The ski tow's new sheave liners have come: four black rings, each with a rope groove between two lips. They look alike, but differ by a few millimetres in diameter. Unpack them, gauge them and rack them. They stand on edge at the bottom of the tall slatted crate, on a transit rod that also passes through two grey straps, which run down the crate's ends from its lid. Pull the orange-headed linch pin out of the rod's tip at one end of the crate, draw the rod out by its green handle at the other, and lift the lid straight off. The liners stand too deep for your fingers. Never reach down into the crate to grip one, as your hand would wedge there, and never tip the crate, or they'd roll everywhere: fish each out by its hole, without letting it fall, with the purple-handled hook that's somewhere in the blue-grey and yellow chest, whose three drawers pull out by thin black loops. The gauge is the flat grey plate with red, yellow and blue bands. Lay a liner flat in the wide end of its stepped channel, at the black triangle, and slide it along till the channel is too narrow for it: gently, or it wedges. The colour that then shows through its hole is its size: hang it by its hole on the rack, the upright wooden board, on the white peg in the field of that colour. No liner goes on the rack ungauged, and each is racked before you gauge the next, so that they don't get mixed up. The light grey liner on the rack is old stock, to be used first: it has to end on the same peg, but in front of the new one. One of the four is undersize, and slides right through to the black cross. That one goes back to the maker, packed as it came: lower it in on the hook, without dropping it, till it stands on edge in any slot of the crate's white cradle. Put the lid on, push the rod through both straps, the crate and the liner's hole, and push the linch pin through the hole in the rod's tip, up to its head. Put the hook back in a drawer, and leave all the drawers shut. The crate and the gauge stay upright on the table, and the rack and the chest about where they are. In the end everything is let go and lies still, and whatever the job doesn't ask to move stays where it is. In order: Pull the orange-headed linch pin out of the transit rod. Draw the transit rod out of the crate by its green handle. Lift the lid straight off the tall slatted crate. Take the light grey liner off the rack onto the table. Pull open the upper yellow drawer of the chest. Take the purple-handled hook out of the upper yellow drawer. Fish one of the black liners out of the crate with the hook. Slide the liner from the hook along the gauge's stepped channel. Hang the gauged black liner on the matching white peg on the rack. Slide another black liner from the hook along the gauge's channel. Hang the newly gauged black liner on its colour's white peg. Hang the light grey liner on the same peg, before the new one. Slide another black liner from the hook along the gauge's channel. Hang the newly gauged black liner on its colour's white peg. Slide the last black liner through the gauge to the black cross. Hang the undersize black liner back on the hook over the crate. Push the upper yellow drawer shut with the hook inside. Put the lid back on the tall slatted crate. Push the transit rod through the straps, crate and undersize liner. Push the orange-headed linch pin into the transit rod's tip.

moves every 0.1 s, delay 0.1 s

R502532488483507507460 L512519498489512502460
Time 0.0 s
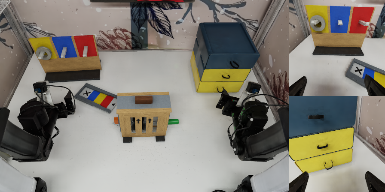C551 R586649373520518596597510478096 L418651374493521597600497508095

R503563475466514514460 L523539496477523505460
R491554473464516520465 L524536501476531507460
R480531476470517524485 L520524505479534508480
R469512479475516527492 L523512501486538506489
R466509479476516529500 L529507494490541504500
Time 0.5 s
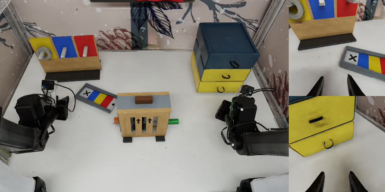C551 R579659369521547586592521466042 L422658376514539591599503484037

R466515477472517530500 L539506479493544501500
R466519476470517531500 L544505468495545498500
R465517476470517531500 L548506458495546495500
R462517477470516532500 L548504454496546493500
R460517477469515532500 L549500452497546491500
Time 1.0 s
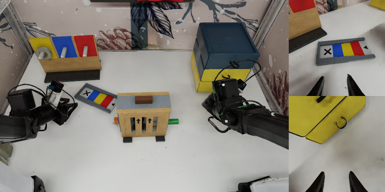C551 R563658367509573568573541446042 L433660369553546571580501440037

R459515478470514532500 L549498450497546490500
R460513480470515533500 L547496449496545490500
R461512480470515533500 L546495448495544490500
R464512475467516530500 L544495461500540491500
R466511469464517528500 L540496475504537492500
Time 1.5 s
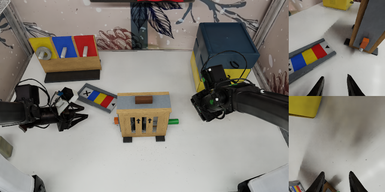C551 R548662364485590541545543422042 L447660358583544535539499408037

R471503461460520523500 L541499487506529493500
R475494455457522518500 L542499495507523494500
R475479466463522515500 L539499485501516493500
R474469478471521513500 L532499479495510493500
R475477489480516510500 L518498483493505494500
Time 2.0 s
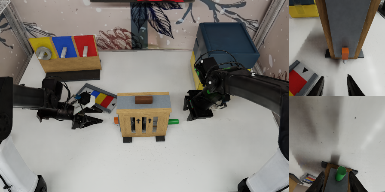C551 R538660357466593512516518403042 L462661355591541509506507400037

R476490495486512507500 L510498485492502495500
R485508487487507503500 L505495491494501495500
R493518480486504500500 L504495491494501495500
R498514483490502499500 L504495491494501495500
R500511485492501499500 L504495490494501495500
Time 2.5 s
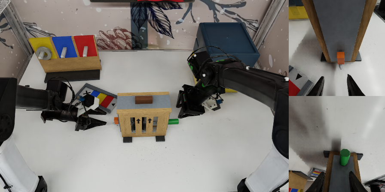C551 R531657356460591505504508400042 L465662353591541506504506400037

R500507488494501499500 L504496491494501496500
R500505490494501499500 L503497492495501497500
R500505490494500499500 L502498495497500498500
R500505490495500499500 L501499497
R500504491495500499500
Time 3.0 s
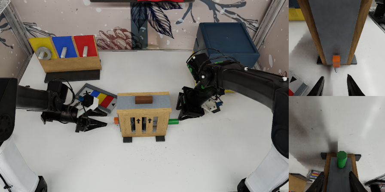C551 R530658355460592503503505400042 L466661351593537503503501400037

R501503492496500499500 L500499502
R501502494497500499500 L500498503
R501502496 L500498502
R501501498 L500498503
L500499502
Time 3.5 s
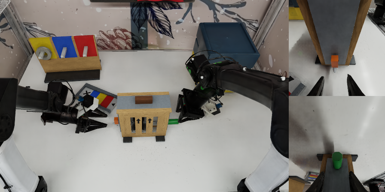C551 R530659353461592500503502400042 L466661350593537503504500400037

hold
hold
hold
hold
hold
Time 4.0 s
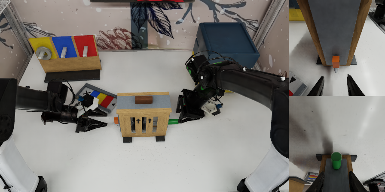C551 R530659353461592500503501400042 L466661351593537504504501400037

L502502507502499501500
L504503515504497502500
L511503513504497502500
L517505508502498501500
L519506501499499501500
L518505499498500501500
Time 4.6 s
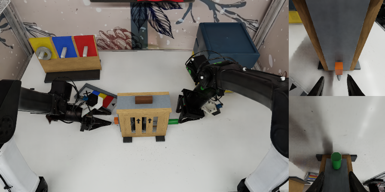C551 R530659353461592500503501400042 L470661352593536504503503400037

L512504500497499502500
L508505500498499502500
L503505502499498502500
L500505503
L498504504500498502500
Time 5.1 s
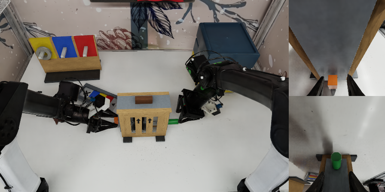C551 R530659353461592500503501400042 L475661350594535501501499400037

L498504504500498502500
L498504503501498503500
L498505503501499503500
L498504503
L499503502
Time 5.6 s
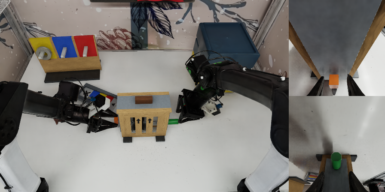C551 R530659353461592500503501400042 L475662351593536502503499400037

L499502502
hold
hold
hold
L500500501500500499495
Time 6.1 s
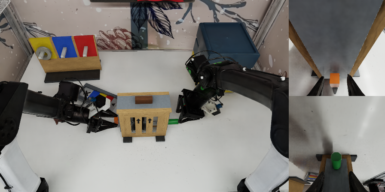C551 R530659353461592500503501400042 L475662351593537503503500400037

L500500501500500499495
L500500500499500499490
L500500500499500500490
L500500500499500500490
L501500500499500499490
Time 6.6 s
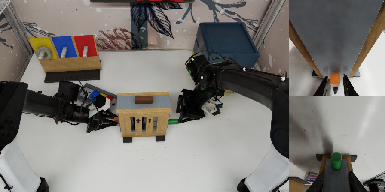C551 R530659353461592500503501400042 L475662351593537503503501400023

L500501499499500500490
L500501499499500500492
L500501499499500500493
L500500499499500500495
L500500499499500500495
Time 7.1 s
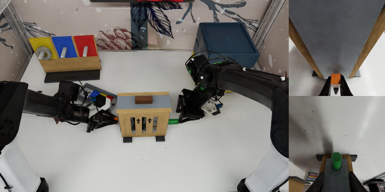C551 R530659353461592500503501400042 L475662351593537503503501400013

L500501499499500500505
hold
hold
hold
L500498498497500500500
L500495497495500500500
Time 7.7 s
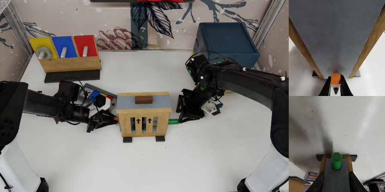C551 R530659353461592500503501400042 L475662351593537503503500400013

L500490497495500500500
L500485497496500500500
L500479495497500500500
L500473493
L497466487497502500500
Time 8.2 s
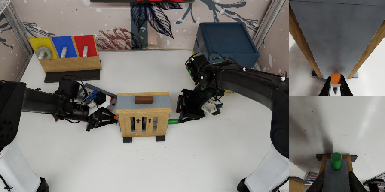C551 R530659353461592500503501400042 L475660351592538501503496400013

L494463481496504499500
L480474483494501505500
L468485488495499510500
L454497492494495519500
L448506491494494528500
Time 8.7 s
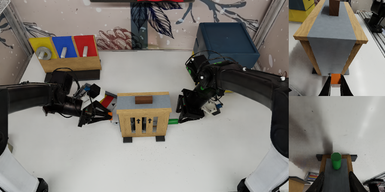C551 R530659353461592500503501400042 L469650349590543499504491401013

L448510484493494535500
L448510480492494539500
L447510479492493541500
L444511480491492543500
L442512480490491544500
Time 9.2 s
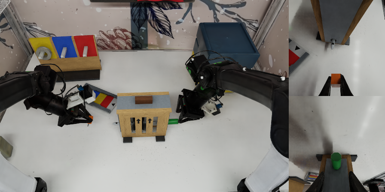C551 R530659353461592500503501400042 L452654346567575502517487402013

L440512480489490544500
L440511480489489544500
L440509479489488544500
L440508483491488545500
L441506486492489545500
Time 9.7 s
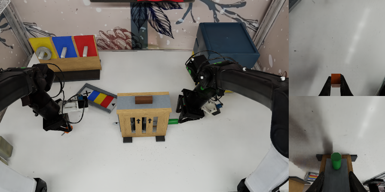C551 R530659353461592500503501400042 L433660340523597494534486407013

L444506491494490543500
L447507493495490541500
L458514497497491534500
L467520500499493527500
L477527497498495519500
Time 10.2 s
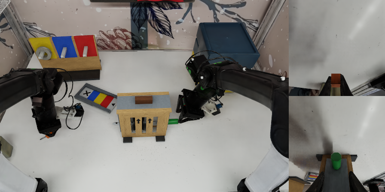C551 R530659353461592500503501400042 L417664338481597487547497412013

L483530495498497513500
L489526494498499509500
L492520494499500507500
L493511496500500505500
L494506497501500505500
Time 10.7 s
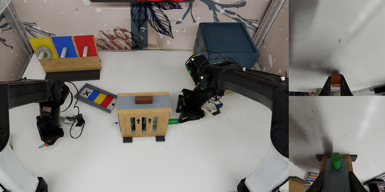C551 R530659353461592500503501400042 L413675335472594480550497414013

L494502497501500505500
L494501496500500504500
L495501496500500504524
L495501496500500504524
L495501496500500504515
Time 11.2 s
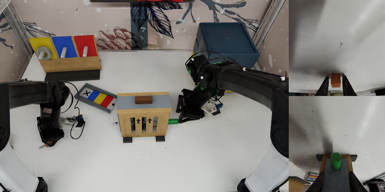C551 R530659353461592500503501400042 L413676336471594481550498414029

L495500496500500504500
L496499496500500503500
L497499497
L498499498
L499499498
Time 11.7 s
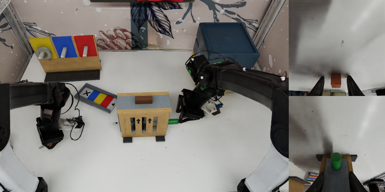C551 R530659353461592500503501400042 L412676335468593481550500414036

hold
hold
hold
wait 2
R497502504502501501500 L501482495497500500500
R494505509504501502500 L500464489494500500500
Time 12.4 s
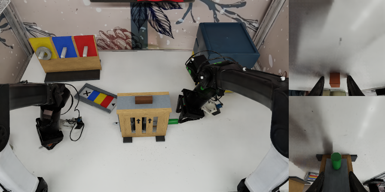C551 R530659353461592500503501400042 L412676334468593481550500414036

R491511508503501502500 L500461496498500500500
R487516505 L501466506502500500500
R487519500499500500500 L501481504
R488519497498500500500 L500491501
R491513498 L500495500
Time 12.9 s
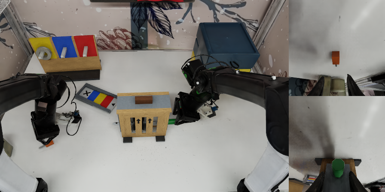C551 R528665354460592500504502400042 L412666334468593481550500414036

R494509498499501500500 L501495502
R495504499 L501495503
R496502501 L501496503
R498501500 L501496504
L501498502
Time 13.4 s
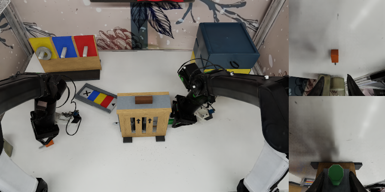C551 R526667353460592500504501400042 L412665334468593481550500414036

hold
hold
hold
hold
hold
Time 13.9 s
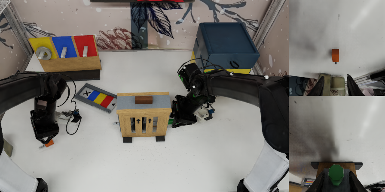C551 R526667353460592500504501400042 L412665334468593481550500414036

hold
hold
R500500500500499500460
R499500500500499500460
R500500500500499500480
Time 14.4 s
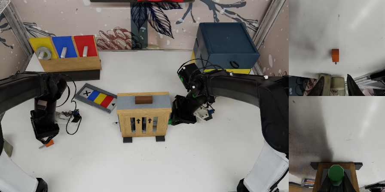C551 R526668353460592500503501400020 L412665334468593481550500414036

R500500500500500500482
R500500500500500500482
R500500500500500500481
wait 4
R508499497499498500490
R517497494499495499490
R529498493499495499490
R540498492498495499490
R548499491498495499490
R556500489497497498490
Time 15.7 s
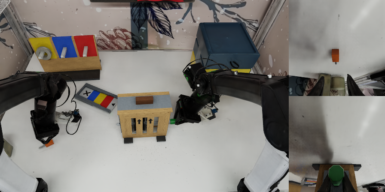C551 R531668354458591498506501400020 L412665334468593481550500414036

R557500489497497497490
R555499489498496496490
R554497492500495495490
R553494495501495495490
R553494495501495495490
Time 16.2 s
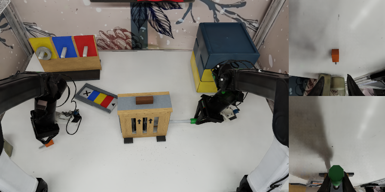C551 R551668354458591498504500400020 L412665334468593481550500414036

R553493495500495496490
R551494496500495497490
R549495497500495498490
R544496498500496499490
R541495500501497499490
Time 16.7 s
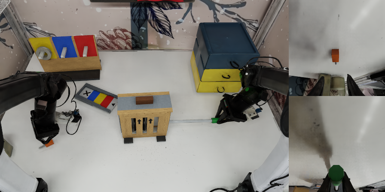C551 R571668355460592499503500400020 L412665334468593481550500414036

R534496501501498499490
R529497502502499500490
R517497500
R509497499500499501490
R503495499
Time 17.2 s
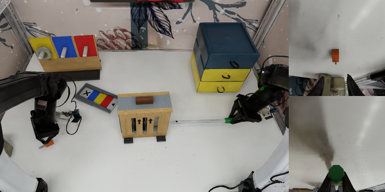C551 R583669355462592500502501400020 L412665334468593481550500414036

R502494500
R502494500
R502493500
R502494500
R501495500
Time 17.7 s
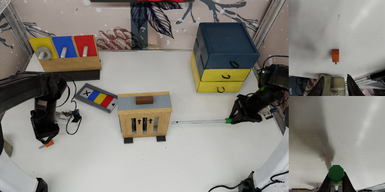C551 R583669355461592499503501400020 L412665334468593481550500414036

R501496499
R500498499
hold
R500498501
R500498502
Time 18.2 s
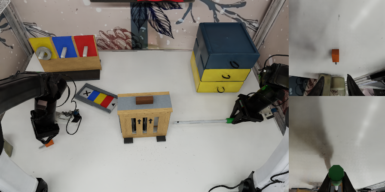C551 R583668355461592499503500400020 L412665335468593481550500414036

R500499502
R499499501
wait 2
R499500485500490500490
R498501470499480499490
R497502456499470498490
R496501448499465497490
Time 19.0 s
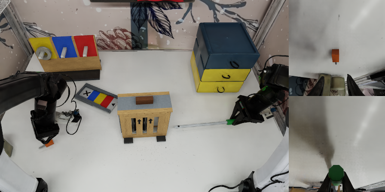C551 R583669352461592495513501401020 L412665335468593481550500414036

R498503455502467496490
R499506464504470496490
R500511475503478496490
R501514483503485497490
R502514491502491497490
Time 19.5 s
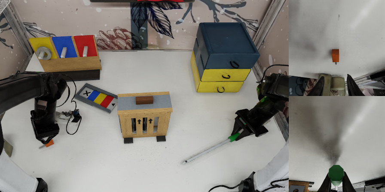C551 R581671337465592484544501410020 L412665335468593481550500414036

R501512493500494498490
R502508496500496498490
R501507496499497498490
R501507495498498498490
R500507495498498498490
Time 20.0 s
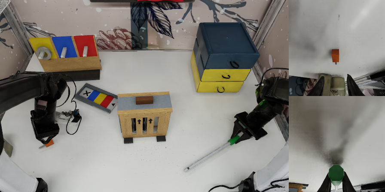C551 R582673336466593484549503413020 L412665335468593481550500414036

R500507495498498498523
R500507495498498499523
R500505495498499499520
R500504497
R500502499
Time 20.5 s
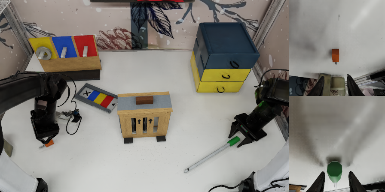C551 R581674335466593482549501413041 L412665335468593481550500414036

hold
hold
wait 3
R498482495497500501500 L518495498499501490509
R496464489495500502500 L536490494498502479509
R499461495498500501500 L556476501502505470505
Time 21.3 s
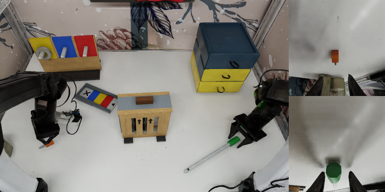C551 R581673334467592481550500413041 L414665335471594481550498414042

R501463503503500499500 L568463508507508465500
R501474503503500499500 L576452514512509462500
R500483500 L580447515513510461500
R500489499 L581446516514510460500
R500490500 L583445519515511459500
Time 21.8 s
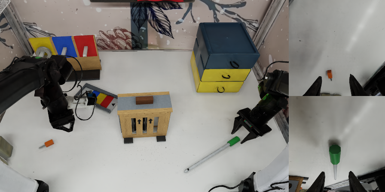C551 R581665335467592481550500413041 L439651342508600495539492408045

R500490501 L582443520515512458500
R500490501 L583441522516512458500
R500491501 L583438523517512457500
R500494501 L584436524517512457500
R500497500 L579438523517512459500
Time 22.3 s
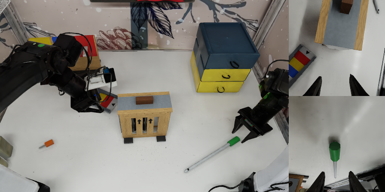C551 R581664335467592481550500413041 L468633349552585506521494402045

L575440522517512462500
L563463514511510471500
L552483505506508479500
L535496498501506487500
L522505493499504493500
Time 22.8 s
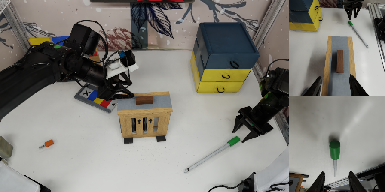C551 R581663335467592482550501413041 L491621352578563507508501400045

L512502497499502495500
L507498499500501496500
L505496501501501496500
L504496501501501496500
L504496501502501496500
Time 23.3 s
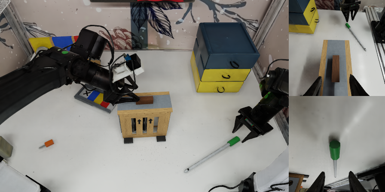C551 R581663335467592482550501413041 L495623351579561505507499400045

L504496500502502496500
L503497500501501497500
L502496500501501497500
L501498500
L500499499
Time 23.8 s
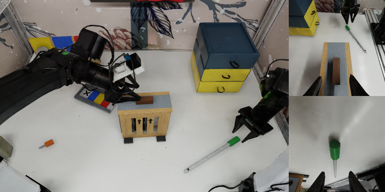C551 R581663335467592482550501413041 L496622351581559505506499400045

hold
L499498500
L499498500
L499498500
L499498500
L499498500
L499498500
L500498500
L503499505503499499500
L507499510505498498500
L511508509505498498500
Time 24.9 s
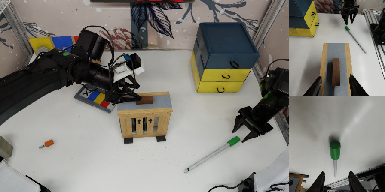C551 R581663335467593482550501413041 L496622352581558505506500400045

L514518505503499500500
L514525501500500502500
L512525502499499503500
L509524504499499503500
L506523504498498503500
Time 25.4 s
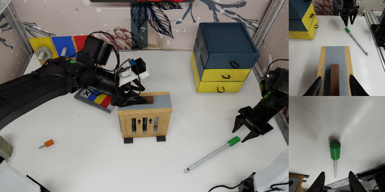C551 R581663335467593482550501413041 L500626351583556505505501400045

L504518504499498503500
L503514505499498503500
L502512505500499503500
L502512505500499503500
L501512505500499503500
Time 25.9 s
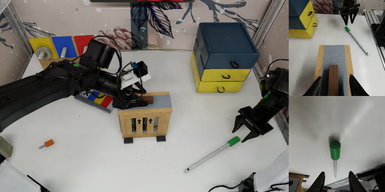C551 R581663335467593482550501413041 L501628351583556504505500400045

L502512505500499503500
L501511504500499503500
L501506502
L500502501
hold
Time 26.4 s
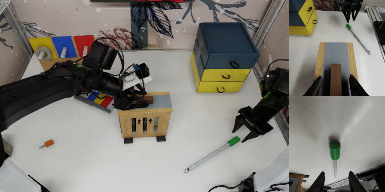C551 R581663335467593482550501413041 L501631352581559505506500400045

hold
hold
L500500499499500500460
L500500499499500500460
L500500499499500500476
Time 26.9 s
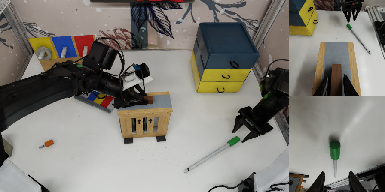C551 R581663335467593482550501413041 L501631352581559505506500400020

L500500500500500500485
L500500500500500500485
L500500500500500500485
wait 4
L498495498499500500490
L497491495497500501490
L496485493497500502490
L495479492496500502490
L494470491496500502490
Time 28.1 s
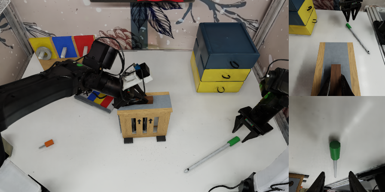C551 R581663335467593482550501413041 L501631351580560504506499400016

L493463491497500501490
L494457493497500501490
L495454494497500501490
L495449494
L495450494
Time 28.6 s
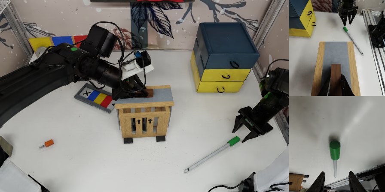C551 R581663335467593482550501413041 L501618350579561502506495400016

L495453493
L494455493
L494455492
L493454491
L493457492499500502490
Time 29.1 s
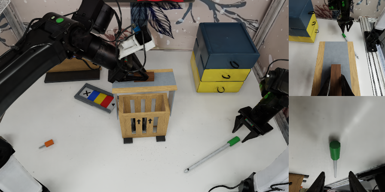C551 R581663335467593482550501413041 L501600350579561502506495400016

L493460493500500502490
L495469487502502504490
L497477479503503505490
L503481459506508502490
L508480444510513499490
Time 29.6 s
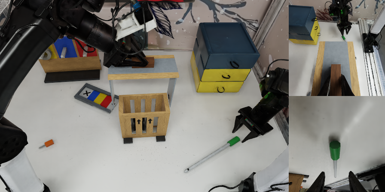C551 R581663335467593482550501413041 L501588347577564503506498400016

L507489437511518494490
L505493436513521489490
L495515452511520487490
L492532467509519486490
L491548479507518486490
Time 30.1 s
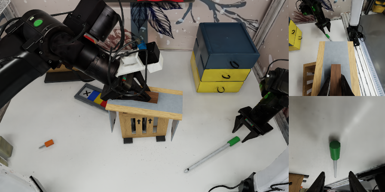C551 R581663335467593482550501413041 L501596323575565489484502401016

L492553485506517486490
L495550491505513486490
L498546493505511488490
L501533495504508489490
L502524496504506490490
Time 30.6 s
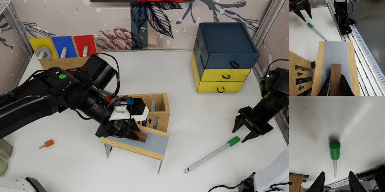C551 R581663335467593482550501413041 L495628316572564475470497405016

L503512498503504490490
L502507498501503491490
L502500498501502492490
L500500497500502495490
L499500498499501497490
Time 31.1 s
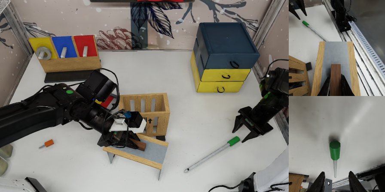C551 R581663335467593482550501413041 L495636315575561473467499406016

L499500498499501497490
L499500498499501497530
L499500498499501498530
L499499498499501498524
L500496499
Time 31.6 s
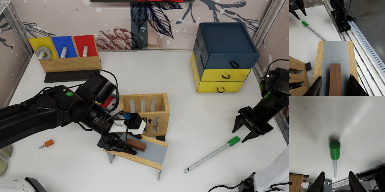C551 R581663335467593482550501413041 L495637314575561473467500406044

L500497499
L499497499
L499498499
hold
hold
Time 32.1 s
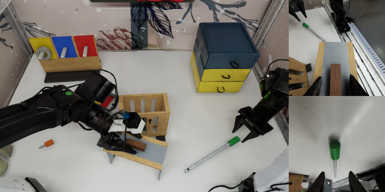C551 R581663335467593482550501413041 L495636314576559473466500406044

hold
hold
L491490492497501502500
L483480485494503504500
L482465503501499498500
L486453524509494491500
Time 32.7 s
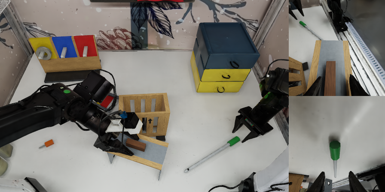C551 R581663335467593482550501413041 L492634313574560470465496406044

L474466542512483489536
L462482549511476489536
L450494556510469489519
L447499560511467489500
L445498566512465489500
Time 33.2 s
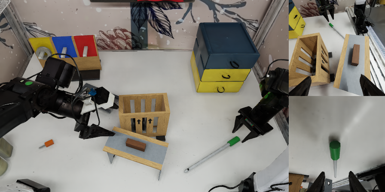C551 R581663335467593482550501413041 L477627331585552502497510401080

L444496570513464489500
L440492571515463490500
L436487571517461490500
L434482568518460490500
L432479567518459490500
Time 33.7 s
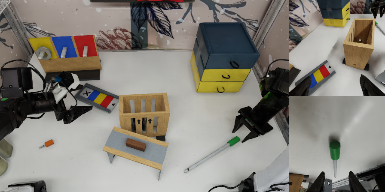C551 R581663335467593482550501413041 L451630356577539550547518414080

L430480565517458489500
L427482564516457488500
L425485561515455487500
L423484559515454487500
L424483559515454486500
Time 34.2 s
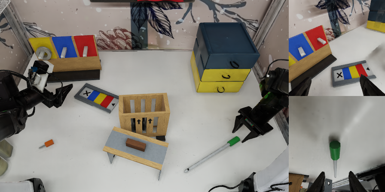C551 R581663335467593482550501413041 L427632377547525585584516448080

L423482558515454486500
L429487558513458487500
L434489558512461488500
L450493555510470491500
L462499551508478494500
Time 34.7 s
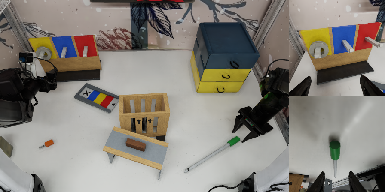C551 R581663335467593482550501413041 L404639398507519598600504492080

L477498539507485497500
L485497529506490499500
L491492517506493499500
L493488511506494500500
L495486508506495500500
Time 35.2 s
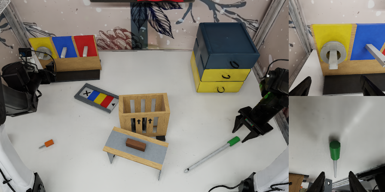C551 R581663335467593482550501413041 L397644409496519598600500504080

L495486507506495500500
L496486507506495500500
L496486507506495500500
L497488507505496500500
L497493504504498500500
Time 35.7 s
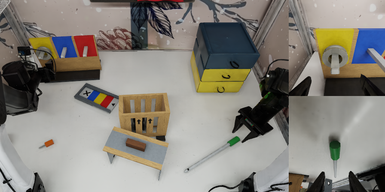C551 R581663335467593482550501413041 L396642410494516598600500507080

L498498502
hold
hold
hold
hold
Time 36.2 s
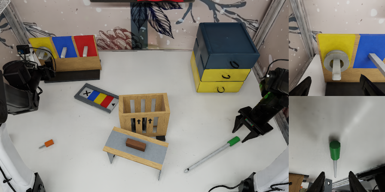C551 R581663335467593482550501413041 L396640411492513599600499508080

hold
L499501503
L498501507499500500500
L497502516
L498504521
L499508524
L500512523497500500500
L501512520497500500500
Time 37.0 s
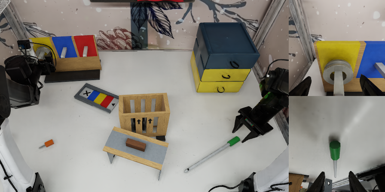C551 R581663335467593482550501413041 L394640418492511599600500508080

L500511516497500500500
L501508511497500500500
L501507507
L502506504
L502506502
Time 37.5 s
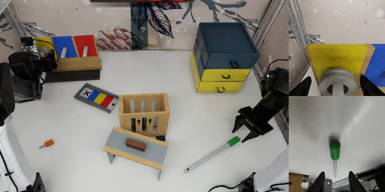C551 R581663335467593482550501413041 L394641424492511599600500508080

L502507501
L501507501
L501506501
L501505500
L501503500
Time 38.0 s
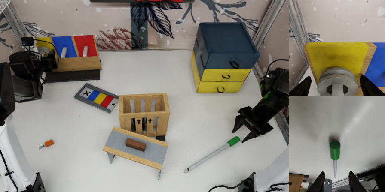C551 R581663335467593482550501413041 L394642424492513599600500508080

hold
hold
hold
hold
L500499500500500500495
L500499500500500500495
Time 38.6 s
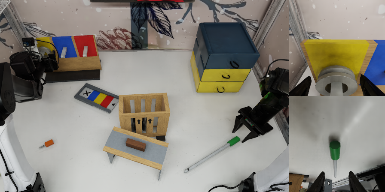C551 R581663335467593482550501413041 L394643424492514599600500508079

L500499500500500500490
L500499500501500500490
L500499500501500500490
L500499500501500500490
L500499500501500500490
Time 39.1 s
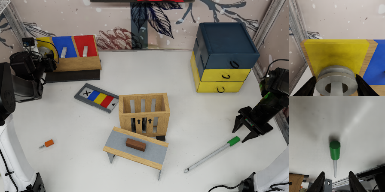C551 R581663335467593482550501413041 L394643424492514599600500508063

L500499500501500500490
L500499500501500500490
L500499500501500500495
L500499500500500500495
L500499500500500500495
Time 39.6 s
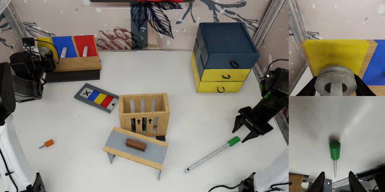C551 R581663335467593482550501413041 L395643424492514599600500508059

L500499500500500500505
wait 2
R505500510507497496513 L501498497
R510501520513494491513 L502496495499500500500
R510495530521489487507 L501490492501500500500
R508488535526485484500 L500484489503501501500
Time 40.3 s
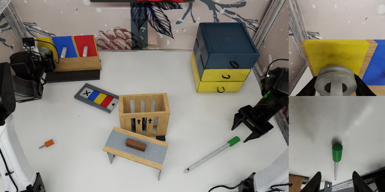C551 R583663337471595487552504415054 L395643424492514599600500508059

R506481539530482482500 L499483482
R506476542533481481500 L498483478502500501500
R506473544534481481500 L500482475
R507472546534481480500 L499481474503500502500
R506469548535481480500 L499484472503500502500
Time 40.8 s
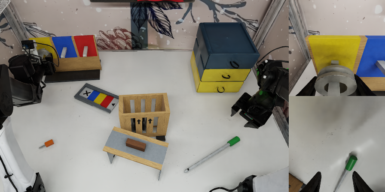C551 R583655348491598518573519434054 L396642419492515599600499508059

R505467550536480480500 L499486471502501502500
R503463550537480480500 L501494469499501501500
R502459550539480480500 L504503468495502500500
R499455550540479480500 L507520463486503500500
R497451550541478480500 L511539458477504499500
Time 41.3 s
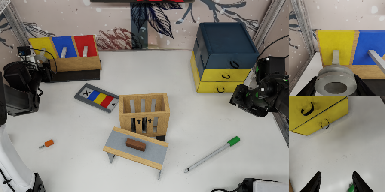C551 R582645360502585553590521463054 L397642408491517598600500509059

R499447549543479480500 L515543449468505499500
R500443547544480479500 L518542442463507500500
R502452541538483481500 L521528437461508502500
R503459536532485483500 L525521433460509503500
R503471532522490488500 L527521431458510503500
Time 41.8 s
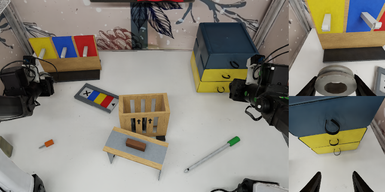C551 R582636372502558581599509492054 L401651391495549587600504504059

R501482529514492492500 L527521431457510504500
R500488523509495495500 L526522432456510504500
R500487517508497497500 L526523430455509504500
R500481514509498498500 L525521429455508504500
R500480513509498499500 L524517429456508504500
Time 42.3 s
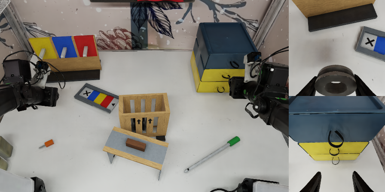C551 R583636377500552585600501499054 L411655373500582557599508489059

R500481513509498499500 L523515430457508504500
R500481513509498499500 L522517430456507504500
R501482512508499500500 L523520437458508505500
R501485509506500500500 L523519445462508505500
R501489506504500500500 L521524460471507504500
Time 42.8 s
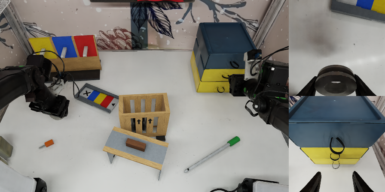C551 R582633379499548588600500501054 L422659357500599517596505473059

R501494503 L517528473479505503500
L509532476484502502500
R501502499 L503533477487500502500
R501503499 L499528475489498502500
R501502499 L498523474489498502500
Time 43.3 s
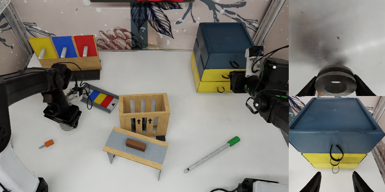C551 R583630380499545589600500501054 L428671351498600498594501465059

R500502499 L498514478491498501500
R500502499 L498509480492499501500
R500502499 L498505481492499501500
R500502499 L498504480492499501500
R500502499 L498503480492499501521
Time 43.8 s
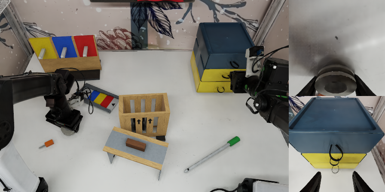C551 R583630380499545589600500501054 L428675350497600496594501465059

R500502499 L498503480492499501521
R500502499 L498503480492499501514
R500502499 L498503480492499501500
R500502499 L498502481492499501500
L498501484494499501500
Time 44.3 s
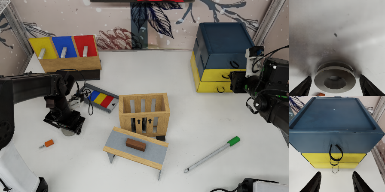C551 R583630380499545589600500501054 L428676348497600493594500465079

L499500490496499501500
L499500494
hold
hold
hold
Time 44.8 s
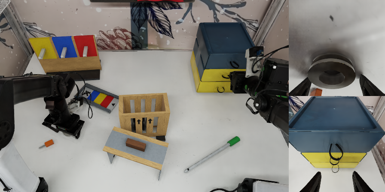C551 R583631380499546589600500501054 L428676344496599488594500466079

L500499502
L500499502
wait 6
R499496505501500500500 L500482495498500500500
R498493509503501500500 L499465489495500500500
R497493518502500500500 L500461497499500500500
R496492524 L501464506503500499500
R498491527 L501479503
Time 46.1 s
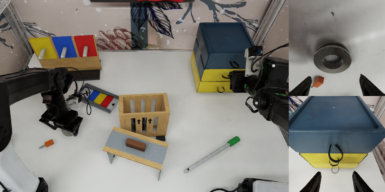C551 R583632382499547588600500501054 L428669344496599487594500466079

R498492525503500500500 L500490500
R500492518503501500500 L500495498
R500491514503501500500 L500495500
R499491509503501500500 L500495501
R499491507503501500500 L501495501
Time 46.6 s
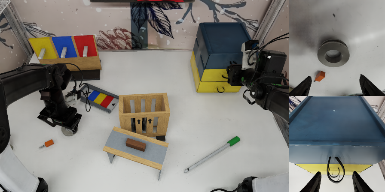C551 R583632389498548588600501502054 L428666345496599487594499466079

R499492506503501500500 L501495502
R499493505503501500500 L500496502
R499493505503501500500 L500497502
R499493505503501500500
R499494504
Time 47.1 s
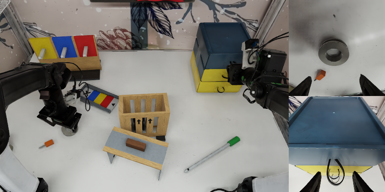C551 R583631390498547588600501502054 L428665345496599488594500466079

R499495503
R500497502
hold
hold
hold
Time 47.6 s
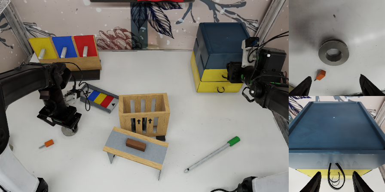C551 R583630391499545589600501501054 L428665345496599488594500466079

hold
R500500500500500500495
R499500500500500500495
R499500500500500500492
R500501500500500500492
R500500500500500500492
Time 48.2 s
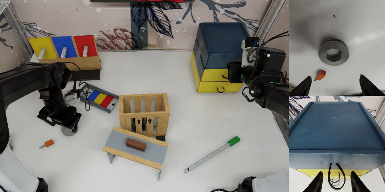C551 R582630391499545589600501501046 L428665345496599488594500466079

R500500500500500500492
R500501499500500500492
R500500499500500500492
R501501499500500500492
R500501499499500500492
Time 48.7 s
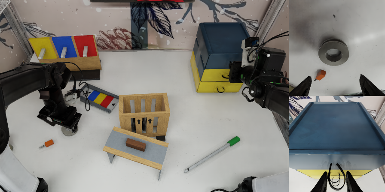C551 R582630391499545589600501501031 L428665345496599488594500466079

R500501499499500500492
R500501499499500500492
R500501499499500500495
R500501499499500500495
R500501499499500500506
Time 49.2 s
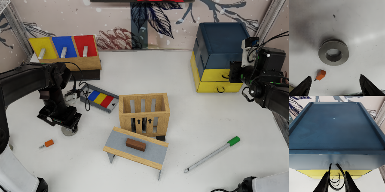C551 R582630391499545589600500501028 L428665345496599488594500466079

hold
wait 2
R500511488495499500500
R500521476491498500500
R500522462489498500500
R499524450488498500500
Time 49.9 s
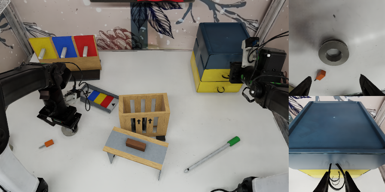C551 R582630389499546589600500501028 L428665345496599488594500466079

R499526443487498501500
R498527442486498501500
R497527442486498501500
R496528441486497501500
R496527442487497501500
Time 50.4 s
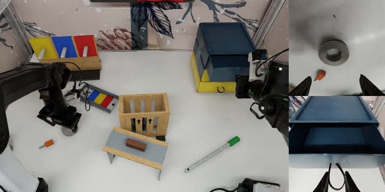C551 R583630371499551586600501501028 L428665345496599488594500466079

R495525444488497502500
R496520450490497501500
R497515456492498501500
R499509466496499500500
R501503475499500499500
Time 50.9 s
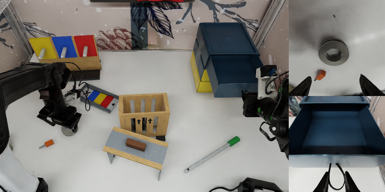C551 R583630354499554584600501501028 L428665345496599488594500466079

R501502485
R501502492
R501502497
R500502499
R500502499
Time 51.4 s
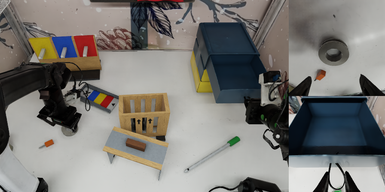C551 R583630349499556583600501500028 L428665345496599488594500466079

hold
hold
hold
hold
hold
hold
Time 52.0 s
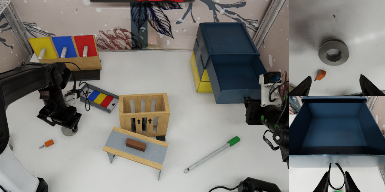C551 R583630349499555584600501500028 L428665345496599488594500466079

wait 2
R503488512506501499500
R505475525512502497500
R504472536514502497500
R504471546515502498500
R503471551515502498500
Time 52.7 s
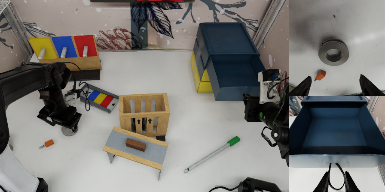C551 R583630353499553585600500501028 L428665345496599488594500466079

R502472552514502499500
R501473552513502499500
R501476552511502500500
R500478550510502500500
R500479550510502500500
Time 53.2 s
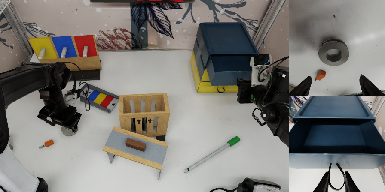C551 R583630371499549587600500501028 L428665345496599488594500466079

R498483548508501501500
R497486546507500501500
R498490540505500501500
R499494533503501501500
R499497523
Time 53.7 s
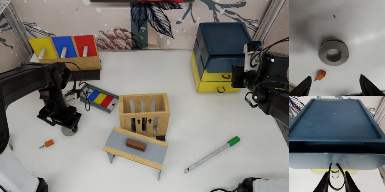C551 R583630386498546589600500502028 L428665345496599488594500466079

R499500517500501501500
R499500511
R499500508
R499500506
R499500506
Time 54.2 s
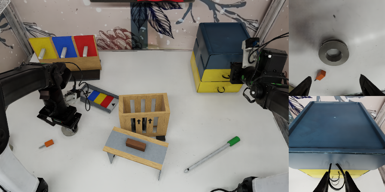C551 R583630390498545589600499502028 L428665345496599488594500466079

R499500506499501501527
R499500506500501501527
R499499504500501501517
R499496502
R499494502
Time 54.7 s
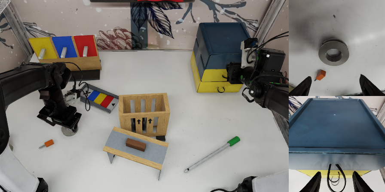C551 R583631391498546589600499502054 L428665345496599488594500466079

R499496501
hold
hold
hold
hold
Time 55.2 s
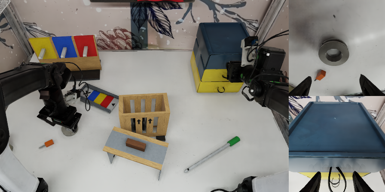C551 R582630392499545589600500502054 L428665345496599488594500466079

R502496492504501500500
R505492484507501500500
R504485479518501499500
R501477479527500497500
R501513480518500498500
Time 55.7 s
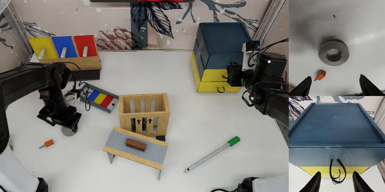C551 R582630387499540592600500501054 L428665345496599488594500466079

R500550481506500500500
R499554492499500501500
R498544503496499501500
R499513508
R500495507505500500500
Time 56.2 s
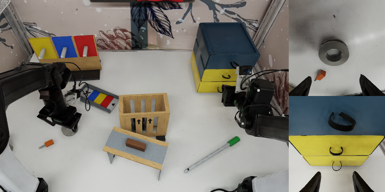C551 R582649382499540591600500501054 L428665345496599488594500466079

R501489504506500500500
R501492503505500500500
R501494502503500500500
R501496501
hold
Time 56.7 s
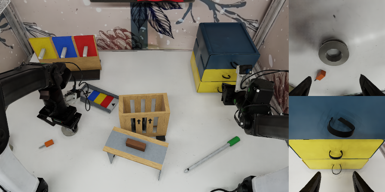C551 R582647383499537593600500500054 L428665345496599488594500466079

hold
hold
hold
hold
R499502499
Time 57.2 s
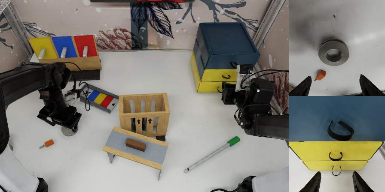C551 R582647383499536593600500501054 L428665345496599488594500466079

hold
R499502499
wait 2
R500499504501499500500
R500496509
R500497517
R500496524
R500497526
R500498524
R499497518501500499500
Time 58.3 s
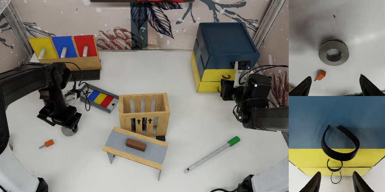C551 R582648389499537593600500501054 L428665345496599488594500466079

R499496514
R500494509
R500496506
R500497505
R500497505
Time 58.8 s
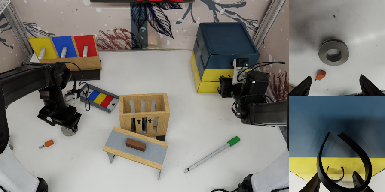C551 R582648392498536593600500502054 L428665345496599488594500466079

R500497505
R500496505
R501496504
R501497502
hold
hold
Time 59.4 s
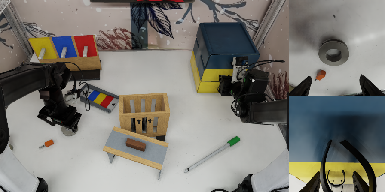C551 R581647393498535593600500502054 L428665345496599488594500466079

hold
hold
R500501500500500500495
R500501500500500500495
R500500500500500500492
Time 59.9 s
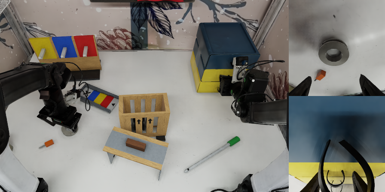C551 R582647393499536593600500502052 L428665345496599488594500466079

R500500500500500500492
R500499500500500500492
R500500500500500500492
R500500500500500500492
R500500500500500500492
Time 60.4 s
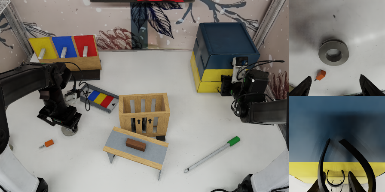C551 R582648393499536593600500502038 L428665345496599488594500466079

R500500500500500500492
R500499500500500500492
R500500500500500500492
R501500500500500500492
R501500500500500500495
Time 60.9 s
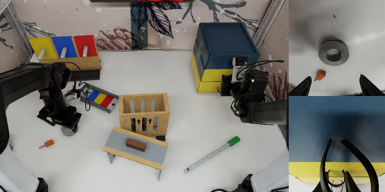C551 R581648393498536593600500502029 L428665345496599488594500466079

R501499500500500500495
R500500500500500500506
hold
hold
hold
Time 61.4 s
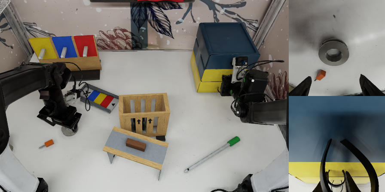C551 R581648393498536593600500502029 L428665345496599488594500466079

R501513486493499501500
R501527473485499501500
R500530458481499501500
R500533445478499501500
R499534437477499501500
R499534434476498500500
R498535432476498500500
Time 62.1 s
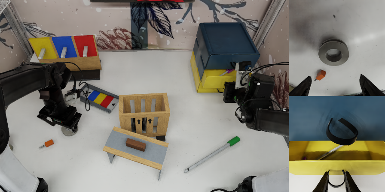C551 R581648382498544590600502502029 L428665345496599488594500466079

R497536431475498500500
R497531434477498500500
R497527437479498500500
R499521444483498499500
R500515451486498498500
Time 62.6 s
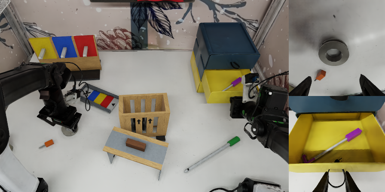C551 R582648363498556583600503501029 L428665345496599488594500466079

R500509462491499498500
R501504471495499497500
R501503481497499497500
R501502489499499497500
R501501495500499497500
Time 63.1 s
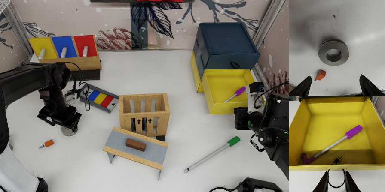C551 R582648352498562579600503500029 L428665345496599488594500466079

R501501496500499497500
R501501496
R501501496
R501501497500498497500
R501501497
R501501499
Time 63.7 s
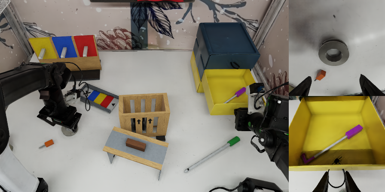C551 R582648352498562578600503500029 L428665345496599488594500466079

R500501499
hold
hold
hold
hold
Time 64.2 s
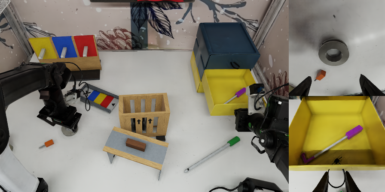C551 R582648351498562579600501501029 L428665345496599488594500466079

R500501501500500500516
R500501501500500500516
R499502500500501502511
R499503499499502504500
R499503499499503505500
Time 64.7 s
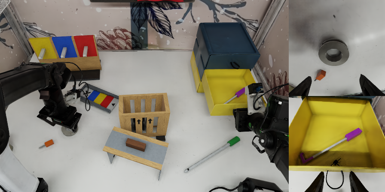C551 R582647352499561579600496504044 L428665345496599488594500466079

R499502499499503504500
R493503483492501507500
R488504467485499509500
R498489463481504513495
R508472467480510517495
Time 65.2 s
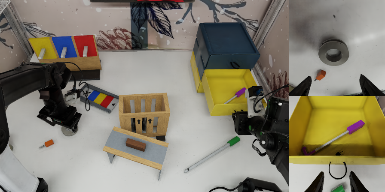C551 R581648347498566575600501502044 L428665345496599488594500466079

R531460480482522518492
R543460487483530519492
R533468503485530517492
R517471517489526515495
R482482528491518512500
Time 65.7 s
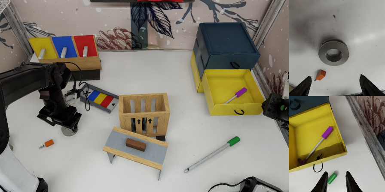C551 R597630346508576564594516470031 L428665345496599488594500466079

R461487532492514510500
R458497527490517509500
R471503521487523509500
R498508516485533507500
R516510515484539506500
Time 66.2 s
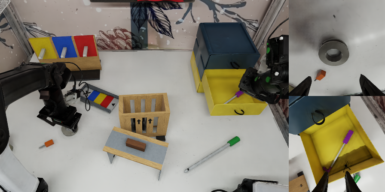C551 R581627361505584554587524456030 L428665345496599488594500466079

R522515524488537504500
R521519532492533503500
R518528525493524501500
R516532517493517501500
R513525504494511500500
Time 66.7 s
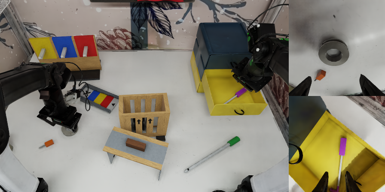C551 R586636373517591537563519425030 L428665345496599488594500466079

R512518497495507499500
R509511494496504498500
R507508493496503498500
R506505495496502498500
R506505495496502498500
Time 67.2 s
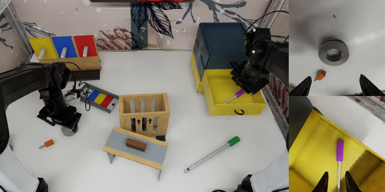C551 R588641373518592534558518421030 L428665345496599488594500466079

R505504495496502498500
R505504495496502498500
R505504495496502499500
R503503495497501499500
R502501497
hold
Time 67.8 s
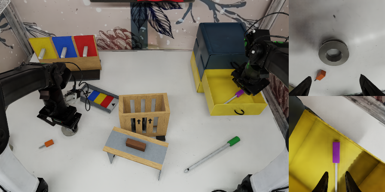C551 R589642372520593531557515419030 L428665345496599488594500466079

hold
hold
R499498501
R499498501
R499498501
R499498501
R499498501
R499498501
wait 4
R500501506502500501500
R501503511505500501500
R501510513505499500500
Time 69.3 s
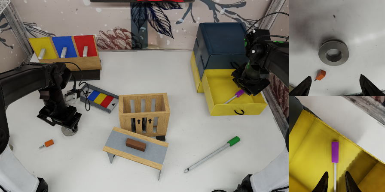C551 R589642372520593531557514419030 L428665345496599488594500466079

R502517514504499500500
R502527509500500501500
R503532506
R503531503497500501500
R503527501497500501500
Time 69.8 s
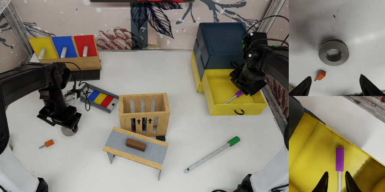C551 R590647376521592533557516419030 L428665345496599488594500466079

R502521501
R502518500
R501515498
R500512498
R500511498
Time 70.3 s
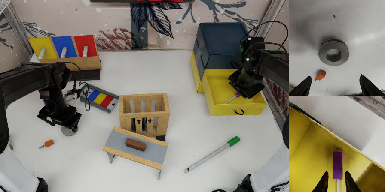C551 R591651376521592532556516419030 L428665345496599488594500466079

R500511498
R500511498
R500509498
R499506499
R499503500
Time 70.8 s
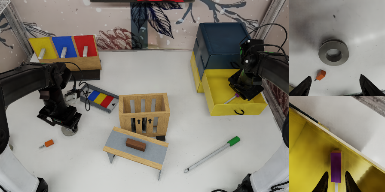C551 R591653376520593531556515419030 L428665345496599488594500466079

hold
hold
hold
R500500499499500500470
R500500499499500500470
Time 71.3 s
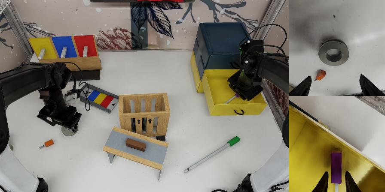C551 R591654376520593532557515419023 L428665345496599488594500466079

R500500499499500500484
R500500499499500500485
R500500499499500500485
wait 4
R499493496498499500490 L513494506505498493495
R498487493497499501490 L526487513510496487495
R499481491497499501490 L540468521518495480490
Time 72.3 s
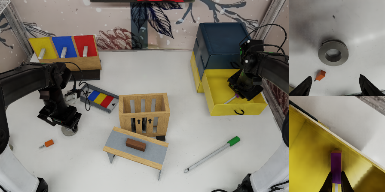C551 R591654375520593530557514419016 L428664345498599489594498467076

R500476493498499501490 L550451526525495477490
R502470493 L558437527529496474490
R503464494500500501490 L563430528530497472490
R502458496 L567431525526499470490
R501454497503500500490 L569434523522501470490
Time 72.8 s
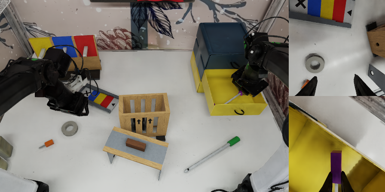C551 R591646373518595525557511419016 L446647352523596518593484466058

R495451502506497500490 L573440522518503470490
R491449506509495499490 L576442523516505470490
R482439511515490498490 L577440522516506470490
R476430514521486498490 L577436522516506469490
R465418513527481497490 L578435521516507469490
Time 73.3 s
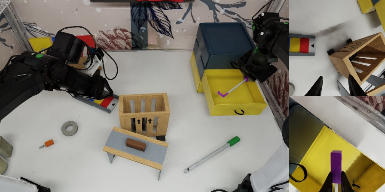C551 R590630377518593533561516422016 L472627357552579533582464456039

R459407512532478497490 L577434520515508469491
R454400513536476497490 L577432518515508468495
R451397517540475498490 L575430517516508468500
R449400517541474499490 L574428515517508468500
R447402515541474500490 L572427514517508468500
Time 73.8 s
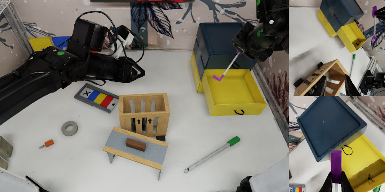C551 R574602381506576565580535451016 L500610362577553536563447443029

R448412513538475500490 L571427513516508469500
R450419511535476501490 L569428510516508469500
R461432508530481501490 L566445508511507475500
R470441505525485501490 L562463506507507481500
R481450502521490501490 L550473505505506486500
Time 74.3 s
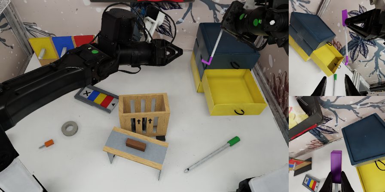C551 R557583387486554583589543487016 L526594366591525533541439432029

R488456500518494501490 L538478504504504489500
R492462499515496502490 L521479502505502492500
R494465498514497502490 L511477501505501492500
R494466497513497503490 L506478501506500493500
R495467497513497503490 L505480502505500494500
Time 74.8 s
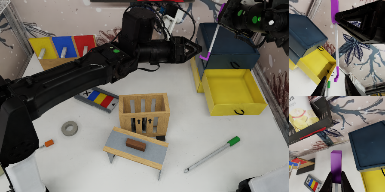C551 R554580388482549585590543494016 L537593366594520529535437431029

R495468496512498503490 L505482501505500494500
R496471496511498502490 L505482501505500494500
R497477496508499502490 L505486501504501495500
R499486499505499501490 L504491501503501497500
R499495501 L502495501
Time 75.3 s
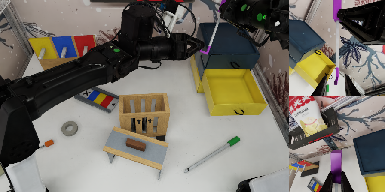C551 R553572387480540589589545500016 L538588367594515529532438428029

R500501502
R500503501
R500503501
R500503501
R501503501
R500504501
R500504501
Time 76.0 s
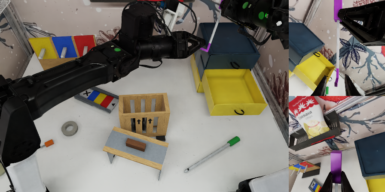C551 R553570387479538590589546502016 L539587367595514529531438428029

R500504501
R500504501
R500504501 L502498501500500499500
R500504501 L505494501500500497500
R500504501 L511495503500500496500
R500503501 L517497504499501496500
R501502500 L520500504499501496500
L520502505498501497500
L514502503498501498500
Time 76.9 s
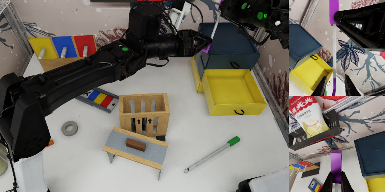C551 R553572387479539590589545501016 L544588369595511528528437428029

L510499502
L504498501
L502497500
L501498499
L501498500
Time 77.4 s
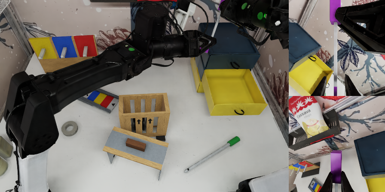C551 R553572387479539590589545501016 L547588369596511527527436428029

L501499500
L501499500
hold
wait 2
L500500500500500499471
L500501500500500500471
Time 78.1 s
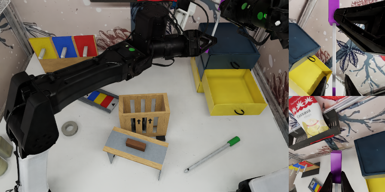C551 R553572387479539590589545501016 L547588369596510527527436428020

L500501500500500500489
hold
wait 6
R500500500500500500525
R500500500500500500525
R500500500500500500520
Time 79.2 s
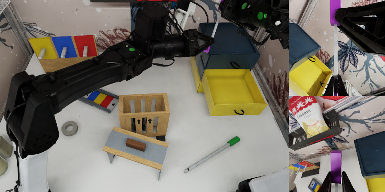C551 R553571387479539590589545501029 L547588370596509527527436428004

L500502500
L500503500
L499503500
R503507492496500500500 L499503500
R505513484492500499500 L499503500
R503509470492496497500 L499501500
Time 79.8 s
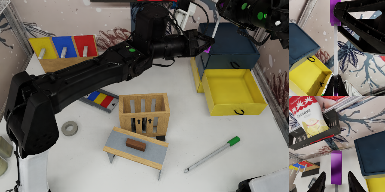C551 R553572387479540589589545501039 L547588369596509527526436428004

R501501458493492496500 L499500501
R495496449496482494500
R489495445497474492500
R484495445499467491500 L491489491511502495497
R479496445501462490500 L483479482522505489497
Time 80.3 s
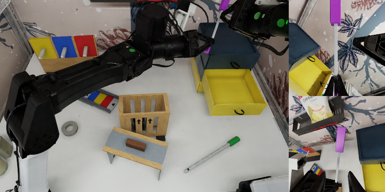C551 R552572372467547582591540513039 L547589369596509527526436428004

R476495444504460491500 L466476463529507486497
R473492442507458493500 L453461448535509483497
R469487442510458495500 L443451436539510481497
R466482443513458497500 L439446434541510479497
R461482446514458499500 L440455435540509480497
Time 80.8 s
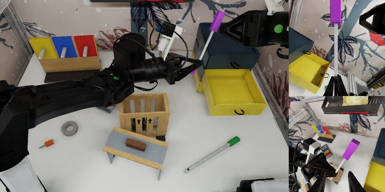C551 R545568354438546564578529555039 L535593352599497516513454412004

R459484450513458501500 L442468437537509482497
R459482449514458503500 L447477443533508485497
R459480448515457505500 L450481448529507487497
R465476451519461507500 L459482459523505489497
R469472453521464508500 L466484467518503491497
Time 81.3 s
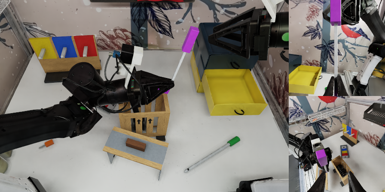C551 R531560337413535535542514590039 L514588330598478499496488401004

R473477466518473507500 L479486480512501494497
R474481477516480506500 L487490490507500496497
R476491480508484505500 L493492498504499497497
R478498477503487503500 L495496501
R487500482500491502500 L495497502
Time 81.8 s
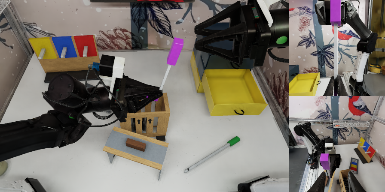C551 R520554326404524512511497599039 L508585322596472492492502400004

R494499489499496502500 L496498503
R499500497 L496497503
R499501499497500500500 L497496501
R499502500496500500500 L498497500
R499502500497500500500
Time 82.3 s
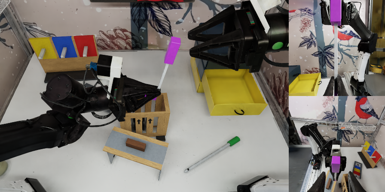C551 R517553322403522507506495600039 L507585322596472493493503400004

R500502501497500500500
hold
hold
hold
hold
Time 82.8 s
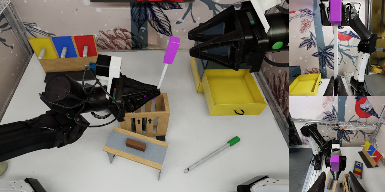C551 R517553322403522507506497600039 L507584322596471493494503400004

hold
hold
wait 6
R495497505502501501500
R491494511504503502500
R484497509502501502500
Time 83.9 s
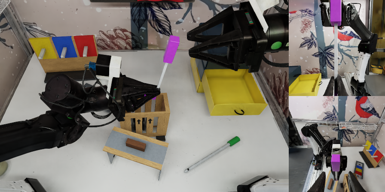C551 R517553322403522506505498600039 L507584323596471494494503400004

R479501504500499502500
R481503502499498501500
R486502502500500500500
R493497504
R497496504502502501500
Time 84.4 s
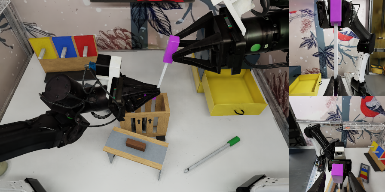C551 R510556321402522500500501600039 L507584323596471494494503400004

R499496505502503501500
R499497505502503501500
R499497505503503501500
R499497504503502501500
R500496502503502501500
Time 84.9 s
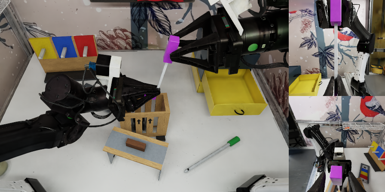C551 R509556322402522500501502600039 L507584323596471494494503400004

R500497501
R501497500
R501498499
R501499498
R501499498
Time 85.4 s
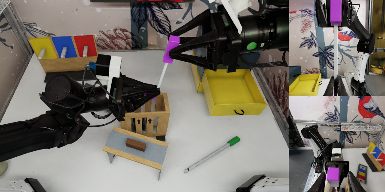C551 R509555323402521502502500600039 L507584323596471494494503400004

R501499498
hold
hold
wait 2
R500501500500500500461
R500500500500500500461
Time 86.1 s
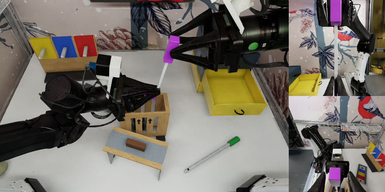C551 R509555322402521503502499600028 L507584323596471494494503400004

R500500500500500500483
R500500500500500500485
R500500500500500500485
R500500500500499500485
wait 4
L500500499500501500540
L500500500500501500540
L500500500500500500540
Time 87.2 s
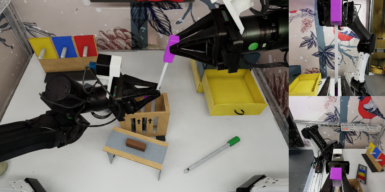C551 R509555322402521502502499600015 L507585323596471494494502400029

L500499500500500500540
L499498500500500500536
L499498500500500500517
L499498500
L499498500
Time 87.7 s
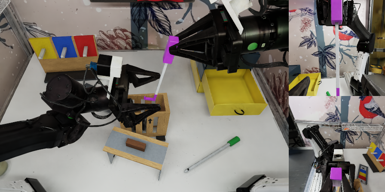C551 R509555322402521501501500600015 L507585323596472493494502400084

L499498500
L499498500
L499498500
L499498500
L491497492502503498500
L484497485503507497500
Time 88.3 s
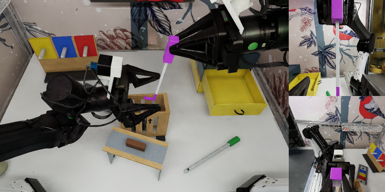C551 R509555322402521501501499600015 L507585323596472493493502400084

L472508492502504500500
L465520502500500503500
R501511503500498498490 L461537521494491508500
R502521507500494496490 L462547534490485511500
R504536521500494494490 L462551544491478512500
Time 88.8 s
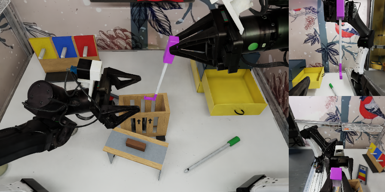C551 R510555322402521501500498600015 L495591327597475499499501400084

R505548533498495493490 L462551550493473512500
R506554543499496492490 L462549551496471513500
R506554545500495491490 L462548551497470513500
R505554551502495493490 L465545548498472512500
R503553555503495494490 L468544544498475511500
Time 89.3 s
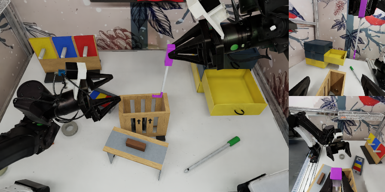C551 R512573339405531498498500600015 L479608345594490534534495406084

R502547540503496497490 L475536536498480509500
R500539525503496499490 L479530529499484508500
R500527506501496500490 L486520518500489506500
R501520498499497501490 L491514511501493504500
R501513498 L495511506500496503500
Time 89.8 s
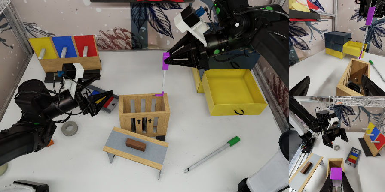C551 R512590353407537496495499600015 L470617357585499553553498415084

R501509498 L497510504500497502500
R501502498 L497509503
R501501498 L498508503
R501501497 L498508503
R501500497 L498506502
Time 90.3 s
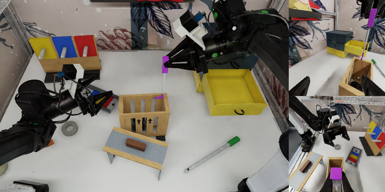C551 R512593353407537495494500600015 L470618357584500554554499416084

R500499497 L499503501
R500498498
R500499498
hold
hold
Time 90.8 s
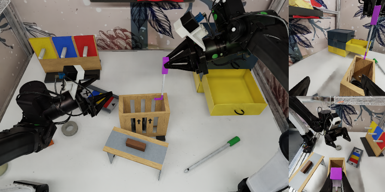C551 R512593353407536493493501600015 L469619358583500556556499417084

R500498499
R501498499
hold
hold
hold
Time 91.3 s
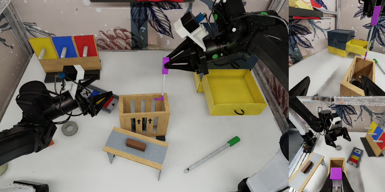C551 R512593352407536493493501600015 L469619358583500556556500417084

hold
R499505504504500501490
R498510509508500502490
R498522509508500502490
R499530509507500502490
R499537506506500502490
R499539505505500502490
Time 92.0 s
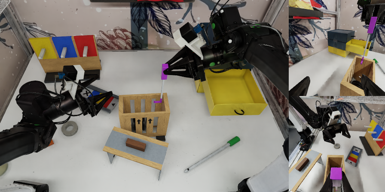C551 R512601353407536495494498600015 L469619358583500556556500417084

R499538504505500502490
R499535505504500502490
R499534505503500501490
R498534506502499501490
R498531506501500500490
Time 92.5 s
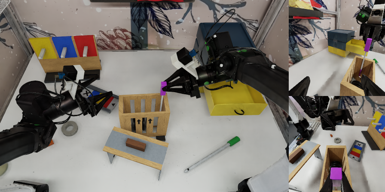C551 R513618352407535495494498600015 L469619358583500556556500417084

R498530506
R496529506
R494528505499501499490
R490522504
R487518503
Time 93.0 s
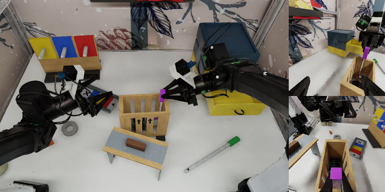C551 R513626353406535496494496600015 L469619358583500556556500417084

R484513503498501498490
R482512502497501498490
R483512502496501497490
R485512501496501497490
R488512502496501497490
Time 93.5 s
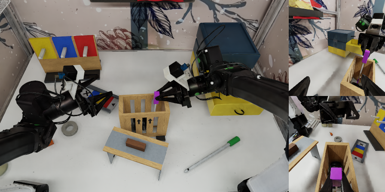C551 R508627351406534494493496600015 L469619358583500556556500417084

R491513503497501498490
R493513503497501498490
R495514503497501497490
R495513503497501497490
R496513503497501497490
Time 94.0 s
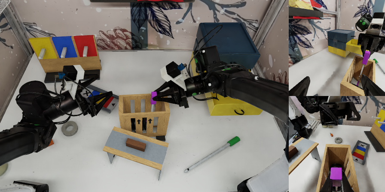C551 R506627351406533494492497600015 L469619358583500556556500417084

R496508502497501497490
R498501501497501497490
R499493500498501498490
R500488500
R500483500
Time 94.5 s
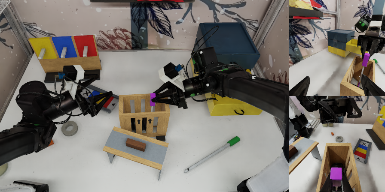C551 R505628351406535493492500600015 L469619358583500556556500417084

R500481499
R502478498499501499490
R504474497498501499490
R505468497
R505464498498501499490
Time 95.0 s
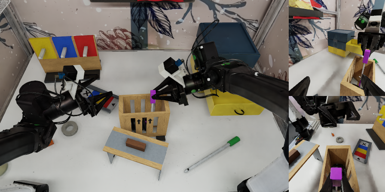C551 R505624351407536492493503600015 L469619358583500556556500417084

R505461497
R504461495498500498490
R505459492497500498490
R505457491497501498490
R505455492 L508492489504511500500
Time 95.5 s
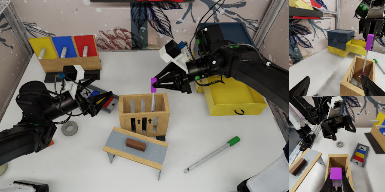C551 R505610352407536492493504600015 L469619358583500556556500417084

R505453493499501499490 L517483478509522500500
R502453495500501499490 L522486474509531500500
R499457497500501499490 L523488476509535500500
R494465499499501498490 L524495485505532500500
R489472500498501498490 L525500492502528501500
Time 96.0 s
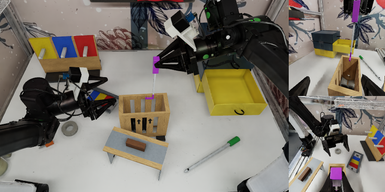C551 R506589351406534494493498600015 L475620353595499532532501405084

R486480500498500498490 L529499494501522500500
R486483500499500498490 L533498494500517500500
R489490501 L528498492501512500500
R492497502497501498490 L520498494501507500500
R497502502497501498490 L510497498501504500500
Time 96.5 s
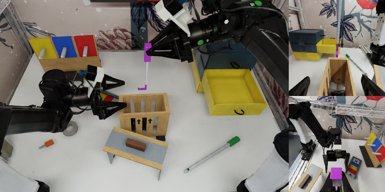C551 R500581351406534493491496600015 L486623351600500510510499400084

R499503502497501498490 L506497500
R499501502 L503496502
L503495502
L503495502
L503495502
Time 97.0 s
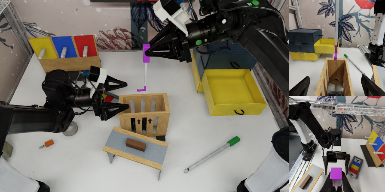C551 R500581351406534492491499600015 L487623350600501508508498400084

L502496501
L501498500
hold
hold
hold
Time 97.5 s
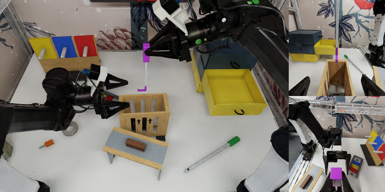C551 R499581351407535493492500600015 L488622351600500507507499400084

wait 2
R516506495501498501490 L492504507497492501500
R531513490501496502490 L484509514494484501500
R540521498503499502490 L472508517494475501500
R543522506506502502490 L463505518495468501500
R528516500505501502490 L457497518499466501500
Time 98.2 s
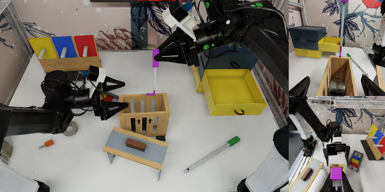C551 R507588354407537494494502600015 L484624352598502518518494402084

R514513492502498503490 L457493517502466501500
R505505488502496503490 L463491514503472500500
R503498488502497504490 L470490511504477499500
R503492490503497504490 L479493509503483499500
R503492490503498504490 L484498508502488500500
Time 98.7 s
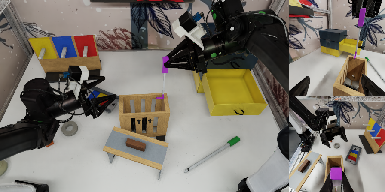C551 R513595355408539495496502600015 L473619356588500547547499412084

R502491491503498504490 L488501506500491500500
R502491490503498504490 L490503504500493500500
R501492492503498503490 L491502502500494500500
R501494495502498502490 L492501501500495500500
L492501501500496500500
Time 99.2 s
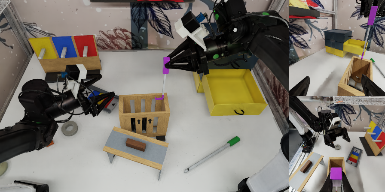C551 R513593352407536495494500600015 L471619357585500553553499415084

L494501501500497500500
R500502502 L496501501
R500502502
R500502502
R500502502
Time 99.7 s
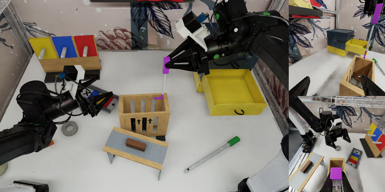C551 R513592352407535494493499600015 L469619358583501555555499417084

R500501502
R500501503
R500501503
R500502503
R500502502
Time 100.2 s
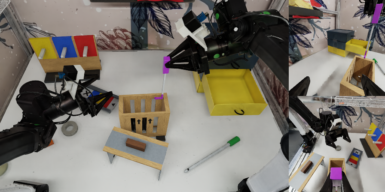C551 R513592352407535494493499600015 L469619358583500555555499417084

hold
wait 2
R499506505504500501490
R498511509507500502490
R498524509507500502490
R498532506506500502490
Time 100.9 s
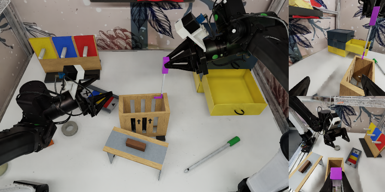C551 R512595354407535494493498600015 L469619358583501555555499417084

R499536502506500502490
R500534500507500502490
R500530498508500502490
R500529498507500502490
R500530499506500502490
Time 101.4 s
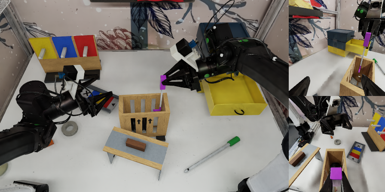C551 R512613354407536493493501600015 L469619358583501555555499417084

R500530500504500502490
R500526501504501502490
R500523502504501501490
R498520501503501501490
R496519500
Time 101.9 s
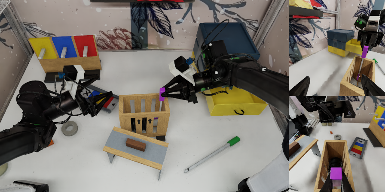C551 R513625354407536494494499600015 L469619358583501555555499417084

R492515499501501500490
R488511498
R485507499
R483507497499500499490
R484506496
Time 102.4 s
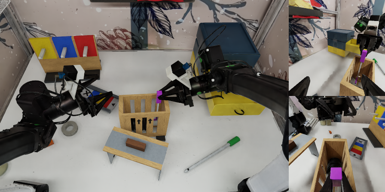C551 R510628353406535495494498600015 L469619358583501555555499417084

R485506496
R489507496498501499490
R492506497
R495505498
R496506498500500499490
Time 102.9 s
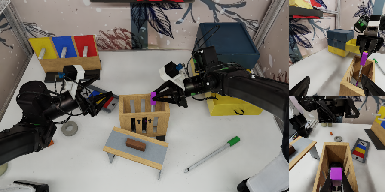C551 R506628352406534494493499600015 L469619358583501555555499417084

R497506498
R498506498
R498501496
R499496495499500498490
R499491495
R500487496
R499482496
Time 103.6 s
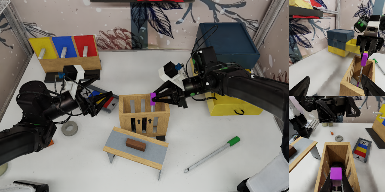C551 R505628352407535493493502600015 L469619358583501555555499417084

R500480496
R501477495501500499490
R503473495
R504468495500501499490
R505466495
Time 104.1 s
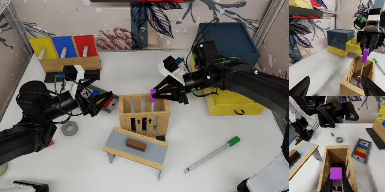C551 R505623352407536492493504600015 L469619358583501555555499417084

R504464494499501499490
R504462493
R504459491
R504456490499500499490
R504452490 L509493490504511500500
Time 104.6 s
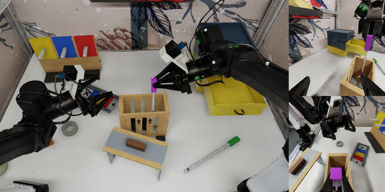C551 R506611352407536492493505600015 L469619358583501555555499417084

R504450491 L518487480508522500500
R501454493500501499490 L523491476508531500500
R497459495500501499490 L524495477507535500500
R492469498499501498490 L525503484502532501500
R488474499499500498490 L526507490499528501500
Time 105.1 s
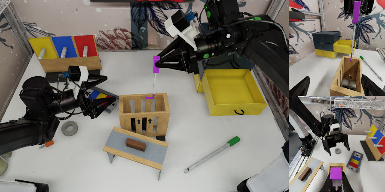C551 R506589352406534495494499600015 L475619354595499533533503406084

R485479499499500498490 L531506492498522500500
R485482499499500499490 L535506492497518500500
R488490499 L530504489497513500500
R491498500 L522500491499509500500
R495502500498501498490 L512499494499505500500
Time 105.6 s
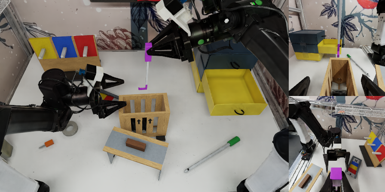C551 R500581351406534493492497600015 L485622352599500511511501401084

R497502501 L508500497499503500500
R498501502 L505501498
L505502499
L505502499
L505501499
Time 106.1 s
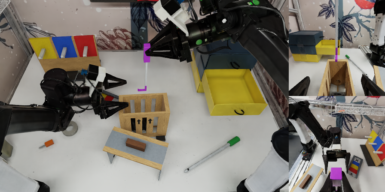C551 R500581352407535493492499600015 L487621351600500509509501400084

L504501499
L502501500
hold
hold
hold
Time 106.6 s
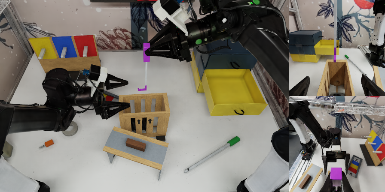C551 R500581352407535494493498600015 L488622351600500508508500400084

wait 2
R515506495500498501490 L492505506496492501500
R531513490500496502490 L484509514493484501500
R539521498502498502490 L472509517493476501500
R543522505506502502490 L462505518495469501500
R528516499505500503490 L457498518499467501500
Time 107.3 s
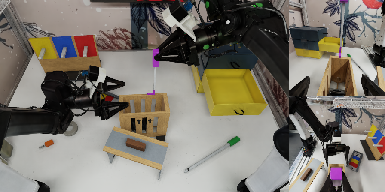C551 R507588354407537494494502600015 L484624353598502519519494402084

R515513491502498503490 L457494516501467501500
R505503488502496503490 L464491513503473500500
R503497488502497504490 L470491510505477500500
R502492489503497504490 L479494508504484501500
R502492490503498504490 L484499506503488501500
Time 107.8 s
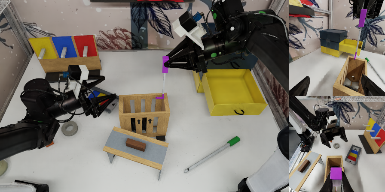C551 R513595355408538496496502600015 L473619356588500548548497412084

R502492490503498504490 L488502505501492501500
R502492491503498504490 L490504504501494501500
R502492492503498503490 L492504502501495501500
R500494496502498503490 L492503501501496501500
R500498498 L493503501501496501500
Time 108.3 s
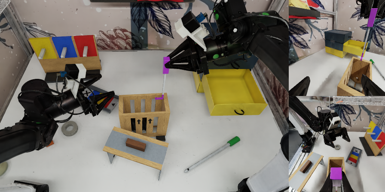C551 R513593353407536495494500600015 L471619358585500552552498415084

L493503501502496501500
R500502501 L494502500502497501500
R500502501 L496500500
R500502502 L498497500
R500502502 L500497500
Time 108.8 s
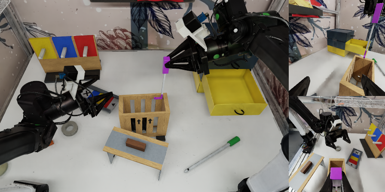C551 R513592352406535494493499600015 L469620358583501555555498417084

R500502502
R500502502
R500502502
R500502502
R500502501
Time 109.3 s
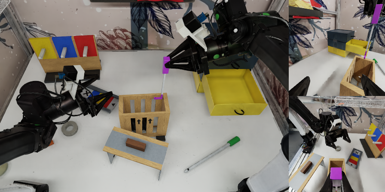C551 R513592352406535494493499600015 L469619358583500555555499417084

R500502501
R500502501
R499507506503501500490
R498512510507501500490
R499523510507501500490
R500529508507501500490
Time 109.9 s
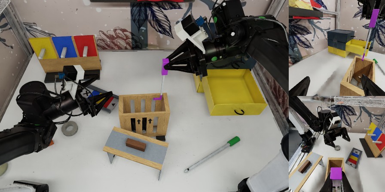C551 R512596353406535494493498600015 L469619358583500555555500417084

R501534505506501500490
R501533503507501500490
R501530502508501501490
R501529501508501501490
R501528503506501500490
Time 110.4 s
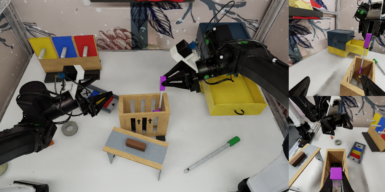C551 R512614354407535493493501600015 L469619358583500555555500417084

R501528504505501500490
R501524506504501500490
R501524506503502500490
R498520505503502499490
R495519503
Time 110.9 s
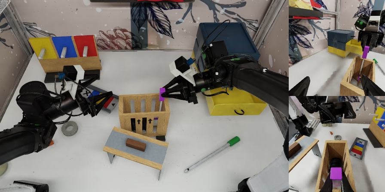C551 R513625353407535494494499600015 L469619358583500555555500417084

R491514503
R488510503501501499490
R485506502
R484504501499501498490
R485505500
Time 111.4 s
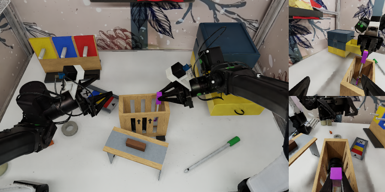C551 R510629353406534495493497600015 L469619358583500555555500417084

R486504499498501498490
R489504500
R491503501
R494504502
R496505502
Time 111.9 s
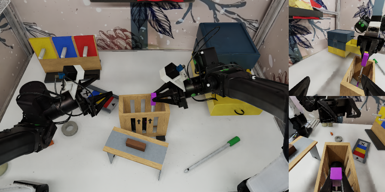C551 R506629352406534494493498600015 L469619358583500555555500417084

R498505502
R498505502
R498500500499501498490
R499494499
R499490499
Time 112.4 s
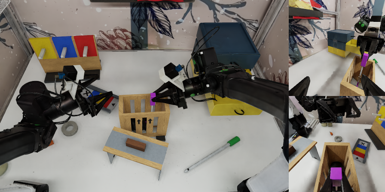C551 R505629352406534494493499600015 L469619358583500555555500417084

R499485499
R499480499500500499490
R499477498
R501475497499500499490
R503473496
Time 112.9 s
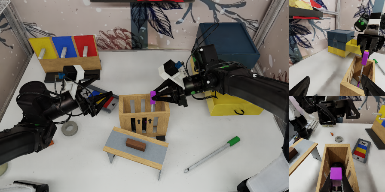C551 R505627352407535493493502600015 L469619358583500555555500417084

R504468497499501499490
R505464497499501499490
R504460496
R503458494499500499490
R504456492
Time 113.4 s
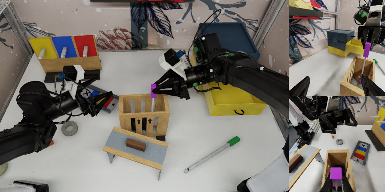C551 R505617352407536492493505600015 L469619358583500555555500417084

R504454491498500499490
R504451491 L508494490504511500500
R504448491500500499490 L517488480508522500500
R501450493501501499490 L522490476507531500500
R498455495 L523492475507535501500
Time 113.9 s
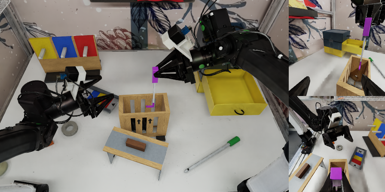C551 R506598352407535493494502600015 L472619356588499547547501412084

R493464498499501498490 L523500482502532501500
R488470499499500498490 L524506489499528501500
R485478499499500498490 L528507492498521501500
R485481499499500499490 L532506491498517500500
R489489500 L528501488499512500500
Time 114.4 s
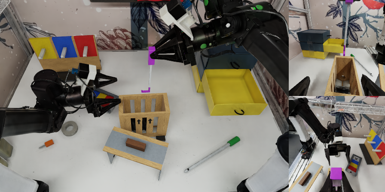C551 R502583352406534494492497600015 L481622354599500516516500401084

R492495501498500498490 L520499490500508500500
R496500502 L509497494500504500500
R497500502 L504498497
L502499499
R499498498 L502499499
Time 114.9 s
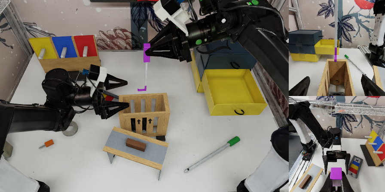C551 R500582352406535492492499600015 L487622351600500508508499400084

R499498499 L502499499
R499497499 L502499499
R499498499 L502499499
hold
hold
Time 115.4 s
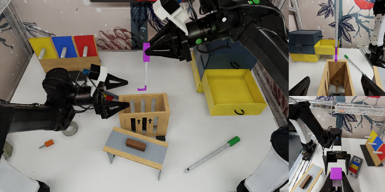C551 R499581352407535493492499600015 L488622351600500507507499400084

hold
hold
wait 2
R506503498501499501490 L499511499491497505500
R512506495501498502490 L499522499482494510500
R520512496502498502490 L498516493484491513500
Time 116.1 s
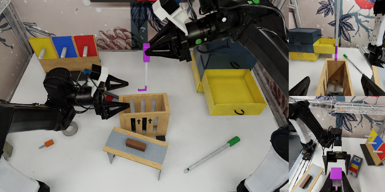C551 R500582352407536493492500600015 L488624350600503507507494400084

R527513496503498503490 L496506488490490515500
R529510501508500504490 L494506492494489519500
R527509503512500505490 L492512499495489523500
R519515501512499505490 L488527507493489529500
R512520500511498505490 L483537509491490533500
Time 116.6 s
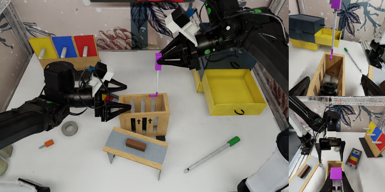C551 R508592355407538496495500600015 L488622348597521516518488402084

R505526498510498505490 L478537504492494535500
R503528499509498505490 L475535499493498536500
R502530499508498505490 L475530493494501534500
R502531501508498505490 L475525489495504531500
R502530499507498505490 L478518489497505525500
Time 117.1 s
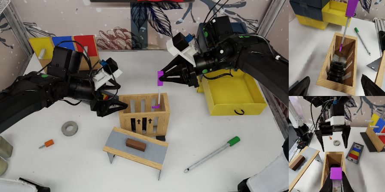C551 R510609354408538495495501600015 L482628352581555519528492404084

R503527498507498505490 L482512492499505520500
R502521498507498505490 L487508495501504514500
R502518498507498505490 L492505499502503509500
R502516498506498505490 L495505499501502506500
R503516498505499505490 L497505500501501504500
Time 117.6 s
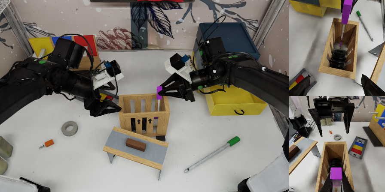C551 R510624353408538495495501600015 L478629350571568517524498403084

R503512498503499504490 L497504500
R503510497501499504490 L498504500
R502504498501498503490 L498503500
R502502498500498503490 L498503500
R502501498500499503490 L498503500
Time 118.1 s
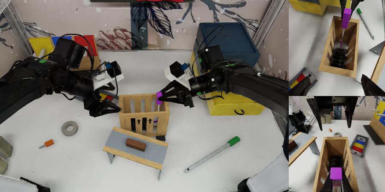C551 R511629353408538495495500600015 L478629350570570517524499403084

R502499498501499503490 L499502500
R502499498501499503490
R503499498501499503490
R502499498500499503490
R501498498
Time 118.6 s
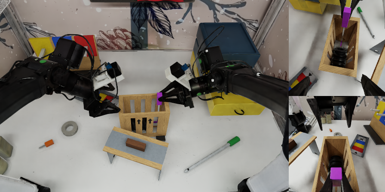C551 R511630353407537495495500600015 L477630350569570517524500403084

R500498498
hold
hold
hold
hold
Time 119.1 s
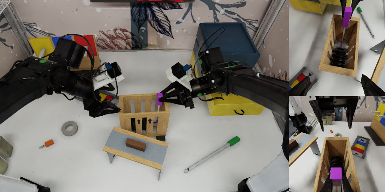C551 R511630352407535494494500600015 L477630350569570517524500403084

R497499501
R493499502501501499490
R490500501
R489501501
R487502498
R488502498499501498490
R491502499
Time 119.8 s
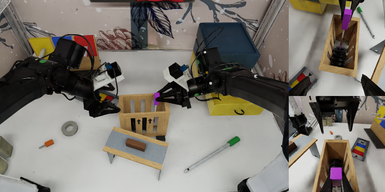C551 R508629352406534494493499600015 L477630350569570517524500403084

R493500501500501498490
R496501502
R497502501
R497502502
R497502502
R497502502
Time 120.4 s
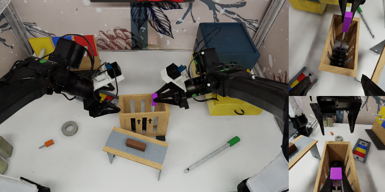C551 R507629352406534493492498600015 L477630350569570517524500403084

R498502502
R499501502
R499500502
hold
hold
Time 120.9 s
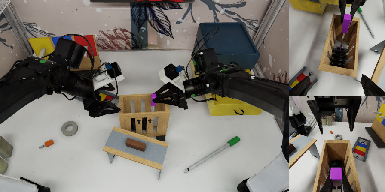C551 R506630352407536494493499600015 L477630350569570517524500403084

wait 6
R499498502
R497497503501501501490
R495497503
R493499502
R492501500
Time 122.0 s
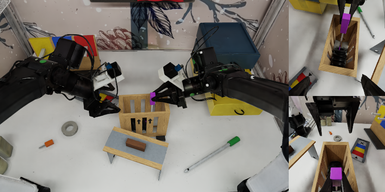C551 R505629353406535495494498600015 L477630350569570517524500403084

R492502500
R492503499
R493504499
R495505499499500499490
R496506499
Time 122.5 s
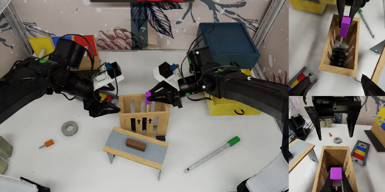C551 R501628352406535495493497600015 L477630350569570517524500403084

R498506499
R498506499
R499506500
R500506500
R500506500
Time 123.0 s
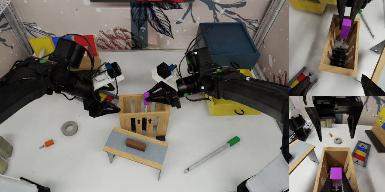C551 R500628352406535494493497600015 L477630350569570517524500403084

R500506500
R500506500
R501506500
R501506499
R501506499
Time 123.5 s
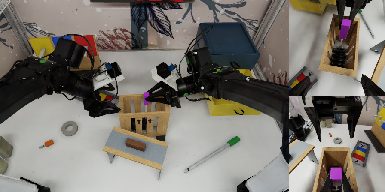C551 R500628352406535495493497600015 L477630350569570517524500403084

R501504500
R500502500
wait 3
R501495499499500500490
R501491498
R501487497
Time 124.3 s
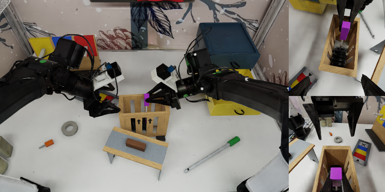C551 R500630352407536494494499600015 L477630350569570517524500403084

R501483496500499501490
R503478498
R506475500
R508474500502499503490
R509474499503499503490
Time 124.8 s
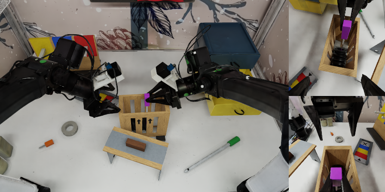C551 R501629351407537493494502600015 L477630350569570517524500403084

R510474498503499503490
R509472497503499503490
R509472496503498503490
R509472495502498503490
R509471494501498502490
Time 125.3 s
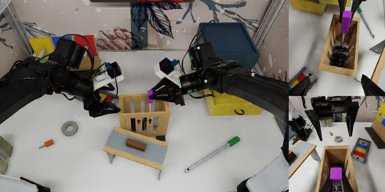C551 R503626352408538494495503600015 L477630350569570517524500403084

R508469493500498502490
R505462494501498503490
R504458494502498503490
R503457496504498504490
R502458497506498505490
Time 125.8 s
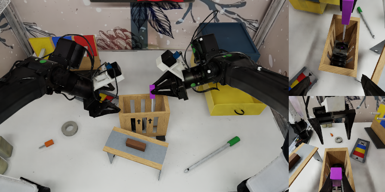C551 R505619353408539494495505600015 L477630350569570517524500403084

R503467495505498505490
R503474494504498504490
R503479493503498504490
R503479494504498504490
R503479494504498504490
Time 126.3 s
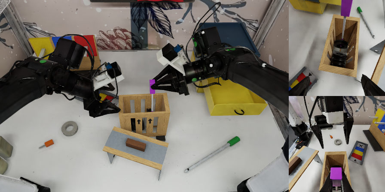C551 R504615353408539494495503600015 L477630350569570517524500403084

R503479494504498504490
R502480495504498504490
R501486497503499503490
R500495498
hold
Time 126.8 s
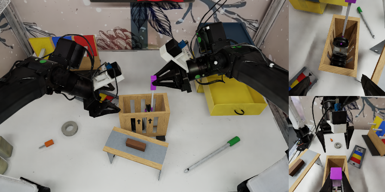C551 R505609352407535494493499600015 L477630350569570517524500403084

R500503501
R500503501
R500503501
R500503501
R500503501
R500503501
R500503501
R500503501
R500503501
R501500498496500498490 L509483514507499487500
R502498495493500497490 L519465527515497475500
R502487496492500497490 L520457524517498466500
R501477498494500498490 L516449518518499461500
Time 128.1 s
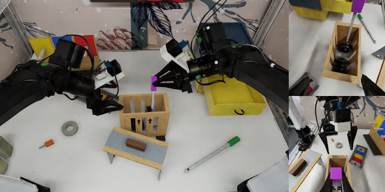C551 R505609351407536493493502600015 L480628353576562520525501403084

R500468501495501498490 L509444503518503461500
R500467502495502497490 L506442492518507462500
R496468501496501497490 L501446482518511466500
R492470500496501497490 L497451477519513470500
R488475499496500497490 L495462477518515476500
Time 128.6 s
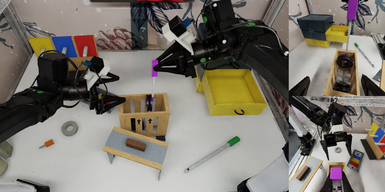C551 R505593352406535495494499600015 L482619353594522524524503403084

R485479499496500497490 L495470478517516480500
R484483498496499498490 L497488492510513485500
R486486498497499498490 L499507504502509490500
R490490499498500498490 L507516509496505495500
R494492500499500498490 L514516507494503497500
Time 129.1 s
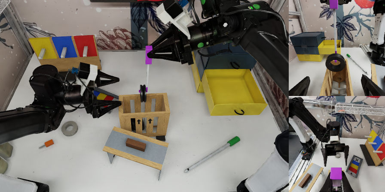C551 R501582351406534493492498600015 L482619350599502511510503401084

R496498501 L518506501498503498500
R497501501498501498490 L520500497500503498500
R497505501498501497490 L514494499
R497505502498501497490 L507491503503498498500
R497505502498501497490 L502492507502497499500
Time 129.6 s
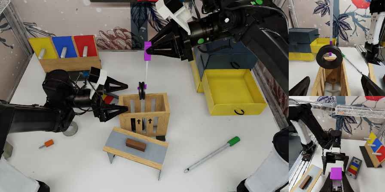C551 R500580351406533493492497600015 L487624348600501503503498400084

R496505502 L501493508502496499500
R497504501 L501493507502497499500
R498502501 L502493507502497499500
L501494506502497499500
L501496504
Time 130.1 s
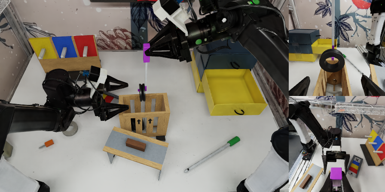C551 R500581352407536493492499600015 L487623349600500505505499400084

L501498502
hold
hold
hold
hold
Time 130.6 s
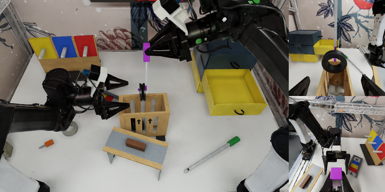C551 R500581352407536493493499600015 L488622350600500507507499400084

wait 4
L502499502500499500500
L505499506500497500500
L512499507
L517501508
L521504507498499501500
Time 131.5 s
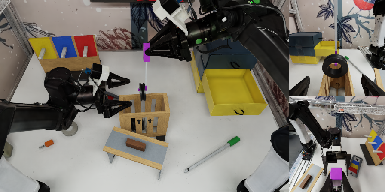C551 R500581352407536493493499600015 L490620351600499507507501400084

L521506506
L518507505498500501500
L515507504
L510507504
L507505503
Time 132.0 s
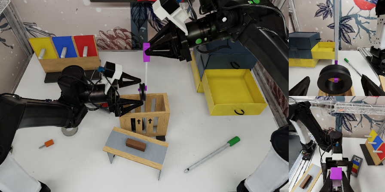C551 R500581352407536493493499600015 L498621352600499506506499400084

L503504502
L501504503
L500504503
L500504502
L500504502
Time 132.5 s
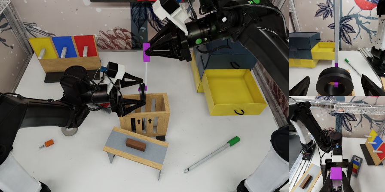C551 R500581352407536493493499600015 L499621352600499506506499400084

L500505502
L500504501
L500502501
hold
hold
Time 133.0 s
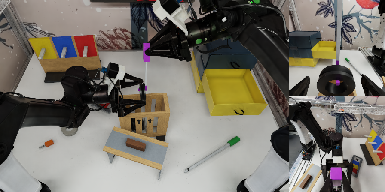C551 R500581352407536493493499600015 L500622352600500507507499400084

hold
hold
L500499500500501500495
L500500500500501500495
L500500499500501500490
L500501499500501500490
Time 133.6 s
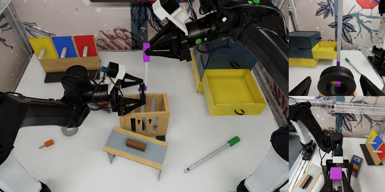C551 R500581352407536493493499600015 L500622353600500507507500400079

L500501499500501500490
L500501499500501500490
L499500500500500500490
L499500499500500500490
L500500499500500500490
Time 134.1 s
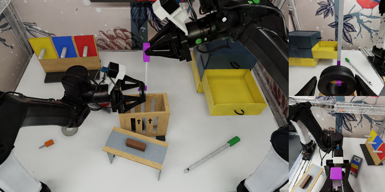C551 R500581352407536493493499600015 L500622353600500507507499400060

L500499499500501500490
L500499499500500500490
L500500499500500500495
L500500499500500500495
L499500500500500500495
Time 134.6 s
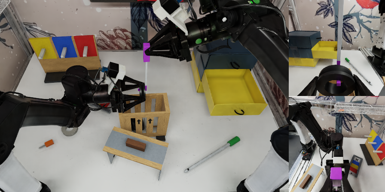C551 R500581352407536493493499600015 L500622353600500507507499400056

L499500500500500500505
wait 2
L500498496499502500500
L499497493498503501500
L494496492498504501500
L489494491498504501500
L480492491500503499500
L471492494502501498500
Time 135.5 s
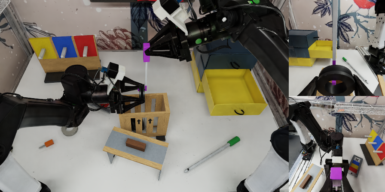C551 R499581352407536493492499600015 L499621351600501503503498400056

L463494499502499498500
L460493503502498497500
L452496517497492497500
L445501529492486497500
L446514546480479499500
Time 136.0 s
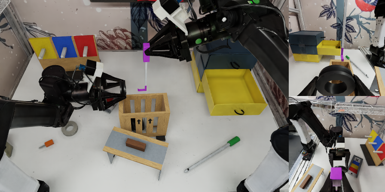C551 R499581351407536493492499600015 L483620355599498511511498401056

L451529557469475500500
R511512500502499501490 L471537563464476503500
R521524500504498503490 L485538568463476505500
R526533500502500501490 L498542564463477510500
R528528502502502500490 L502550557463477515500
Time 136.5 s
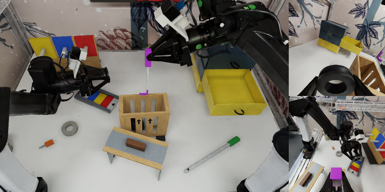C551 R502588352407536492492502600015 L468627378593508537538468413056

R517509498504501501490 L506558543463480520500
R510498495505500502490 L505563533464481524500
R505493493505499503490 L500565520465484527500
R504492493504499503490 L496564509466486530500
R504493493503499502490 L492560496467489533500
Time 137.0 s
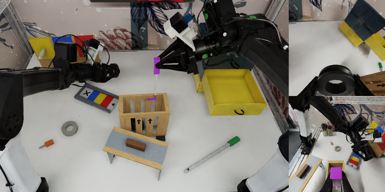C551 R507594354407537494494502600015 L472643395577544545563451440056

R504494494 L489556487468492535500
R504495495 L485550476470495536500
R503497496 L480545469470497537500
R502500497 L475538460471500538500
R501502499 L472530457472503539500
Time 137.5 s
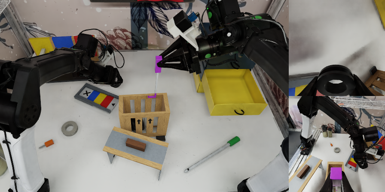C551 R508592352406535495493497600015 L471657393549582529584464459056

R500503499 L471521455474505539500
R500502500 L470515455475507538500
L478512467482507532500
L485511480489507526500
L489520485492505519500
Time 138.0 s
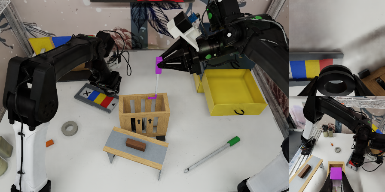C551 R508592352407535494493499600015 L467661385515598508590490459056

L490528487493504514500
L490526488493502510500
L490522489494501507500
L493516491495501505500
L494512492496501505500
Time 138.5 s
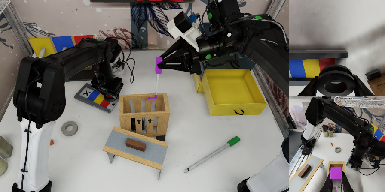C551 R508592352407535494493499600015 L466666382505600504590497455056

L495510493497500504500
L494510493496500504500
L495510493496500504500
L495509492496500504500
L495508493496500504500
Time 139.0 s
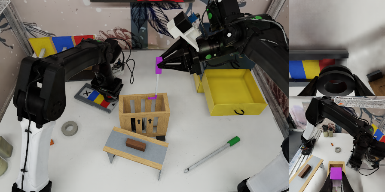C551 R508592352407535494493499600015 L466667383504600503589498455056

L496506493497500503500
L498503494498500502500
L499501496
hold
hold
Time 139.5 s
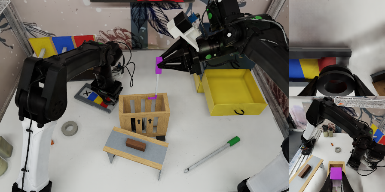C551 R508592352407535494493499600015 L464669381501600500589499455056

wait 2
L500502503
L500506505502500499500
L500510504
L499513503501500500500
L500510503
L500508504501499499500
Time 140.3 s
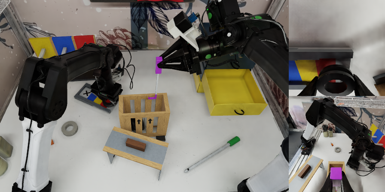C551 R508592352407535494493499600015 L464672380501600500589499455056

L500506504
L500505504
L500504504501500499514
L500504504501500499508
L500503504
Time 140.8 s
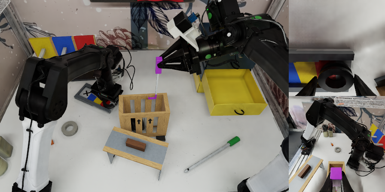C551 R508592352407535494493499600015 L464673380501600500589500455063

L500503504
L501503503
L501502502
hold
L495498503
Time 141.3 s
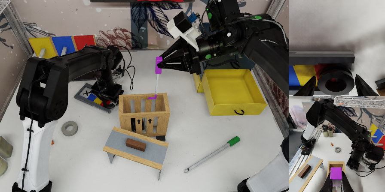C551 R508592352407535494493499600015 L464673381501600501589500455064

L490496505
L484496507
L479495509499500501500
L477495511
L477495511
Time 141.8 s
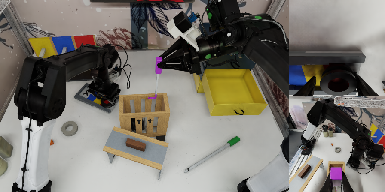C551 R508592352407535494493499600015 L460673382501600500589500455064

L477495510
L476495510
L476495512
L477495513501501500500
L479495512
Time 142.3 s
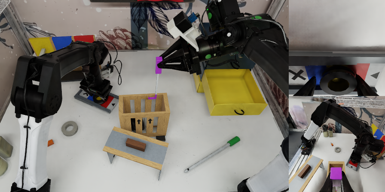C551 R508592352407535494493499600015 L452673387500600500590500456064

L480495512501500500500
L484497510
L486498507
L491499503
L495499502
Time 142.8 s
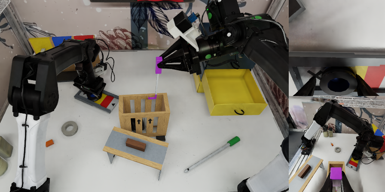C551 R508592352407535494493499600015 L445674390501600501590500456064

L497499502
L497498502
L497498502
L497498502
L497498502
L498498502
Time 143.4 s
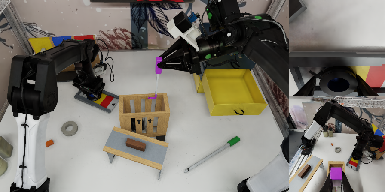C551 R508592352407535494493499600015 L445674390501600501589500455064

L499498502
L500498501
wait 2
L504499499500501500500
L508500498
L507500498
L506500498
L504500498500500500495
L504500498500500500495
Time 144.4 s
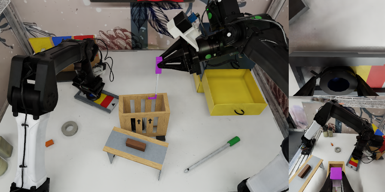C551 R508592352407535494493499600015 L444674390501600501590500455063

L504500498500500500490
L504500499500500500490
L502500499500500501490
L501500500500500500490
L501500500500500500495
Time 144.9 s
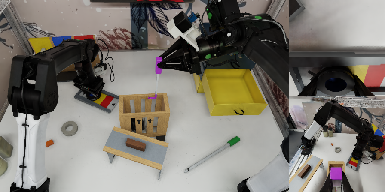C551 R508592352407535494493499600015 L445674390501600500589499455055

L501500500500500500495
L501500500500500500495
L501500500500500500505
L501492496499500500500
L500484493498500501500
L500477494
L499471495499499500500
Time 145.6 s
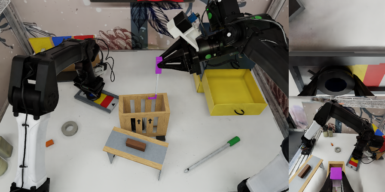C551 R508592352407535494493499600015 L445673390501600500589499455055

L502466517511497498500
L505462539522495497500
L506455543532492496500
L507446542540490495500
L507439533544489494500
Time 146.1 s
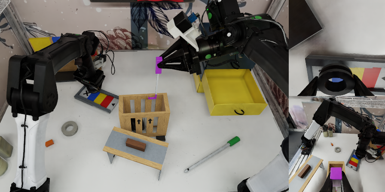C551 R508592352407535494493499600015 L446666397501599514591505460055

L509436533547488493500
L506437535549488491500
L502438535550489490500
L489436531550489489500
L479431529552488488500
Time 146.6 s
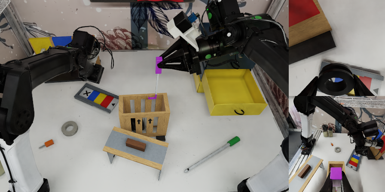C551 R508592352407535494493499600015 L447653400502582556596514476055

L471425523554490487500
L465421518555491486500
L456423512555491486500
L453424508555491487500
L451442502547491490500
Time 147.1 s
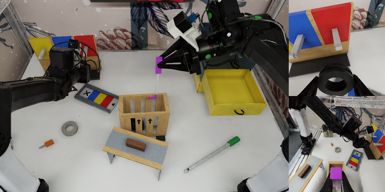C551 R508592352407535494493499600015 L435642402500546589599509495055

L451457498539491492500
L463472504529494495500
L475487512519497497500
L490497513512500498500
L497499509508501499500
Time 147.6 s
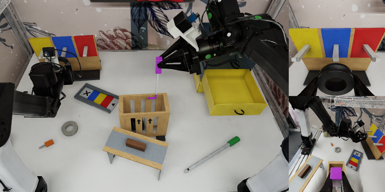C551 R508592352407535494493499600015 L419641403490521597599501510055

L498489507508502499500
L498482505509502500500
L498478504509502500500
L498479504508501500500
L497481504508501500500
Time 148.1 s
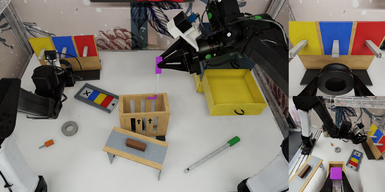C551 R508592352407535494493499600015 L419644404491520597600500509055

L497481504508501500500
L498482503507501500500
L499487502505501500500
L501492501
L501496500
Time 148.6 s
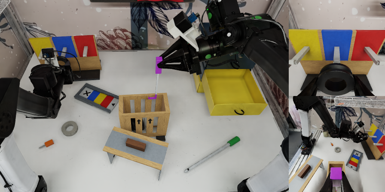C551 R508592352407535494493499600015 L418640405492515599600499509055

L500498500
hold
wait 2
L499501503498500501500
L500503506
L499504511
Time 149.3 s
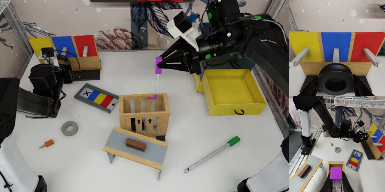C551 R508592352407535494493499600015 L418639406492513599600499508055

L499509515496500500500
L499515518495500500500
L498519519494500500500
L498520519494500500500
L498517520495500500500
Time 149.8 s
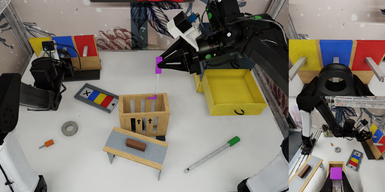C551 R508592352407535494493499600015 L418637412492512599600499508055

L498515523496500500500
L498513520496500500500
L498512520497500500500
L498510520498500501500
L498511517
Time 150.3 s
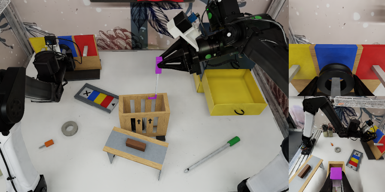C551 R508592352407535494493499600015 L417638421492512599600499508055

L499512514499500501500
L499515508
L500518504497500500500
L500518501497500500500
L500515501
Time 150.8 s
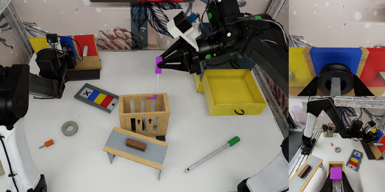C551 R508592352407535494493499600015 L417639425492512599600499508055

L500513501497500500517
L500512501498500500517
L500512501498500500512
L500513500
L500513500497500501500
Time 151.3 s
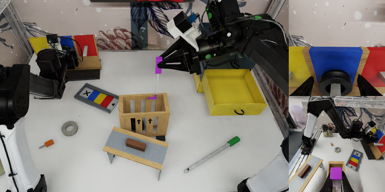C551 R508592352407535494493499600015 L417640426492511599600499508072

L500509500
L500504499
L500503499
L500503499
L500502499
L500503499
L500503499
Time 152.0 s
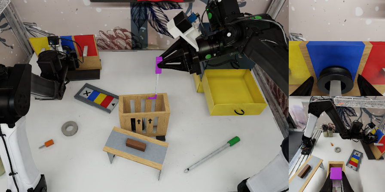C551 R508592352407535494493499600015 L417642426492513599600499508072

L500502499
L500502499
L500502499
L500502499
L500502499
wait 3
R497505503502500501490 L504501489
R494510507505500501490 L508501479500501500500
R493524506505500501490 L515508462494506502500
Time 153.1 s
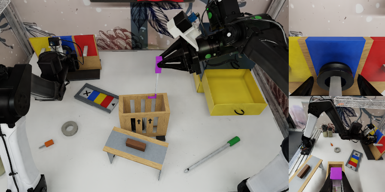C551 R508592353406535495493497600015 L417645424492516598600500508072

R494534503503500501490 L521503452492510503500
R496540499 L526493449489516504513
R498537498504500501490 L529492449485522505513
R499533497505500502490 L535490451482529507508
R499533497505500502490 L538492450480533508500
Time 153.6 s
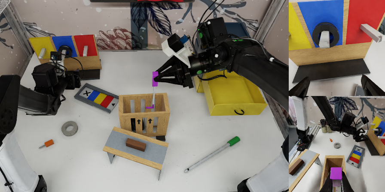C551 R506609354407535494493500600015 L423650404504534594600505494084

R499533498503500501490 L539491448479536508500
R499531499 L538493445478537508500
R499526499502500501490 L541489446479538508500
R500526499 L543480448481538508500
R500522498 L544476449484537508500
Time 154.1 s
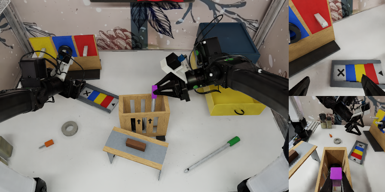C551 R506622353406535494494499600015 L435645387534556576588509454085

R500519497500500500490 L545475448486536507500
R500515497 L550478446487535505500
R501512497498500499490 L552479445488534503500
R501510497 L556480444490532501500
R501509497 L558480444492531500500
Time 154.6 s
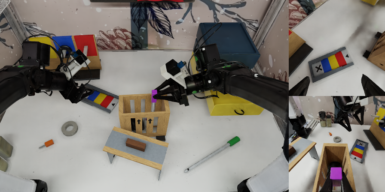C551 R506626353406535495494497600015 L450637372554569548562507422085

R501509497 L559482445493528498500
R501509497 L557482448494526497500
R501509497 L548482457497521496500
R500508497 L541480466499518496500
R500505498 L528479478501512496500
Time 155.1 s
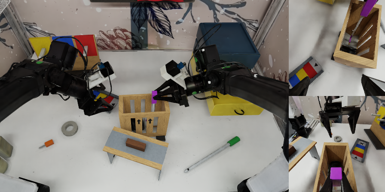C551 R507628352406535494494499600015 L471635355564573521532499405085

R500502499 L519479486502508496500
L511482492502505496500
L508485493501503496500
L507485494501503496500
L507485494501503496500
L507485494501503496500
L507485494501503496500
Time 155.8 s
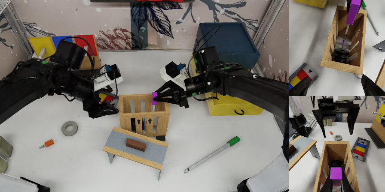C551 R507629352407535494494500600015 L476633352566573517526499403085

L506486495502503497500
L504490496501502498500
L502494497
hold
hold
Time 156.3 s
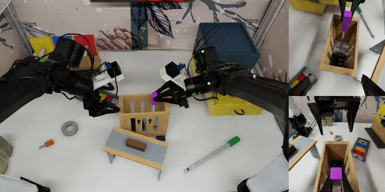C551 R507629352407535494494500600015 L477629350569571516523499403085

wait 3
R498499502501501500490
R496498505502502501490
R493498504
R491498503
R489498502
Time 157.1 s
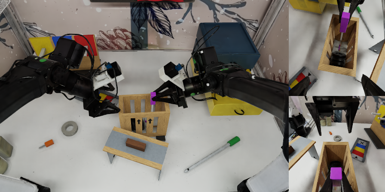C551 R505629352407535495494499600015 L477630350569571516523499403085

R488497502
R488498502
R488499502
R488500502
R488501502
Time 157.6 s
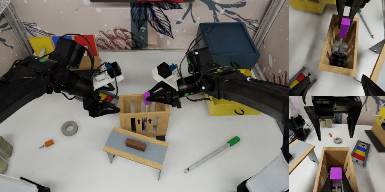C551 R500628352406535495494497600015 L477630350569571516523499403085

R488502502499501500490
R489502502
R491502502
R493501502499501500490
R495500503
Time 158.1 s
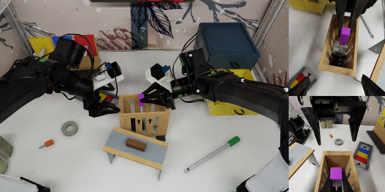C551 R496629351407535494493499600015 L477630350569571516523499403085

R496501503
R498500503
R498499503
R499499503
R499499503
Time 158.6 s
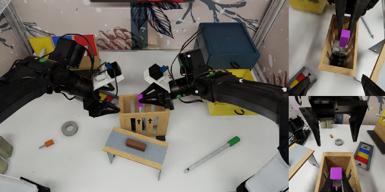C551 R495629351407535494494499600015 L477630350569571516523499403085

R499499502
R499500502
hold
hold
hold
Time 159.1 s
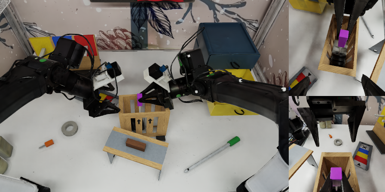C551 R495629351407535495494499600015 L477630350569571516523499403085

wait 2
R501494499
R501490498499499500490
R502485497
R503481496500498501490
R506480497
R509480498
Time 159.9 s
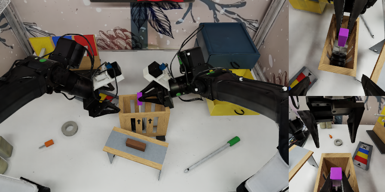C551 R495628351407536494494501600015 L477630350569571516523499403085

R510478498
R511476497502499502490
R512476496
R512476495
R511474495501499501490
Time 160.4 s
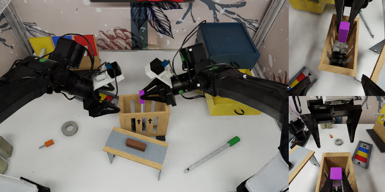C551 R497626352407537494495503600015 L477630350569571516523499403085

R511472494500499501490
R508465494
R507460494502498502490
R505457496504498503490
R504457497506498504490
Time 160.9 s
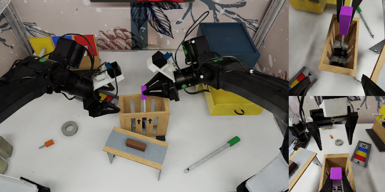C551 R498620352408539494495505600015 L477630350569571516523499403085

R505467496505498504490
R505475495504498504490
R505481494503498503490
R505481494503499503490
R505481494504499504490
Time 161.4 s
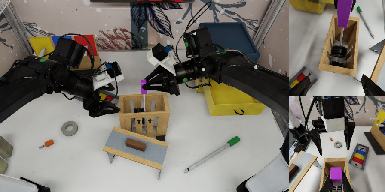C551 R498615353408538494495503600015 L477630350569571516523499403085

R505480495504499504490
R504482495504498503490
R503488496502498502490
R501495498
hold
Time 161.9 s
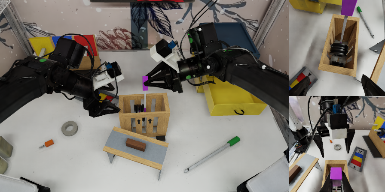C551 R499610352407536495494499600015 L477630350569571516523499403085

hold
hold
hold
hold
R501498498497500499490 L509486516507498488500
R502495494493500497490 L518472531514495476500
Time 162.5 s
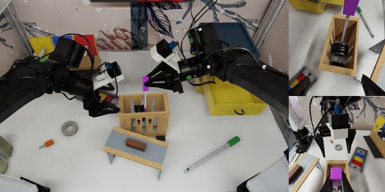C551 R499610351407536494494500600015 L477629351569570516523500403085

R502484495493500497490 L519465528516496467500
R501476497493500497490 L516461517514498462500
R500469498494500498490 L508456502513502461500
R500469498494500498490 L504452491514506462500
R499474499494500497490 L499454480515511465500
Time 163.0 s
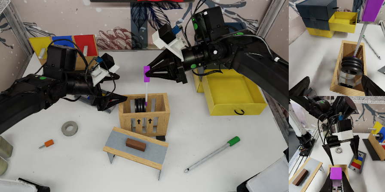C551 R500597350407536494494500600015 L483622357587539528529505404085

R499478500493500497490 L496456473516514469500
R497482503494499497490 L494469474513516475500
R496485505496499498490 L494481477511517480500
R496491504497499499490 L496501490504514486500
R497495502498499499490 L498521501496511491500
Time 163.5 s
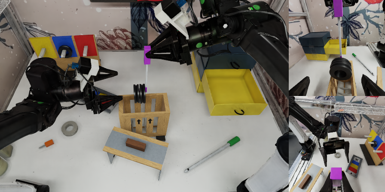C551 R500582351406535495493498600015 L482613351598504518518511402085

R498501502 L506529505491507495500
R497505503 L512528504489504497500
R496510504497500498490 L516514495493504498500
R496512505496500498490 L518505489497505499500
R496512506497500498490 L511501491499503499500
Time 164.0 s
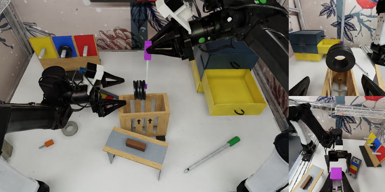C551 R500578350406534494493497600015 L486621352600500508508501400085

R496512506497500498490 L504501497
R496511505497500498490 L499502501
R497508503 L499503502497498500500
R499504501 L499503502497498500500
L499503502497498500500
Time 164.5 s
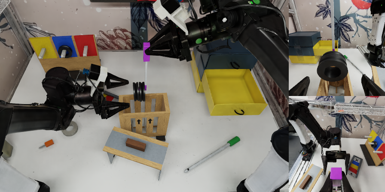C551 R500581352407535493493499600015 L488621350600500505505502400085

L499503501
L499503501
L499503500
L499503499
L499503499
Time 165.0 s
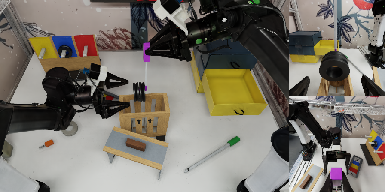C551 R500581352407535493493500600015 L488621350600500507507500400085

hold
hold
hold
L501500502500500500495
L503500504500499500495
L507500505
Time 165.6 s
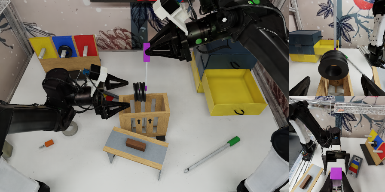C551 R500581352407536494493500600015 L488622350600500507507499400082

L512499506
L515497505
L516495505
L513495505
L512497505501500500500
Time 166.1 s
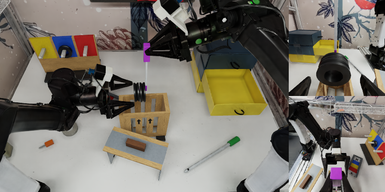C551 R500581352407536494493500600015 L492622351600500507507498400081

L509497505
L507497505
L505497504
L504497503
L504497503
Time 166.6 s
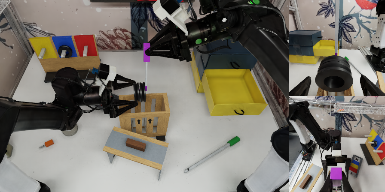C551 R500581352407536494493500600015 L494622351600500508508498400081

L504497503
L503498502
hold
hold
hold
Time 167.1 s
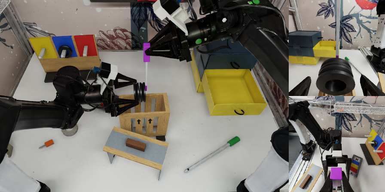C551 R500581352407536494493500600015 L494621352600500508508499400081

hold
hold
L501499500
L502499500
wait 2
L500501501500501500495
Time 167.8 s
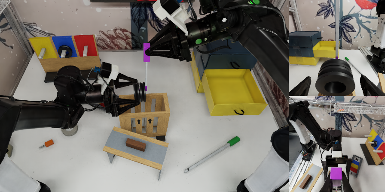C551 R500581352407536494493500600015 L495621352600500507507499400081

L500501500500501500495
L500500500500501500490
L499499499500500500490
L499499499500500500490
L499499499500500500490
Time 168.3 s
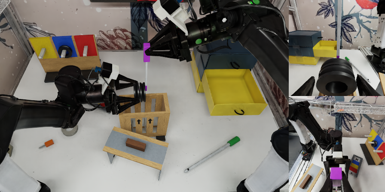C551 R500581352407536494493500600015 L495621352600500507507499400067

L499499499500500500490
L499499499500500500490
L499499499500500500490
L499499499500500500495
L499499499500500500495
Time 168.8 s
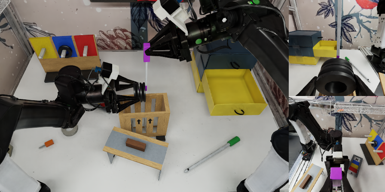C551 R500581352407536494493500600015 L495622352600500507507499400058

L499499499500500500495
L500499499501500500505
hold
hold
L497495496501502499500
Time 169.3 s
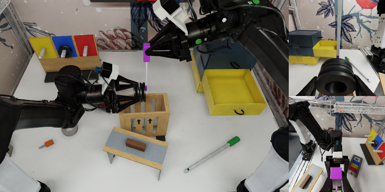C551 R500581352407536494493500600015 L495622352600500507507499400058

L494492492502504499500
L485495492500504500500
L477501494499502501500
L471512504491496503500
L470521511485493505500
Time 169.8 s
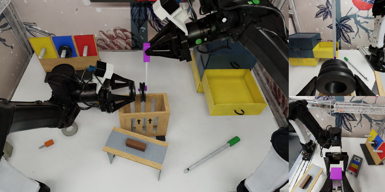C551 R500581352407536494493500600015 L491619351600500506506501400058

L472523521479488508500
L473523529475484510500
L473520532474481513500
L472517536474479515500
L468520528473479518500
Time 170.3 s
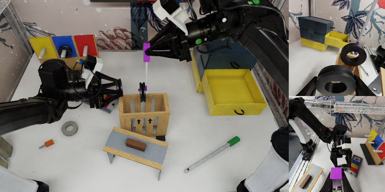C551 R500581352407536494493500600015 L480624360597513522525479405058

L466524520471480520500
L462527505470481522500
L459526495469483523500
L456524483469485524500
L455521476468487525500
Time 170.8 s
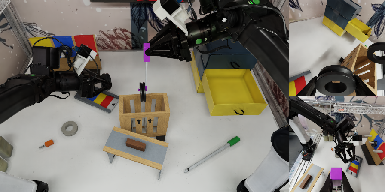C551 R500581352407536494493500600015 L467628368582544536553463424058

L457517473470488525500
L460513472471490526500
L467515481473490527500
L471519491473491528500
L480533507473491530500
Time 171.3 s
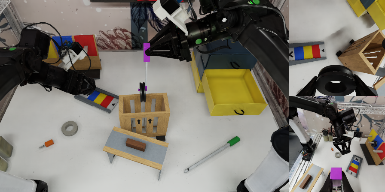C551 R500581352407536494493500600015 L453628364559575531575464444058

L488541518474491532500
L503553527477493534500
L511560533480493535500
L524568537486496531500
L533573539492498527500
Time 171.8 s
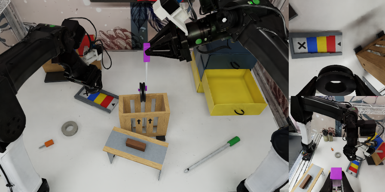C551 R500581352407536494493500600015 L456643376524596513587484454058

L523569521492498520500
L512562505492498515500
L499541496493497510500
L493526496495496507500
L493519495496497505500
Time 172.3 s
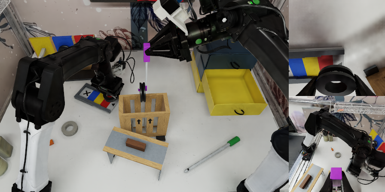C551 R500581352407536494493500600015 L466664382505600504587497452058

L494517494496497504500
L495517494495497504500
L495515494495498504500
L496514495496498503500
L496514495496498503500
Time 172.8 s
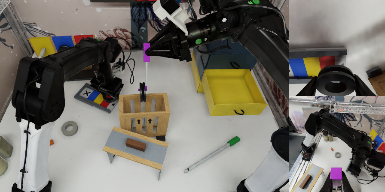C551 R500581352407536494493500600015 L466665382504600504588499452058

L496513495496498503500
L497511495496498502500
L498506496497499502500
L498502496
L499499497
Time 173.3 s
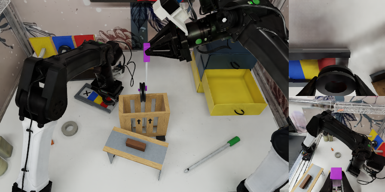C551 R500581352407536494493500600015 L465669381501600501589499454058

L499499499
hold
hold
hold
hold
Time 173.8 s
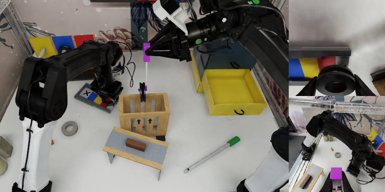C551 R500581352407536494493500600015 L464669380500600500589500454058

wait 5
L500501504502500499500
L500503507502499499500
L500507507
L501510506
L500512504
L499513501
L498512499
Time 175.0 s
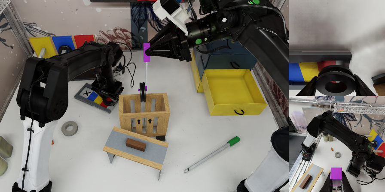C551 R500581352407536494493500600015 L465671381501600501589500454058

L498509500499499500500
L499505502
L499504502
L500502503501499499514
L500500503501499499508
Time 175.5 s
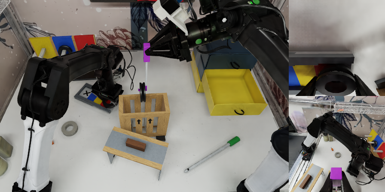C551 R500581352407536494493500600015 L464673380500600499589500454060

L500500503
hold
hold
hold
hold
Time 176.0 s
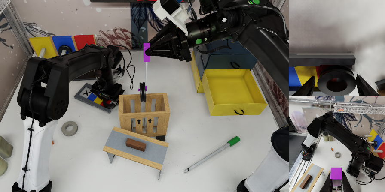C551 R500581352407536494493500600015 L464673381501600500589500455067

L495499502500501500500
L490498504
L485497507
L482496508500503500500
L481496509500503500500
L480498508500504500500
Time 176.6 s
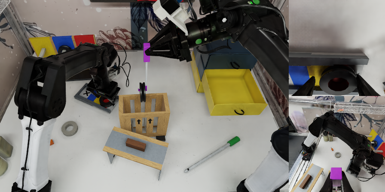C551 R500581352407536494493500600015 L459673384501600502590500457067

L481500507500503501500
L483501506499503501500
L487502504
L490503503498502500500
L494504499498502500500
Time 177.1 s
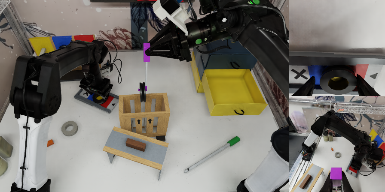C551 R500581352407536494493500600015 L453672387501600502590500457067

L497503499498502501500
L497503499
L497503499
L496502499
L497501499
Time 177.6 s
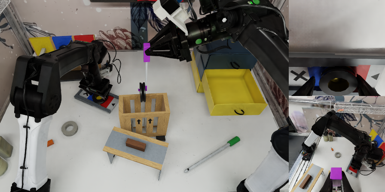C551 R500581352407536494493500600015 L452673387502600501590499457067

L497501499
L497501499
L497501499
L497500499
L497500499
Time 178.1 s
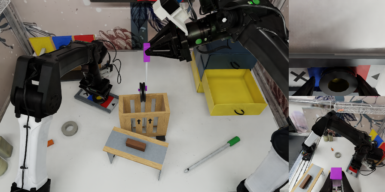C551 R500581352407536494493500600015 L452673387502600501590499456067

L497501499
L497500499
L497500499
L497501499
L501501497
L505501495
L504501495
L504501496
L504502496500501501495
L504501496500501500495
L503501496500500500490
L502501496500500500490
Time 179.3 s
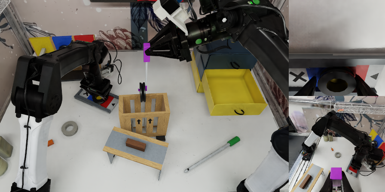C551 R500581352407536494493500600015 L453673387502600501589499455061

L502501497500500501490
L501501497500500501490
L501501498500500501495
L501501498500500501495
L501501498499500501495
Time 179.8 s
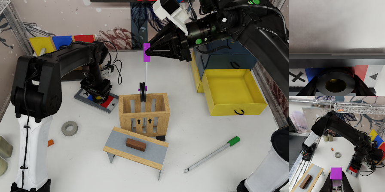C551 R500581352407536494493500600015 L453673387502600501589499455058

L500501498499500501505
L498493495
L497485492497499501500
L497478493
L497471494498499501500
L498464516510498498500
L501459540522496494500
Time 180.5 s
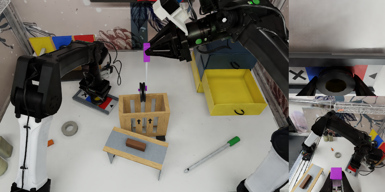C551 R500581352407536494493500600015 L452672385499600498589500455058

L492450544533493492500
L481439547543490490500
L469427547551487489500
L465423547554487487500
L470428544554490486500
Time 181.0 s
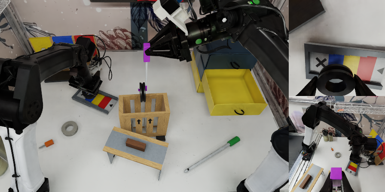C551 R500581352407536494493500600015 L442663388499597526594510466058

L475432542553494485500
L473429542555496486500
L469421542557497486500
L466417541559498487500
L464414539560499488500
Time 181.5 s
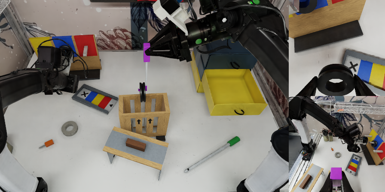C551 R500581352407536494493500600015 L423653392498574567598513489058

L463411534561500491500
L463406528561501493500
L462420522554500495500
L460438518545499497500
L473463521532501497500
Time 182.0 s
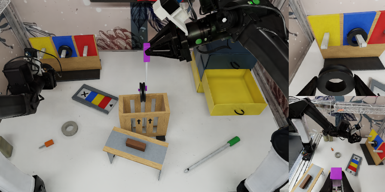C551 R500581352407536494493500600015 L402641397489533594599505510058

L487478526522504498500
L503479526517508499500
L509477524515509501500
L510467520515509502500
L510463517515509503500
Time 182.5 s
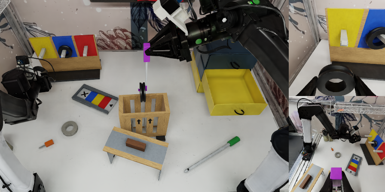C551 R500581352407536494493500600015 L394649400485527595599499516058

L510460516515509503500
L510461516515509503500
L510462516514509503500
L510463515514509502500
L509468513512508502500
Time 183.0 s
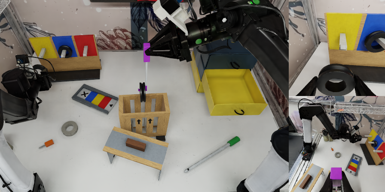C551 R500581352407536494493500600015 L394646402486523596599499514058

L508478507508506502500
L506489503505504501500
L504496501502502500500
L502499501
hold
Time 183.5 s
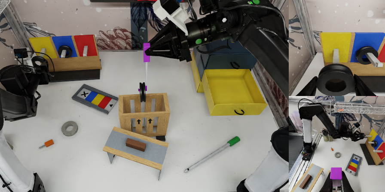C551 R500581352407536494493500600015 L397639404492513599600500508058

L499502500
L499502500
L499502500
L499502500
L498502500
L498501500
L499501500
hold
L500504503498499500500
L501506506496499500500
L501504512497499500500
L501502516
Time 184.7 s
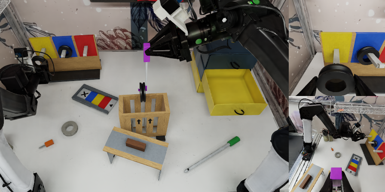C551 R500581352407536494493500600015 L396639406492514599600499509058

L501502518
L500504519
L500505519
L501506519
L502504519499501500500
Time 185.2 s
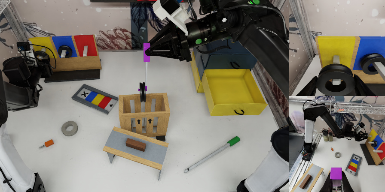C551 R500581352407536494493500600015 L396639414491515598600499509058

L501501520500501500500
L499500520501501500500
L499499519502500501500
L500502516
L500505513
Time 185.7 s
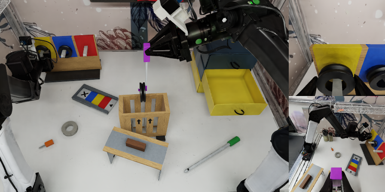C551 R500581352407536494493500600015 L394639422492513599600500508058

L501507508
L501509503
L502507501
L502503500
L502502500500500500518
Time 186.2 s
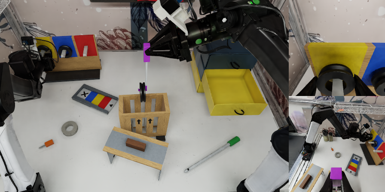C551 R500581352407536494493500600015 L394642424492514599600500508058

L502502500500500500518
L502502500500500500512
L502502500
L502502500
L502502500
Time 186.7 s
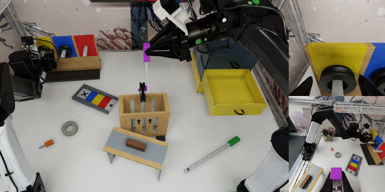C551 R500581352407536494493500600015 L394642424492514599600500508075

hold
hold
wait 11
L500502489
L499501479500501501500
L502515461491501500500
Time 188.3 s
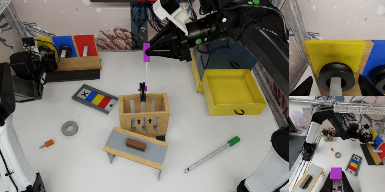C551 R500581352407536494493500600015 L395644423492515598600499508075

L506517450485501499500
L509514439478501499500
L511517433471501498500
L517514431465503499510
L522513429462504500510
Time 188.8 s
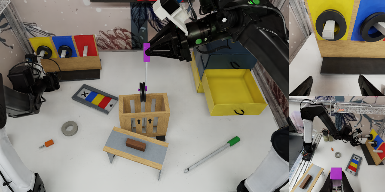C551 R500581352407536494493500600015 L400655401493541591600498509077

L526508430460504500506
L528508428459504500500
L530512428457505499500
L527510429457504500500
L526507428457504500500
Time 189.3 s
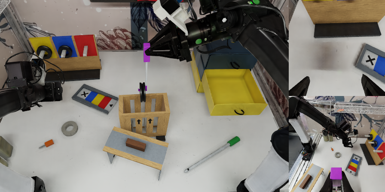C551 R500581352407536494493500600015 L410655380498575567600499504085

L526504428458504501500
L526500428459504500500
L526498429459503500500
L526500445466503500500
L526504461471503500500
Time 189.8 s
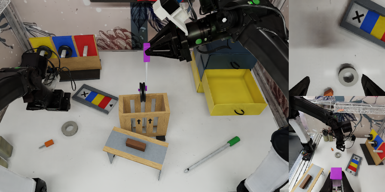C551 R500581352407536494493500600015 L421656360501596528600500496085

L520515470477503500500
L514522476482502501500
L506520478487500501500
L502516480490499501500
L499508485493499501500
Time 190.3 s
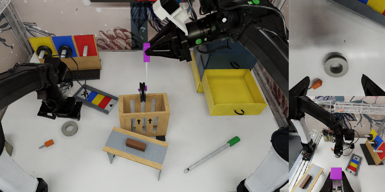C551 R500581352407536494493500600015 L429663353501600505600499491085

L499502490496499501500
L499499491497500501500
L499498490496500501500
L499498490496500501500
L499498490496500500500
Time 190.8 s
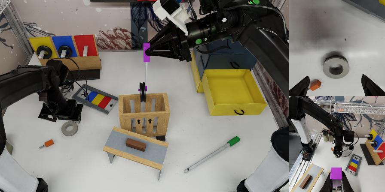C551 R500581352407536494493500600015 L429665353501600504600499492085

L499498490496500500500
L499498492497500500500
L499498495
L500498497
L500498500
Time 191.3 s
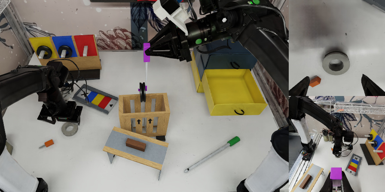C551 R500581352407536494493500600015 L428665350501600500600499492085

L500498501
L500498501
L500498502
L500498501
L500498501
L500498501
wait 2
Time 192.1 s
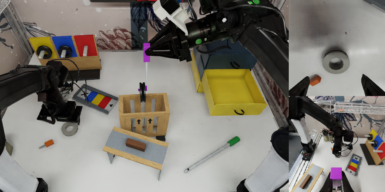C551 R500581352407536494493500600015 L428665350501600500600499492085

hold
L500505507503500500500
L501509513506500500500
L501518511505500500500
L500525507
L499528501499499500500
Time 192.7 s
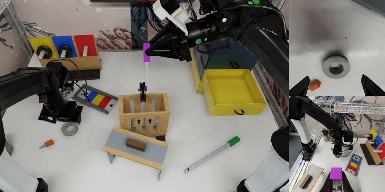C551 R500581352407536494493500600015 L428667351501600504600499492085

L499529498497499500500
L500524498496500500500
L500519497497500500500
L500513499
L500510499
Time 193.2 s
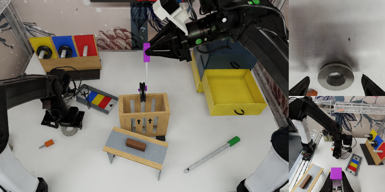C551 R500581352407536494493500600015 L428674350501600502600499492085

L500509499
L500508499
L500507498
L500504499
hold
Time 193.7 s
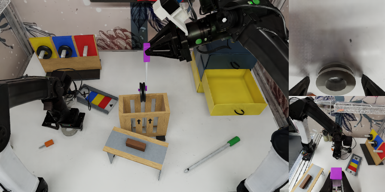C551 R500581352407536494493500600015 L428676350501600501600499492085

hold
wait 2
L500500500500500500495
L500500500500500500495
L500500500500500500490
L500500500500500500490
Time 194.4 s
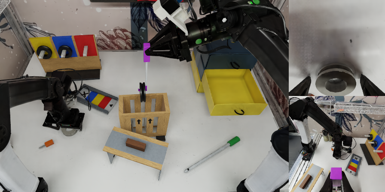C551 R500581352407536494493500600015 L428676350501600501600499492079

L500500500500500500490
L500500500500500500490
L500500500500500500490
L500500500500500500490
L500500500500500500490
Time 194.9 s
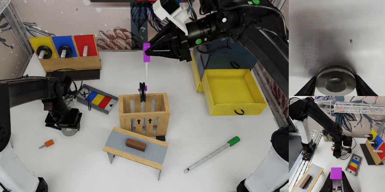C551 R500581352407536494493500600015 L428676350501600501600499492060

L500500500500500500490
L500500500500500500495
L500500500500500500495
L500500500500500500495
L500500500500500500505
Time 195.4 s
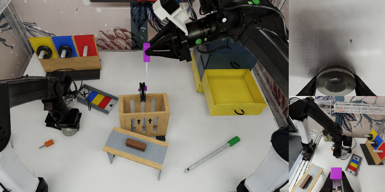C551 R500581352407536494493500600015 L428676350501600501600499492059

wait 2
L500491495498500500500
L499483490495500501500
L497475500501501501500
L496468514508501500500
L493460536522501499500
L489455551531501499500
L482450561540499499500
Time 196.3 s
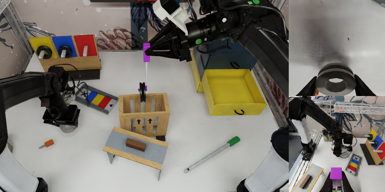C551 R500581352407536494493500600015 L428670352501600506600500491059

L478447566546499499500
L473444564549499500500
L471443562551499500500
L471440563552499501500
L471436564553499501500
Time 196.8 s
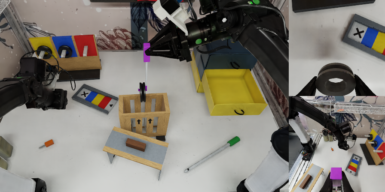C551 R500581352407536494493500600015 L417656370500586552600502498059

L472428561555499502500
L471419558558500503500
L471414552559500505500
L471412548559499506500
L473435543549498504500
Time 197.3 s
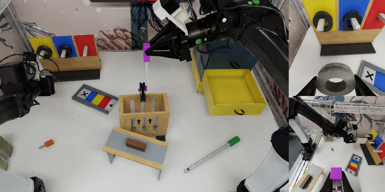C551 R500581352407536494493500600015 L405642388495547588600502504059

L474455537539498502500
L480475533528499501500
L486486531520500500500
L494485525515501501500
L497481520512501501500
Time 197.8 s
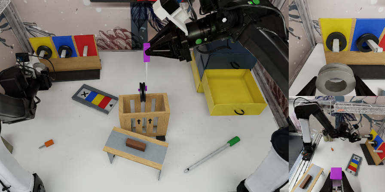C551 R500581352407536494493500600015 L397645400491524597600500509059

L499474513512501502500
L500473510511501502500
L500473508510501502500
L500474508510501502500
L499475507509501502500
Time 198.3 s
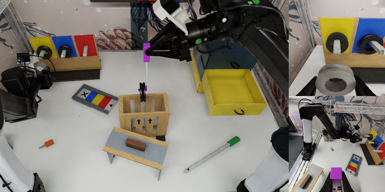C551 R500581352407536494493500600015 L396646403491522597600499509059

L500475507509501502500
L500478506508501502500
L501484504506501501500
L501491502503501500500
L501496501
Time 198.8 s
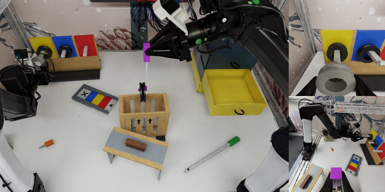C551 R500581352407536494493500600015 L396640404491515599600500509059

hold
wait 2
L501502502499499500500
L502504505498499500500
L501505511
L501508515497499500500
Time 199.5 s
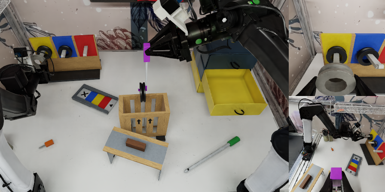C551 R500581352407536494493500600015 L396638406492513599600500508059

L500513517496499499500
L499516517495499499500
L498514518496498499500
L497511518497498500500
L497510518
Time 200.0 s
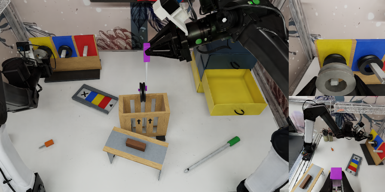C551 R500581352407536494493500600015 L396637413493512599600500507059

L496510517498499500500
L497512514
L498514511
L499516506497499500500
L499518503497498500500
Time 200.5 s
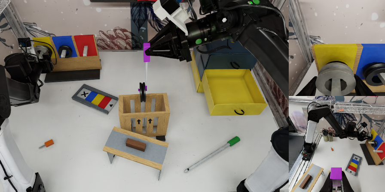C551 R500581352407536494493500600015 L395638419493511599600500507059

L500515501497498500500
L500511500
L500508500498499500517
L499508500499499500517
L499508500499499500512
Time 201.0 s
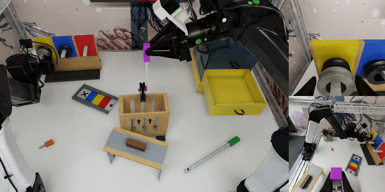C551 R500581352407536494493500600015 L395640419493513599600500507069

L499508500
L499509500
L500508500
L500506499
L500504499
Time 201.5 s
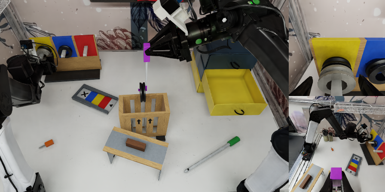C551 R500581352407536494493500600015 L395642419493513599600500507075

L500503499
L500502499
L501502499
L501502499
L501502499
L500502499
L500502499
hold
L500502499
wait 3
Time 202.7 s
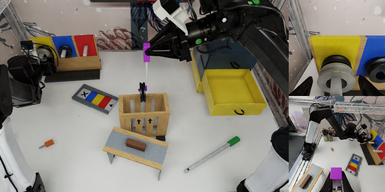C551 R500581352407536494493500600015 L395642419492513599600500508075

hold
L502499488500502501500
L504497476501503501500
L515491459503508501500
L525472450507514501500
L536456445512520501510
L545453444514525501510
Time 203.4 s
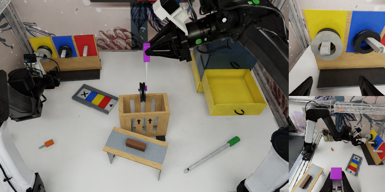C551 R500581352407536494493500600015 L401649405500519598600497501077

L555461442512529500506
L561469441509532500500
L562473443507533499500
L561476445506534498500
L562474450506536498500
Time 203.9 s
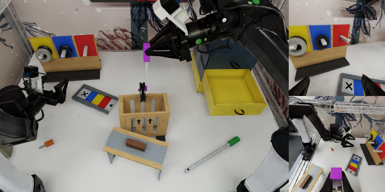C551 R500581352407536494493500600015 L421639382533510594595496468085

L563473454506537498500
L564474459505538498500
L566481460502540498500
L566485462500541498500
L565484463499541498500
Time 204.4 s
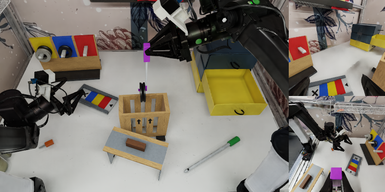C551 R500581352407536494493500600015 L444631366570503572572498430085

L565478466502541499500
L563475468503540499500
L561479473502536499500
L559483478501532499500
L553487485500524500500
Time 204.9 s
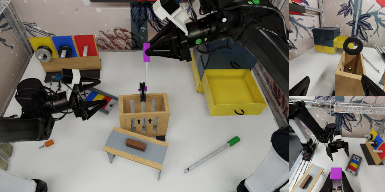C551 R500581352407536494493500600015 L470625355596500529529500404085

L548489491500517500500
L535492494500511500500
L526496496499507500500
L512497500
L505496503
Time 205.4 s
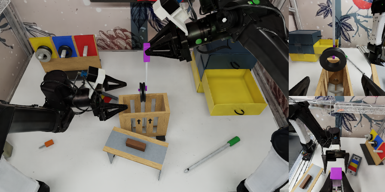C551 R500581352407536494493500600015 L487623349600500506506500400085

L501494505
L501494505
L501494505
L501495505
L501496504
L500498502
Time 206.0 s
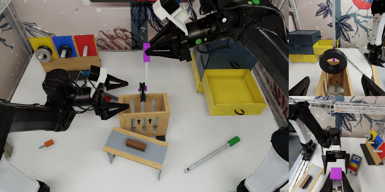C551 R500581352407536494493500600015 L488622350600500506506500400085

hold
hold
hold
L500498500
L500498500
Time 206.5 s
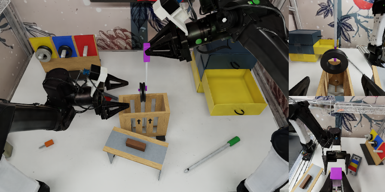C551 R500581352407536494493500600015 L488622351600500506506499400085

L500498499
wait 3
L502498502501498500500
L505497506501496500500
L512497507501497500500
L518497507
L522500505
L523505505499500500500
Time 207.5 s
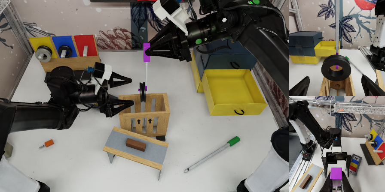C551 R500581352407536494493500600015 L492620352600499508508501400085

L520510505
L517510505498500501500
L512507504
L508505503
L505506503
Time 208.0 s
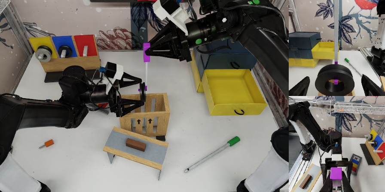C551 R500581352407536494493500600015 L499621352600499507507500400085

L503507503
L502507503
L502507502
L502507502
L501506501
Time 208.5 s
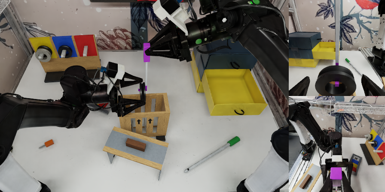C551 R500581352407536494493500600015 L499621352600500507507500400085

L501503501
hold
hold
hold
L500500499500501500495
L500500499500501500495
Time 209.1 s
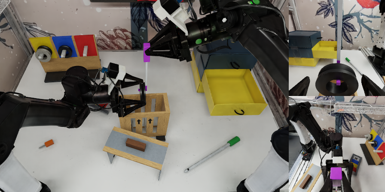C551 R500581352407536494493500600015 L500622353600500507507499400084

L500500499500501500490
L500500499500501500490
L500500500500501500490
L500499500500500500490
L499500500500500500490
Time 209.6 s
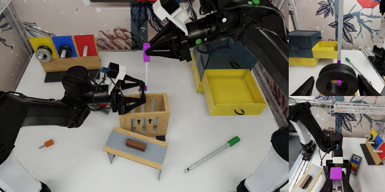C551 R500581352407536494493500600015 L500622353600500507507499400068

L499500499500500500490
L499500499500500500490
L499500499500500500495
L499500499500500500495
L499500499500500500495
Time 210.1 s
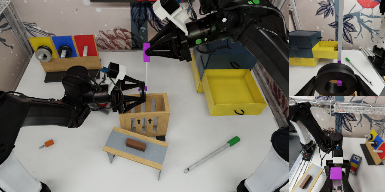C551 R500581352407536494493500600015 L500622353600500507507499400062

L499500499500500500505
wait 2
L499498496499502500500
L499497493497503501500
L494496491497504501500
L489495491498504501500
L480493492500503499500
L471493494502501498500
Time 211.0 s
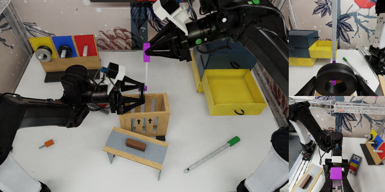C551 R500581352407536494493500600015 L499622351600501504504498400062

L464494500502499498500
L461492503502498497500
L452495518497492497500
L444500530492486497500
L445512546481480499500
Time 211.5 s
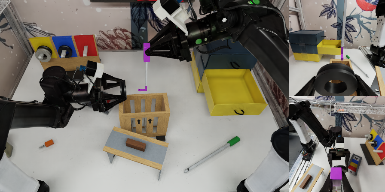C551 R500581352407536494493500600015 L483621355599499512511497401062

L451526557470476499500
R492508503504501502490 L471536563464477502500
R484516506508502504490 L485538568463476505500
R484529501503501502490 L497541564464477510500
R488531498500501500490 L502548558464477515500
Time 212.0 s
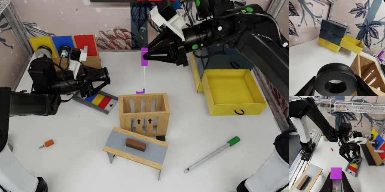C551 R498587352407535493493499600015 L468628377592509537538468413062

R494517501 L505556545464480520500
R498505502 L504562534464482523500
R499495502503502500490 L499563521465484527500
R500495500 L496562510466486530500
R500496500 L493558497467489533500
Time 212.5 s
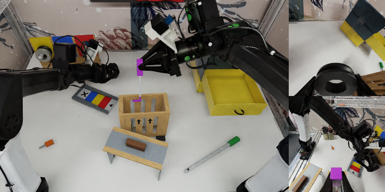C551 R495594352407535492492501600015 L471643395577545546564452440062

R500496499 L490555488468492534500
R500496499 L484549477469495536500
R500496499 L480545470470498537500
R500498500 L476537462471501538500
L473529457472503538500
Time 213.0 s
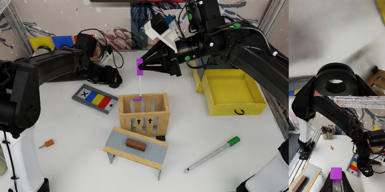C551 R495593351407536494493500600015 L470657393549582529584465459062

L471520455474505538500
L470513455475507537500
L479510470483507531500
L487509483489507525500
L490519487492505519500
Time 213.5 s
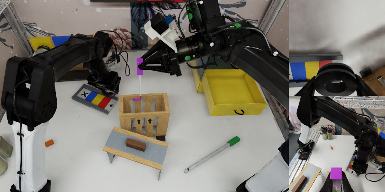C551 R495593351407536494494499600015 L466660384515599508590490458062

L491528488493503514500
L490527488493501510500
L491523489494501507500
L494516493495501505500
L495511494496501504500
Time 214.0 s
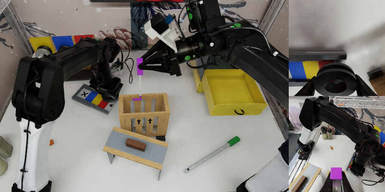C551 R495593351407536494494499600015 L465666382504600503589498455062

L496510494497500504500
L496509495497500504500
L496509495497500504500
L497508494497500503500
L498506494497500502500
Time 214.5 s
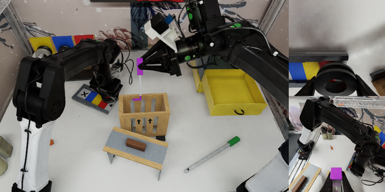C551 R495593351407536494494499600015 L464667382502600503589499455062

L498503495
L499501496
L499500497
hold
hold
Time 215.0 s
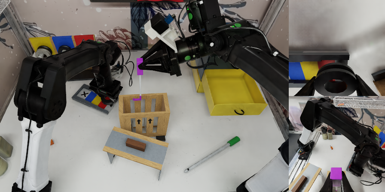C551 R495593351407536494494499600015 L464668381501600501589499455062

hold
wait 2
L497501501501499500500
L493502501502499499500
L494506501
L496505504504499499500
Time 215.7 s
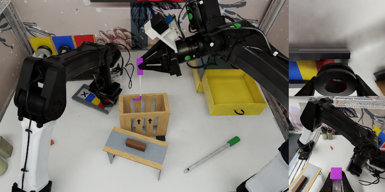C551 R495593351407536494494499600015 L463671379500600498589499455062

L499501508505499498500
L499502508504499498500
L499503507504499499500
L499504507503499499500
L499504507503499499500
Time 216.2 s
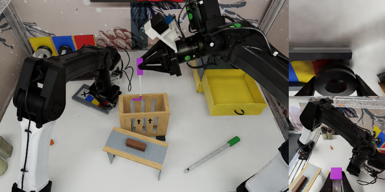C551 R495593351407536494494499600015 L462672378500600498589499455062

L499504507503500499500
L499504507503500499514
L499504507503499499508
L499502507503499499500
L499500506
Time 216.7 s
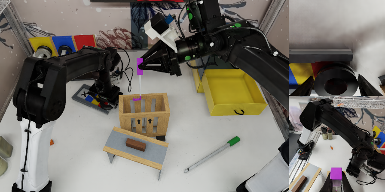C551 R495593351407536494494499600015 L462674378500600499589499455071

L498499504
L497499502
L497499501
L494498503
L492496506500501500500
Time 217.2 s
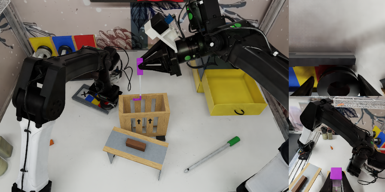C551 R495593351407536494494499600015 L462674380501600501590500456070

L489497507
L488498507
L491499505
L495500503
L498499502
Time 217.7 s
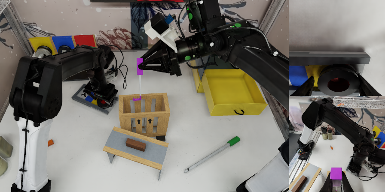C551 R495593351407536494494499600015 L458674381501600501590500456070

hold
hold
hold
L504500499
L508500498
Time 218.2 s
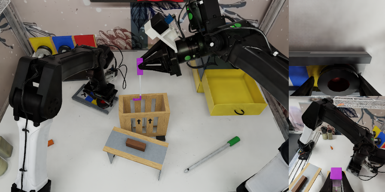C551 R495593351407536494494499600015 L457674382501600501589500455070

L508500498
L507500498
L505499499500500500495
L505499499500500500495
L504499499500500500490
L504499499500500500490
L502499500500499501490
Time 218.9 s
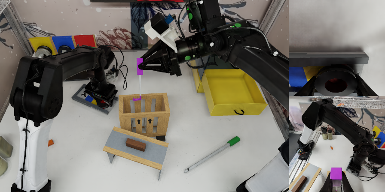C551 R495593351407536494494499600015 L458674381501600500589499454062

L502499500500499500490
L501499500500499500495
L501499500500500500495
L501499500500500500495
L501499500500500500505
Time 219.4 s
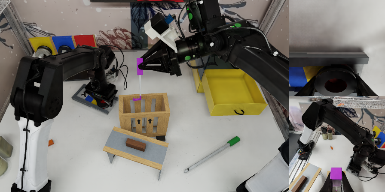C551 R495593351407536494494499600015 L458674381501600500589499455062

L501491500
L500483499
L500478499
L500475498
L502468521512498497500
L505462542523496494500
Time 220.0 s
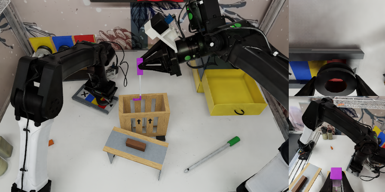C551 R495593351407536494494499600015 L458670382500600500590500456062

L499457546533492492500
L492450544540490490500
L486444535544488490500
L482441536546487489500
L481440539548486489500
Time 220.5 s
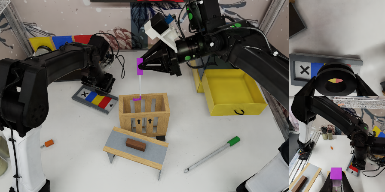C551 R495593351407536494494499600015 L457660390505595531593507464062

L482439539550486489500
L481436537551486488500
L480431535552486488500
L479429533553485488500
L478427530554485488500
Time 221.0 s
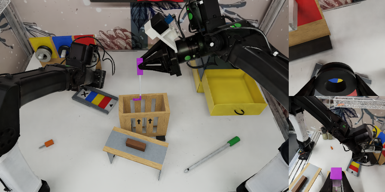C551 R495593351407536494494499600015 L450649396505569572598510483062

L477426524554486487500
L475422519555486487500
L476435515547488489500
L479451511540489492500
L484477514526492495500
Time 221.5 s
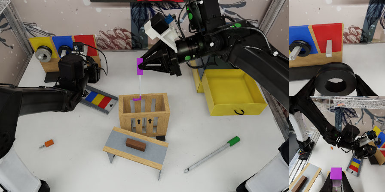C551 R495593351407536494494499600015 L444637403497528596600503502062

L488498516515495497500
L490503513509497498500
L492499510507498499500
L494487507509499498500
L495479506510499498500
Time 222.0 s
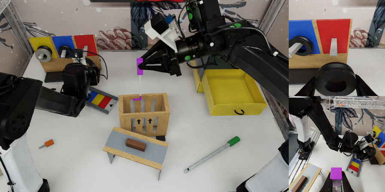C551 R495593351407536494494499600015 L441645406493522597600502507062

L495477505510499498500
L495478504509499498500
L495479504508499499500
L495480504508499499500
L496482503508499499500
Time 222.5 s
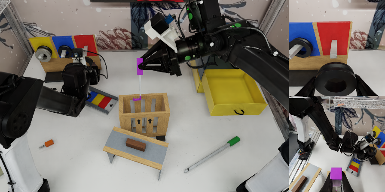C551 R495593351407536494494499600015 L441643407493520598600501507062

L497485502506499499500
L499490501504500500500
L500495500
L500497500
hold
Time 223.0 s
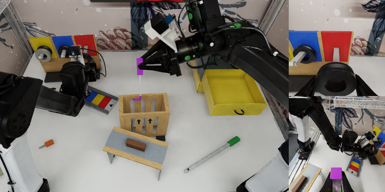C551 R495593351407536494494499600015 L440640408492514599600499508062

hold
hold
L502502502498501501500
L503504505497502501500
L503505511497502501500
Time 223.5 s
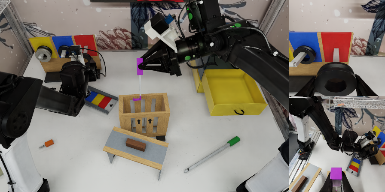C551 R495593351407536494494499600015 L440639408492513599600500508062

L502507516497502501500
L501512519496502501500
L501517520494502501500
L501519520494502501500
L501517520495502501500
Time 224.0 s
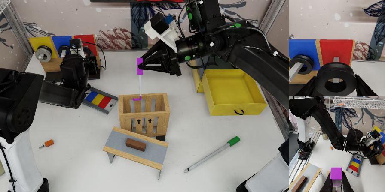C551 R495593351407536494494499600015 L440637415492512599600500509062

L499516521496502500500
L500514521497502500500
L500512521497501500500
L499510521498501500500
L499511518499501500500
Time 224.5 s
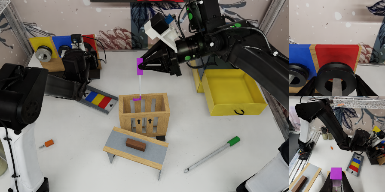C551 R495593351407536494494499600015 L439638424491512599600500509062

L498512515
L499515509
L501517505498501500500
L503515502
L504513502
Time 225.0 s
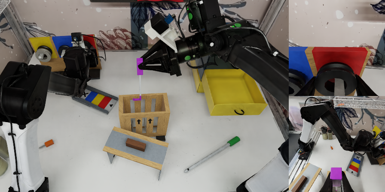C551 R495593351407536494494499600015 L437640428490512599600500510062

L503510501498501500517
L503509501498501500517
L503510501498501500512
L503510501
L503510501
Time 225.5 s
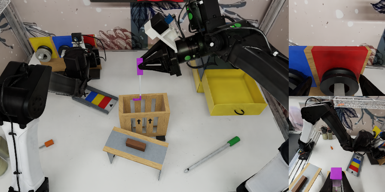C551 R495593351407536494494499600015 L437640428490512599600500510078

L503509500
L503506500
L503503500
L502502500
L502502500
L501502500
L501502500
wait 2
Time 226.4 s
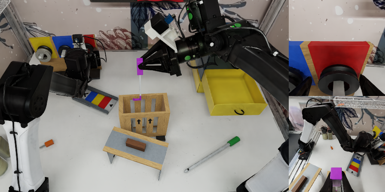C551 R495593351407536494494499600015 L438642428491514599600500509078

hold
hold
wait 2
R499503504503500502490 L503499489
R497507507506500504490 L506498478502500499500
R497520507505500504490 L512497461501504499500
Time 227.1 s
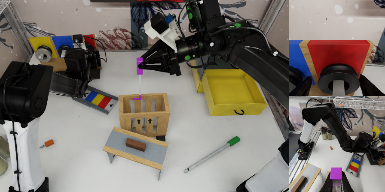C551 R495593352406535495494498600015 L438644428491515598600500509078

R499532504503500502490 L520487449503509499500
R501536502503500502490 L528468441506518498507
R502534500503501502490 L533457439509525496507
R502535500503501502490 L536459434507532495500
R502535500502501502490 L540466430505538496500
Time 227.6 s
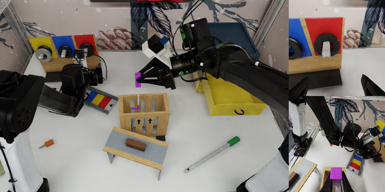C551 R494609353407535494493499600015 L445645406508520598600499492085

R502529501502501502490 L542470427505541496500
R501526500 L544471425505543496500
R501523500 L539470426505542496500
R501524500500501501490 L536469427506541496500
R501522500 L531468433507536497500
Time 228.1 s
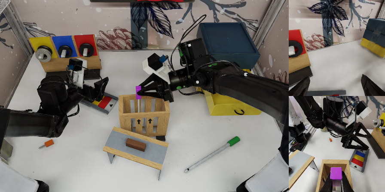C551 R494622352406535494493498600015 L459633380554512584584494447085

R501522500 L528470438507533497500
R502519499498501499490 L522474449508526498500
R502516498 L517477458508521499500
R502512498 L511488471504514500500
R503511498 L506496480502509500500
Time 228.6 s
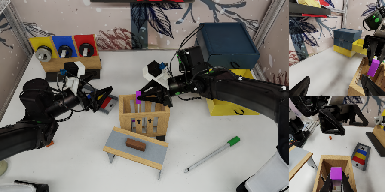C551 R494627352406534494493498600015 L468620362579501561561499421085

R502509498 L503501487500505500500
R502508498 L500502491
R502508498 L499502493
R502508498497501499490 L499502494
R502507498 L498502494
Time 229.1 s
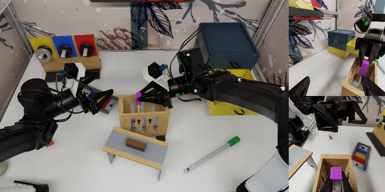C551 R494628351406534494493498600015 L470619359583500556556500417085

R501503500 L498502495
L498500497
hold
hold
hold
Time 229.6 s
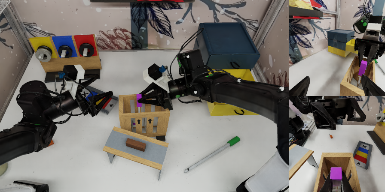C551 R494630351406535494494500600015 L469619358583500556556500417085

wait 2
R498498503501501500490
R496495505502501501490
R492494506503501501490
R488493506503501501490
R485494503
R484494502
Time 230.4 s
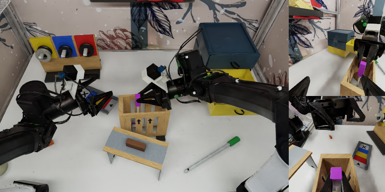C551 R493630351406534494494500600015 L469619358583500556556500417085

R485495502502501500490
R486496503
R489497503501501500490
R490496503
R492495503502500500490
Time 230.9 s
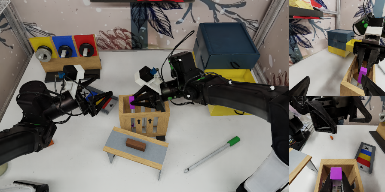C551 R488631350407535493493501600015 L469619358583500556556499417085

R493494503
R495494504
R496494504
R497494503
R497494503
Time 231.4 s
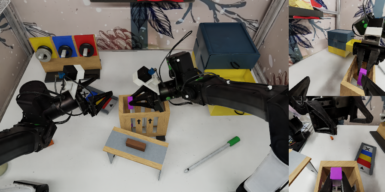C551 R487631350407535493493501600015 L469619358583500556556499417085

R497495502
R498498501
hold
hold
hold
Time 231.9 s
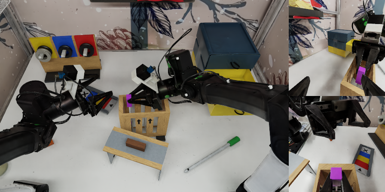C551 R486630351407535494493499600015 L469619358583500556556499417085

hold
hold
R502498498499500500490
R503495495497500499490
R503491495
R503486496
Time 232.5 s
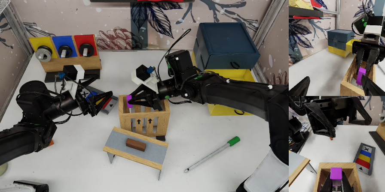C551 R487630350407536493493502600015 L469619358583500556556499417085

R502481496
R503479495
R505475495500500500490
R506471494500500500490
R507465495500500501490
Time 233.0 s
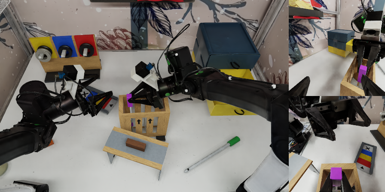C551 R487627350408538492494505600015 L469619358583500556556499417085

R508462496
R509461496499500501490
R508460495499499500490
R509457493
R510454492499499500490
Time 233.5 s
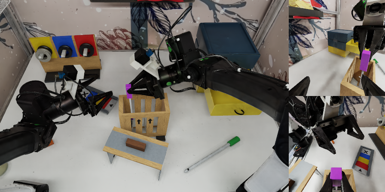C551 R487616351408538492494506600015 L469619358583500556556499417085

R510451491
R510450490
R512452490499498502490 L508494491504510500500
R514456489499497502490 L516488482508520500500
R520465490498497501490 L522491479508529500500
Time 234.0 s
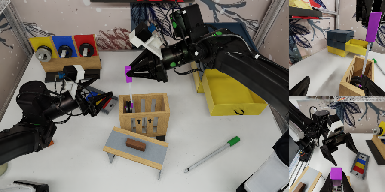C551 R488597350408538492493504600015 L470619357585500553553500415085

R523470491498497501490 L524495479506534501500
R525478494498497501490 L526499487502532501500
R525482497498497501490 L528503491500530501500
R522486501499498502490 L532504495499523500500
R518488504501499502490 L535505496498517500500
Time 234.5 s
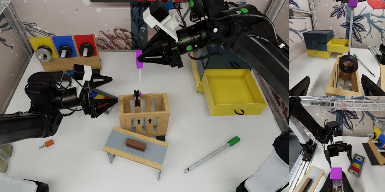C551 R496585351407537493494502600015 L478621354598500522522500402085

R511491501 L530501491500512500500
R506491499501498502490 L523497491501509499500
R503494497500497502490 L513496495501505499500
R502496497500498502490 L508497499501503500500
R502498497499498503490 L506497501
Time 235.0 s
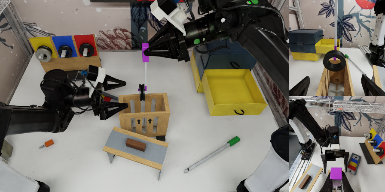C551 R499582352407537495494500600015 L486622350600500509509499400085

R502498497499498503490 L506497501
R502498497499498503490 L506497500
R502498497499498502490 L505497500
R502499498 L504498501
R502499498 L502500501
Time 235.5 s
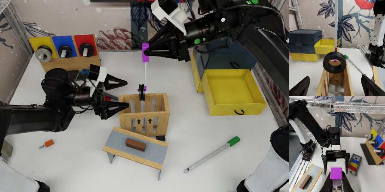C551 R499581352407536494493500600015 L487622350600500508508499400085

L502501501
L501503500
L500502500
hold
hold
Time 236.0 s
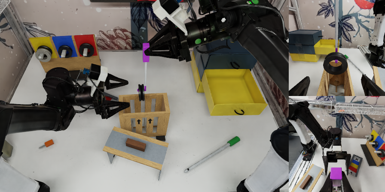C551 R499581352407535493492500600015 L488622351600500507507499400085

hold
L503499504501498499500
L506498508501496499500
L515498508501497499500
L523497507501497499500
L525498505501498499500
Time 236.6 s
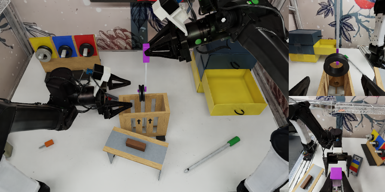C551 R499581351407535492492501600015 L491622351600500507507499400085

L523501504501498499500
L515501505500498500500
L510500505
L505497505501497499500
L502498505501497499500
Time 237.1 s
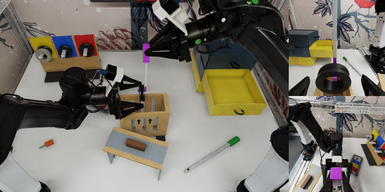C551 R499581351407535492492501600015 L498623350600501505505499400085

L501499505
L500498504
L500497504
L500497504
L500497503
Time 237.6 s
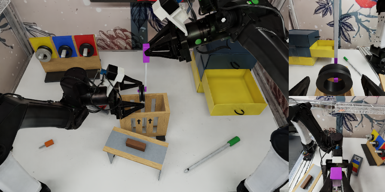C551 R499581351407535492492501600015 L499623351600501506506499400085

L500498502
hold
hold
hold
hold
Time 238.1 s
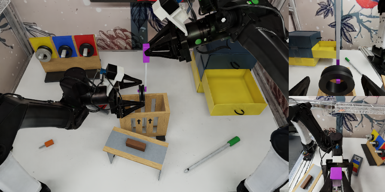C551 R499581351407535492492501600015 L499622352600500507507500400085

hold
L500500499500501500495
L500500499500501500495
L500500499500500500490
L500500499500500500490
L500500499500500500490
L500500499500500500490
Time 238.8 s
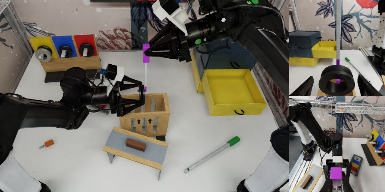C551 R499581351407535492492501600015 L499623352600500507507500400071

L500500499500500500490
L500500500500500500490
L500500500500500500490
L500500500500500500490
L500500500500500500490
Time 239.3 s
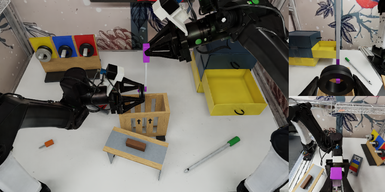C551 R499581351407535493492501600015 L499623352600500507507500400053

L500500500500500500490
L500500500500500500495
L500500500500500500495
L500500500500500500495
L500500500500500500505
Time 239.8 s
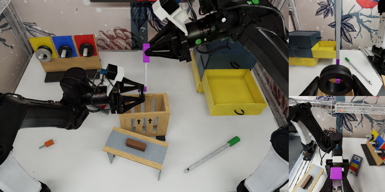C551 R499581351407535493492501600015 L499623352600500507507500400052

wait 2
L500498497498502501500
L500497493497503501500
L494496492497504501500
L487495490498504501500
L477493491500504500500
L469493492501503499500
L460495499500499498500
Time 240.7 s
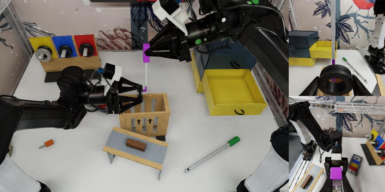C551 R499581352407536493493500600015 L496621350600500504504498400052

L456494504500498497500
L446501519493491498500
L438508533486485499500
L442521549475477500500
L451532560467473500500
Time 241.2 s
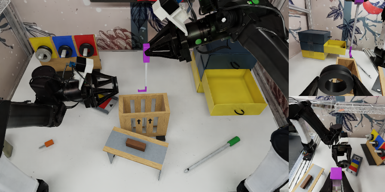C551 R499581352407536493493500600015 L475621360598498519519492402052

L474538564464474503500
L488540568464474507500
L498546561464475512500
L502554553464477517500
L504563537463479522500
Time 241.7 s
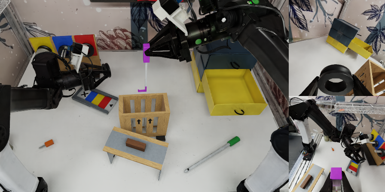C551 R499581352407536493493500600015 L468630385587516546548460422052

L500567527464481526500
L495567512465483530500
L491565503467486533500
L486560490468489536500
L483555481469492537500
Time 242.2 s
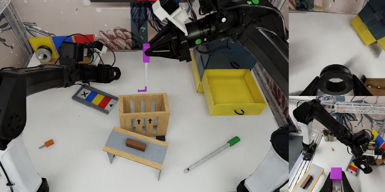C551 R499581352407536493493500600015 L472648396566558548575454452052

L477548471471495539500
L474542464471497540500
L469533458472500542500
L466526455473502542500
L463516454475505542500
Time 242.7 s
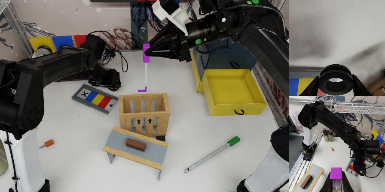C551 R499581352407536493493500600015 L469660390531591529592480466052

L462509453476507542500
L472505467483508535500
L482502481490509528500
L486513485492507521500
L487523486492505516500
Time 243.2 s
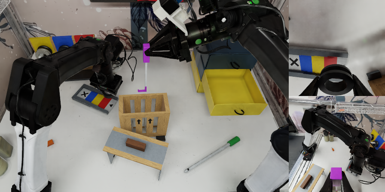C551 R499581351407536493492500600015 L465661383496599515591509460052

L486524486492503511500
L487521487493502508500
L489515488494502506500
L491510491495501505500
L491509491495501505500
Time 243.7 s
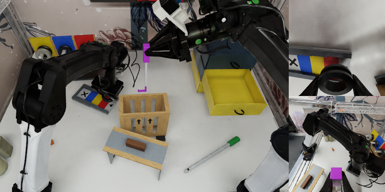C551 R499581351407535493492501600015 L463665382489599512589515458052

L492508491495501504500
L492508491495501504500
L492509491495501504500
L492508491495501504500
L493506491495501503500
L495503494497501502500
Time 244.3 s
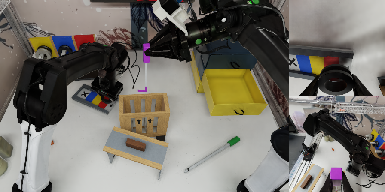C551 R499581351407535493492501600015 L462667381486599510588517456052

L497500497
L499500498
L499499500
hold
L500498501
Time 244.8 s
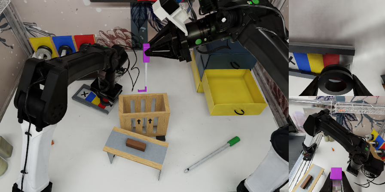C551 R499581351407535493492501600015 L461668379485599508588517455052

L501498501
L502500503
L503502505502499499500
L503506504
L503510504
L502512502
L502512502500499500500
L502510502
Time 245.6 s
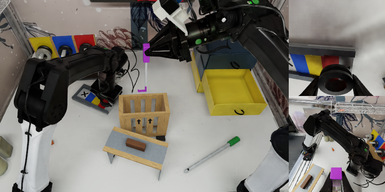C551 R499581351407535493492501600015 L461670379485599508588517455052

L502508503
L502506503
L502504503
L501504502501499499514
L501504502501499500508
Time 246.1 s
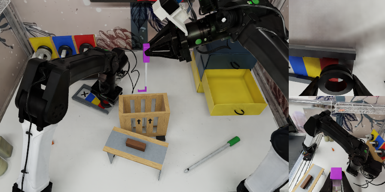C551 R499581351407535493492501600015 L461671379485599508588517455054

L501504502
L501502502
L501501501
hold
hold
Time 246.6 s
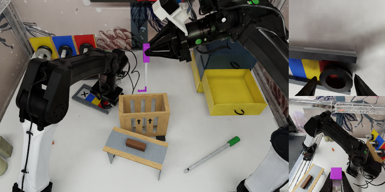C551 R499581351407535493492500600015 L461672379485598508588517456061

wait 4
L496500503
L491499506
L485498510
L482497513501501499500
L477496517
L476495519
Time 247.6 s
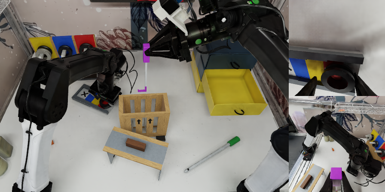C551 R499581351407535493492500600015 L459673381484598508588518456061

L477495518502502498500
L478496517501502498500
L477497515
L477497515
L477497514
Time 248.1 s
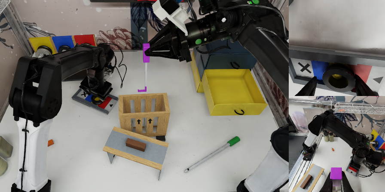C551 R499581351407535493492500600015 L449672386485598509589518457061

L477497513500503499500
L477497514
L477498515
L478498514500502499500
L479498513
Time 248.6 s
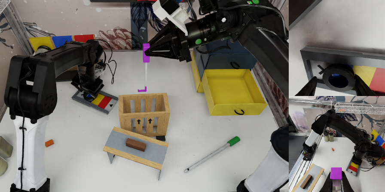C551 R499581351407535493492500600015 L440672391484598509589518457061

L483499509
L486500506
L490501503
L494502502
L496502502
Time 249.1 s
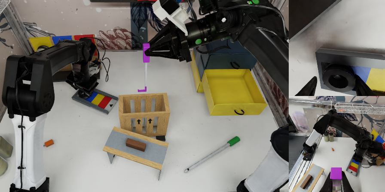C551 R499581351407535493492500600015 L435672393484598509588518457060

L497502502
L497502502
L497502502
L497502502
L497502502
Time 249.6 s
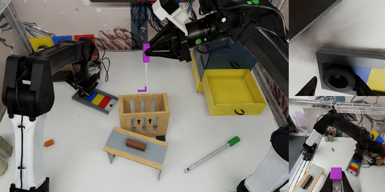C551 R499581351407535493492500600015 L435672393484598509588518456060

L498501501
L498501501
hold
hold
hold
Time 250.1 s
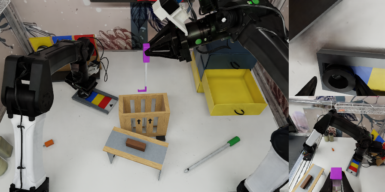C551 R499581351407535493492500600015 L435672393486599509588517455060

L504501496498500499500
L510502492496500498500
L512500490494501494500
L514499488492501490500
L510497491493501489500
L504493497494500488500
L502493499496499490500
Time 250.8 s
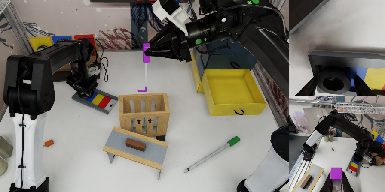C551 R499581351407535493492500600015 L436673392492600504589509455060

L502495500497500492500
L505495496497501494500
L506495496498501497500
L506494496
L506494496
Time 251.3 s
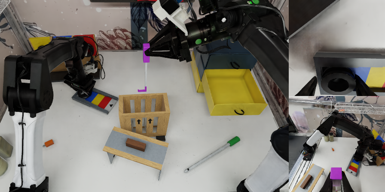C551 R499581351407535493492500600015 L435673393498600501590502456060

L506494496
L506494496
L505494497
L505494497
L504495497
L503496497
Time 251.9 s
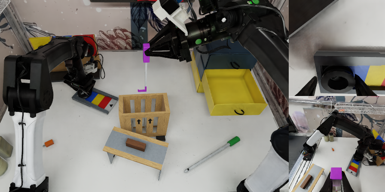C551 R499581351407535493492500600015 L435673393499600500590501456060

L501497500
L501497500
L500497500
L500497501
L500497501
L500497500
L500497500
L500498500
L500498501
L500498501
L500498501
L500498500501500500495
L500499500501500500495
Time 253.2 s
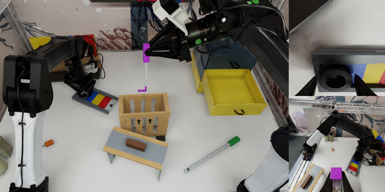C551 R499581351407535493492500600015 L436672392500600500590500456059

L500500500501500500490
L500501501500500500490
L500502502500500500490
L500502502500500500490
L500502502500500500495
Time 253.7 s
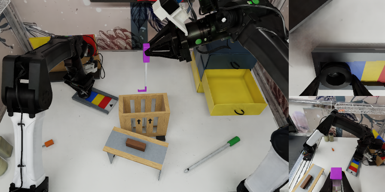C551 R499581351407535493492500600015 L435671392500600500590500456052

L500502502500500500495
L500502502500500500495
L500502502500500500505
L500502502
L500502502
L500502501
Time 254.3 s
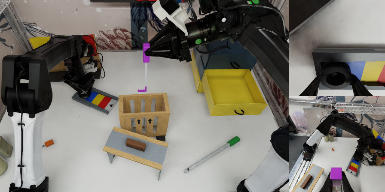C551 R499581351407535493492500600015 L436671392500600500590500456052

L500503500
L500503500
L499503500
L500503500
L500503500
L500503500
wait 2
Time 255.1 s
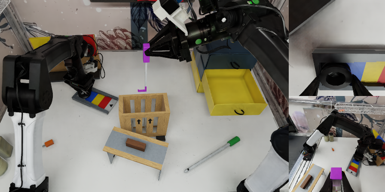C551 R499581351407535493492500600015 L436671392500600500590500456052

hold
L500499498500500502500
L501496496499500504500
L501492496500500505500
L503487495500500506500
L503484493499499507500
L502481491498499507500
L502478491498499507500
L503477491499499507500
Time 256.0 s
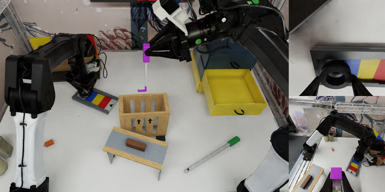C551 R499581351407535493492500600015 L437669392496600500589504455052

L504478491499499506500
L505479492499500505500
L502481494500499504500
L499483495500499503500
L496489493499499503500
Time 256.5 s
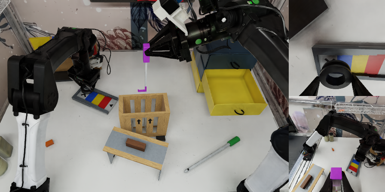C551 R499581351407535493492500600015 L440663392493600501589507454052

L496491493499499503500
L496491494
L496491494
L497491494
L497492495
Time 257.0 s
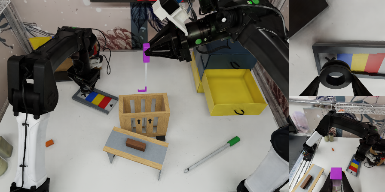C551 R499581351407535493492500600015 L440663392491600500589508455052

L499492497
L500492499
L500492500
L501493501
L500494501
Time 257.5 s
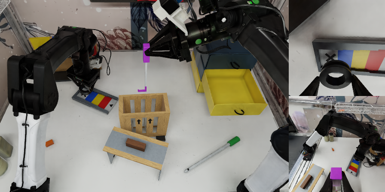C551 R499581351407535493492500600015 L439662390489599499589509455052

L500497501
hold
L500502501
L500502501
L500502501
L500502501
L500502501
L500502501
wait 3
R500500500500500500505 L516505519509499489500
L532508538518499479500
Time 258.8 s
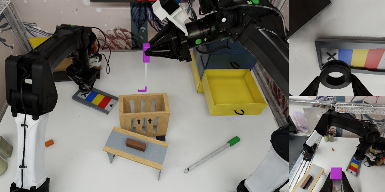C551 R499581351407535493492500600015 L440660391490599501589509455052

L542503543524499471500
L546492541526499466500
L548474536529501464500
L551461535531504462500
L550452528532507462500
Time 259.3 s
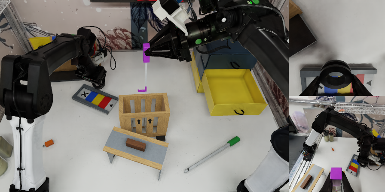C551 R499581351407535493492500600016 L453663400520595523589492456052

L549448522532509462500
L546445511531513463500
L545439504531516463500
L542434492532519464500
L539430482533521466500
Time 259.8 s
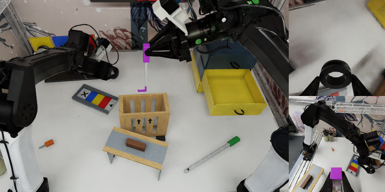C551 R499581351407535493492500600016 L468650401558569544577472442052

L534429467533524468500
L530427458534527470500
L525431444535530473500
L521436433535531476500
L514445422534532480500
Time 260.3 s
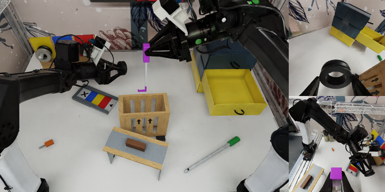C551 R499581351407535493492500600016 L479632387587529541548472417052

L509452415534533483500
L504465419530527487500
L499477426525521491500
L506486444517516495500
L514489459512513497500
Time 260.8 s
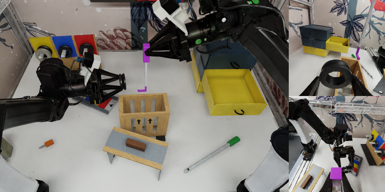C551 R499581351407535493492500600016 L481621359598504518518491402052

L518492475508509498500
L518498481504508499500
L510501489502504499500
L504501494502502499500
L501501496
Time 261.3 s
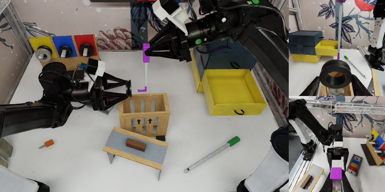C551 R499581351407535493492500600016 L486618351600501508508498400052

L500502496
L500503496
L500503496
L500503497
L500503498
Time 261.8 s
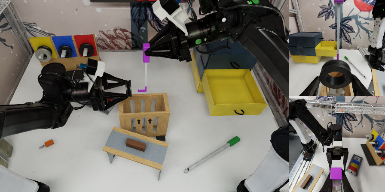C551 R499581351407535493492500600016 L486617351600500508508499400052

L501503499
L501503499
L500503500
L500502500
hold
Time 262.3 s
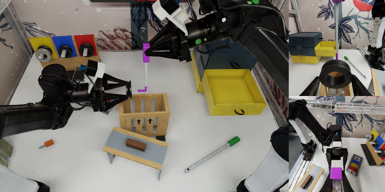C551 R499581351407535493492500600016 L487618351600500507507500400052

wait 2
L501500502500499500500
L503500504501498500500
L508501504
L512502503
L514502504
L514500506
L514497507502497499500
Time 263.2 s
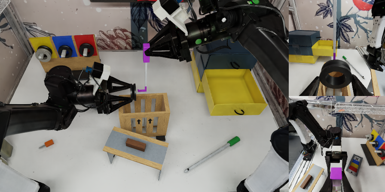C551 R499581351407535493492500600016 L490620349600501506506497400052

L514494508503497499500
L514491507505498499500
L514489506506498498500
L511495505505498499500
L507500505504498499500
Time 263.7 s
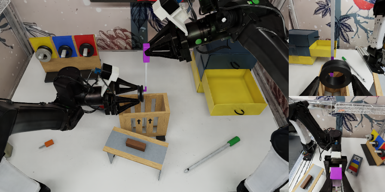C551 R499581351407535493492500600016 L496621349600501505505496400052

L503501507504498499500
L502500507504498499500
L502500506503498499500
L501501506
L501500505
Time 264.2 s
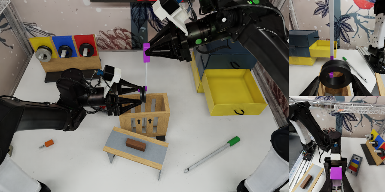C551 R500581352407536493493500600016 L497622349600500505505498400052

L501500504
L501500504500498500527
L501500504500498501527
L501500504501498500517
L501499503
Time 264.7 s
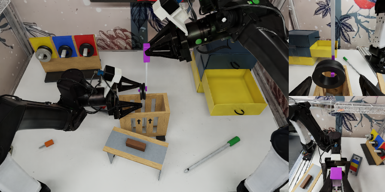C551 R500581352407536493493500600016 L497623350600500506506498400078

L500498502
L500497501
L493498495501503501500
L486499490500506501500
L473519491489503507500
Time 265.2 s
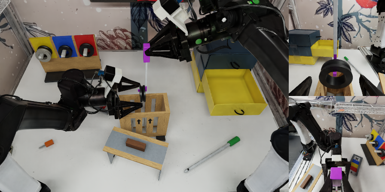C551 R500581352407535493493500600016 L497624350600501506506498400078

L462537492479500512500
L454535490478494518500
L452525487480491521500
L459494488496491520500
L465471494509491519500
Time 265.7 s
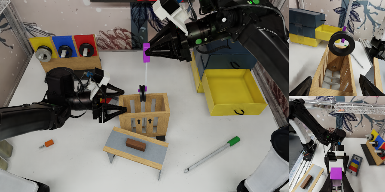C551 R500581352407535493492500600016 L483630350598518513516485402078

L477475498511494515500
L485489497506496511500
L491507496499498507500
L493510497496498504500
L495503498
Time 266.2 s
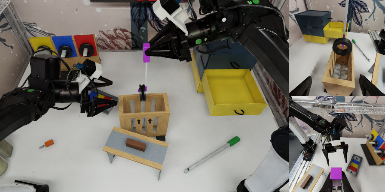C551 R500581352407535493492500600016 L477622351593530522523500403078

L496500499
L496498499
L496497499
L497497499
L499496498
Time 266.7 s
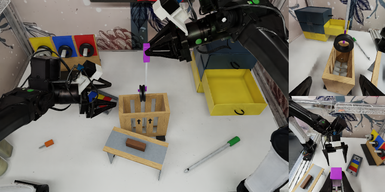C551 R500581352407535493492500600016 L476623351592532523525498403078

L500495498
L500495498
L500496499
L501497499
L501498499
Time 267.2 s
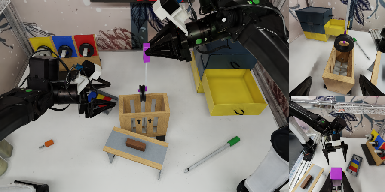C551 R500581352407535493492500600016 L475622350592532523525499403078

hold
hold
hold
hold
hold
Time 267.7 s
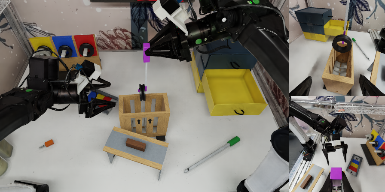C551 R500581352407535493492500600016 L475622350592531523524498403078

hold
hold
hold
hold
hold
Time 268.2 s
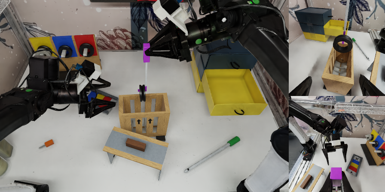C551 R500581352407535493492500600016 L475622350592531523524498403078

hold
hold
hold
hold
hold
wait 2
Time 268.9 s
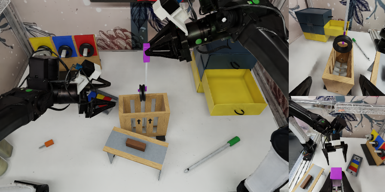C551 R500581352407535493492500600016 L475622350592531523524499403078

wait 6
R499503503503501502490
R499505505507501504490
R500514505506501503490
R501518503504501503490
R500521504504501502490
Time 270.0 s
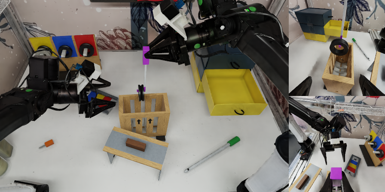C551 R499585352406534494493496600015 L475622350592531523524499403078

R500523504503501502490
R500525505504501503490
R501529505504501503490
R501536505502501502490
R500539506
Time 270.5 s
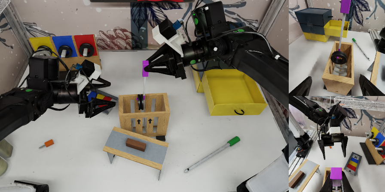C551 R499597352406533495493495600015 L475622350592531523524499403078

R500540504501501501490
R501539502500501501490
R502533502500501501490
R502529501500501501490
R502523500499501500490
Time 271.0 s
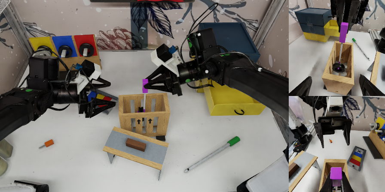C551 R499614352406534494493497600015 L475622350592531523524499403078

R503522499497500499490
R502515499497500499490
R502512500
R502511500
R502510500497501499490
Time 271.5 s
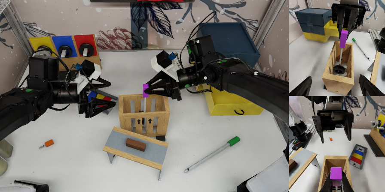C551 R499618352406534494493497600015 L475622350592531523524499403078

R502510500497501499490
R502510500497500499490
R501508500
R501505501
R500505500
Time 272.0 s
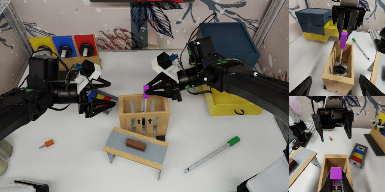C551 R500620352406534495494498600015 L475622350592531523524499403078

R500505500
R500503499
R500502499
hold
hold
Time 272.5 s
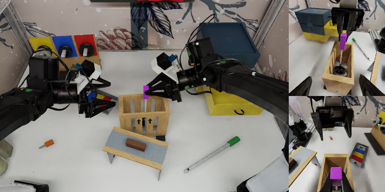C551 R500621352406535494493500600015 L475622350592531523524499403078

R500501500500500501490
R500502501501500501490
R500505502
R499505503503500501490
R498507503503500501490
R498509503503500501490
R498509503503501501490
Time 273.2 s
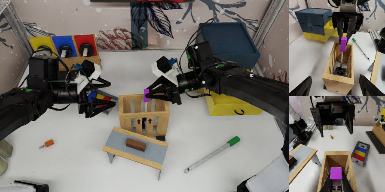C551 R500624351406535493493501600015 L475622350592531523524499403078

R499509503503501501490
R499508503503501501490
R498507504
R498506504
R499505504501500500490
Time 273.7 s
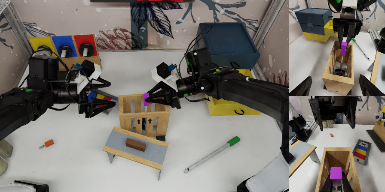C551 R500629351406535493493500600015 L475622350592531523524499403078

R499503503
R499502503
R499499502
R499498502
R499498502
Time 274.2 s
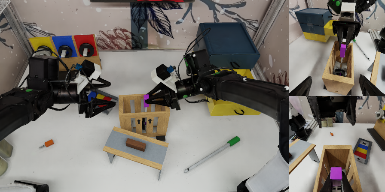C551 R500631351407535493493501600015 L475622350592531523524499403078

R499498502
R499498502
R499498502
R499498502
R499499501
R500499501
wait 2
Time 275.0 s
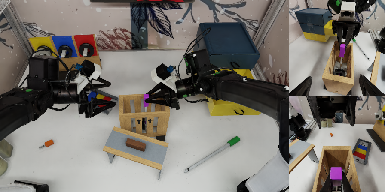C551 R500630352406534493493500600015 L475622350592531523524499403078

R503500496500499500490
R506500492499498499490
R511497493
R516494494499499500490
R519491495
R520489495
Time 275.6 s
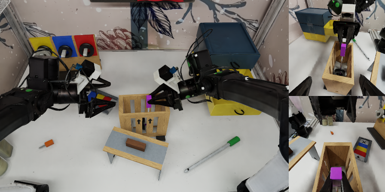C551 R503632352407536493493501600015 L475622350592531523524499403078

R519487495499499501490
R518484495497500500490
R512474495
R507466493
R504461491498499501490
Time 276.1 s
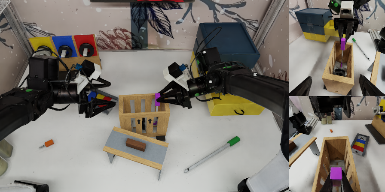C551 R509630353407537494495504600015 L475622350592531523524499403078

R503460490498499500490
R501458488496499500490
R499457487495499499490
R497451486496499500490
R497445485497499500490
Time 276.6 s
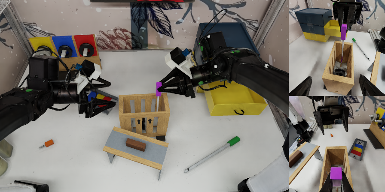C551 R509617353407537494494503600015 L475622350592531523524499403078

R497443486498499500490
R498445488498499500490
R499455491499500501490
R499466494499500500490
R498483495496500499490
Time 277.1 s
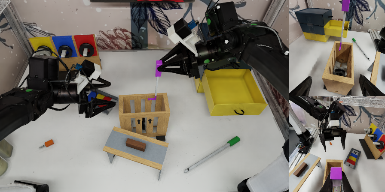C551 R508595353406534495494496600015 L475622350592531523524499403078

R498491496495500499490
R498500495494500499490
R499502495494500499490
R499501495495500499490
R499501495495500499490
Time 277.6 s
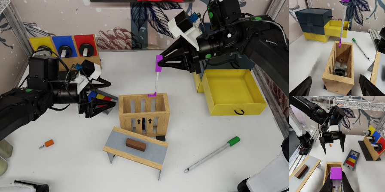C551 R508592353406534495494496600015 L475622350592531523524499403078

R499500495496500499490
R499500497
hold
hold
hold
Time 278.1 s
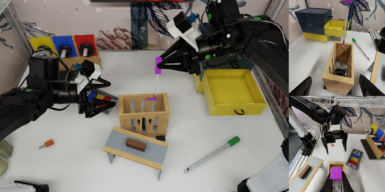C551 R508593352406535494494501600015 L475622350592531523524499403078

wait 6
R515503488497501495508
R531506476493501490500
R551503483497507485500
R566498493503513483500
R572500509507520479500
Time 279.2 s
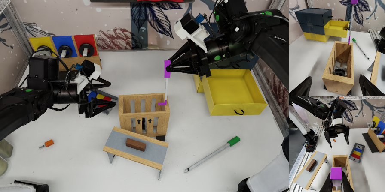C551 R516593350409542496498506600016 L475622350592531523524499403078

R571505517507523475500
R560513522505525471500
R552519526504526469500
R548524527501528468500
R548522528501530467500
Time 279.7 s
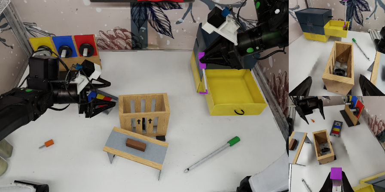C551 R539595359429566525528494596016 L475622350592531523524499403078

R550517530502532467500
R550515531503532468500
R551517533502533468500
R552519534502534468500
R549519534502533468500
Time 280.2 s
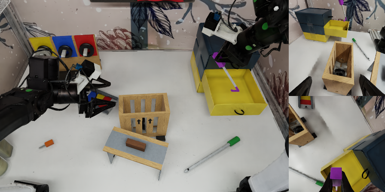C551 R554601368470586542553478582016 L475622350592531523524499403078

R548517533502532469500
R537518531501525474500
R528521530500519479500
R519530521495510488500
R515536515491503495500
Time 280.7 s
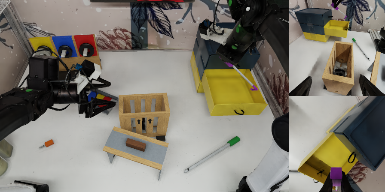C551 R565611378509591540564464568016 L475622350592531523524499403078

R513538510489498501500
R511540506488495504500
R509542505489494505500
R505541505490493505500
R503538506493494503500
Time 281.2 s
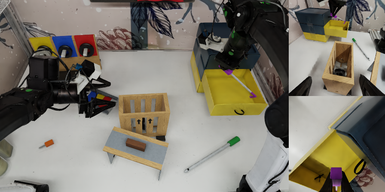C551 R568625381507596527564474572016 L475622350592531523524499403078

R503536507495495502500
R503531505497497501500
R504526504500498500500
R504525503500498499500
R505527501499499499500
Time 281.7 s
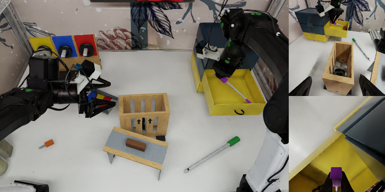C551 R568636382504597522562480576016 L475622350592531523524499403078

R505525498
R505525495497500499500
R506521493497500499500
R506515492497500499500
R506511493
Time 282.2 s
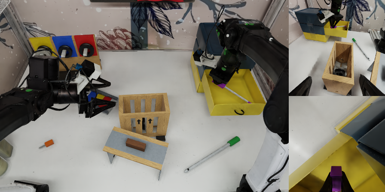C551 R568644382504598520561482577016 L475622350592531523524499403078

R506507495
R505505496
R506505496
R506505496498500500515
R506505496498500500515
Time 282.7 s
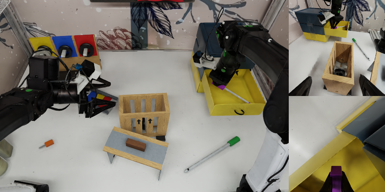C551 R568645381504598519561482577018 L475622350592531523524499403078

R505504496499500500509
R502503497
hold
R500497501
R499496501
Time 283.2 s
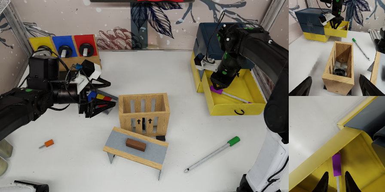C551 R570647380504598517561484577030 L475622350592531523524499403078

R499496500
R500497500
R500497500
R500497500
R500497500
R500498500
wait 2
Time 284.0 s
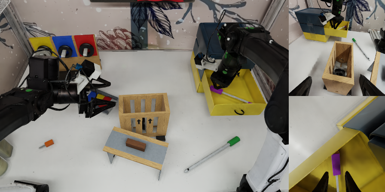C551 R570646380504598518561483577030 L475622350592531523524499403078

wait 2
R501492489494500499500
R502484477489500499500
R500467483492501500500
R498457491497502501500
R500455501505506505500
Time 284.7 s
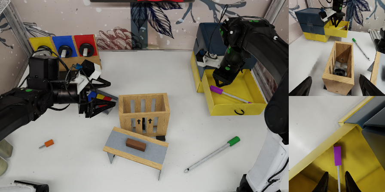C551 R570639378504599517561485578030 L475622350592531523524499403078

R502459507510509509500
R513469491512516513530
R522471478515521515530
R527477459518525517516
R526482452522526519500
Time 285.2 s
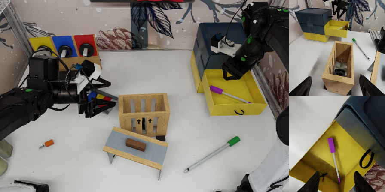C551 R575625374497595530574482565059 L475622350592531523524499403078

R524493453526528519500
R522499459528529518500
R522508474532532516500
R523512486535535515500
R508527498530528516500
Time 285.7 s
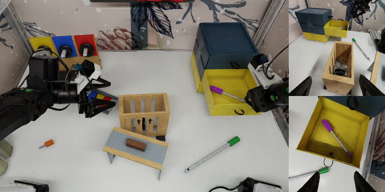C551 R586627348498580559595484526059 L475622350592531523524499403078

R492535506525521517500
R487531517518513514500
R489524523512509511500
R499505534511508507500
R504494539512507503500
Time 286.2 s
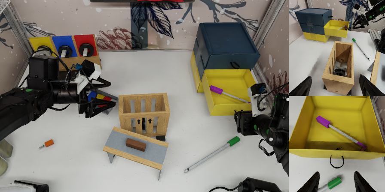C551 R582644345499567574600497504059 L475622350592531523524499403078

R505489544514505501500
R505487546515504500500
R504484549517504500500
R503478553520503500500
R503475556521503500500
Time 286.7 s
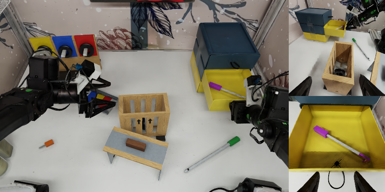C551 R582645359499561579600499502059 L475622350592531523524499403078

R503474558522503500500
R502474559522503500500
R502473559523503500500
R501475558521502500500
R501477556520501501500
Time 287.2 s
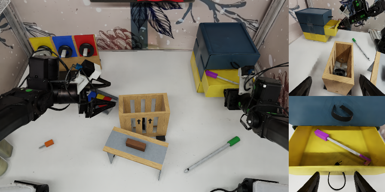C551 R581646375499550587600499501059 L475622350592531523524499403078

R500485550515501501500
R500493545511501501500
R500493537508501501500
R500493532507502501500
R501491525506502501500
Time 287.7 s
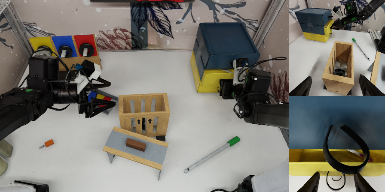C551 R582648389499544590600499502059 L475622350592531523524499403078

R501491521506502501500
R501491516506502500500
R501491514505502500500
R500491513505502500500
R500491512505502501500
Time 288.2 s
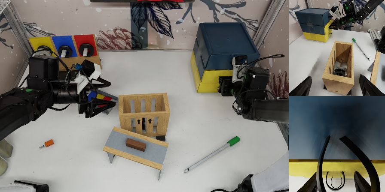C551 R582648392499543590600499502059 L475622350592531523524499403078

R500492512505501501500
R500493511505501501500
R500493510504501500500
R500494507503501500500
R501495504
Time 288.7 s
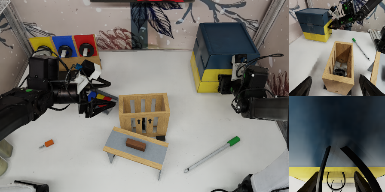C551 R581648395499541591600500502059 L475622350592531523524499403078

R501496502
R501496502
R501496502
R501496502
R501496502
R500497501
R501498501
hold
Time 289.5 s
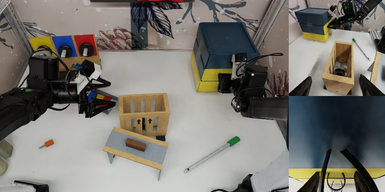C551 R581647395499540592600500501059 L475622350592531523524499403078

hold
hold
hold
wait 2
R501505489498500500500 L502509480494507505495
R502510479497500500500 L503518460488513510495
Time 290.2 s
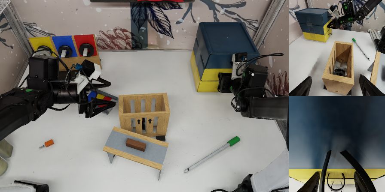C551 R582646395499539592600500501059 L475622350592531522524498403077

R502508467 L506515449489519514490
R502507456497501500500 L509509443493524515490
R501504461498500500500 L511503442497528516490
R499504471 L511502443499530517490
R498511481496499500500 L517500451504529515490
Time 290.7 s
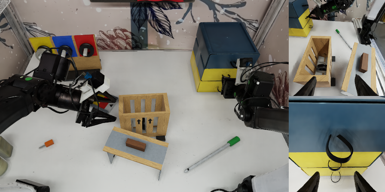C551 R582643387501535594600499500059 L480623334589546498500496400061

R498517485494499501500 L521498459509527512490
R498520486493499501500 L522508466507521508491
R498518486493499501500 L521518472503515506494
R498518486493499501500 L512523479498508506500
R498518486493499501500 L505523485496504506500
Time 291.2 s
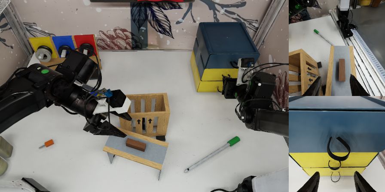C551 R582642386501534594600499500059 L489622319580556477469504405046

R499516488494499501500 L501516493496501505500
R499512492495499500500 L500511497496500503500
R499508496497500500500 L500509497496500503500
R499505498 L500509497496500502500
R500502499 L500509497496500502500
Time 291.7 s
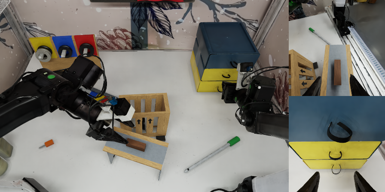C551 R582646383500539592600500500059 L490625317578558475467503406046

L500509497496500502500
L500507497496500502500
L500504498
hold
hold
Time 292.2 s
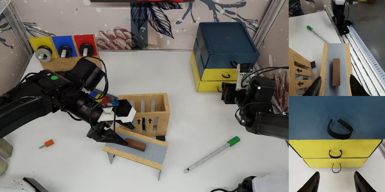C551 R582647383500539592600500500059 L490627317577558473467500406046

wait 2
L505502505503499498500
L510504511505498497500
L514511507505498497500
L515515503504499498500
L513519498501500500500
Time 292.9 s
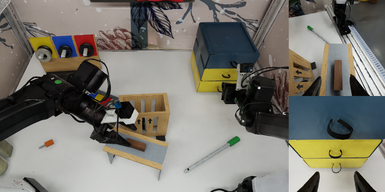C551 R582647383500539592600500500059 L492630316577558474467501406046

L510517497500500500500
L507512499500499500500
L505509499500499501500
L503503502
L503500504
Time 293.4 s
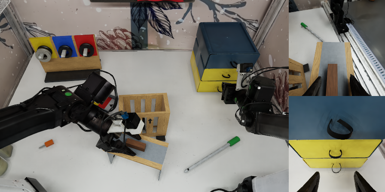C551 R582647383500539592600500500059 L495636313576558471466498406046

L501500504
L501500504
L501500504
L501500504
L501499503
L500499502
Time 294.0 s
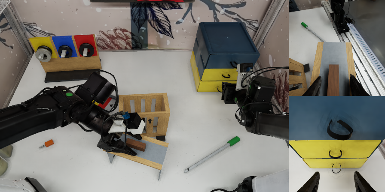C551 R582646383500539592600500500059 L495637314576559472466498406046

L500499502
hold
hold
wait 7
L501499500501500499460
L501499500501500499460
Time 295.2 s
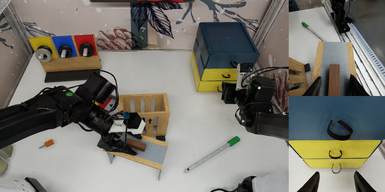C551 R582646383500539592600500500059 L495637314576559472467498406036

L500499500501500499475
L500499500500500500485
L500499499500500500485
L500499499500500500485
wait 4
L498492496498501500490
L495484491496501501490
L494473492495500499490
L494463493494499497490
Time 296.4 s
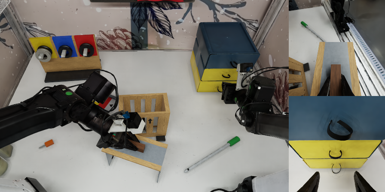C551 R582646383500539592600500500059 L494636313575560471467496406016

L489450499494496493490
L485440502492493489490
L477431509492489485490
L473424511492486483490
L471422521495484482490
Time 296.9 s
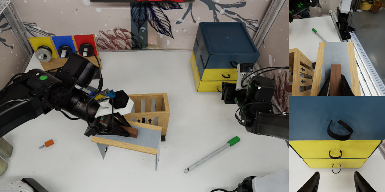C551 R582646383500539592600500500059 L488618318582553480478497402016

L472423528498482482490
L480430535501484486490
L487437539502485490490
L506449544501492494490
L520462550499496497490
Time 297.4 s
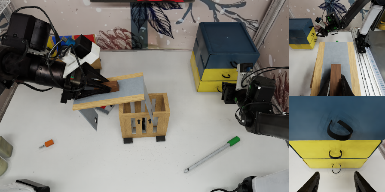C551 R582646383500539592600500500059 L479591334591541506505504400016

L529482550
L532495547499501500490
L523506526498501500490
L514509511499501500490
L506504501
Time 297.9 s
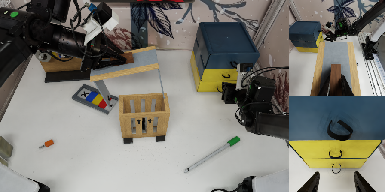C551 R582646383500539592600500500059 L487588351591542506507499400016

L504500499
L503496499
L503495499502501498490
L502495498502501498490
L502495498502501498490
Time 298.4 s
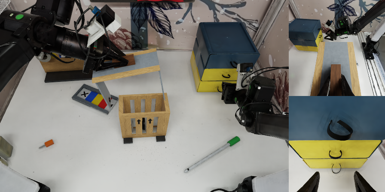C551 R582646383500539592600500500059 L488589351590543506507498400016

L501496498
L501496498
L501497498
L501498498
hold
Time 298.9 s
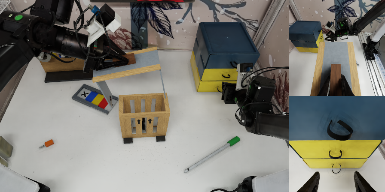C551 R582646383500539592600500500059 L488588351591542506507500400016

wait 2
L501501502501501499490
L502503505503500498490
L503509505503500499490
L503513504
L505512503501499500490
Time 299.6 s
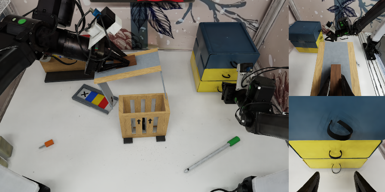C551 R582646383500539592600500500059 L489591351591541506507500400016

L506510502
L509509504500498501490
L510510506499497502490
L510510506499497505490
L508511506499496507490
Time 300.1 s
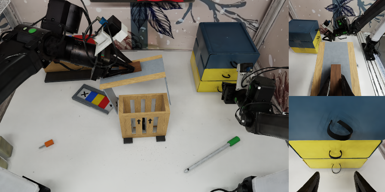C551 R582646383500539592600500500059 L492595350591540504505498400016

L508514508500496509490
L509515509500497510490
L510517512501497511490
L511518514501497511490
L511521513501498510490
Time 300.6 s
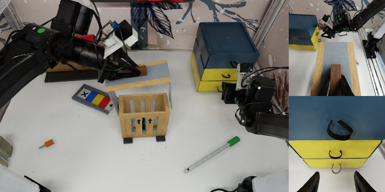C551 R582646383500539592600500500059 L496598350588547504506498400016

L510522512502498510490
L510520512504498508490
L511517512506498507490
L511521513506499505490
L512527515506499503490
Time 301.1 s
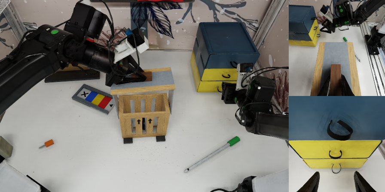C551 R582646383500539592600500500059 L500603350584554505506499400016

L510537515506500502490
L509541515506500502490
L506541513505499501490
L503539512505499501490
L502537511503499502490
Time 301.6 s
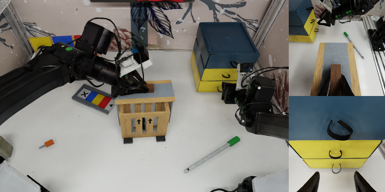C551 R582646383500539592600500500059 L501617350582557504506499400016

L502534510503499502490
L502528510503499502490
L501527509502499502490
L500523508502499503490
L500520507501499503490
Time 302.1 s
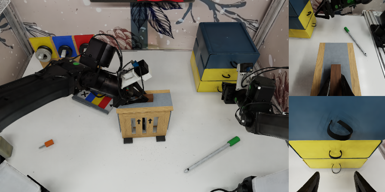C551 R582646383500539592600500500059 L501628350582557504506499400016

L499516507501499503490
L499515507501499503490
L499514507501499503490
L499513507501499503490
L499512507501499503530
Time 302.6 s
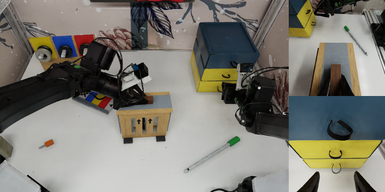C551 R582646383500539592600500500059 L501629350582557504505499400016

L499512507501499503530
L499512507501499503524
L498513505499499504500
L497512503499498504500
L497508502499498503500
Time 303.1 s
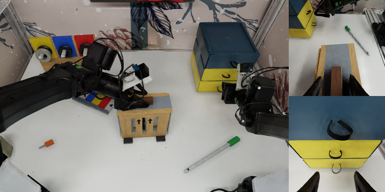C551 R582646383500539592600500500059 L502631351582557504505500400044

L497504501
L497504501
L498504500
L498503500
L498503500
L498503500
L498503499
L499503499
L498503499
L499503499
L499503499
L499503499
L498503500
R500520486485505505495 L487496491495499505500
R501539473471510510495 L476491483490499508500
R504535463466515514495 L462483483490496513500
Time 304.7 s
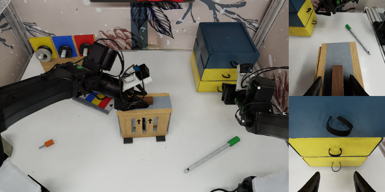C551 R582649381500544590600502499056 L501631351581559505506499400044

R504521461466517516495 L451476486492494515500
R504508459468519518495 L438479490494490519492
R502503458469520519495 L429483491497488521492
R501509455466520520495 L424497490496488525495
R500514453464521520495 L424509488494489528500
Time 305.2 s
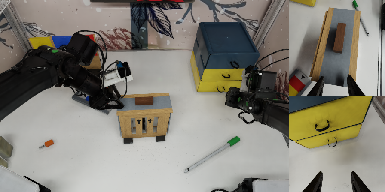C551 R583652371504572569596516478048 L478630348560580507523491403037

R500514452463521520495 L428517489493492531500
R500513453463521520500 L431521490493494532500
R501513452462521520500 L433523493493494533500
R498511452463520521500 L434527497493493533500
R497509453463520521500 L433532496491492534500
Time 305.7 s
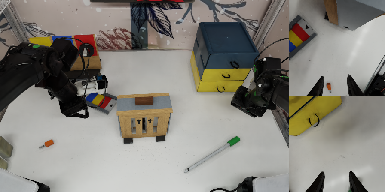C551 R585653359500592538583521449043 L449640344520598504540496408037

R496507453463520521500 L432533496491491534500
R495505453463520521500 L436534498492492531500
R494503453463520521500 L441536501493493528500
R498507460467520520500 L453537499494494521500
R501511468470520519500 L463538498495495515500
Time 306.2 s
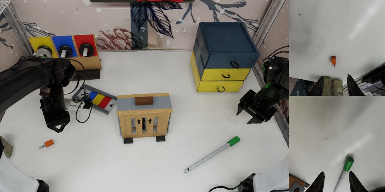C551 R587656348484599504564514425043 L424656340477597487549500413037

R499517475477516515500 L478529496497496507500
R496520480483512511500 L489521496498498503500
R487516477487506509500 L498510502
R482514473487503508500 L502504506502499498500
R484509477489502507500 L503501508503499497500
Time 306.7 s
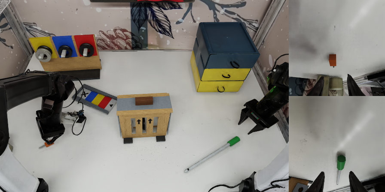C551 R589664342471595488551505414043 L415666335466591479551499414037

R488503484491502505500 L504501507502499496500
R492500489493503504500 L504500506502498496500
R493500490493502504500 L504500505501498496500
R492499490493502504500 L504500505501499496500
R492499489493502504500 L505500505501499497500
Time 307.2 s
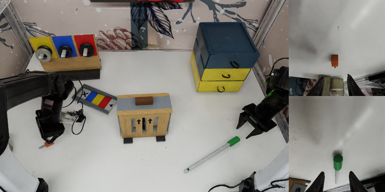C551 R587665340469594486551504414043 L415666336466592479552500414037

R493499490493502504500 L504499505502500498500
R494499491494501503500 L503499504
R496499493496500502500 L502499502
R498498496
R499498498
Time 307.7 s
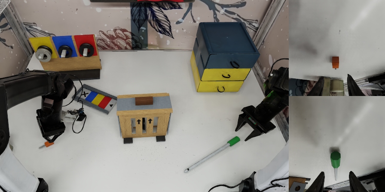C551 R586665338466592481549500413043 L415666337468592480552500415037

hold
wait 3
R501505505503501499500
R502510509505501498500
R499517507505501498500
R496522504504501499500
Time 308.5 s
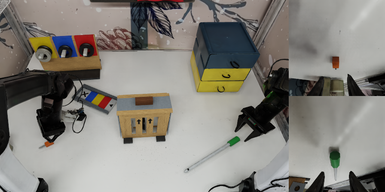C551 R585666337466592481549500413043 L416666337468593480552500415037

R494522500502501499500
R494520499501500500500
R496516500
R498513500500501500500
R499509502
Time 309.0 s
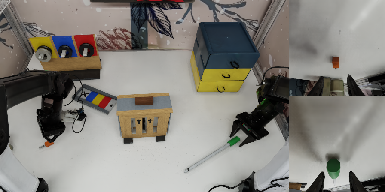C551 R582672335466592480549500413043 L416666337468593480552500415037

R500507503
R500506503
R501505503
R501505502
R501505502
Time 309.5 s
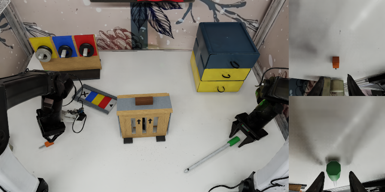C551 R582673335466592480549500413043 L416666337468593480552500415037

R501505501
R501503501
hold
hold
hold
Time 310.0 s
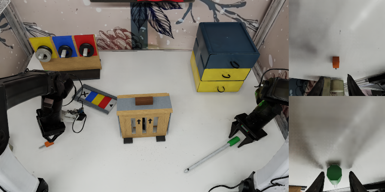C551 R582674336466592481549500413043 L416666337468593480552500415037

hold
hold
R500500500500500500460
R500500500500500500460
R500500500500500500480
R500500500500499500481
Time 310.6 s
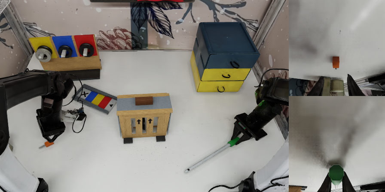C551 R582674336466592481549500413019 L416666337468593480552500415037

R500500500500499500481
R500500500500500500481
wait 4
R499493500499502500490
R498486501498504501490
R501481513499512501490
R505476525501519501490
R506477539502526502490
R507481545501531503490
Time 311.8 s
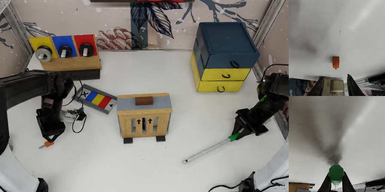C551 R583670341464592486540501408019 L416666337468593480552500415037

R505489541498530504490
R503493535497528504490
R497494523498520503490
R492493515500513502490
R490494509501507501490
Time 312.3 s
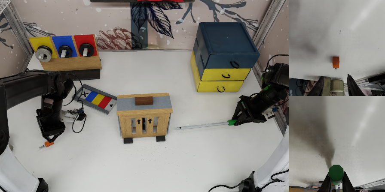C551 R585668353459591495510500401020 L416666337468593480552500415037

R491495507501503500490
R493495505
R496495504
R498495504
R499495504
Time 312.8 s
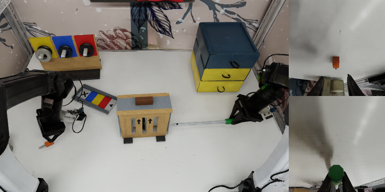C551 R583668354459591495507498400020 L416666337468593480552500415037

R499495504
R499495504
R499495503
R500496503
R500496503
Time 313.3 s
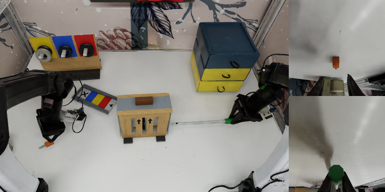C551 R582668354459591496506498400020 L416666337468593480552500415037

R500496502
R501497502
R501498501
hold
hold
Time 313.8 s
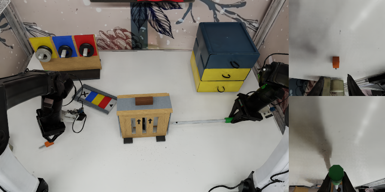C551 R582667355459591497506500400020 L416666337468593480552500415037

hold
R500500501
R499500502501501500490
R497500502
R494500501
R492500500
R491501498
R493502496
R494503494
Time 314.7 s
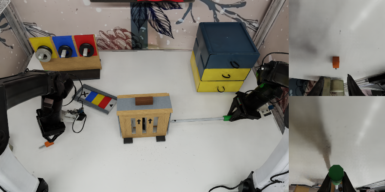C551 R580666356460591500506502400020 L416666337468593480552500415037

R496504494
R497504495
R497504495
R497503495
R497504495
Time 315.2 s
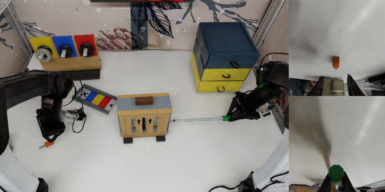C551 R580666356460591500505502400020 L416666337468593480552500415037

R498503496
R499501498
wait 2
R499501500
R498501501500501500490
R495501500
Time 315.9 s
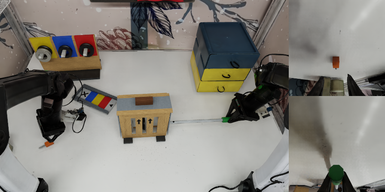C551 R579667355459591499505501400020 L416666337468593480552500415037

R493500500
R492500500
R492499501
R493499501
R493500500
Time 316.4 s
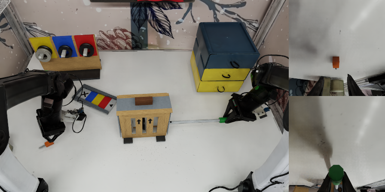C551 R577667355459591499505501400020 L416666337468593480552500415037

R492500499
R490501498
R490501498498499502490
R490501498498499502490
R490501498498499503490
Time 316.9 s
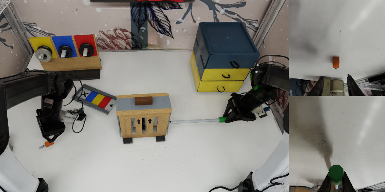C551 R576667355461592500504502400020 L416666337468593480552500415037

R491500498498499503490
R491500498498499503490
R491501498498499503490
R491500498498499503490
R493500497498499503490
R494500497498499503490
R496500497498500503490
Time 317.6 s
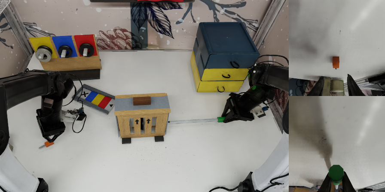C551 R575667355461592500505502400020 L416666337468593480552500415037

R496500497498500503490
R496500497498500503490
R496500498
R496500498
R497500498
R498499498
R498498499
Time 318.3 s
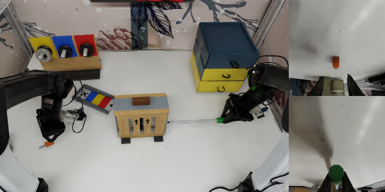C551 R574668355460592499504500400020 L416666337468593480552500415037

R499498499
R499498500
R499498500
hold
hold
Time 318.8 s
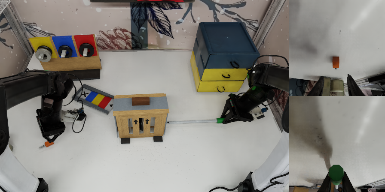C551 R574668354459591498504499400020 L416666337468593480552500415037

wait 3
R505500500500499500490
R510500498499498499490
R515500499500499499490
R519502500
R523504501501501496490
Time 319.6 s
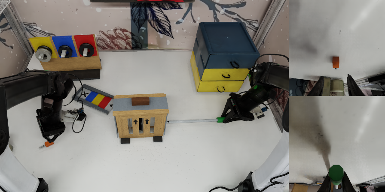C551 R574666354456590497506500400020 L416666337468593480552500415037

R526505502501502494490
R525507502501502492490
R525508503501502490490
R525510504501501489490
R525510504501501488490
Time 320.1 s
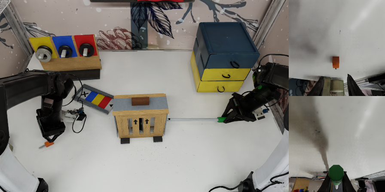C551 R574665354450587497505500400020 L416666337468593480552500415037

R525510504501501488490
R526510504501501488490
R524510504501501488490
R521510503501500488490
R516508502500500490490
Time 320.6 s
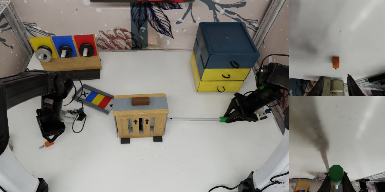C551 R577665354452588499504501400020 L416666337468593480552500415037

R512506500499500492490
R509505499499500494490
R506503499499500496490
R503501499
hold
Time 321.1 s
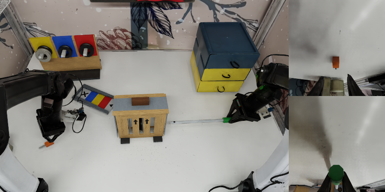C551 R580667355459591499505501400020 L416666337468593480552500415037

hold
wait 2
R495499499
R491499500501501501490
R488499498
R487499497500501501490
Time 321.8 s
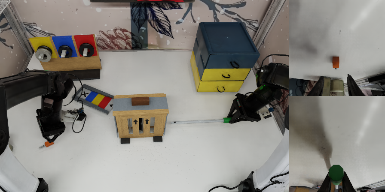C551 R580667355460592499504501400020 L416666337468593480552500415037

R486499496
R488496497
R491496498
R493496498
R493495498
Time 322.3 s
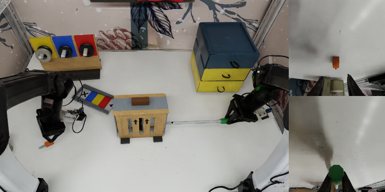C551 R578668354460592498503499400019 L416666337468593480552500415037

R493495498
R493495497
R494495498
R496496500
R498498501
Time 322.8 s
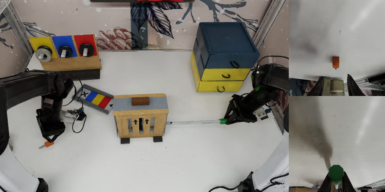C551 R577667354460592499503500400020 L416666337468593480552500415037

hold
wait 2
R499501499
R498501498
R498501498
hold
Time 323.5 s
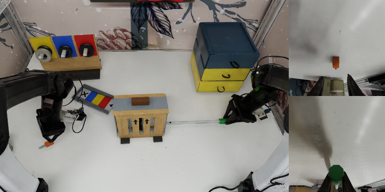C551 R576667353459591499503500400020 L416666337468593480552500415037

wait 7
R500500500
R498500501
R496500501
R494500501
R493500500
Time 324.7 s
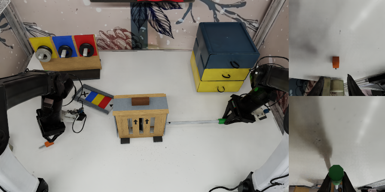C551 R575667354460591499504501400020 L416666337468593480552500415037

R493500499
R494500499
R493500499
R492501499
R491501499
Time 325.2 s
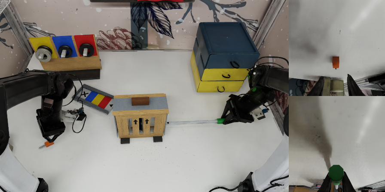C551 R574667354461592500503502400019 L416666337468593480552500415037

R491501499
R491501498498499502490
R491501498498499503490
R491501498498499503490
R491501498498499503490
R491501498498499503490
R491501498498499503490
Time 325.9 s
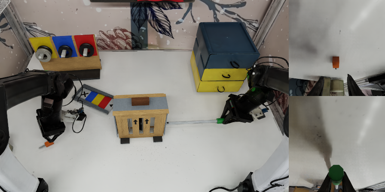C551 R574667354462592500503502400019 L416666337468593480552500415037

R493501498498499503490
R494501498498499503490
R496501498499500503490
R496501498
R496501498
R496501498
R496501498
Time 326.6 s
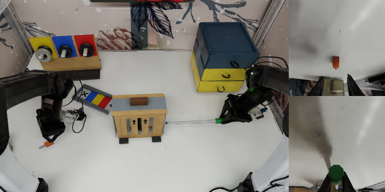C551 R573667354461592500504501400020 L416666337468593480552500415037

R497500498
R497500498
R498499499
R498499499
hold
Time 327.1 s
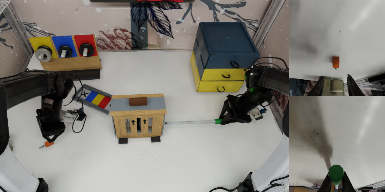C551 R572667353460592499503501400020 L416666337468593480552500415037

hold
R503499499499499501490
R508499497498498501490
R513498499
R518497501500498499490
R523497503502500497490
R527498503502501494490
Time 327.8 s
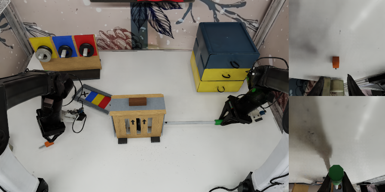C551 R572667353455589497504499400020 L416666337468593480552500415037

R526500503502501493490
R525502504501500490490
R525503505502500489490
R526504506502500488490
R526504506502500488490
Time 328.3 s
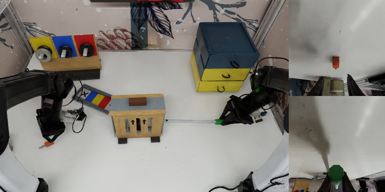C551 R572666352450587498504499400020 L416666337468593480552500415037

R526504506502500488490
R524505504501500488490
R521506502500500488490
R516507500499499490490
R513505500499499492490
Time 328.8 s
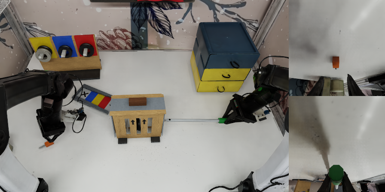C551 R575666353454589499503501400020 L416666337468593480552500415037

R510504501500499494490
R506503500500500496490
R503502500
hold
hold
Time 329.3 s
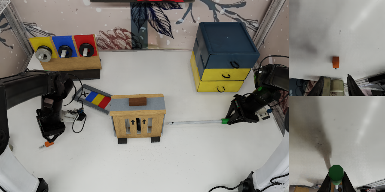C551 R578667354460591499504501400020 L416666337468593480552500415037

hold
R498500499
R498500499
R498500499
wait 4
R495500499
R491500499501501501490
R489499499
R488498500500500500490
R489494502
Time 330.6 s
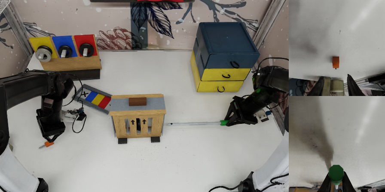C551 R577669352459591498503499400020 L416666337468593480552500415037

R492493503
R496493503
R498494503
R498493503503499500490
R498493503503499500490
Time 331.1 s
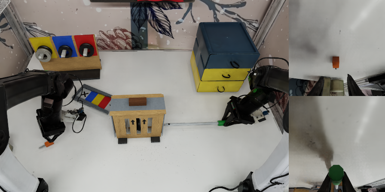C551 R575669352459591497503498400019 L416666337468593480552500415037

R498494502503499500490
R498495502
R499497501
hold
hold
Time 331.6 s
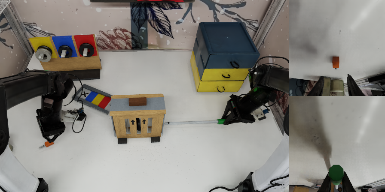C551 R574667353459591499503500400020 L416666337468593480552500415037

hold
R499501501
R498501501500501500490
R496501501
R494501501
R492501500
R491501499
R491501498
R492501498
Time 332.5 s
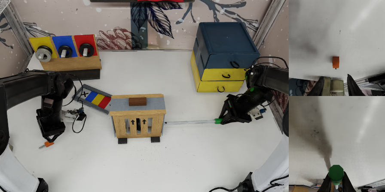C551 R572667354460591499504501400020 L416666337468593480552500415037

R492501498
R491501498
R490502497
R490502497498500502490
R490502497498500502490
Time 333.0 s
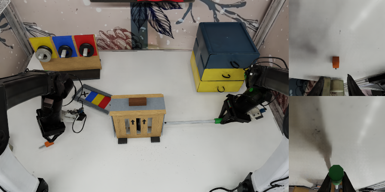C551 R572667354461592501503502400019 L416666337468593480552500415037

R491502497498500503490
R491501497498500503490
R491501497498500503490
R491502497498500503490
R491502497498500503490
R493501497498500503490
R494501497498500502490
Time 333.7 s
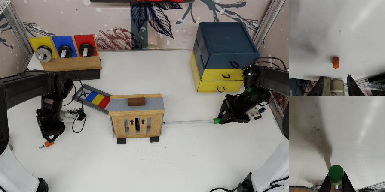C551 R571667354462592500503502400019 L416666337468593480552500415037

R495500497
R496500497
R497500498
R498500498
R498500498
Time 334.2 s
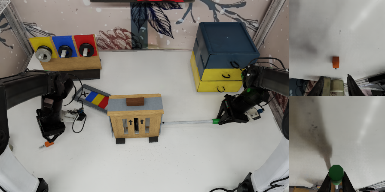C551 R570667353461592500503501400020 L416666337468593480552500415037

R498500498
R498500498
R498500498
R498500498
R499500498
R499500498
R499500498
R499500498
R504500497498499501490
R509500496497498501490
R514500498
R519498502501497499490
R523497507504498497490
R527497510505500495490
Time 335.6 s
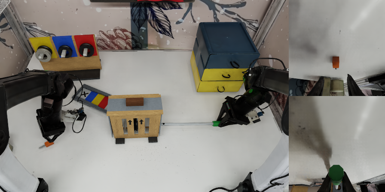C551 R570668351455589495504496400020 L416666337468593480552500415037

R525499511505500493490
R525501511504500491490
R525503510504500489490
R526503510504501488490
R526504510504501488490
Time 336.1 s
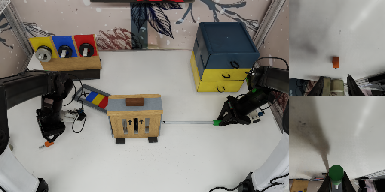C551 R569666351450587495505498400020 L416666337468593480552500415037

R526504510504501488490
R524504510503500488490
R521505508503500489490
R516505504502499490490
R512506500500499492490
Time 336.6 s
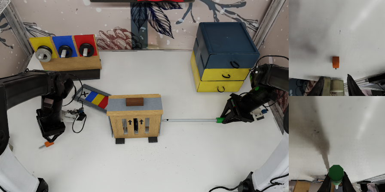C551 R573666354455589499503501400020 L416666337468593480552500415037

R507504499499499495490
R504503499499500497490
R501501499
hold
hold
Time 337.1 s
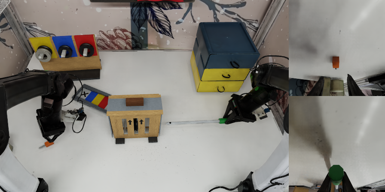C551 R576667354460592499504501400020 L416666337468593480552500415037

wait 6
R495500500
R491500500501501501490
R489500499
R487500497
R489498497500500501490
R491496499
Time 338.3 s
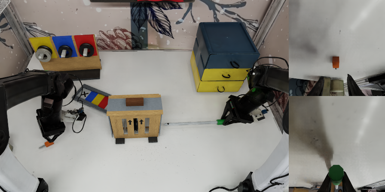C551 R574668353460592497504499400020 L416666337468593480552500415037

R494494500
R496494501
R497494501
R497494501
R497494501
R498494500
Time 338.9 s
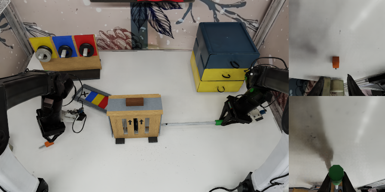C551 R573668353460591497504498400020 L416666337468593480552500415037

R498495500
R499498499
hold
R500502498
hold
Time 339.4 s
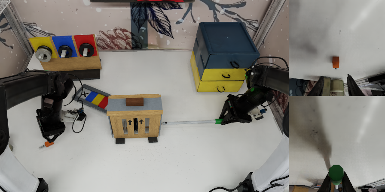C551 R572667353459591499504500400020 L416666337468593480552500415037

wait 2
R499501501
R498501502
R496501502
R494501501501501500490
R492501501
R491501501
R492498502
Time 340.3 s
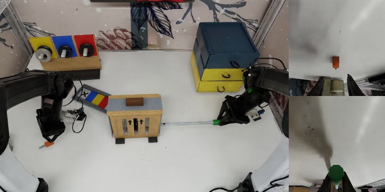C551 R570668353459591498504500400020 L416666337468593480552500415037

R493498503
R491498501500500500490
R490499501
R490499500
R490499500
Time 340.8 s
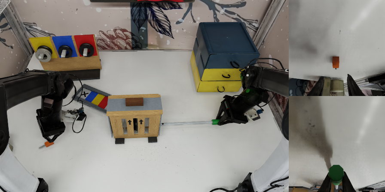C551 R569668353461592499503501400019 L416666337468593480552500415037

R491499500
R491499500
R491498500
R492498500
R492498499
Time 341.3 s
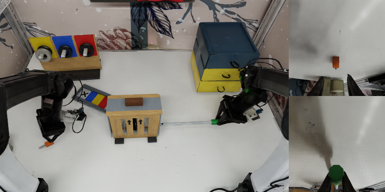C551 R569668353462592499503500400019 L416666337468593480552500415037

R494498499
R496498499
R497499499
R497499499
R497499499
R497499499
R497499499
R497499499
R497499499
R497498499
R498498499
R498498500
R498498499
R503499498499499502490
R508499497498498501490
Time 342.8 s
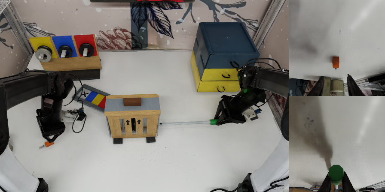C551 R568668353461592499503500400020 L416666337468593480552500415037

R513499499
R518499501499499500490
R522501504
R525505505500501496490
R524507504499501494490
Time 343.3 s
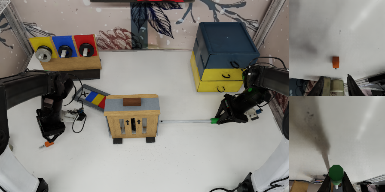C551 R567665353454589499504502400020 L416666337468593480552500415037

R524510503499500491490
R525511503498500489490
R525512503498500489490
R525512503498500489490
R525512503498500489490
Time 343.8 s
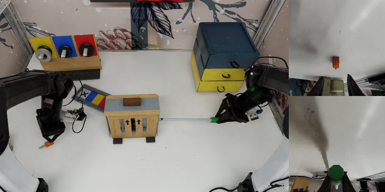C551 R567664353451587500504502400020 L416666337468593480552500415037

R523512502498500489490
R520510500499500489490
R516508499499499490490
R513506500499500491490
R510505500500500493490
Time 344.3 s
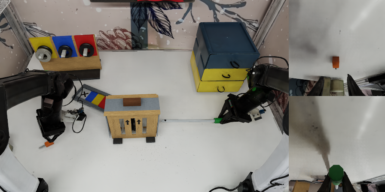C551 R571666353455589499504501400020 L416666337468593480552500415037

R507503501500500495490
R504502501
hold
hold
hold
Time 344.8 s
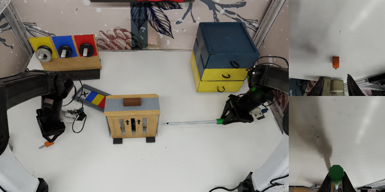C551 R574667353460592498504500400020 L416666337468593480552500415037

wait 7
L514491497498501489509
L528481494497503478509
L539464500502503468505
L543452506507503463500
L547445512511503460500
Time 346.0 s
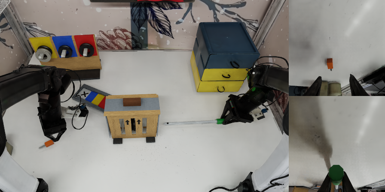C551 R574667354460592499504500400020 L422660337485597482550491414045

L552445515512505459500
L564448515511509459500
L572449516512512459500
L578447515512514459500
L582443515513514458500
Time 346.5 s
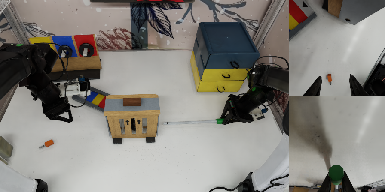C551 R574667354460592499504500400020 L441641344529596497538485409045

L583439515514514458500
L582438516514514457500
L579443518515513460500
L575447520514513463500
L564468514509510471500
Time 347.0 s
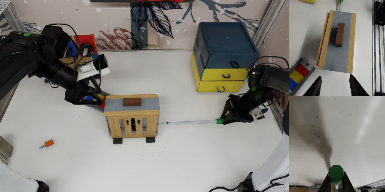C551 R574667354460592499504500400020 L469623349568574501515488402045

L554485509505509479500
L537502502501506487500
L523512499498504493500
L513509501498501495500
L509503504500501495500
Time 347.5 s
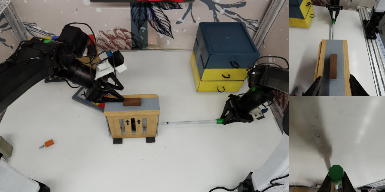C551 R574667354460592499504500400020 L484621348579562497504489401045

L508499504501501495500
L508498503501502495500
L508498502500502496500
L507498502500502496500
L506498502500501496500
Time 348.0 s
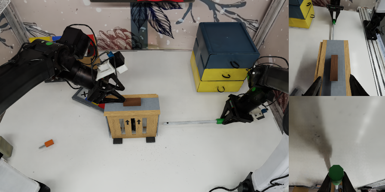C551 R574667354460592499504500400020 L484622349580560497504489401045

L504498502
L502499501
hold
hold
hold
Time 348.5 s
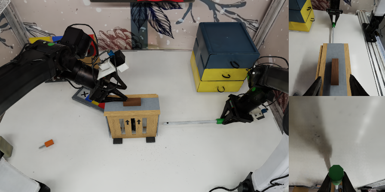C551 R574667354460592499504500400020 L486621349582558496503489401045

hold
L503503505502499500500
L507504511505498499500
L511512509504499499500
L514518506
L513522502500499502500
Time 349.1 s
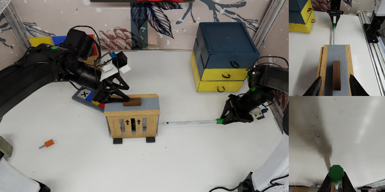C551 R574667354460592499504500400020 L488623350582556497503491400045

L511521500500499502500
L506515502500499503500
L503512503501498503500
L501507505502498503500
L499505505502498503500
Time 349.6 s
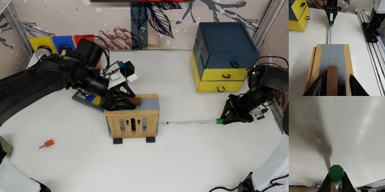C551 R574667354460592499504500400020 L492630348582556493501487401045

L498503506502498502500
L498503506502498502500
L498503506502498503500
L498503505502498503500
L497503504501498502500
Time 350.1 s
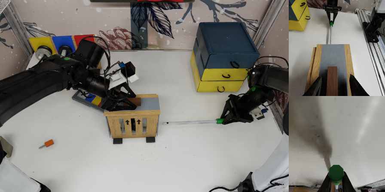C551 R574667354460592499504500400020 L492630348582557494501488401045

L498501503
L499500502
hold
hold
hold
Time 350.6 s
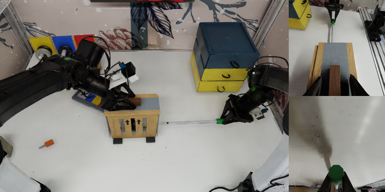C551 R574667354460592499504500400020 L492631349581558496503489401045

L500499500500500500460
L500499500500500500460
L500499500500500500475
L500499500500500500485
L500499500500500500485
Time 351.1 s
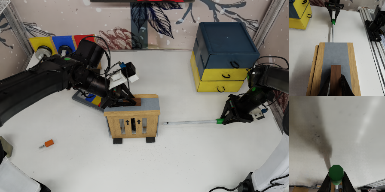C551 R574667354460592499504500400020 L492631349581559496503489401016

L500499499500500500485
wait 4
L500496502502500500490
L500493503504500500490
L500490505507500500490
L500487507510499499490
L500488507511499500490
L500490506511499500490
L500491505510499500490
L500493504509500499490
L500493504508500499490
L500493504507500499490
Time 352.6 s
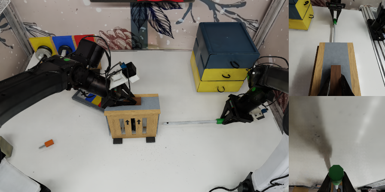C551 R574667354460592499504500400020 L492631350580559499504493400016

L500493503507500499490
L500493503506500499490
L500493502506500499490
L500493502506500499490
L500493502506500499490
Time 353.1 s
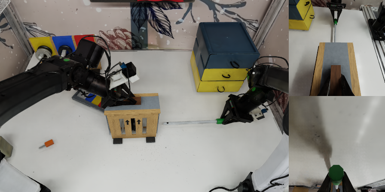C551 R574667354460592499504500400020 L492630350580559500504494400016

L500493502505500499490
L500495502503500499490
L500497501
hold
hold
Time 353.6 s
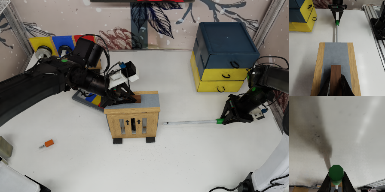C551 R574667354460592499504500400020 L492629351581559503505499400016

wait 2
L502500500
L502501501500501499490
L502504501
L501506501
L501508499
L501510498
L501508498
L501506499
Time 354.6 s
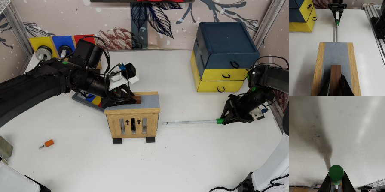C551 R574667354460592499504500400020 L492631351581559503504500400016

L501503500
L501503499
L501503499
L501503499
L501503499
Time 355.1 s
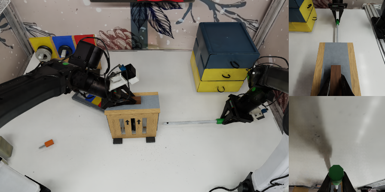C551 R574667354460592499504500400020 L492631351581559504504501400016

L501502499
L501502499
L501502499
L501502499
L501502499
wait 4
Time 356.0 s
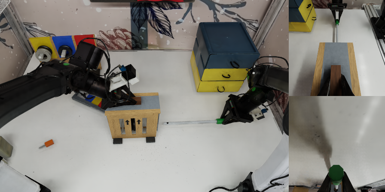C551 R574667354460592499504500400020 L492631351581558503504500400016

hold
L500500499499500501530
L500500499499500501530
L500501499499500501524
L498501501
L498502501
L498501501
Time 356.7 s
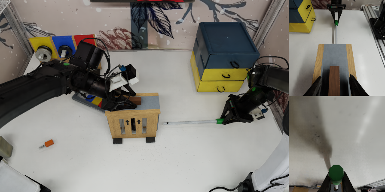C551 R574667354460592499504500400020 L493631350582558502503499400044

hold
L499500502
L499500502
L499500502
L499501502
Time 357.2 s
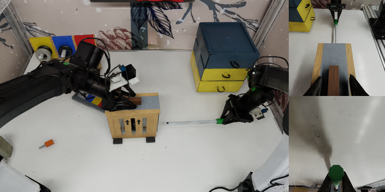C551 R574667354460592499504500400020 L492631350581558501503498400044

L499501502
hold
hold
hold
hold
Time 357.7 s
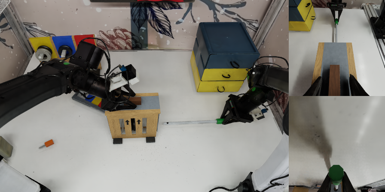C551 R574667354460592499504500400020 L492632350581559502503499400044

R498500501 L490495491494500503500
R496500501500501500490 L480490482488500506500
R497500501 L466483483488497511500
R498500501 L453481487490493515500
R498500501 L437491489492488522492
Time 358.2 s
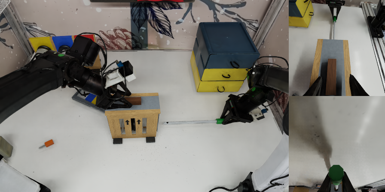C551 R573667354460592499503500400020 L487628349577564499505493400044

R498500501 L426501488492485527492
L421515485491484533495
L422526484490485536500
R500499502 L426536483489487538500
R500499503 L429541484488488539500
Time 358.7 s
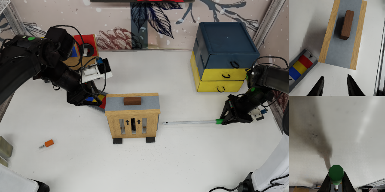C551 R573667353460591498503499400020 L462630350551586507527491404037

R500499502 L429543484488489540500
R500499502 L429546482487489540500
L428546482486488541500
L428544481486487541500
L433544483488488538500
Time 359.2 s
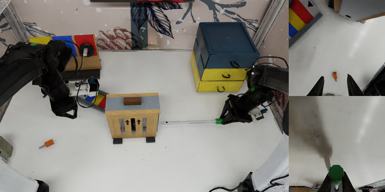C551 R573667354460592499502500400020 L438645347506600500541497409037

L438544485489489535500
L449543484491491527500
L458541483492492520500
L470530481494495513500
L480521481494497508500
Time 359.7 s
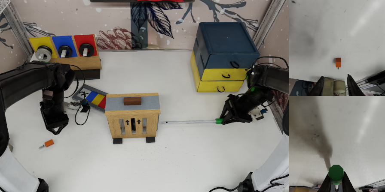C551 R573667354460592499502500400020 L420662341473595484550500413037

L489511486496498505500
L492506488497498504500
L493504489497498503500
L494504488496498503500
L494503488496498502500
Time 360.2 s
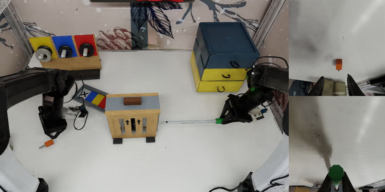C551 R573667354460592499502500400020 L417665340470594484551501414037

L494503488496498502500
L495502489497498502500
L497501492498499502500
L499499495
L500498497
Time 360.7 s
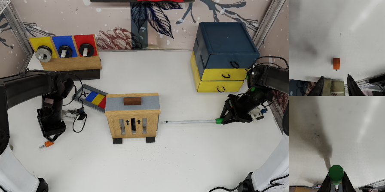C551 R573667354460592499502500400020 L416667337469593481552500414037

L500498498
L501498498
L501499499
hold
hold
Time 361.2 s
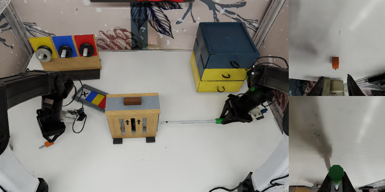C551 R573667354460592499503500400020 L416666337468593480552499415037

hold
R498500500
R497500499500501501490
R494500500
R493501500500500500490
R493501500
R494502500
R498502499
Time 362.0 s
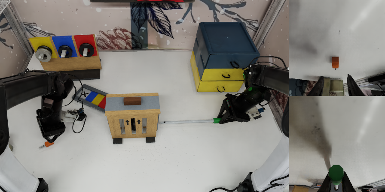C551 R570667354459591499504501400020 L416666337468593480552500415037

hold
hold
hold
hold
R499501500
R498501501500502501490
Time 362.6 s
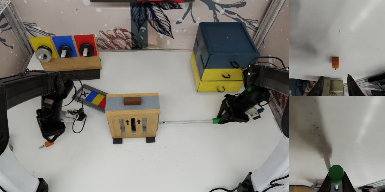C551 R570667354460591499503500400020 L416666337468593480552500415037

R496500502
R493500501
R491500500
R490500500
R491500500500500500490
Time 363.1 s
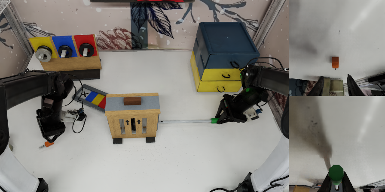C551 R568667354459591499502500400020 L416666337468593480552500415037

R492500500
R494500500
R495500500
R497500500
R497501500500499500490
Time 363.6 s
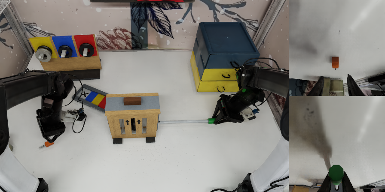C551 R565667354459591499502500400020 L416666337468593480552500415037

hold
hold
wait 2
R496501503501502500490
R492501505501504500490
R483501504501504500490
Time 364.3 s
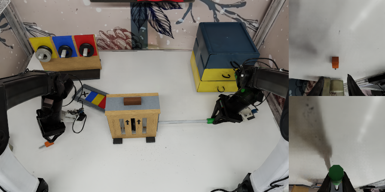C551 R564667354459591499503501400020 L416666337468593480552500415037

R475499505501504500490
R470499505501504500490
R468499505501504500490
R469499504501504500490
R469499504501504499490
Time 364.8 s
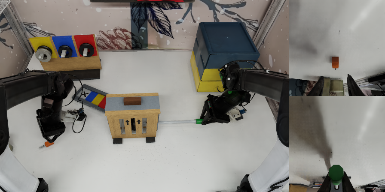C551 R553668354459591499503500400019 L416666337468593480552500415037

R468498505501504499490
R468498507501504499490
R470498505501503499490
R472499504
R477499502501502499490
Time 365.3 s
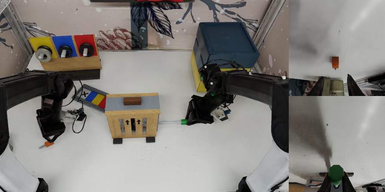C551 R539667353459591499503500400020 L416666337468593480552500415037

R481499501
R487500501500501499490
R492500501
R496500501
R498500501
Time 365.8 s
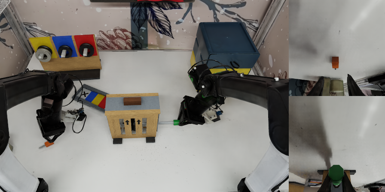C551 R532667352459591500502501400019 L416666337468593480552500415037

R499500502
hold
hold
hold
hold
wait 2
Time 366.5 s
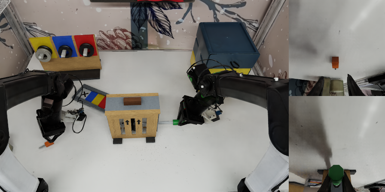C551 R532667352460592500502501400019 L416666337468593480552500415037

hold
hold
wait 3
R499501501
R497500502
R494500502
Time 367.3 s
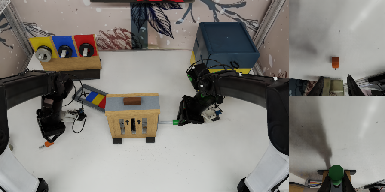C551 R532667352460592500502500400020 L416666337468593480552500415037

R491499502
R488500501
R487500500
R488500500
R489500500
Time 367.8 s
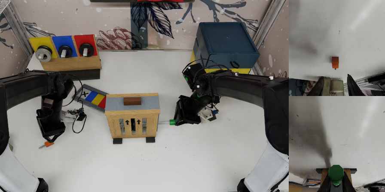C551 R528667352460591499503501400020 L416666337468593480552500415037

R490500500
R492500500
R494500500
R495500500
R496500500
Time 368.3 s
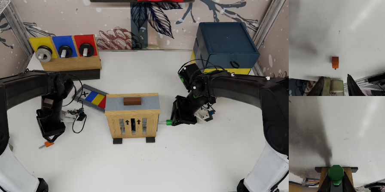C551 R526667352460592499503501400020 L416666337468593480552500415037

R497500500
hold
hold
hold
hold
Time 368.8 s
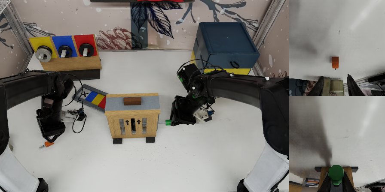C551 R525667352460592500502501400020 L416666337468593480552500415037

hold
R498500501
R496500502500502500490
R491500502
R487500501
R484500500
R485500500500501501490
R490500501
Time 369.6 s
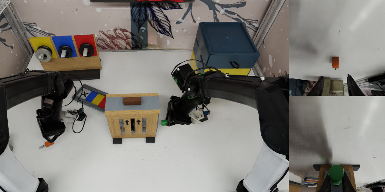C551 R520667352460592500502501400019 L416666337468593480552500415037

R492500501
R494500500500500500490
R496500500
R498500500
hold
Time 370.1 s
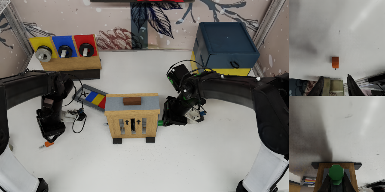C551 R517667352460591500502501400019 L416666337468593480552500415037

hold
hold
R500500501500500500523 L499504505502500500500
R500500501500500500523 L499509509504501499500
R500500501500500500520 L496516506504501499500
L494521501502501500500
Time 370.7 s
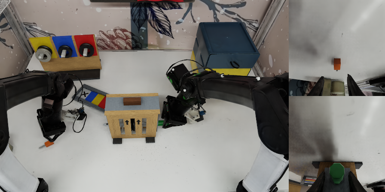C551 R517667352459591501502502400041 L416667338468593483552502415037

R511494489495499498500 L492521496499500500500
R521485480491498496500 L491520495498499500500
R524470487494499498500 L492516496
R523456498500500500500 L494513495496499501500
R515457505505500502500 L496509497497500501500
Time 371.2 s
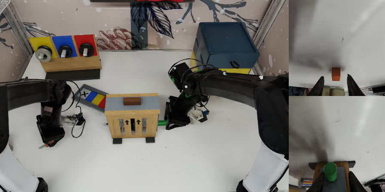C551 R521664350462592495502495400041 L414673336469593482553501415037

R508465506506499502500 L497506498
R505482499502498501500 L497505498
R506492496 L497504498
R506495495 L497504498
R505495497 L497504498
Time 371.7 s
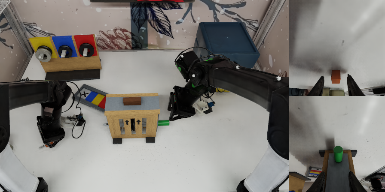C551 R522655353459591500501500400041 L414674336469593482553501415037

R505495497 L497503498
R504495498 L497502498
R504495498 L498501499
R502495499
R501495499
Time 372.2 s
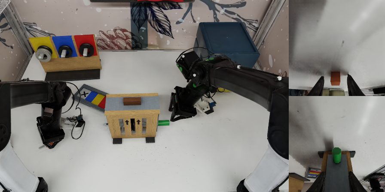C551 R523655352460592498502499400041 L413675335468593480553500415037

R500496500
hold
hold
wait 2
L500500500500500500495
L500500500500500500495
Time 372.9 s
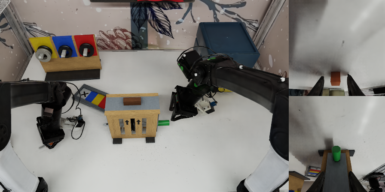C551 R523653352459591499503500400041 L413675335468593480552500415036

L500500500500500500490
L500500500500500500490
L500500500500500500490
L500500500500500500490
L500500500500500500490
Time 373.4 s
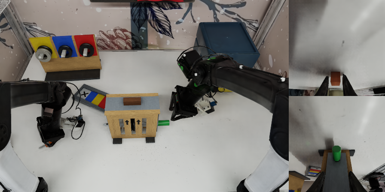C551 R523653352459591499503500400041 L413675335468593480552500415019

L500500500500500500492
L500500500500500500493
L500500500500500500495
L500500500500500500495
L500500500500500500505
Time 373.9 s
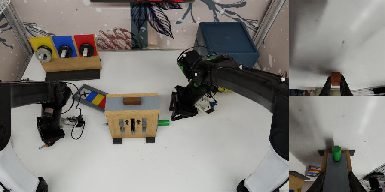C551 R523653352459591499503500400041 L413675335468593480552500415013

hold
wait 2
L503491496498500498500
L506481492495500496500
L515476499499503489500
L524472511505504482500
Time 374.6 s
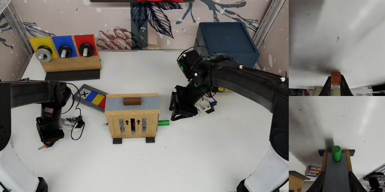C551 R523653352459591499503500400041 L413674334469592477552497415013

L534472515511507473500
L541473515513509466500
L545474514513511462500
L548474515514512459500
L550474517514512457500
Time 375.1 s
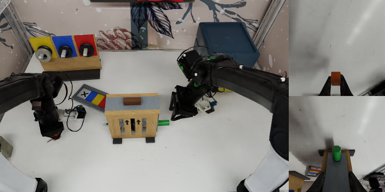C551 R523653352459591499503500400041 L423666338497599489544491410013

L551473519515512456500
L551470522517513456500
L550466523520513456500
L549463524521512456500
L548462523521512455500
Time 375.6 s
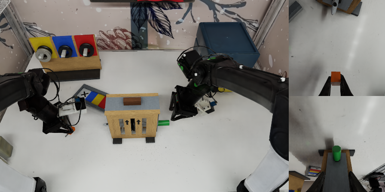C551 R523653352459591499503500400041 L437661341542591498527486405013

L547462521521512455500
L545463520520511455500
L544467519518510457500
L543470519517510459500
L539479519513507466500
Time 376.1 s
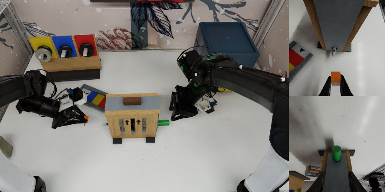C551 R523653352459591499503500400041 L450653348578562505511494401013

L536485520511505473500
L537486511509505481500
L536486503506505486500
L528489499504503490500
L519493500503502491500
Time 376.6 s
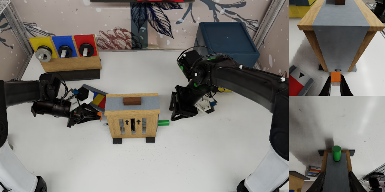C551 R523653352459591499503500400041 L462654351590544503503499400013

L511494502503500492500
L509495502502501493500
L509495500501501493500
L508495499500502493500
L508493498500502493500
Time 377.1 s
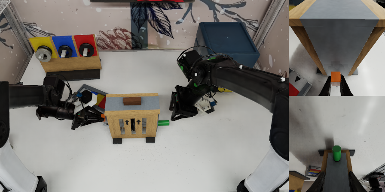C551 R523653352459591499503500400041 L464657350590543504504500400013

L508492498500502494500
L507491498500502494500
L507491498500502494500
L508491498500502494500
L508491498500501494500
L507492498500501495500
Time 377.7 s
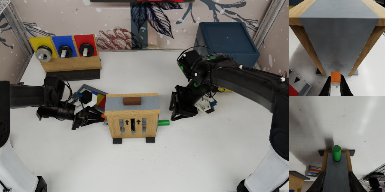C551 R523653352459591499503500400041 L464657350591541503504500400013

L504494499500501496500
L502494501
L501496501
L500497502
L500498502
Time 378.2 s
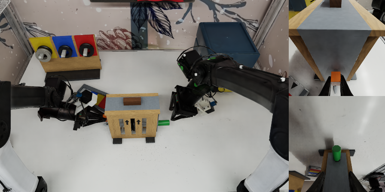C551 R523653352459591499503500400041 L466655350593537502502499400013

L499499502
L499499502
L499499502
hold
hold
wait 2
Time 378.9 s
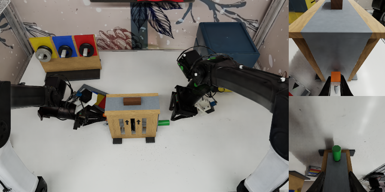C551 R523653352459591499503500400041 L466655350593537502502500400013

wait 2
L500501501
L500502502
L500503502
L500505502
L500505501
L500506501
L500505501
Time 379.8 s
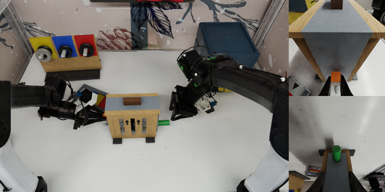C551 R523653352459591499503500400041 L466655350593537502502500400013

L500505500
L500505500
L500505500
L500505500
L500504499
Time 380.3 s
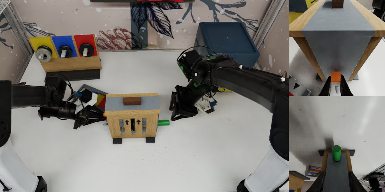C551 R523653352459591499503500400041 L466655351593537502502500400013

L500503498
L500502498
L500502498
L500501498
L500501499
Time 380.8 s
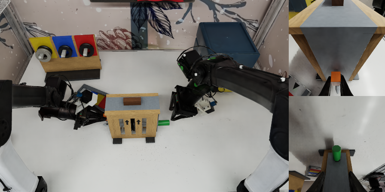C551 R523653352459591499503500400041 L466656351593537502502501400013

L500501498
hold
hold
hold
hold
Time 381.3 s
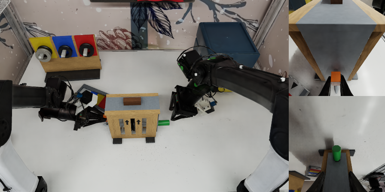C551 R523653352459591499503500400041 L466656350593537502502500400013

hold
L500500500
L500501500
L500502499499500500500
L500504499
L500504499
L500505499498500500500
L500504499
L500504500
L500503500
L500503500
L500502500
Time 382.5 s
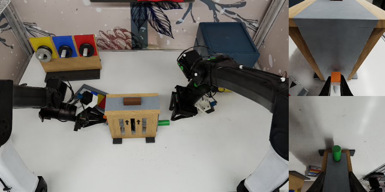C551 R523653352459591499503500400041 L466657350593538502503498400013

hold
hold
hold
L500502501
L500503503502500500500
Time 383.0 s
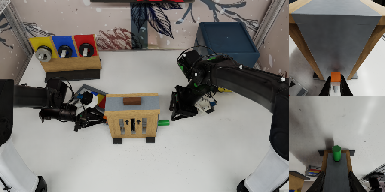C551 R523653352459591499503500400041 L466658350593538502503498400013

L500505503
L500507503
L500509502
L500510500500500500500
L500509500
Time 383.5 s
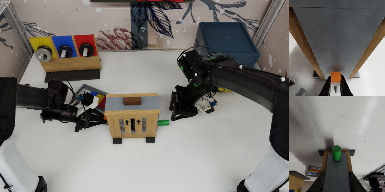C551 R523653352459591499503500400041 L466660350593538502502498400013

L500507499
L500505499
L500503499500500500500
L500502500
hold
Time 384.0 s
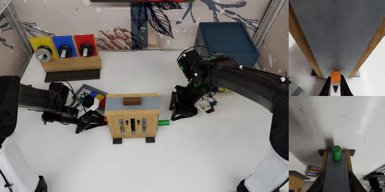C551 R523653352459591499503500400041 L466663350593538501502497400013

hold
hold
L500501500501500500524
L500501500501500500524
L500501500500500500515
hold
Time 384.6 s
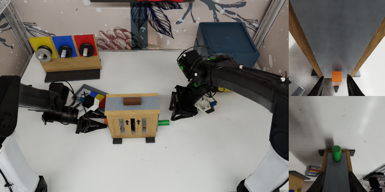C551 R523653352459591499503500400041 L466663350593538501502497400036

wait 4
L492495488496502501500
L484491477491504501500
L472486487495503501500
L462483502501499499500
L467489507504498499500
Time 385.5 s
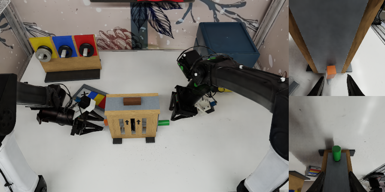C551 R523653352459591499503500400041 L461661348592538498501493400036

L477494503504499499500
L490497498
L495497498
L497497499
L497496500
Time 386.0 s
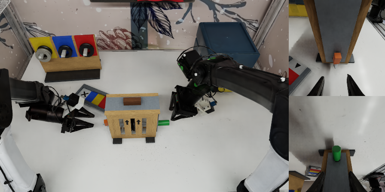C551 R523653352459591499503500400041 L454660349593538501503497400036

L497497501
L497497501
L497497501
L497498501
hold
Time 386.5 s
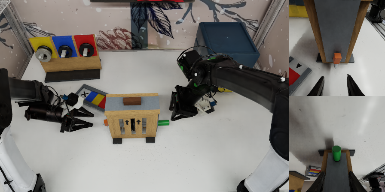C551 R523653352459591499503500400041 L454659350593538501502497400036

hold
hold
hold
hold
hold
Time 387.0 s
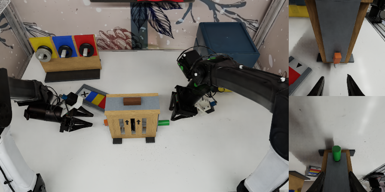C551 R523653352459591499503500400041 L453659350593537501502497400036

hold
hold
hold
hold
hold
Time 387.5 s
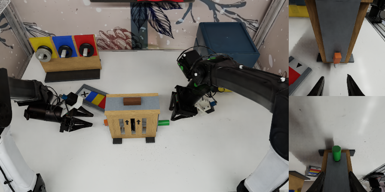C551 R523653352459591499503500400041 L453659350593537501502497400036

hold
hold
hold
hold
hold
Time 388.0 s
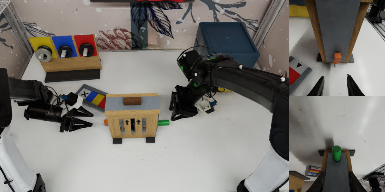C551 R523653352459591499503500400041 L453659350593537501502497400036

done
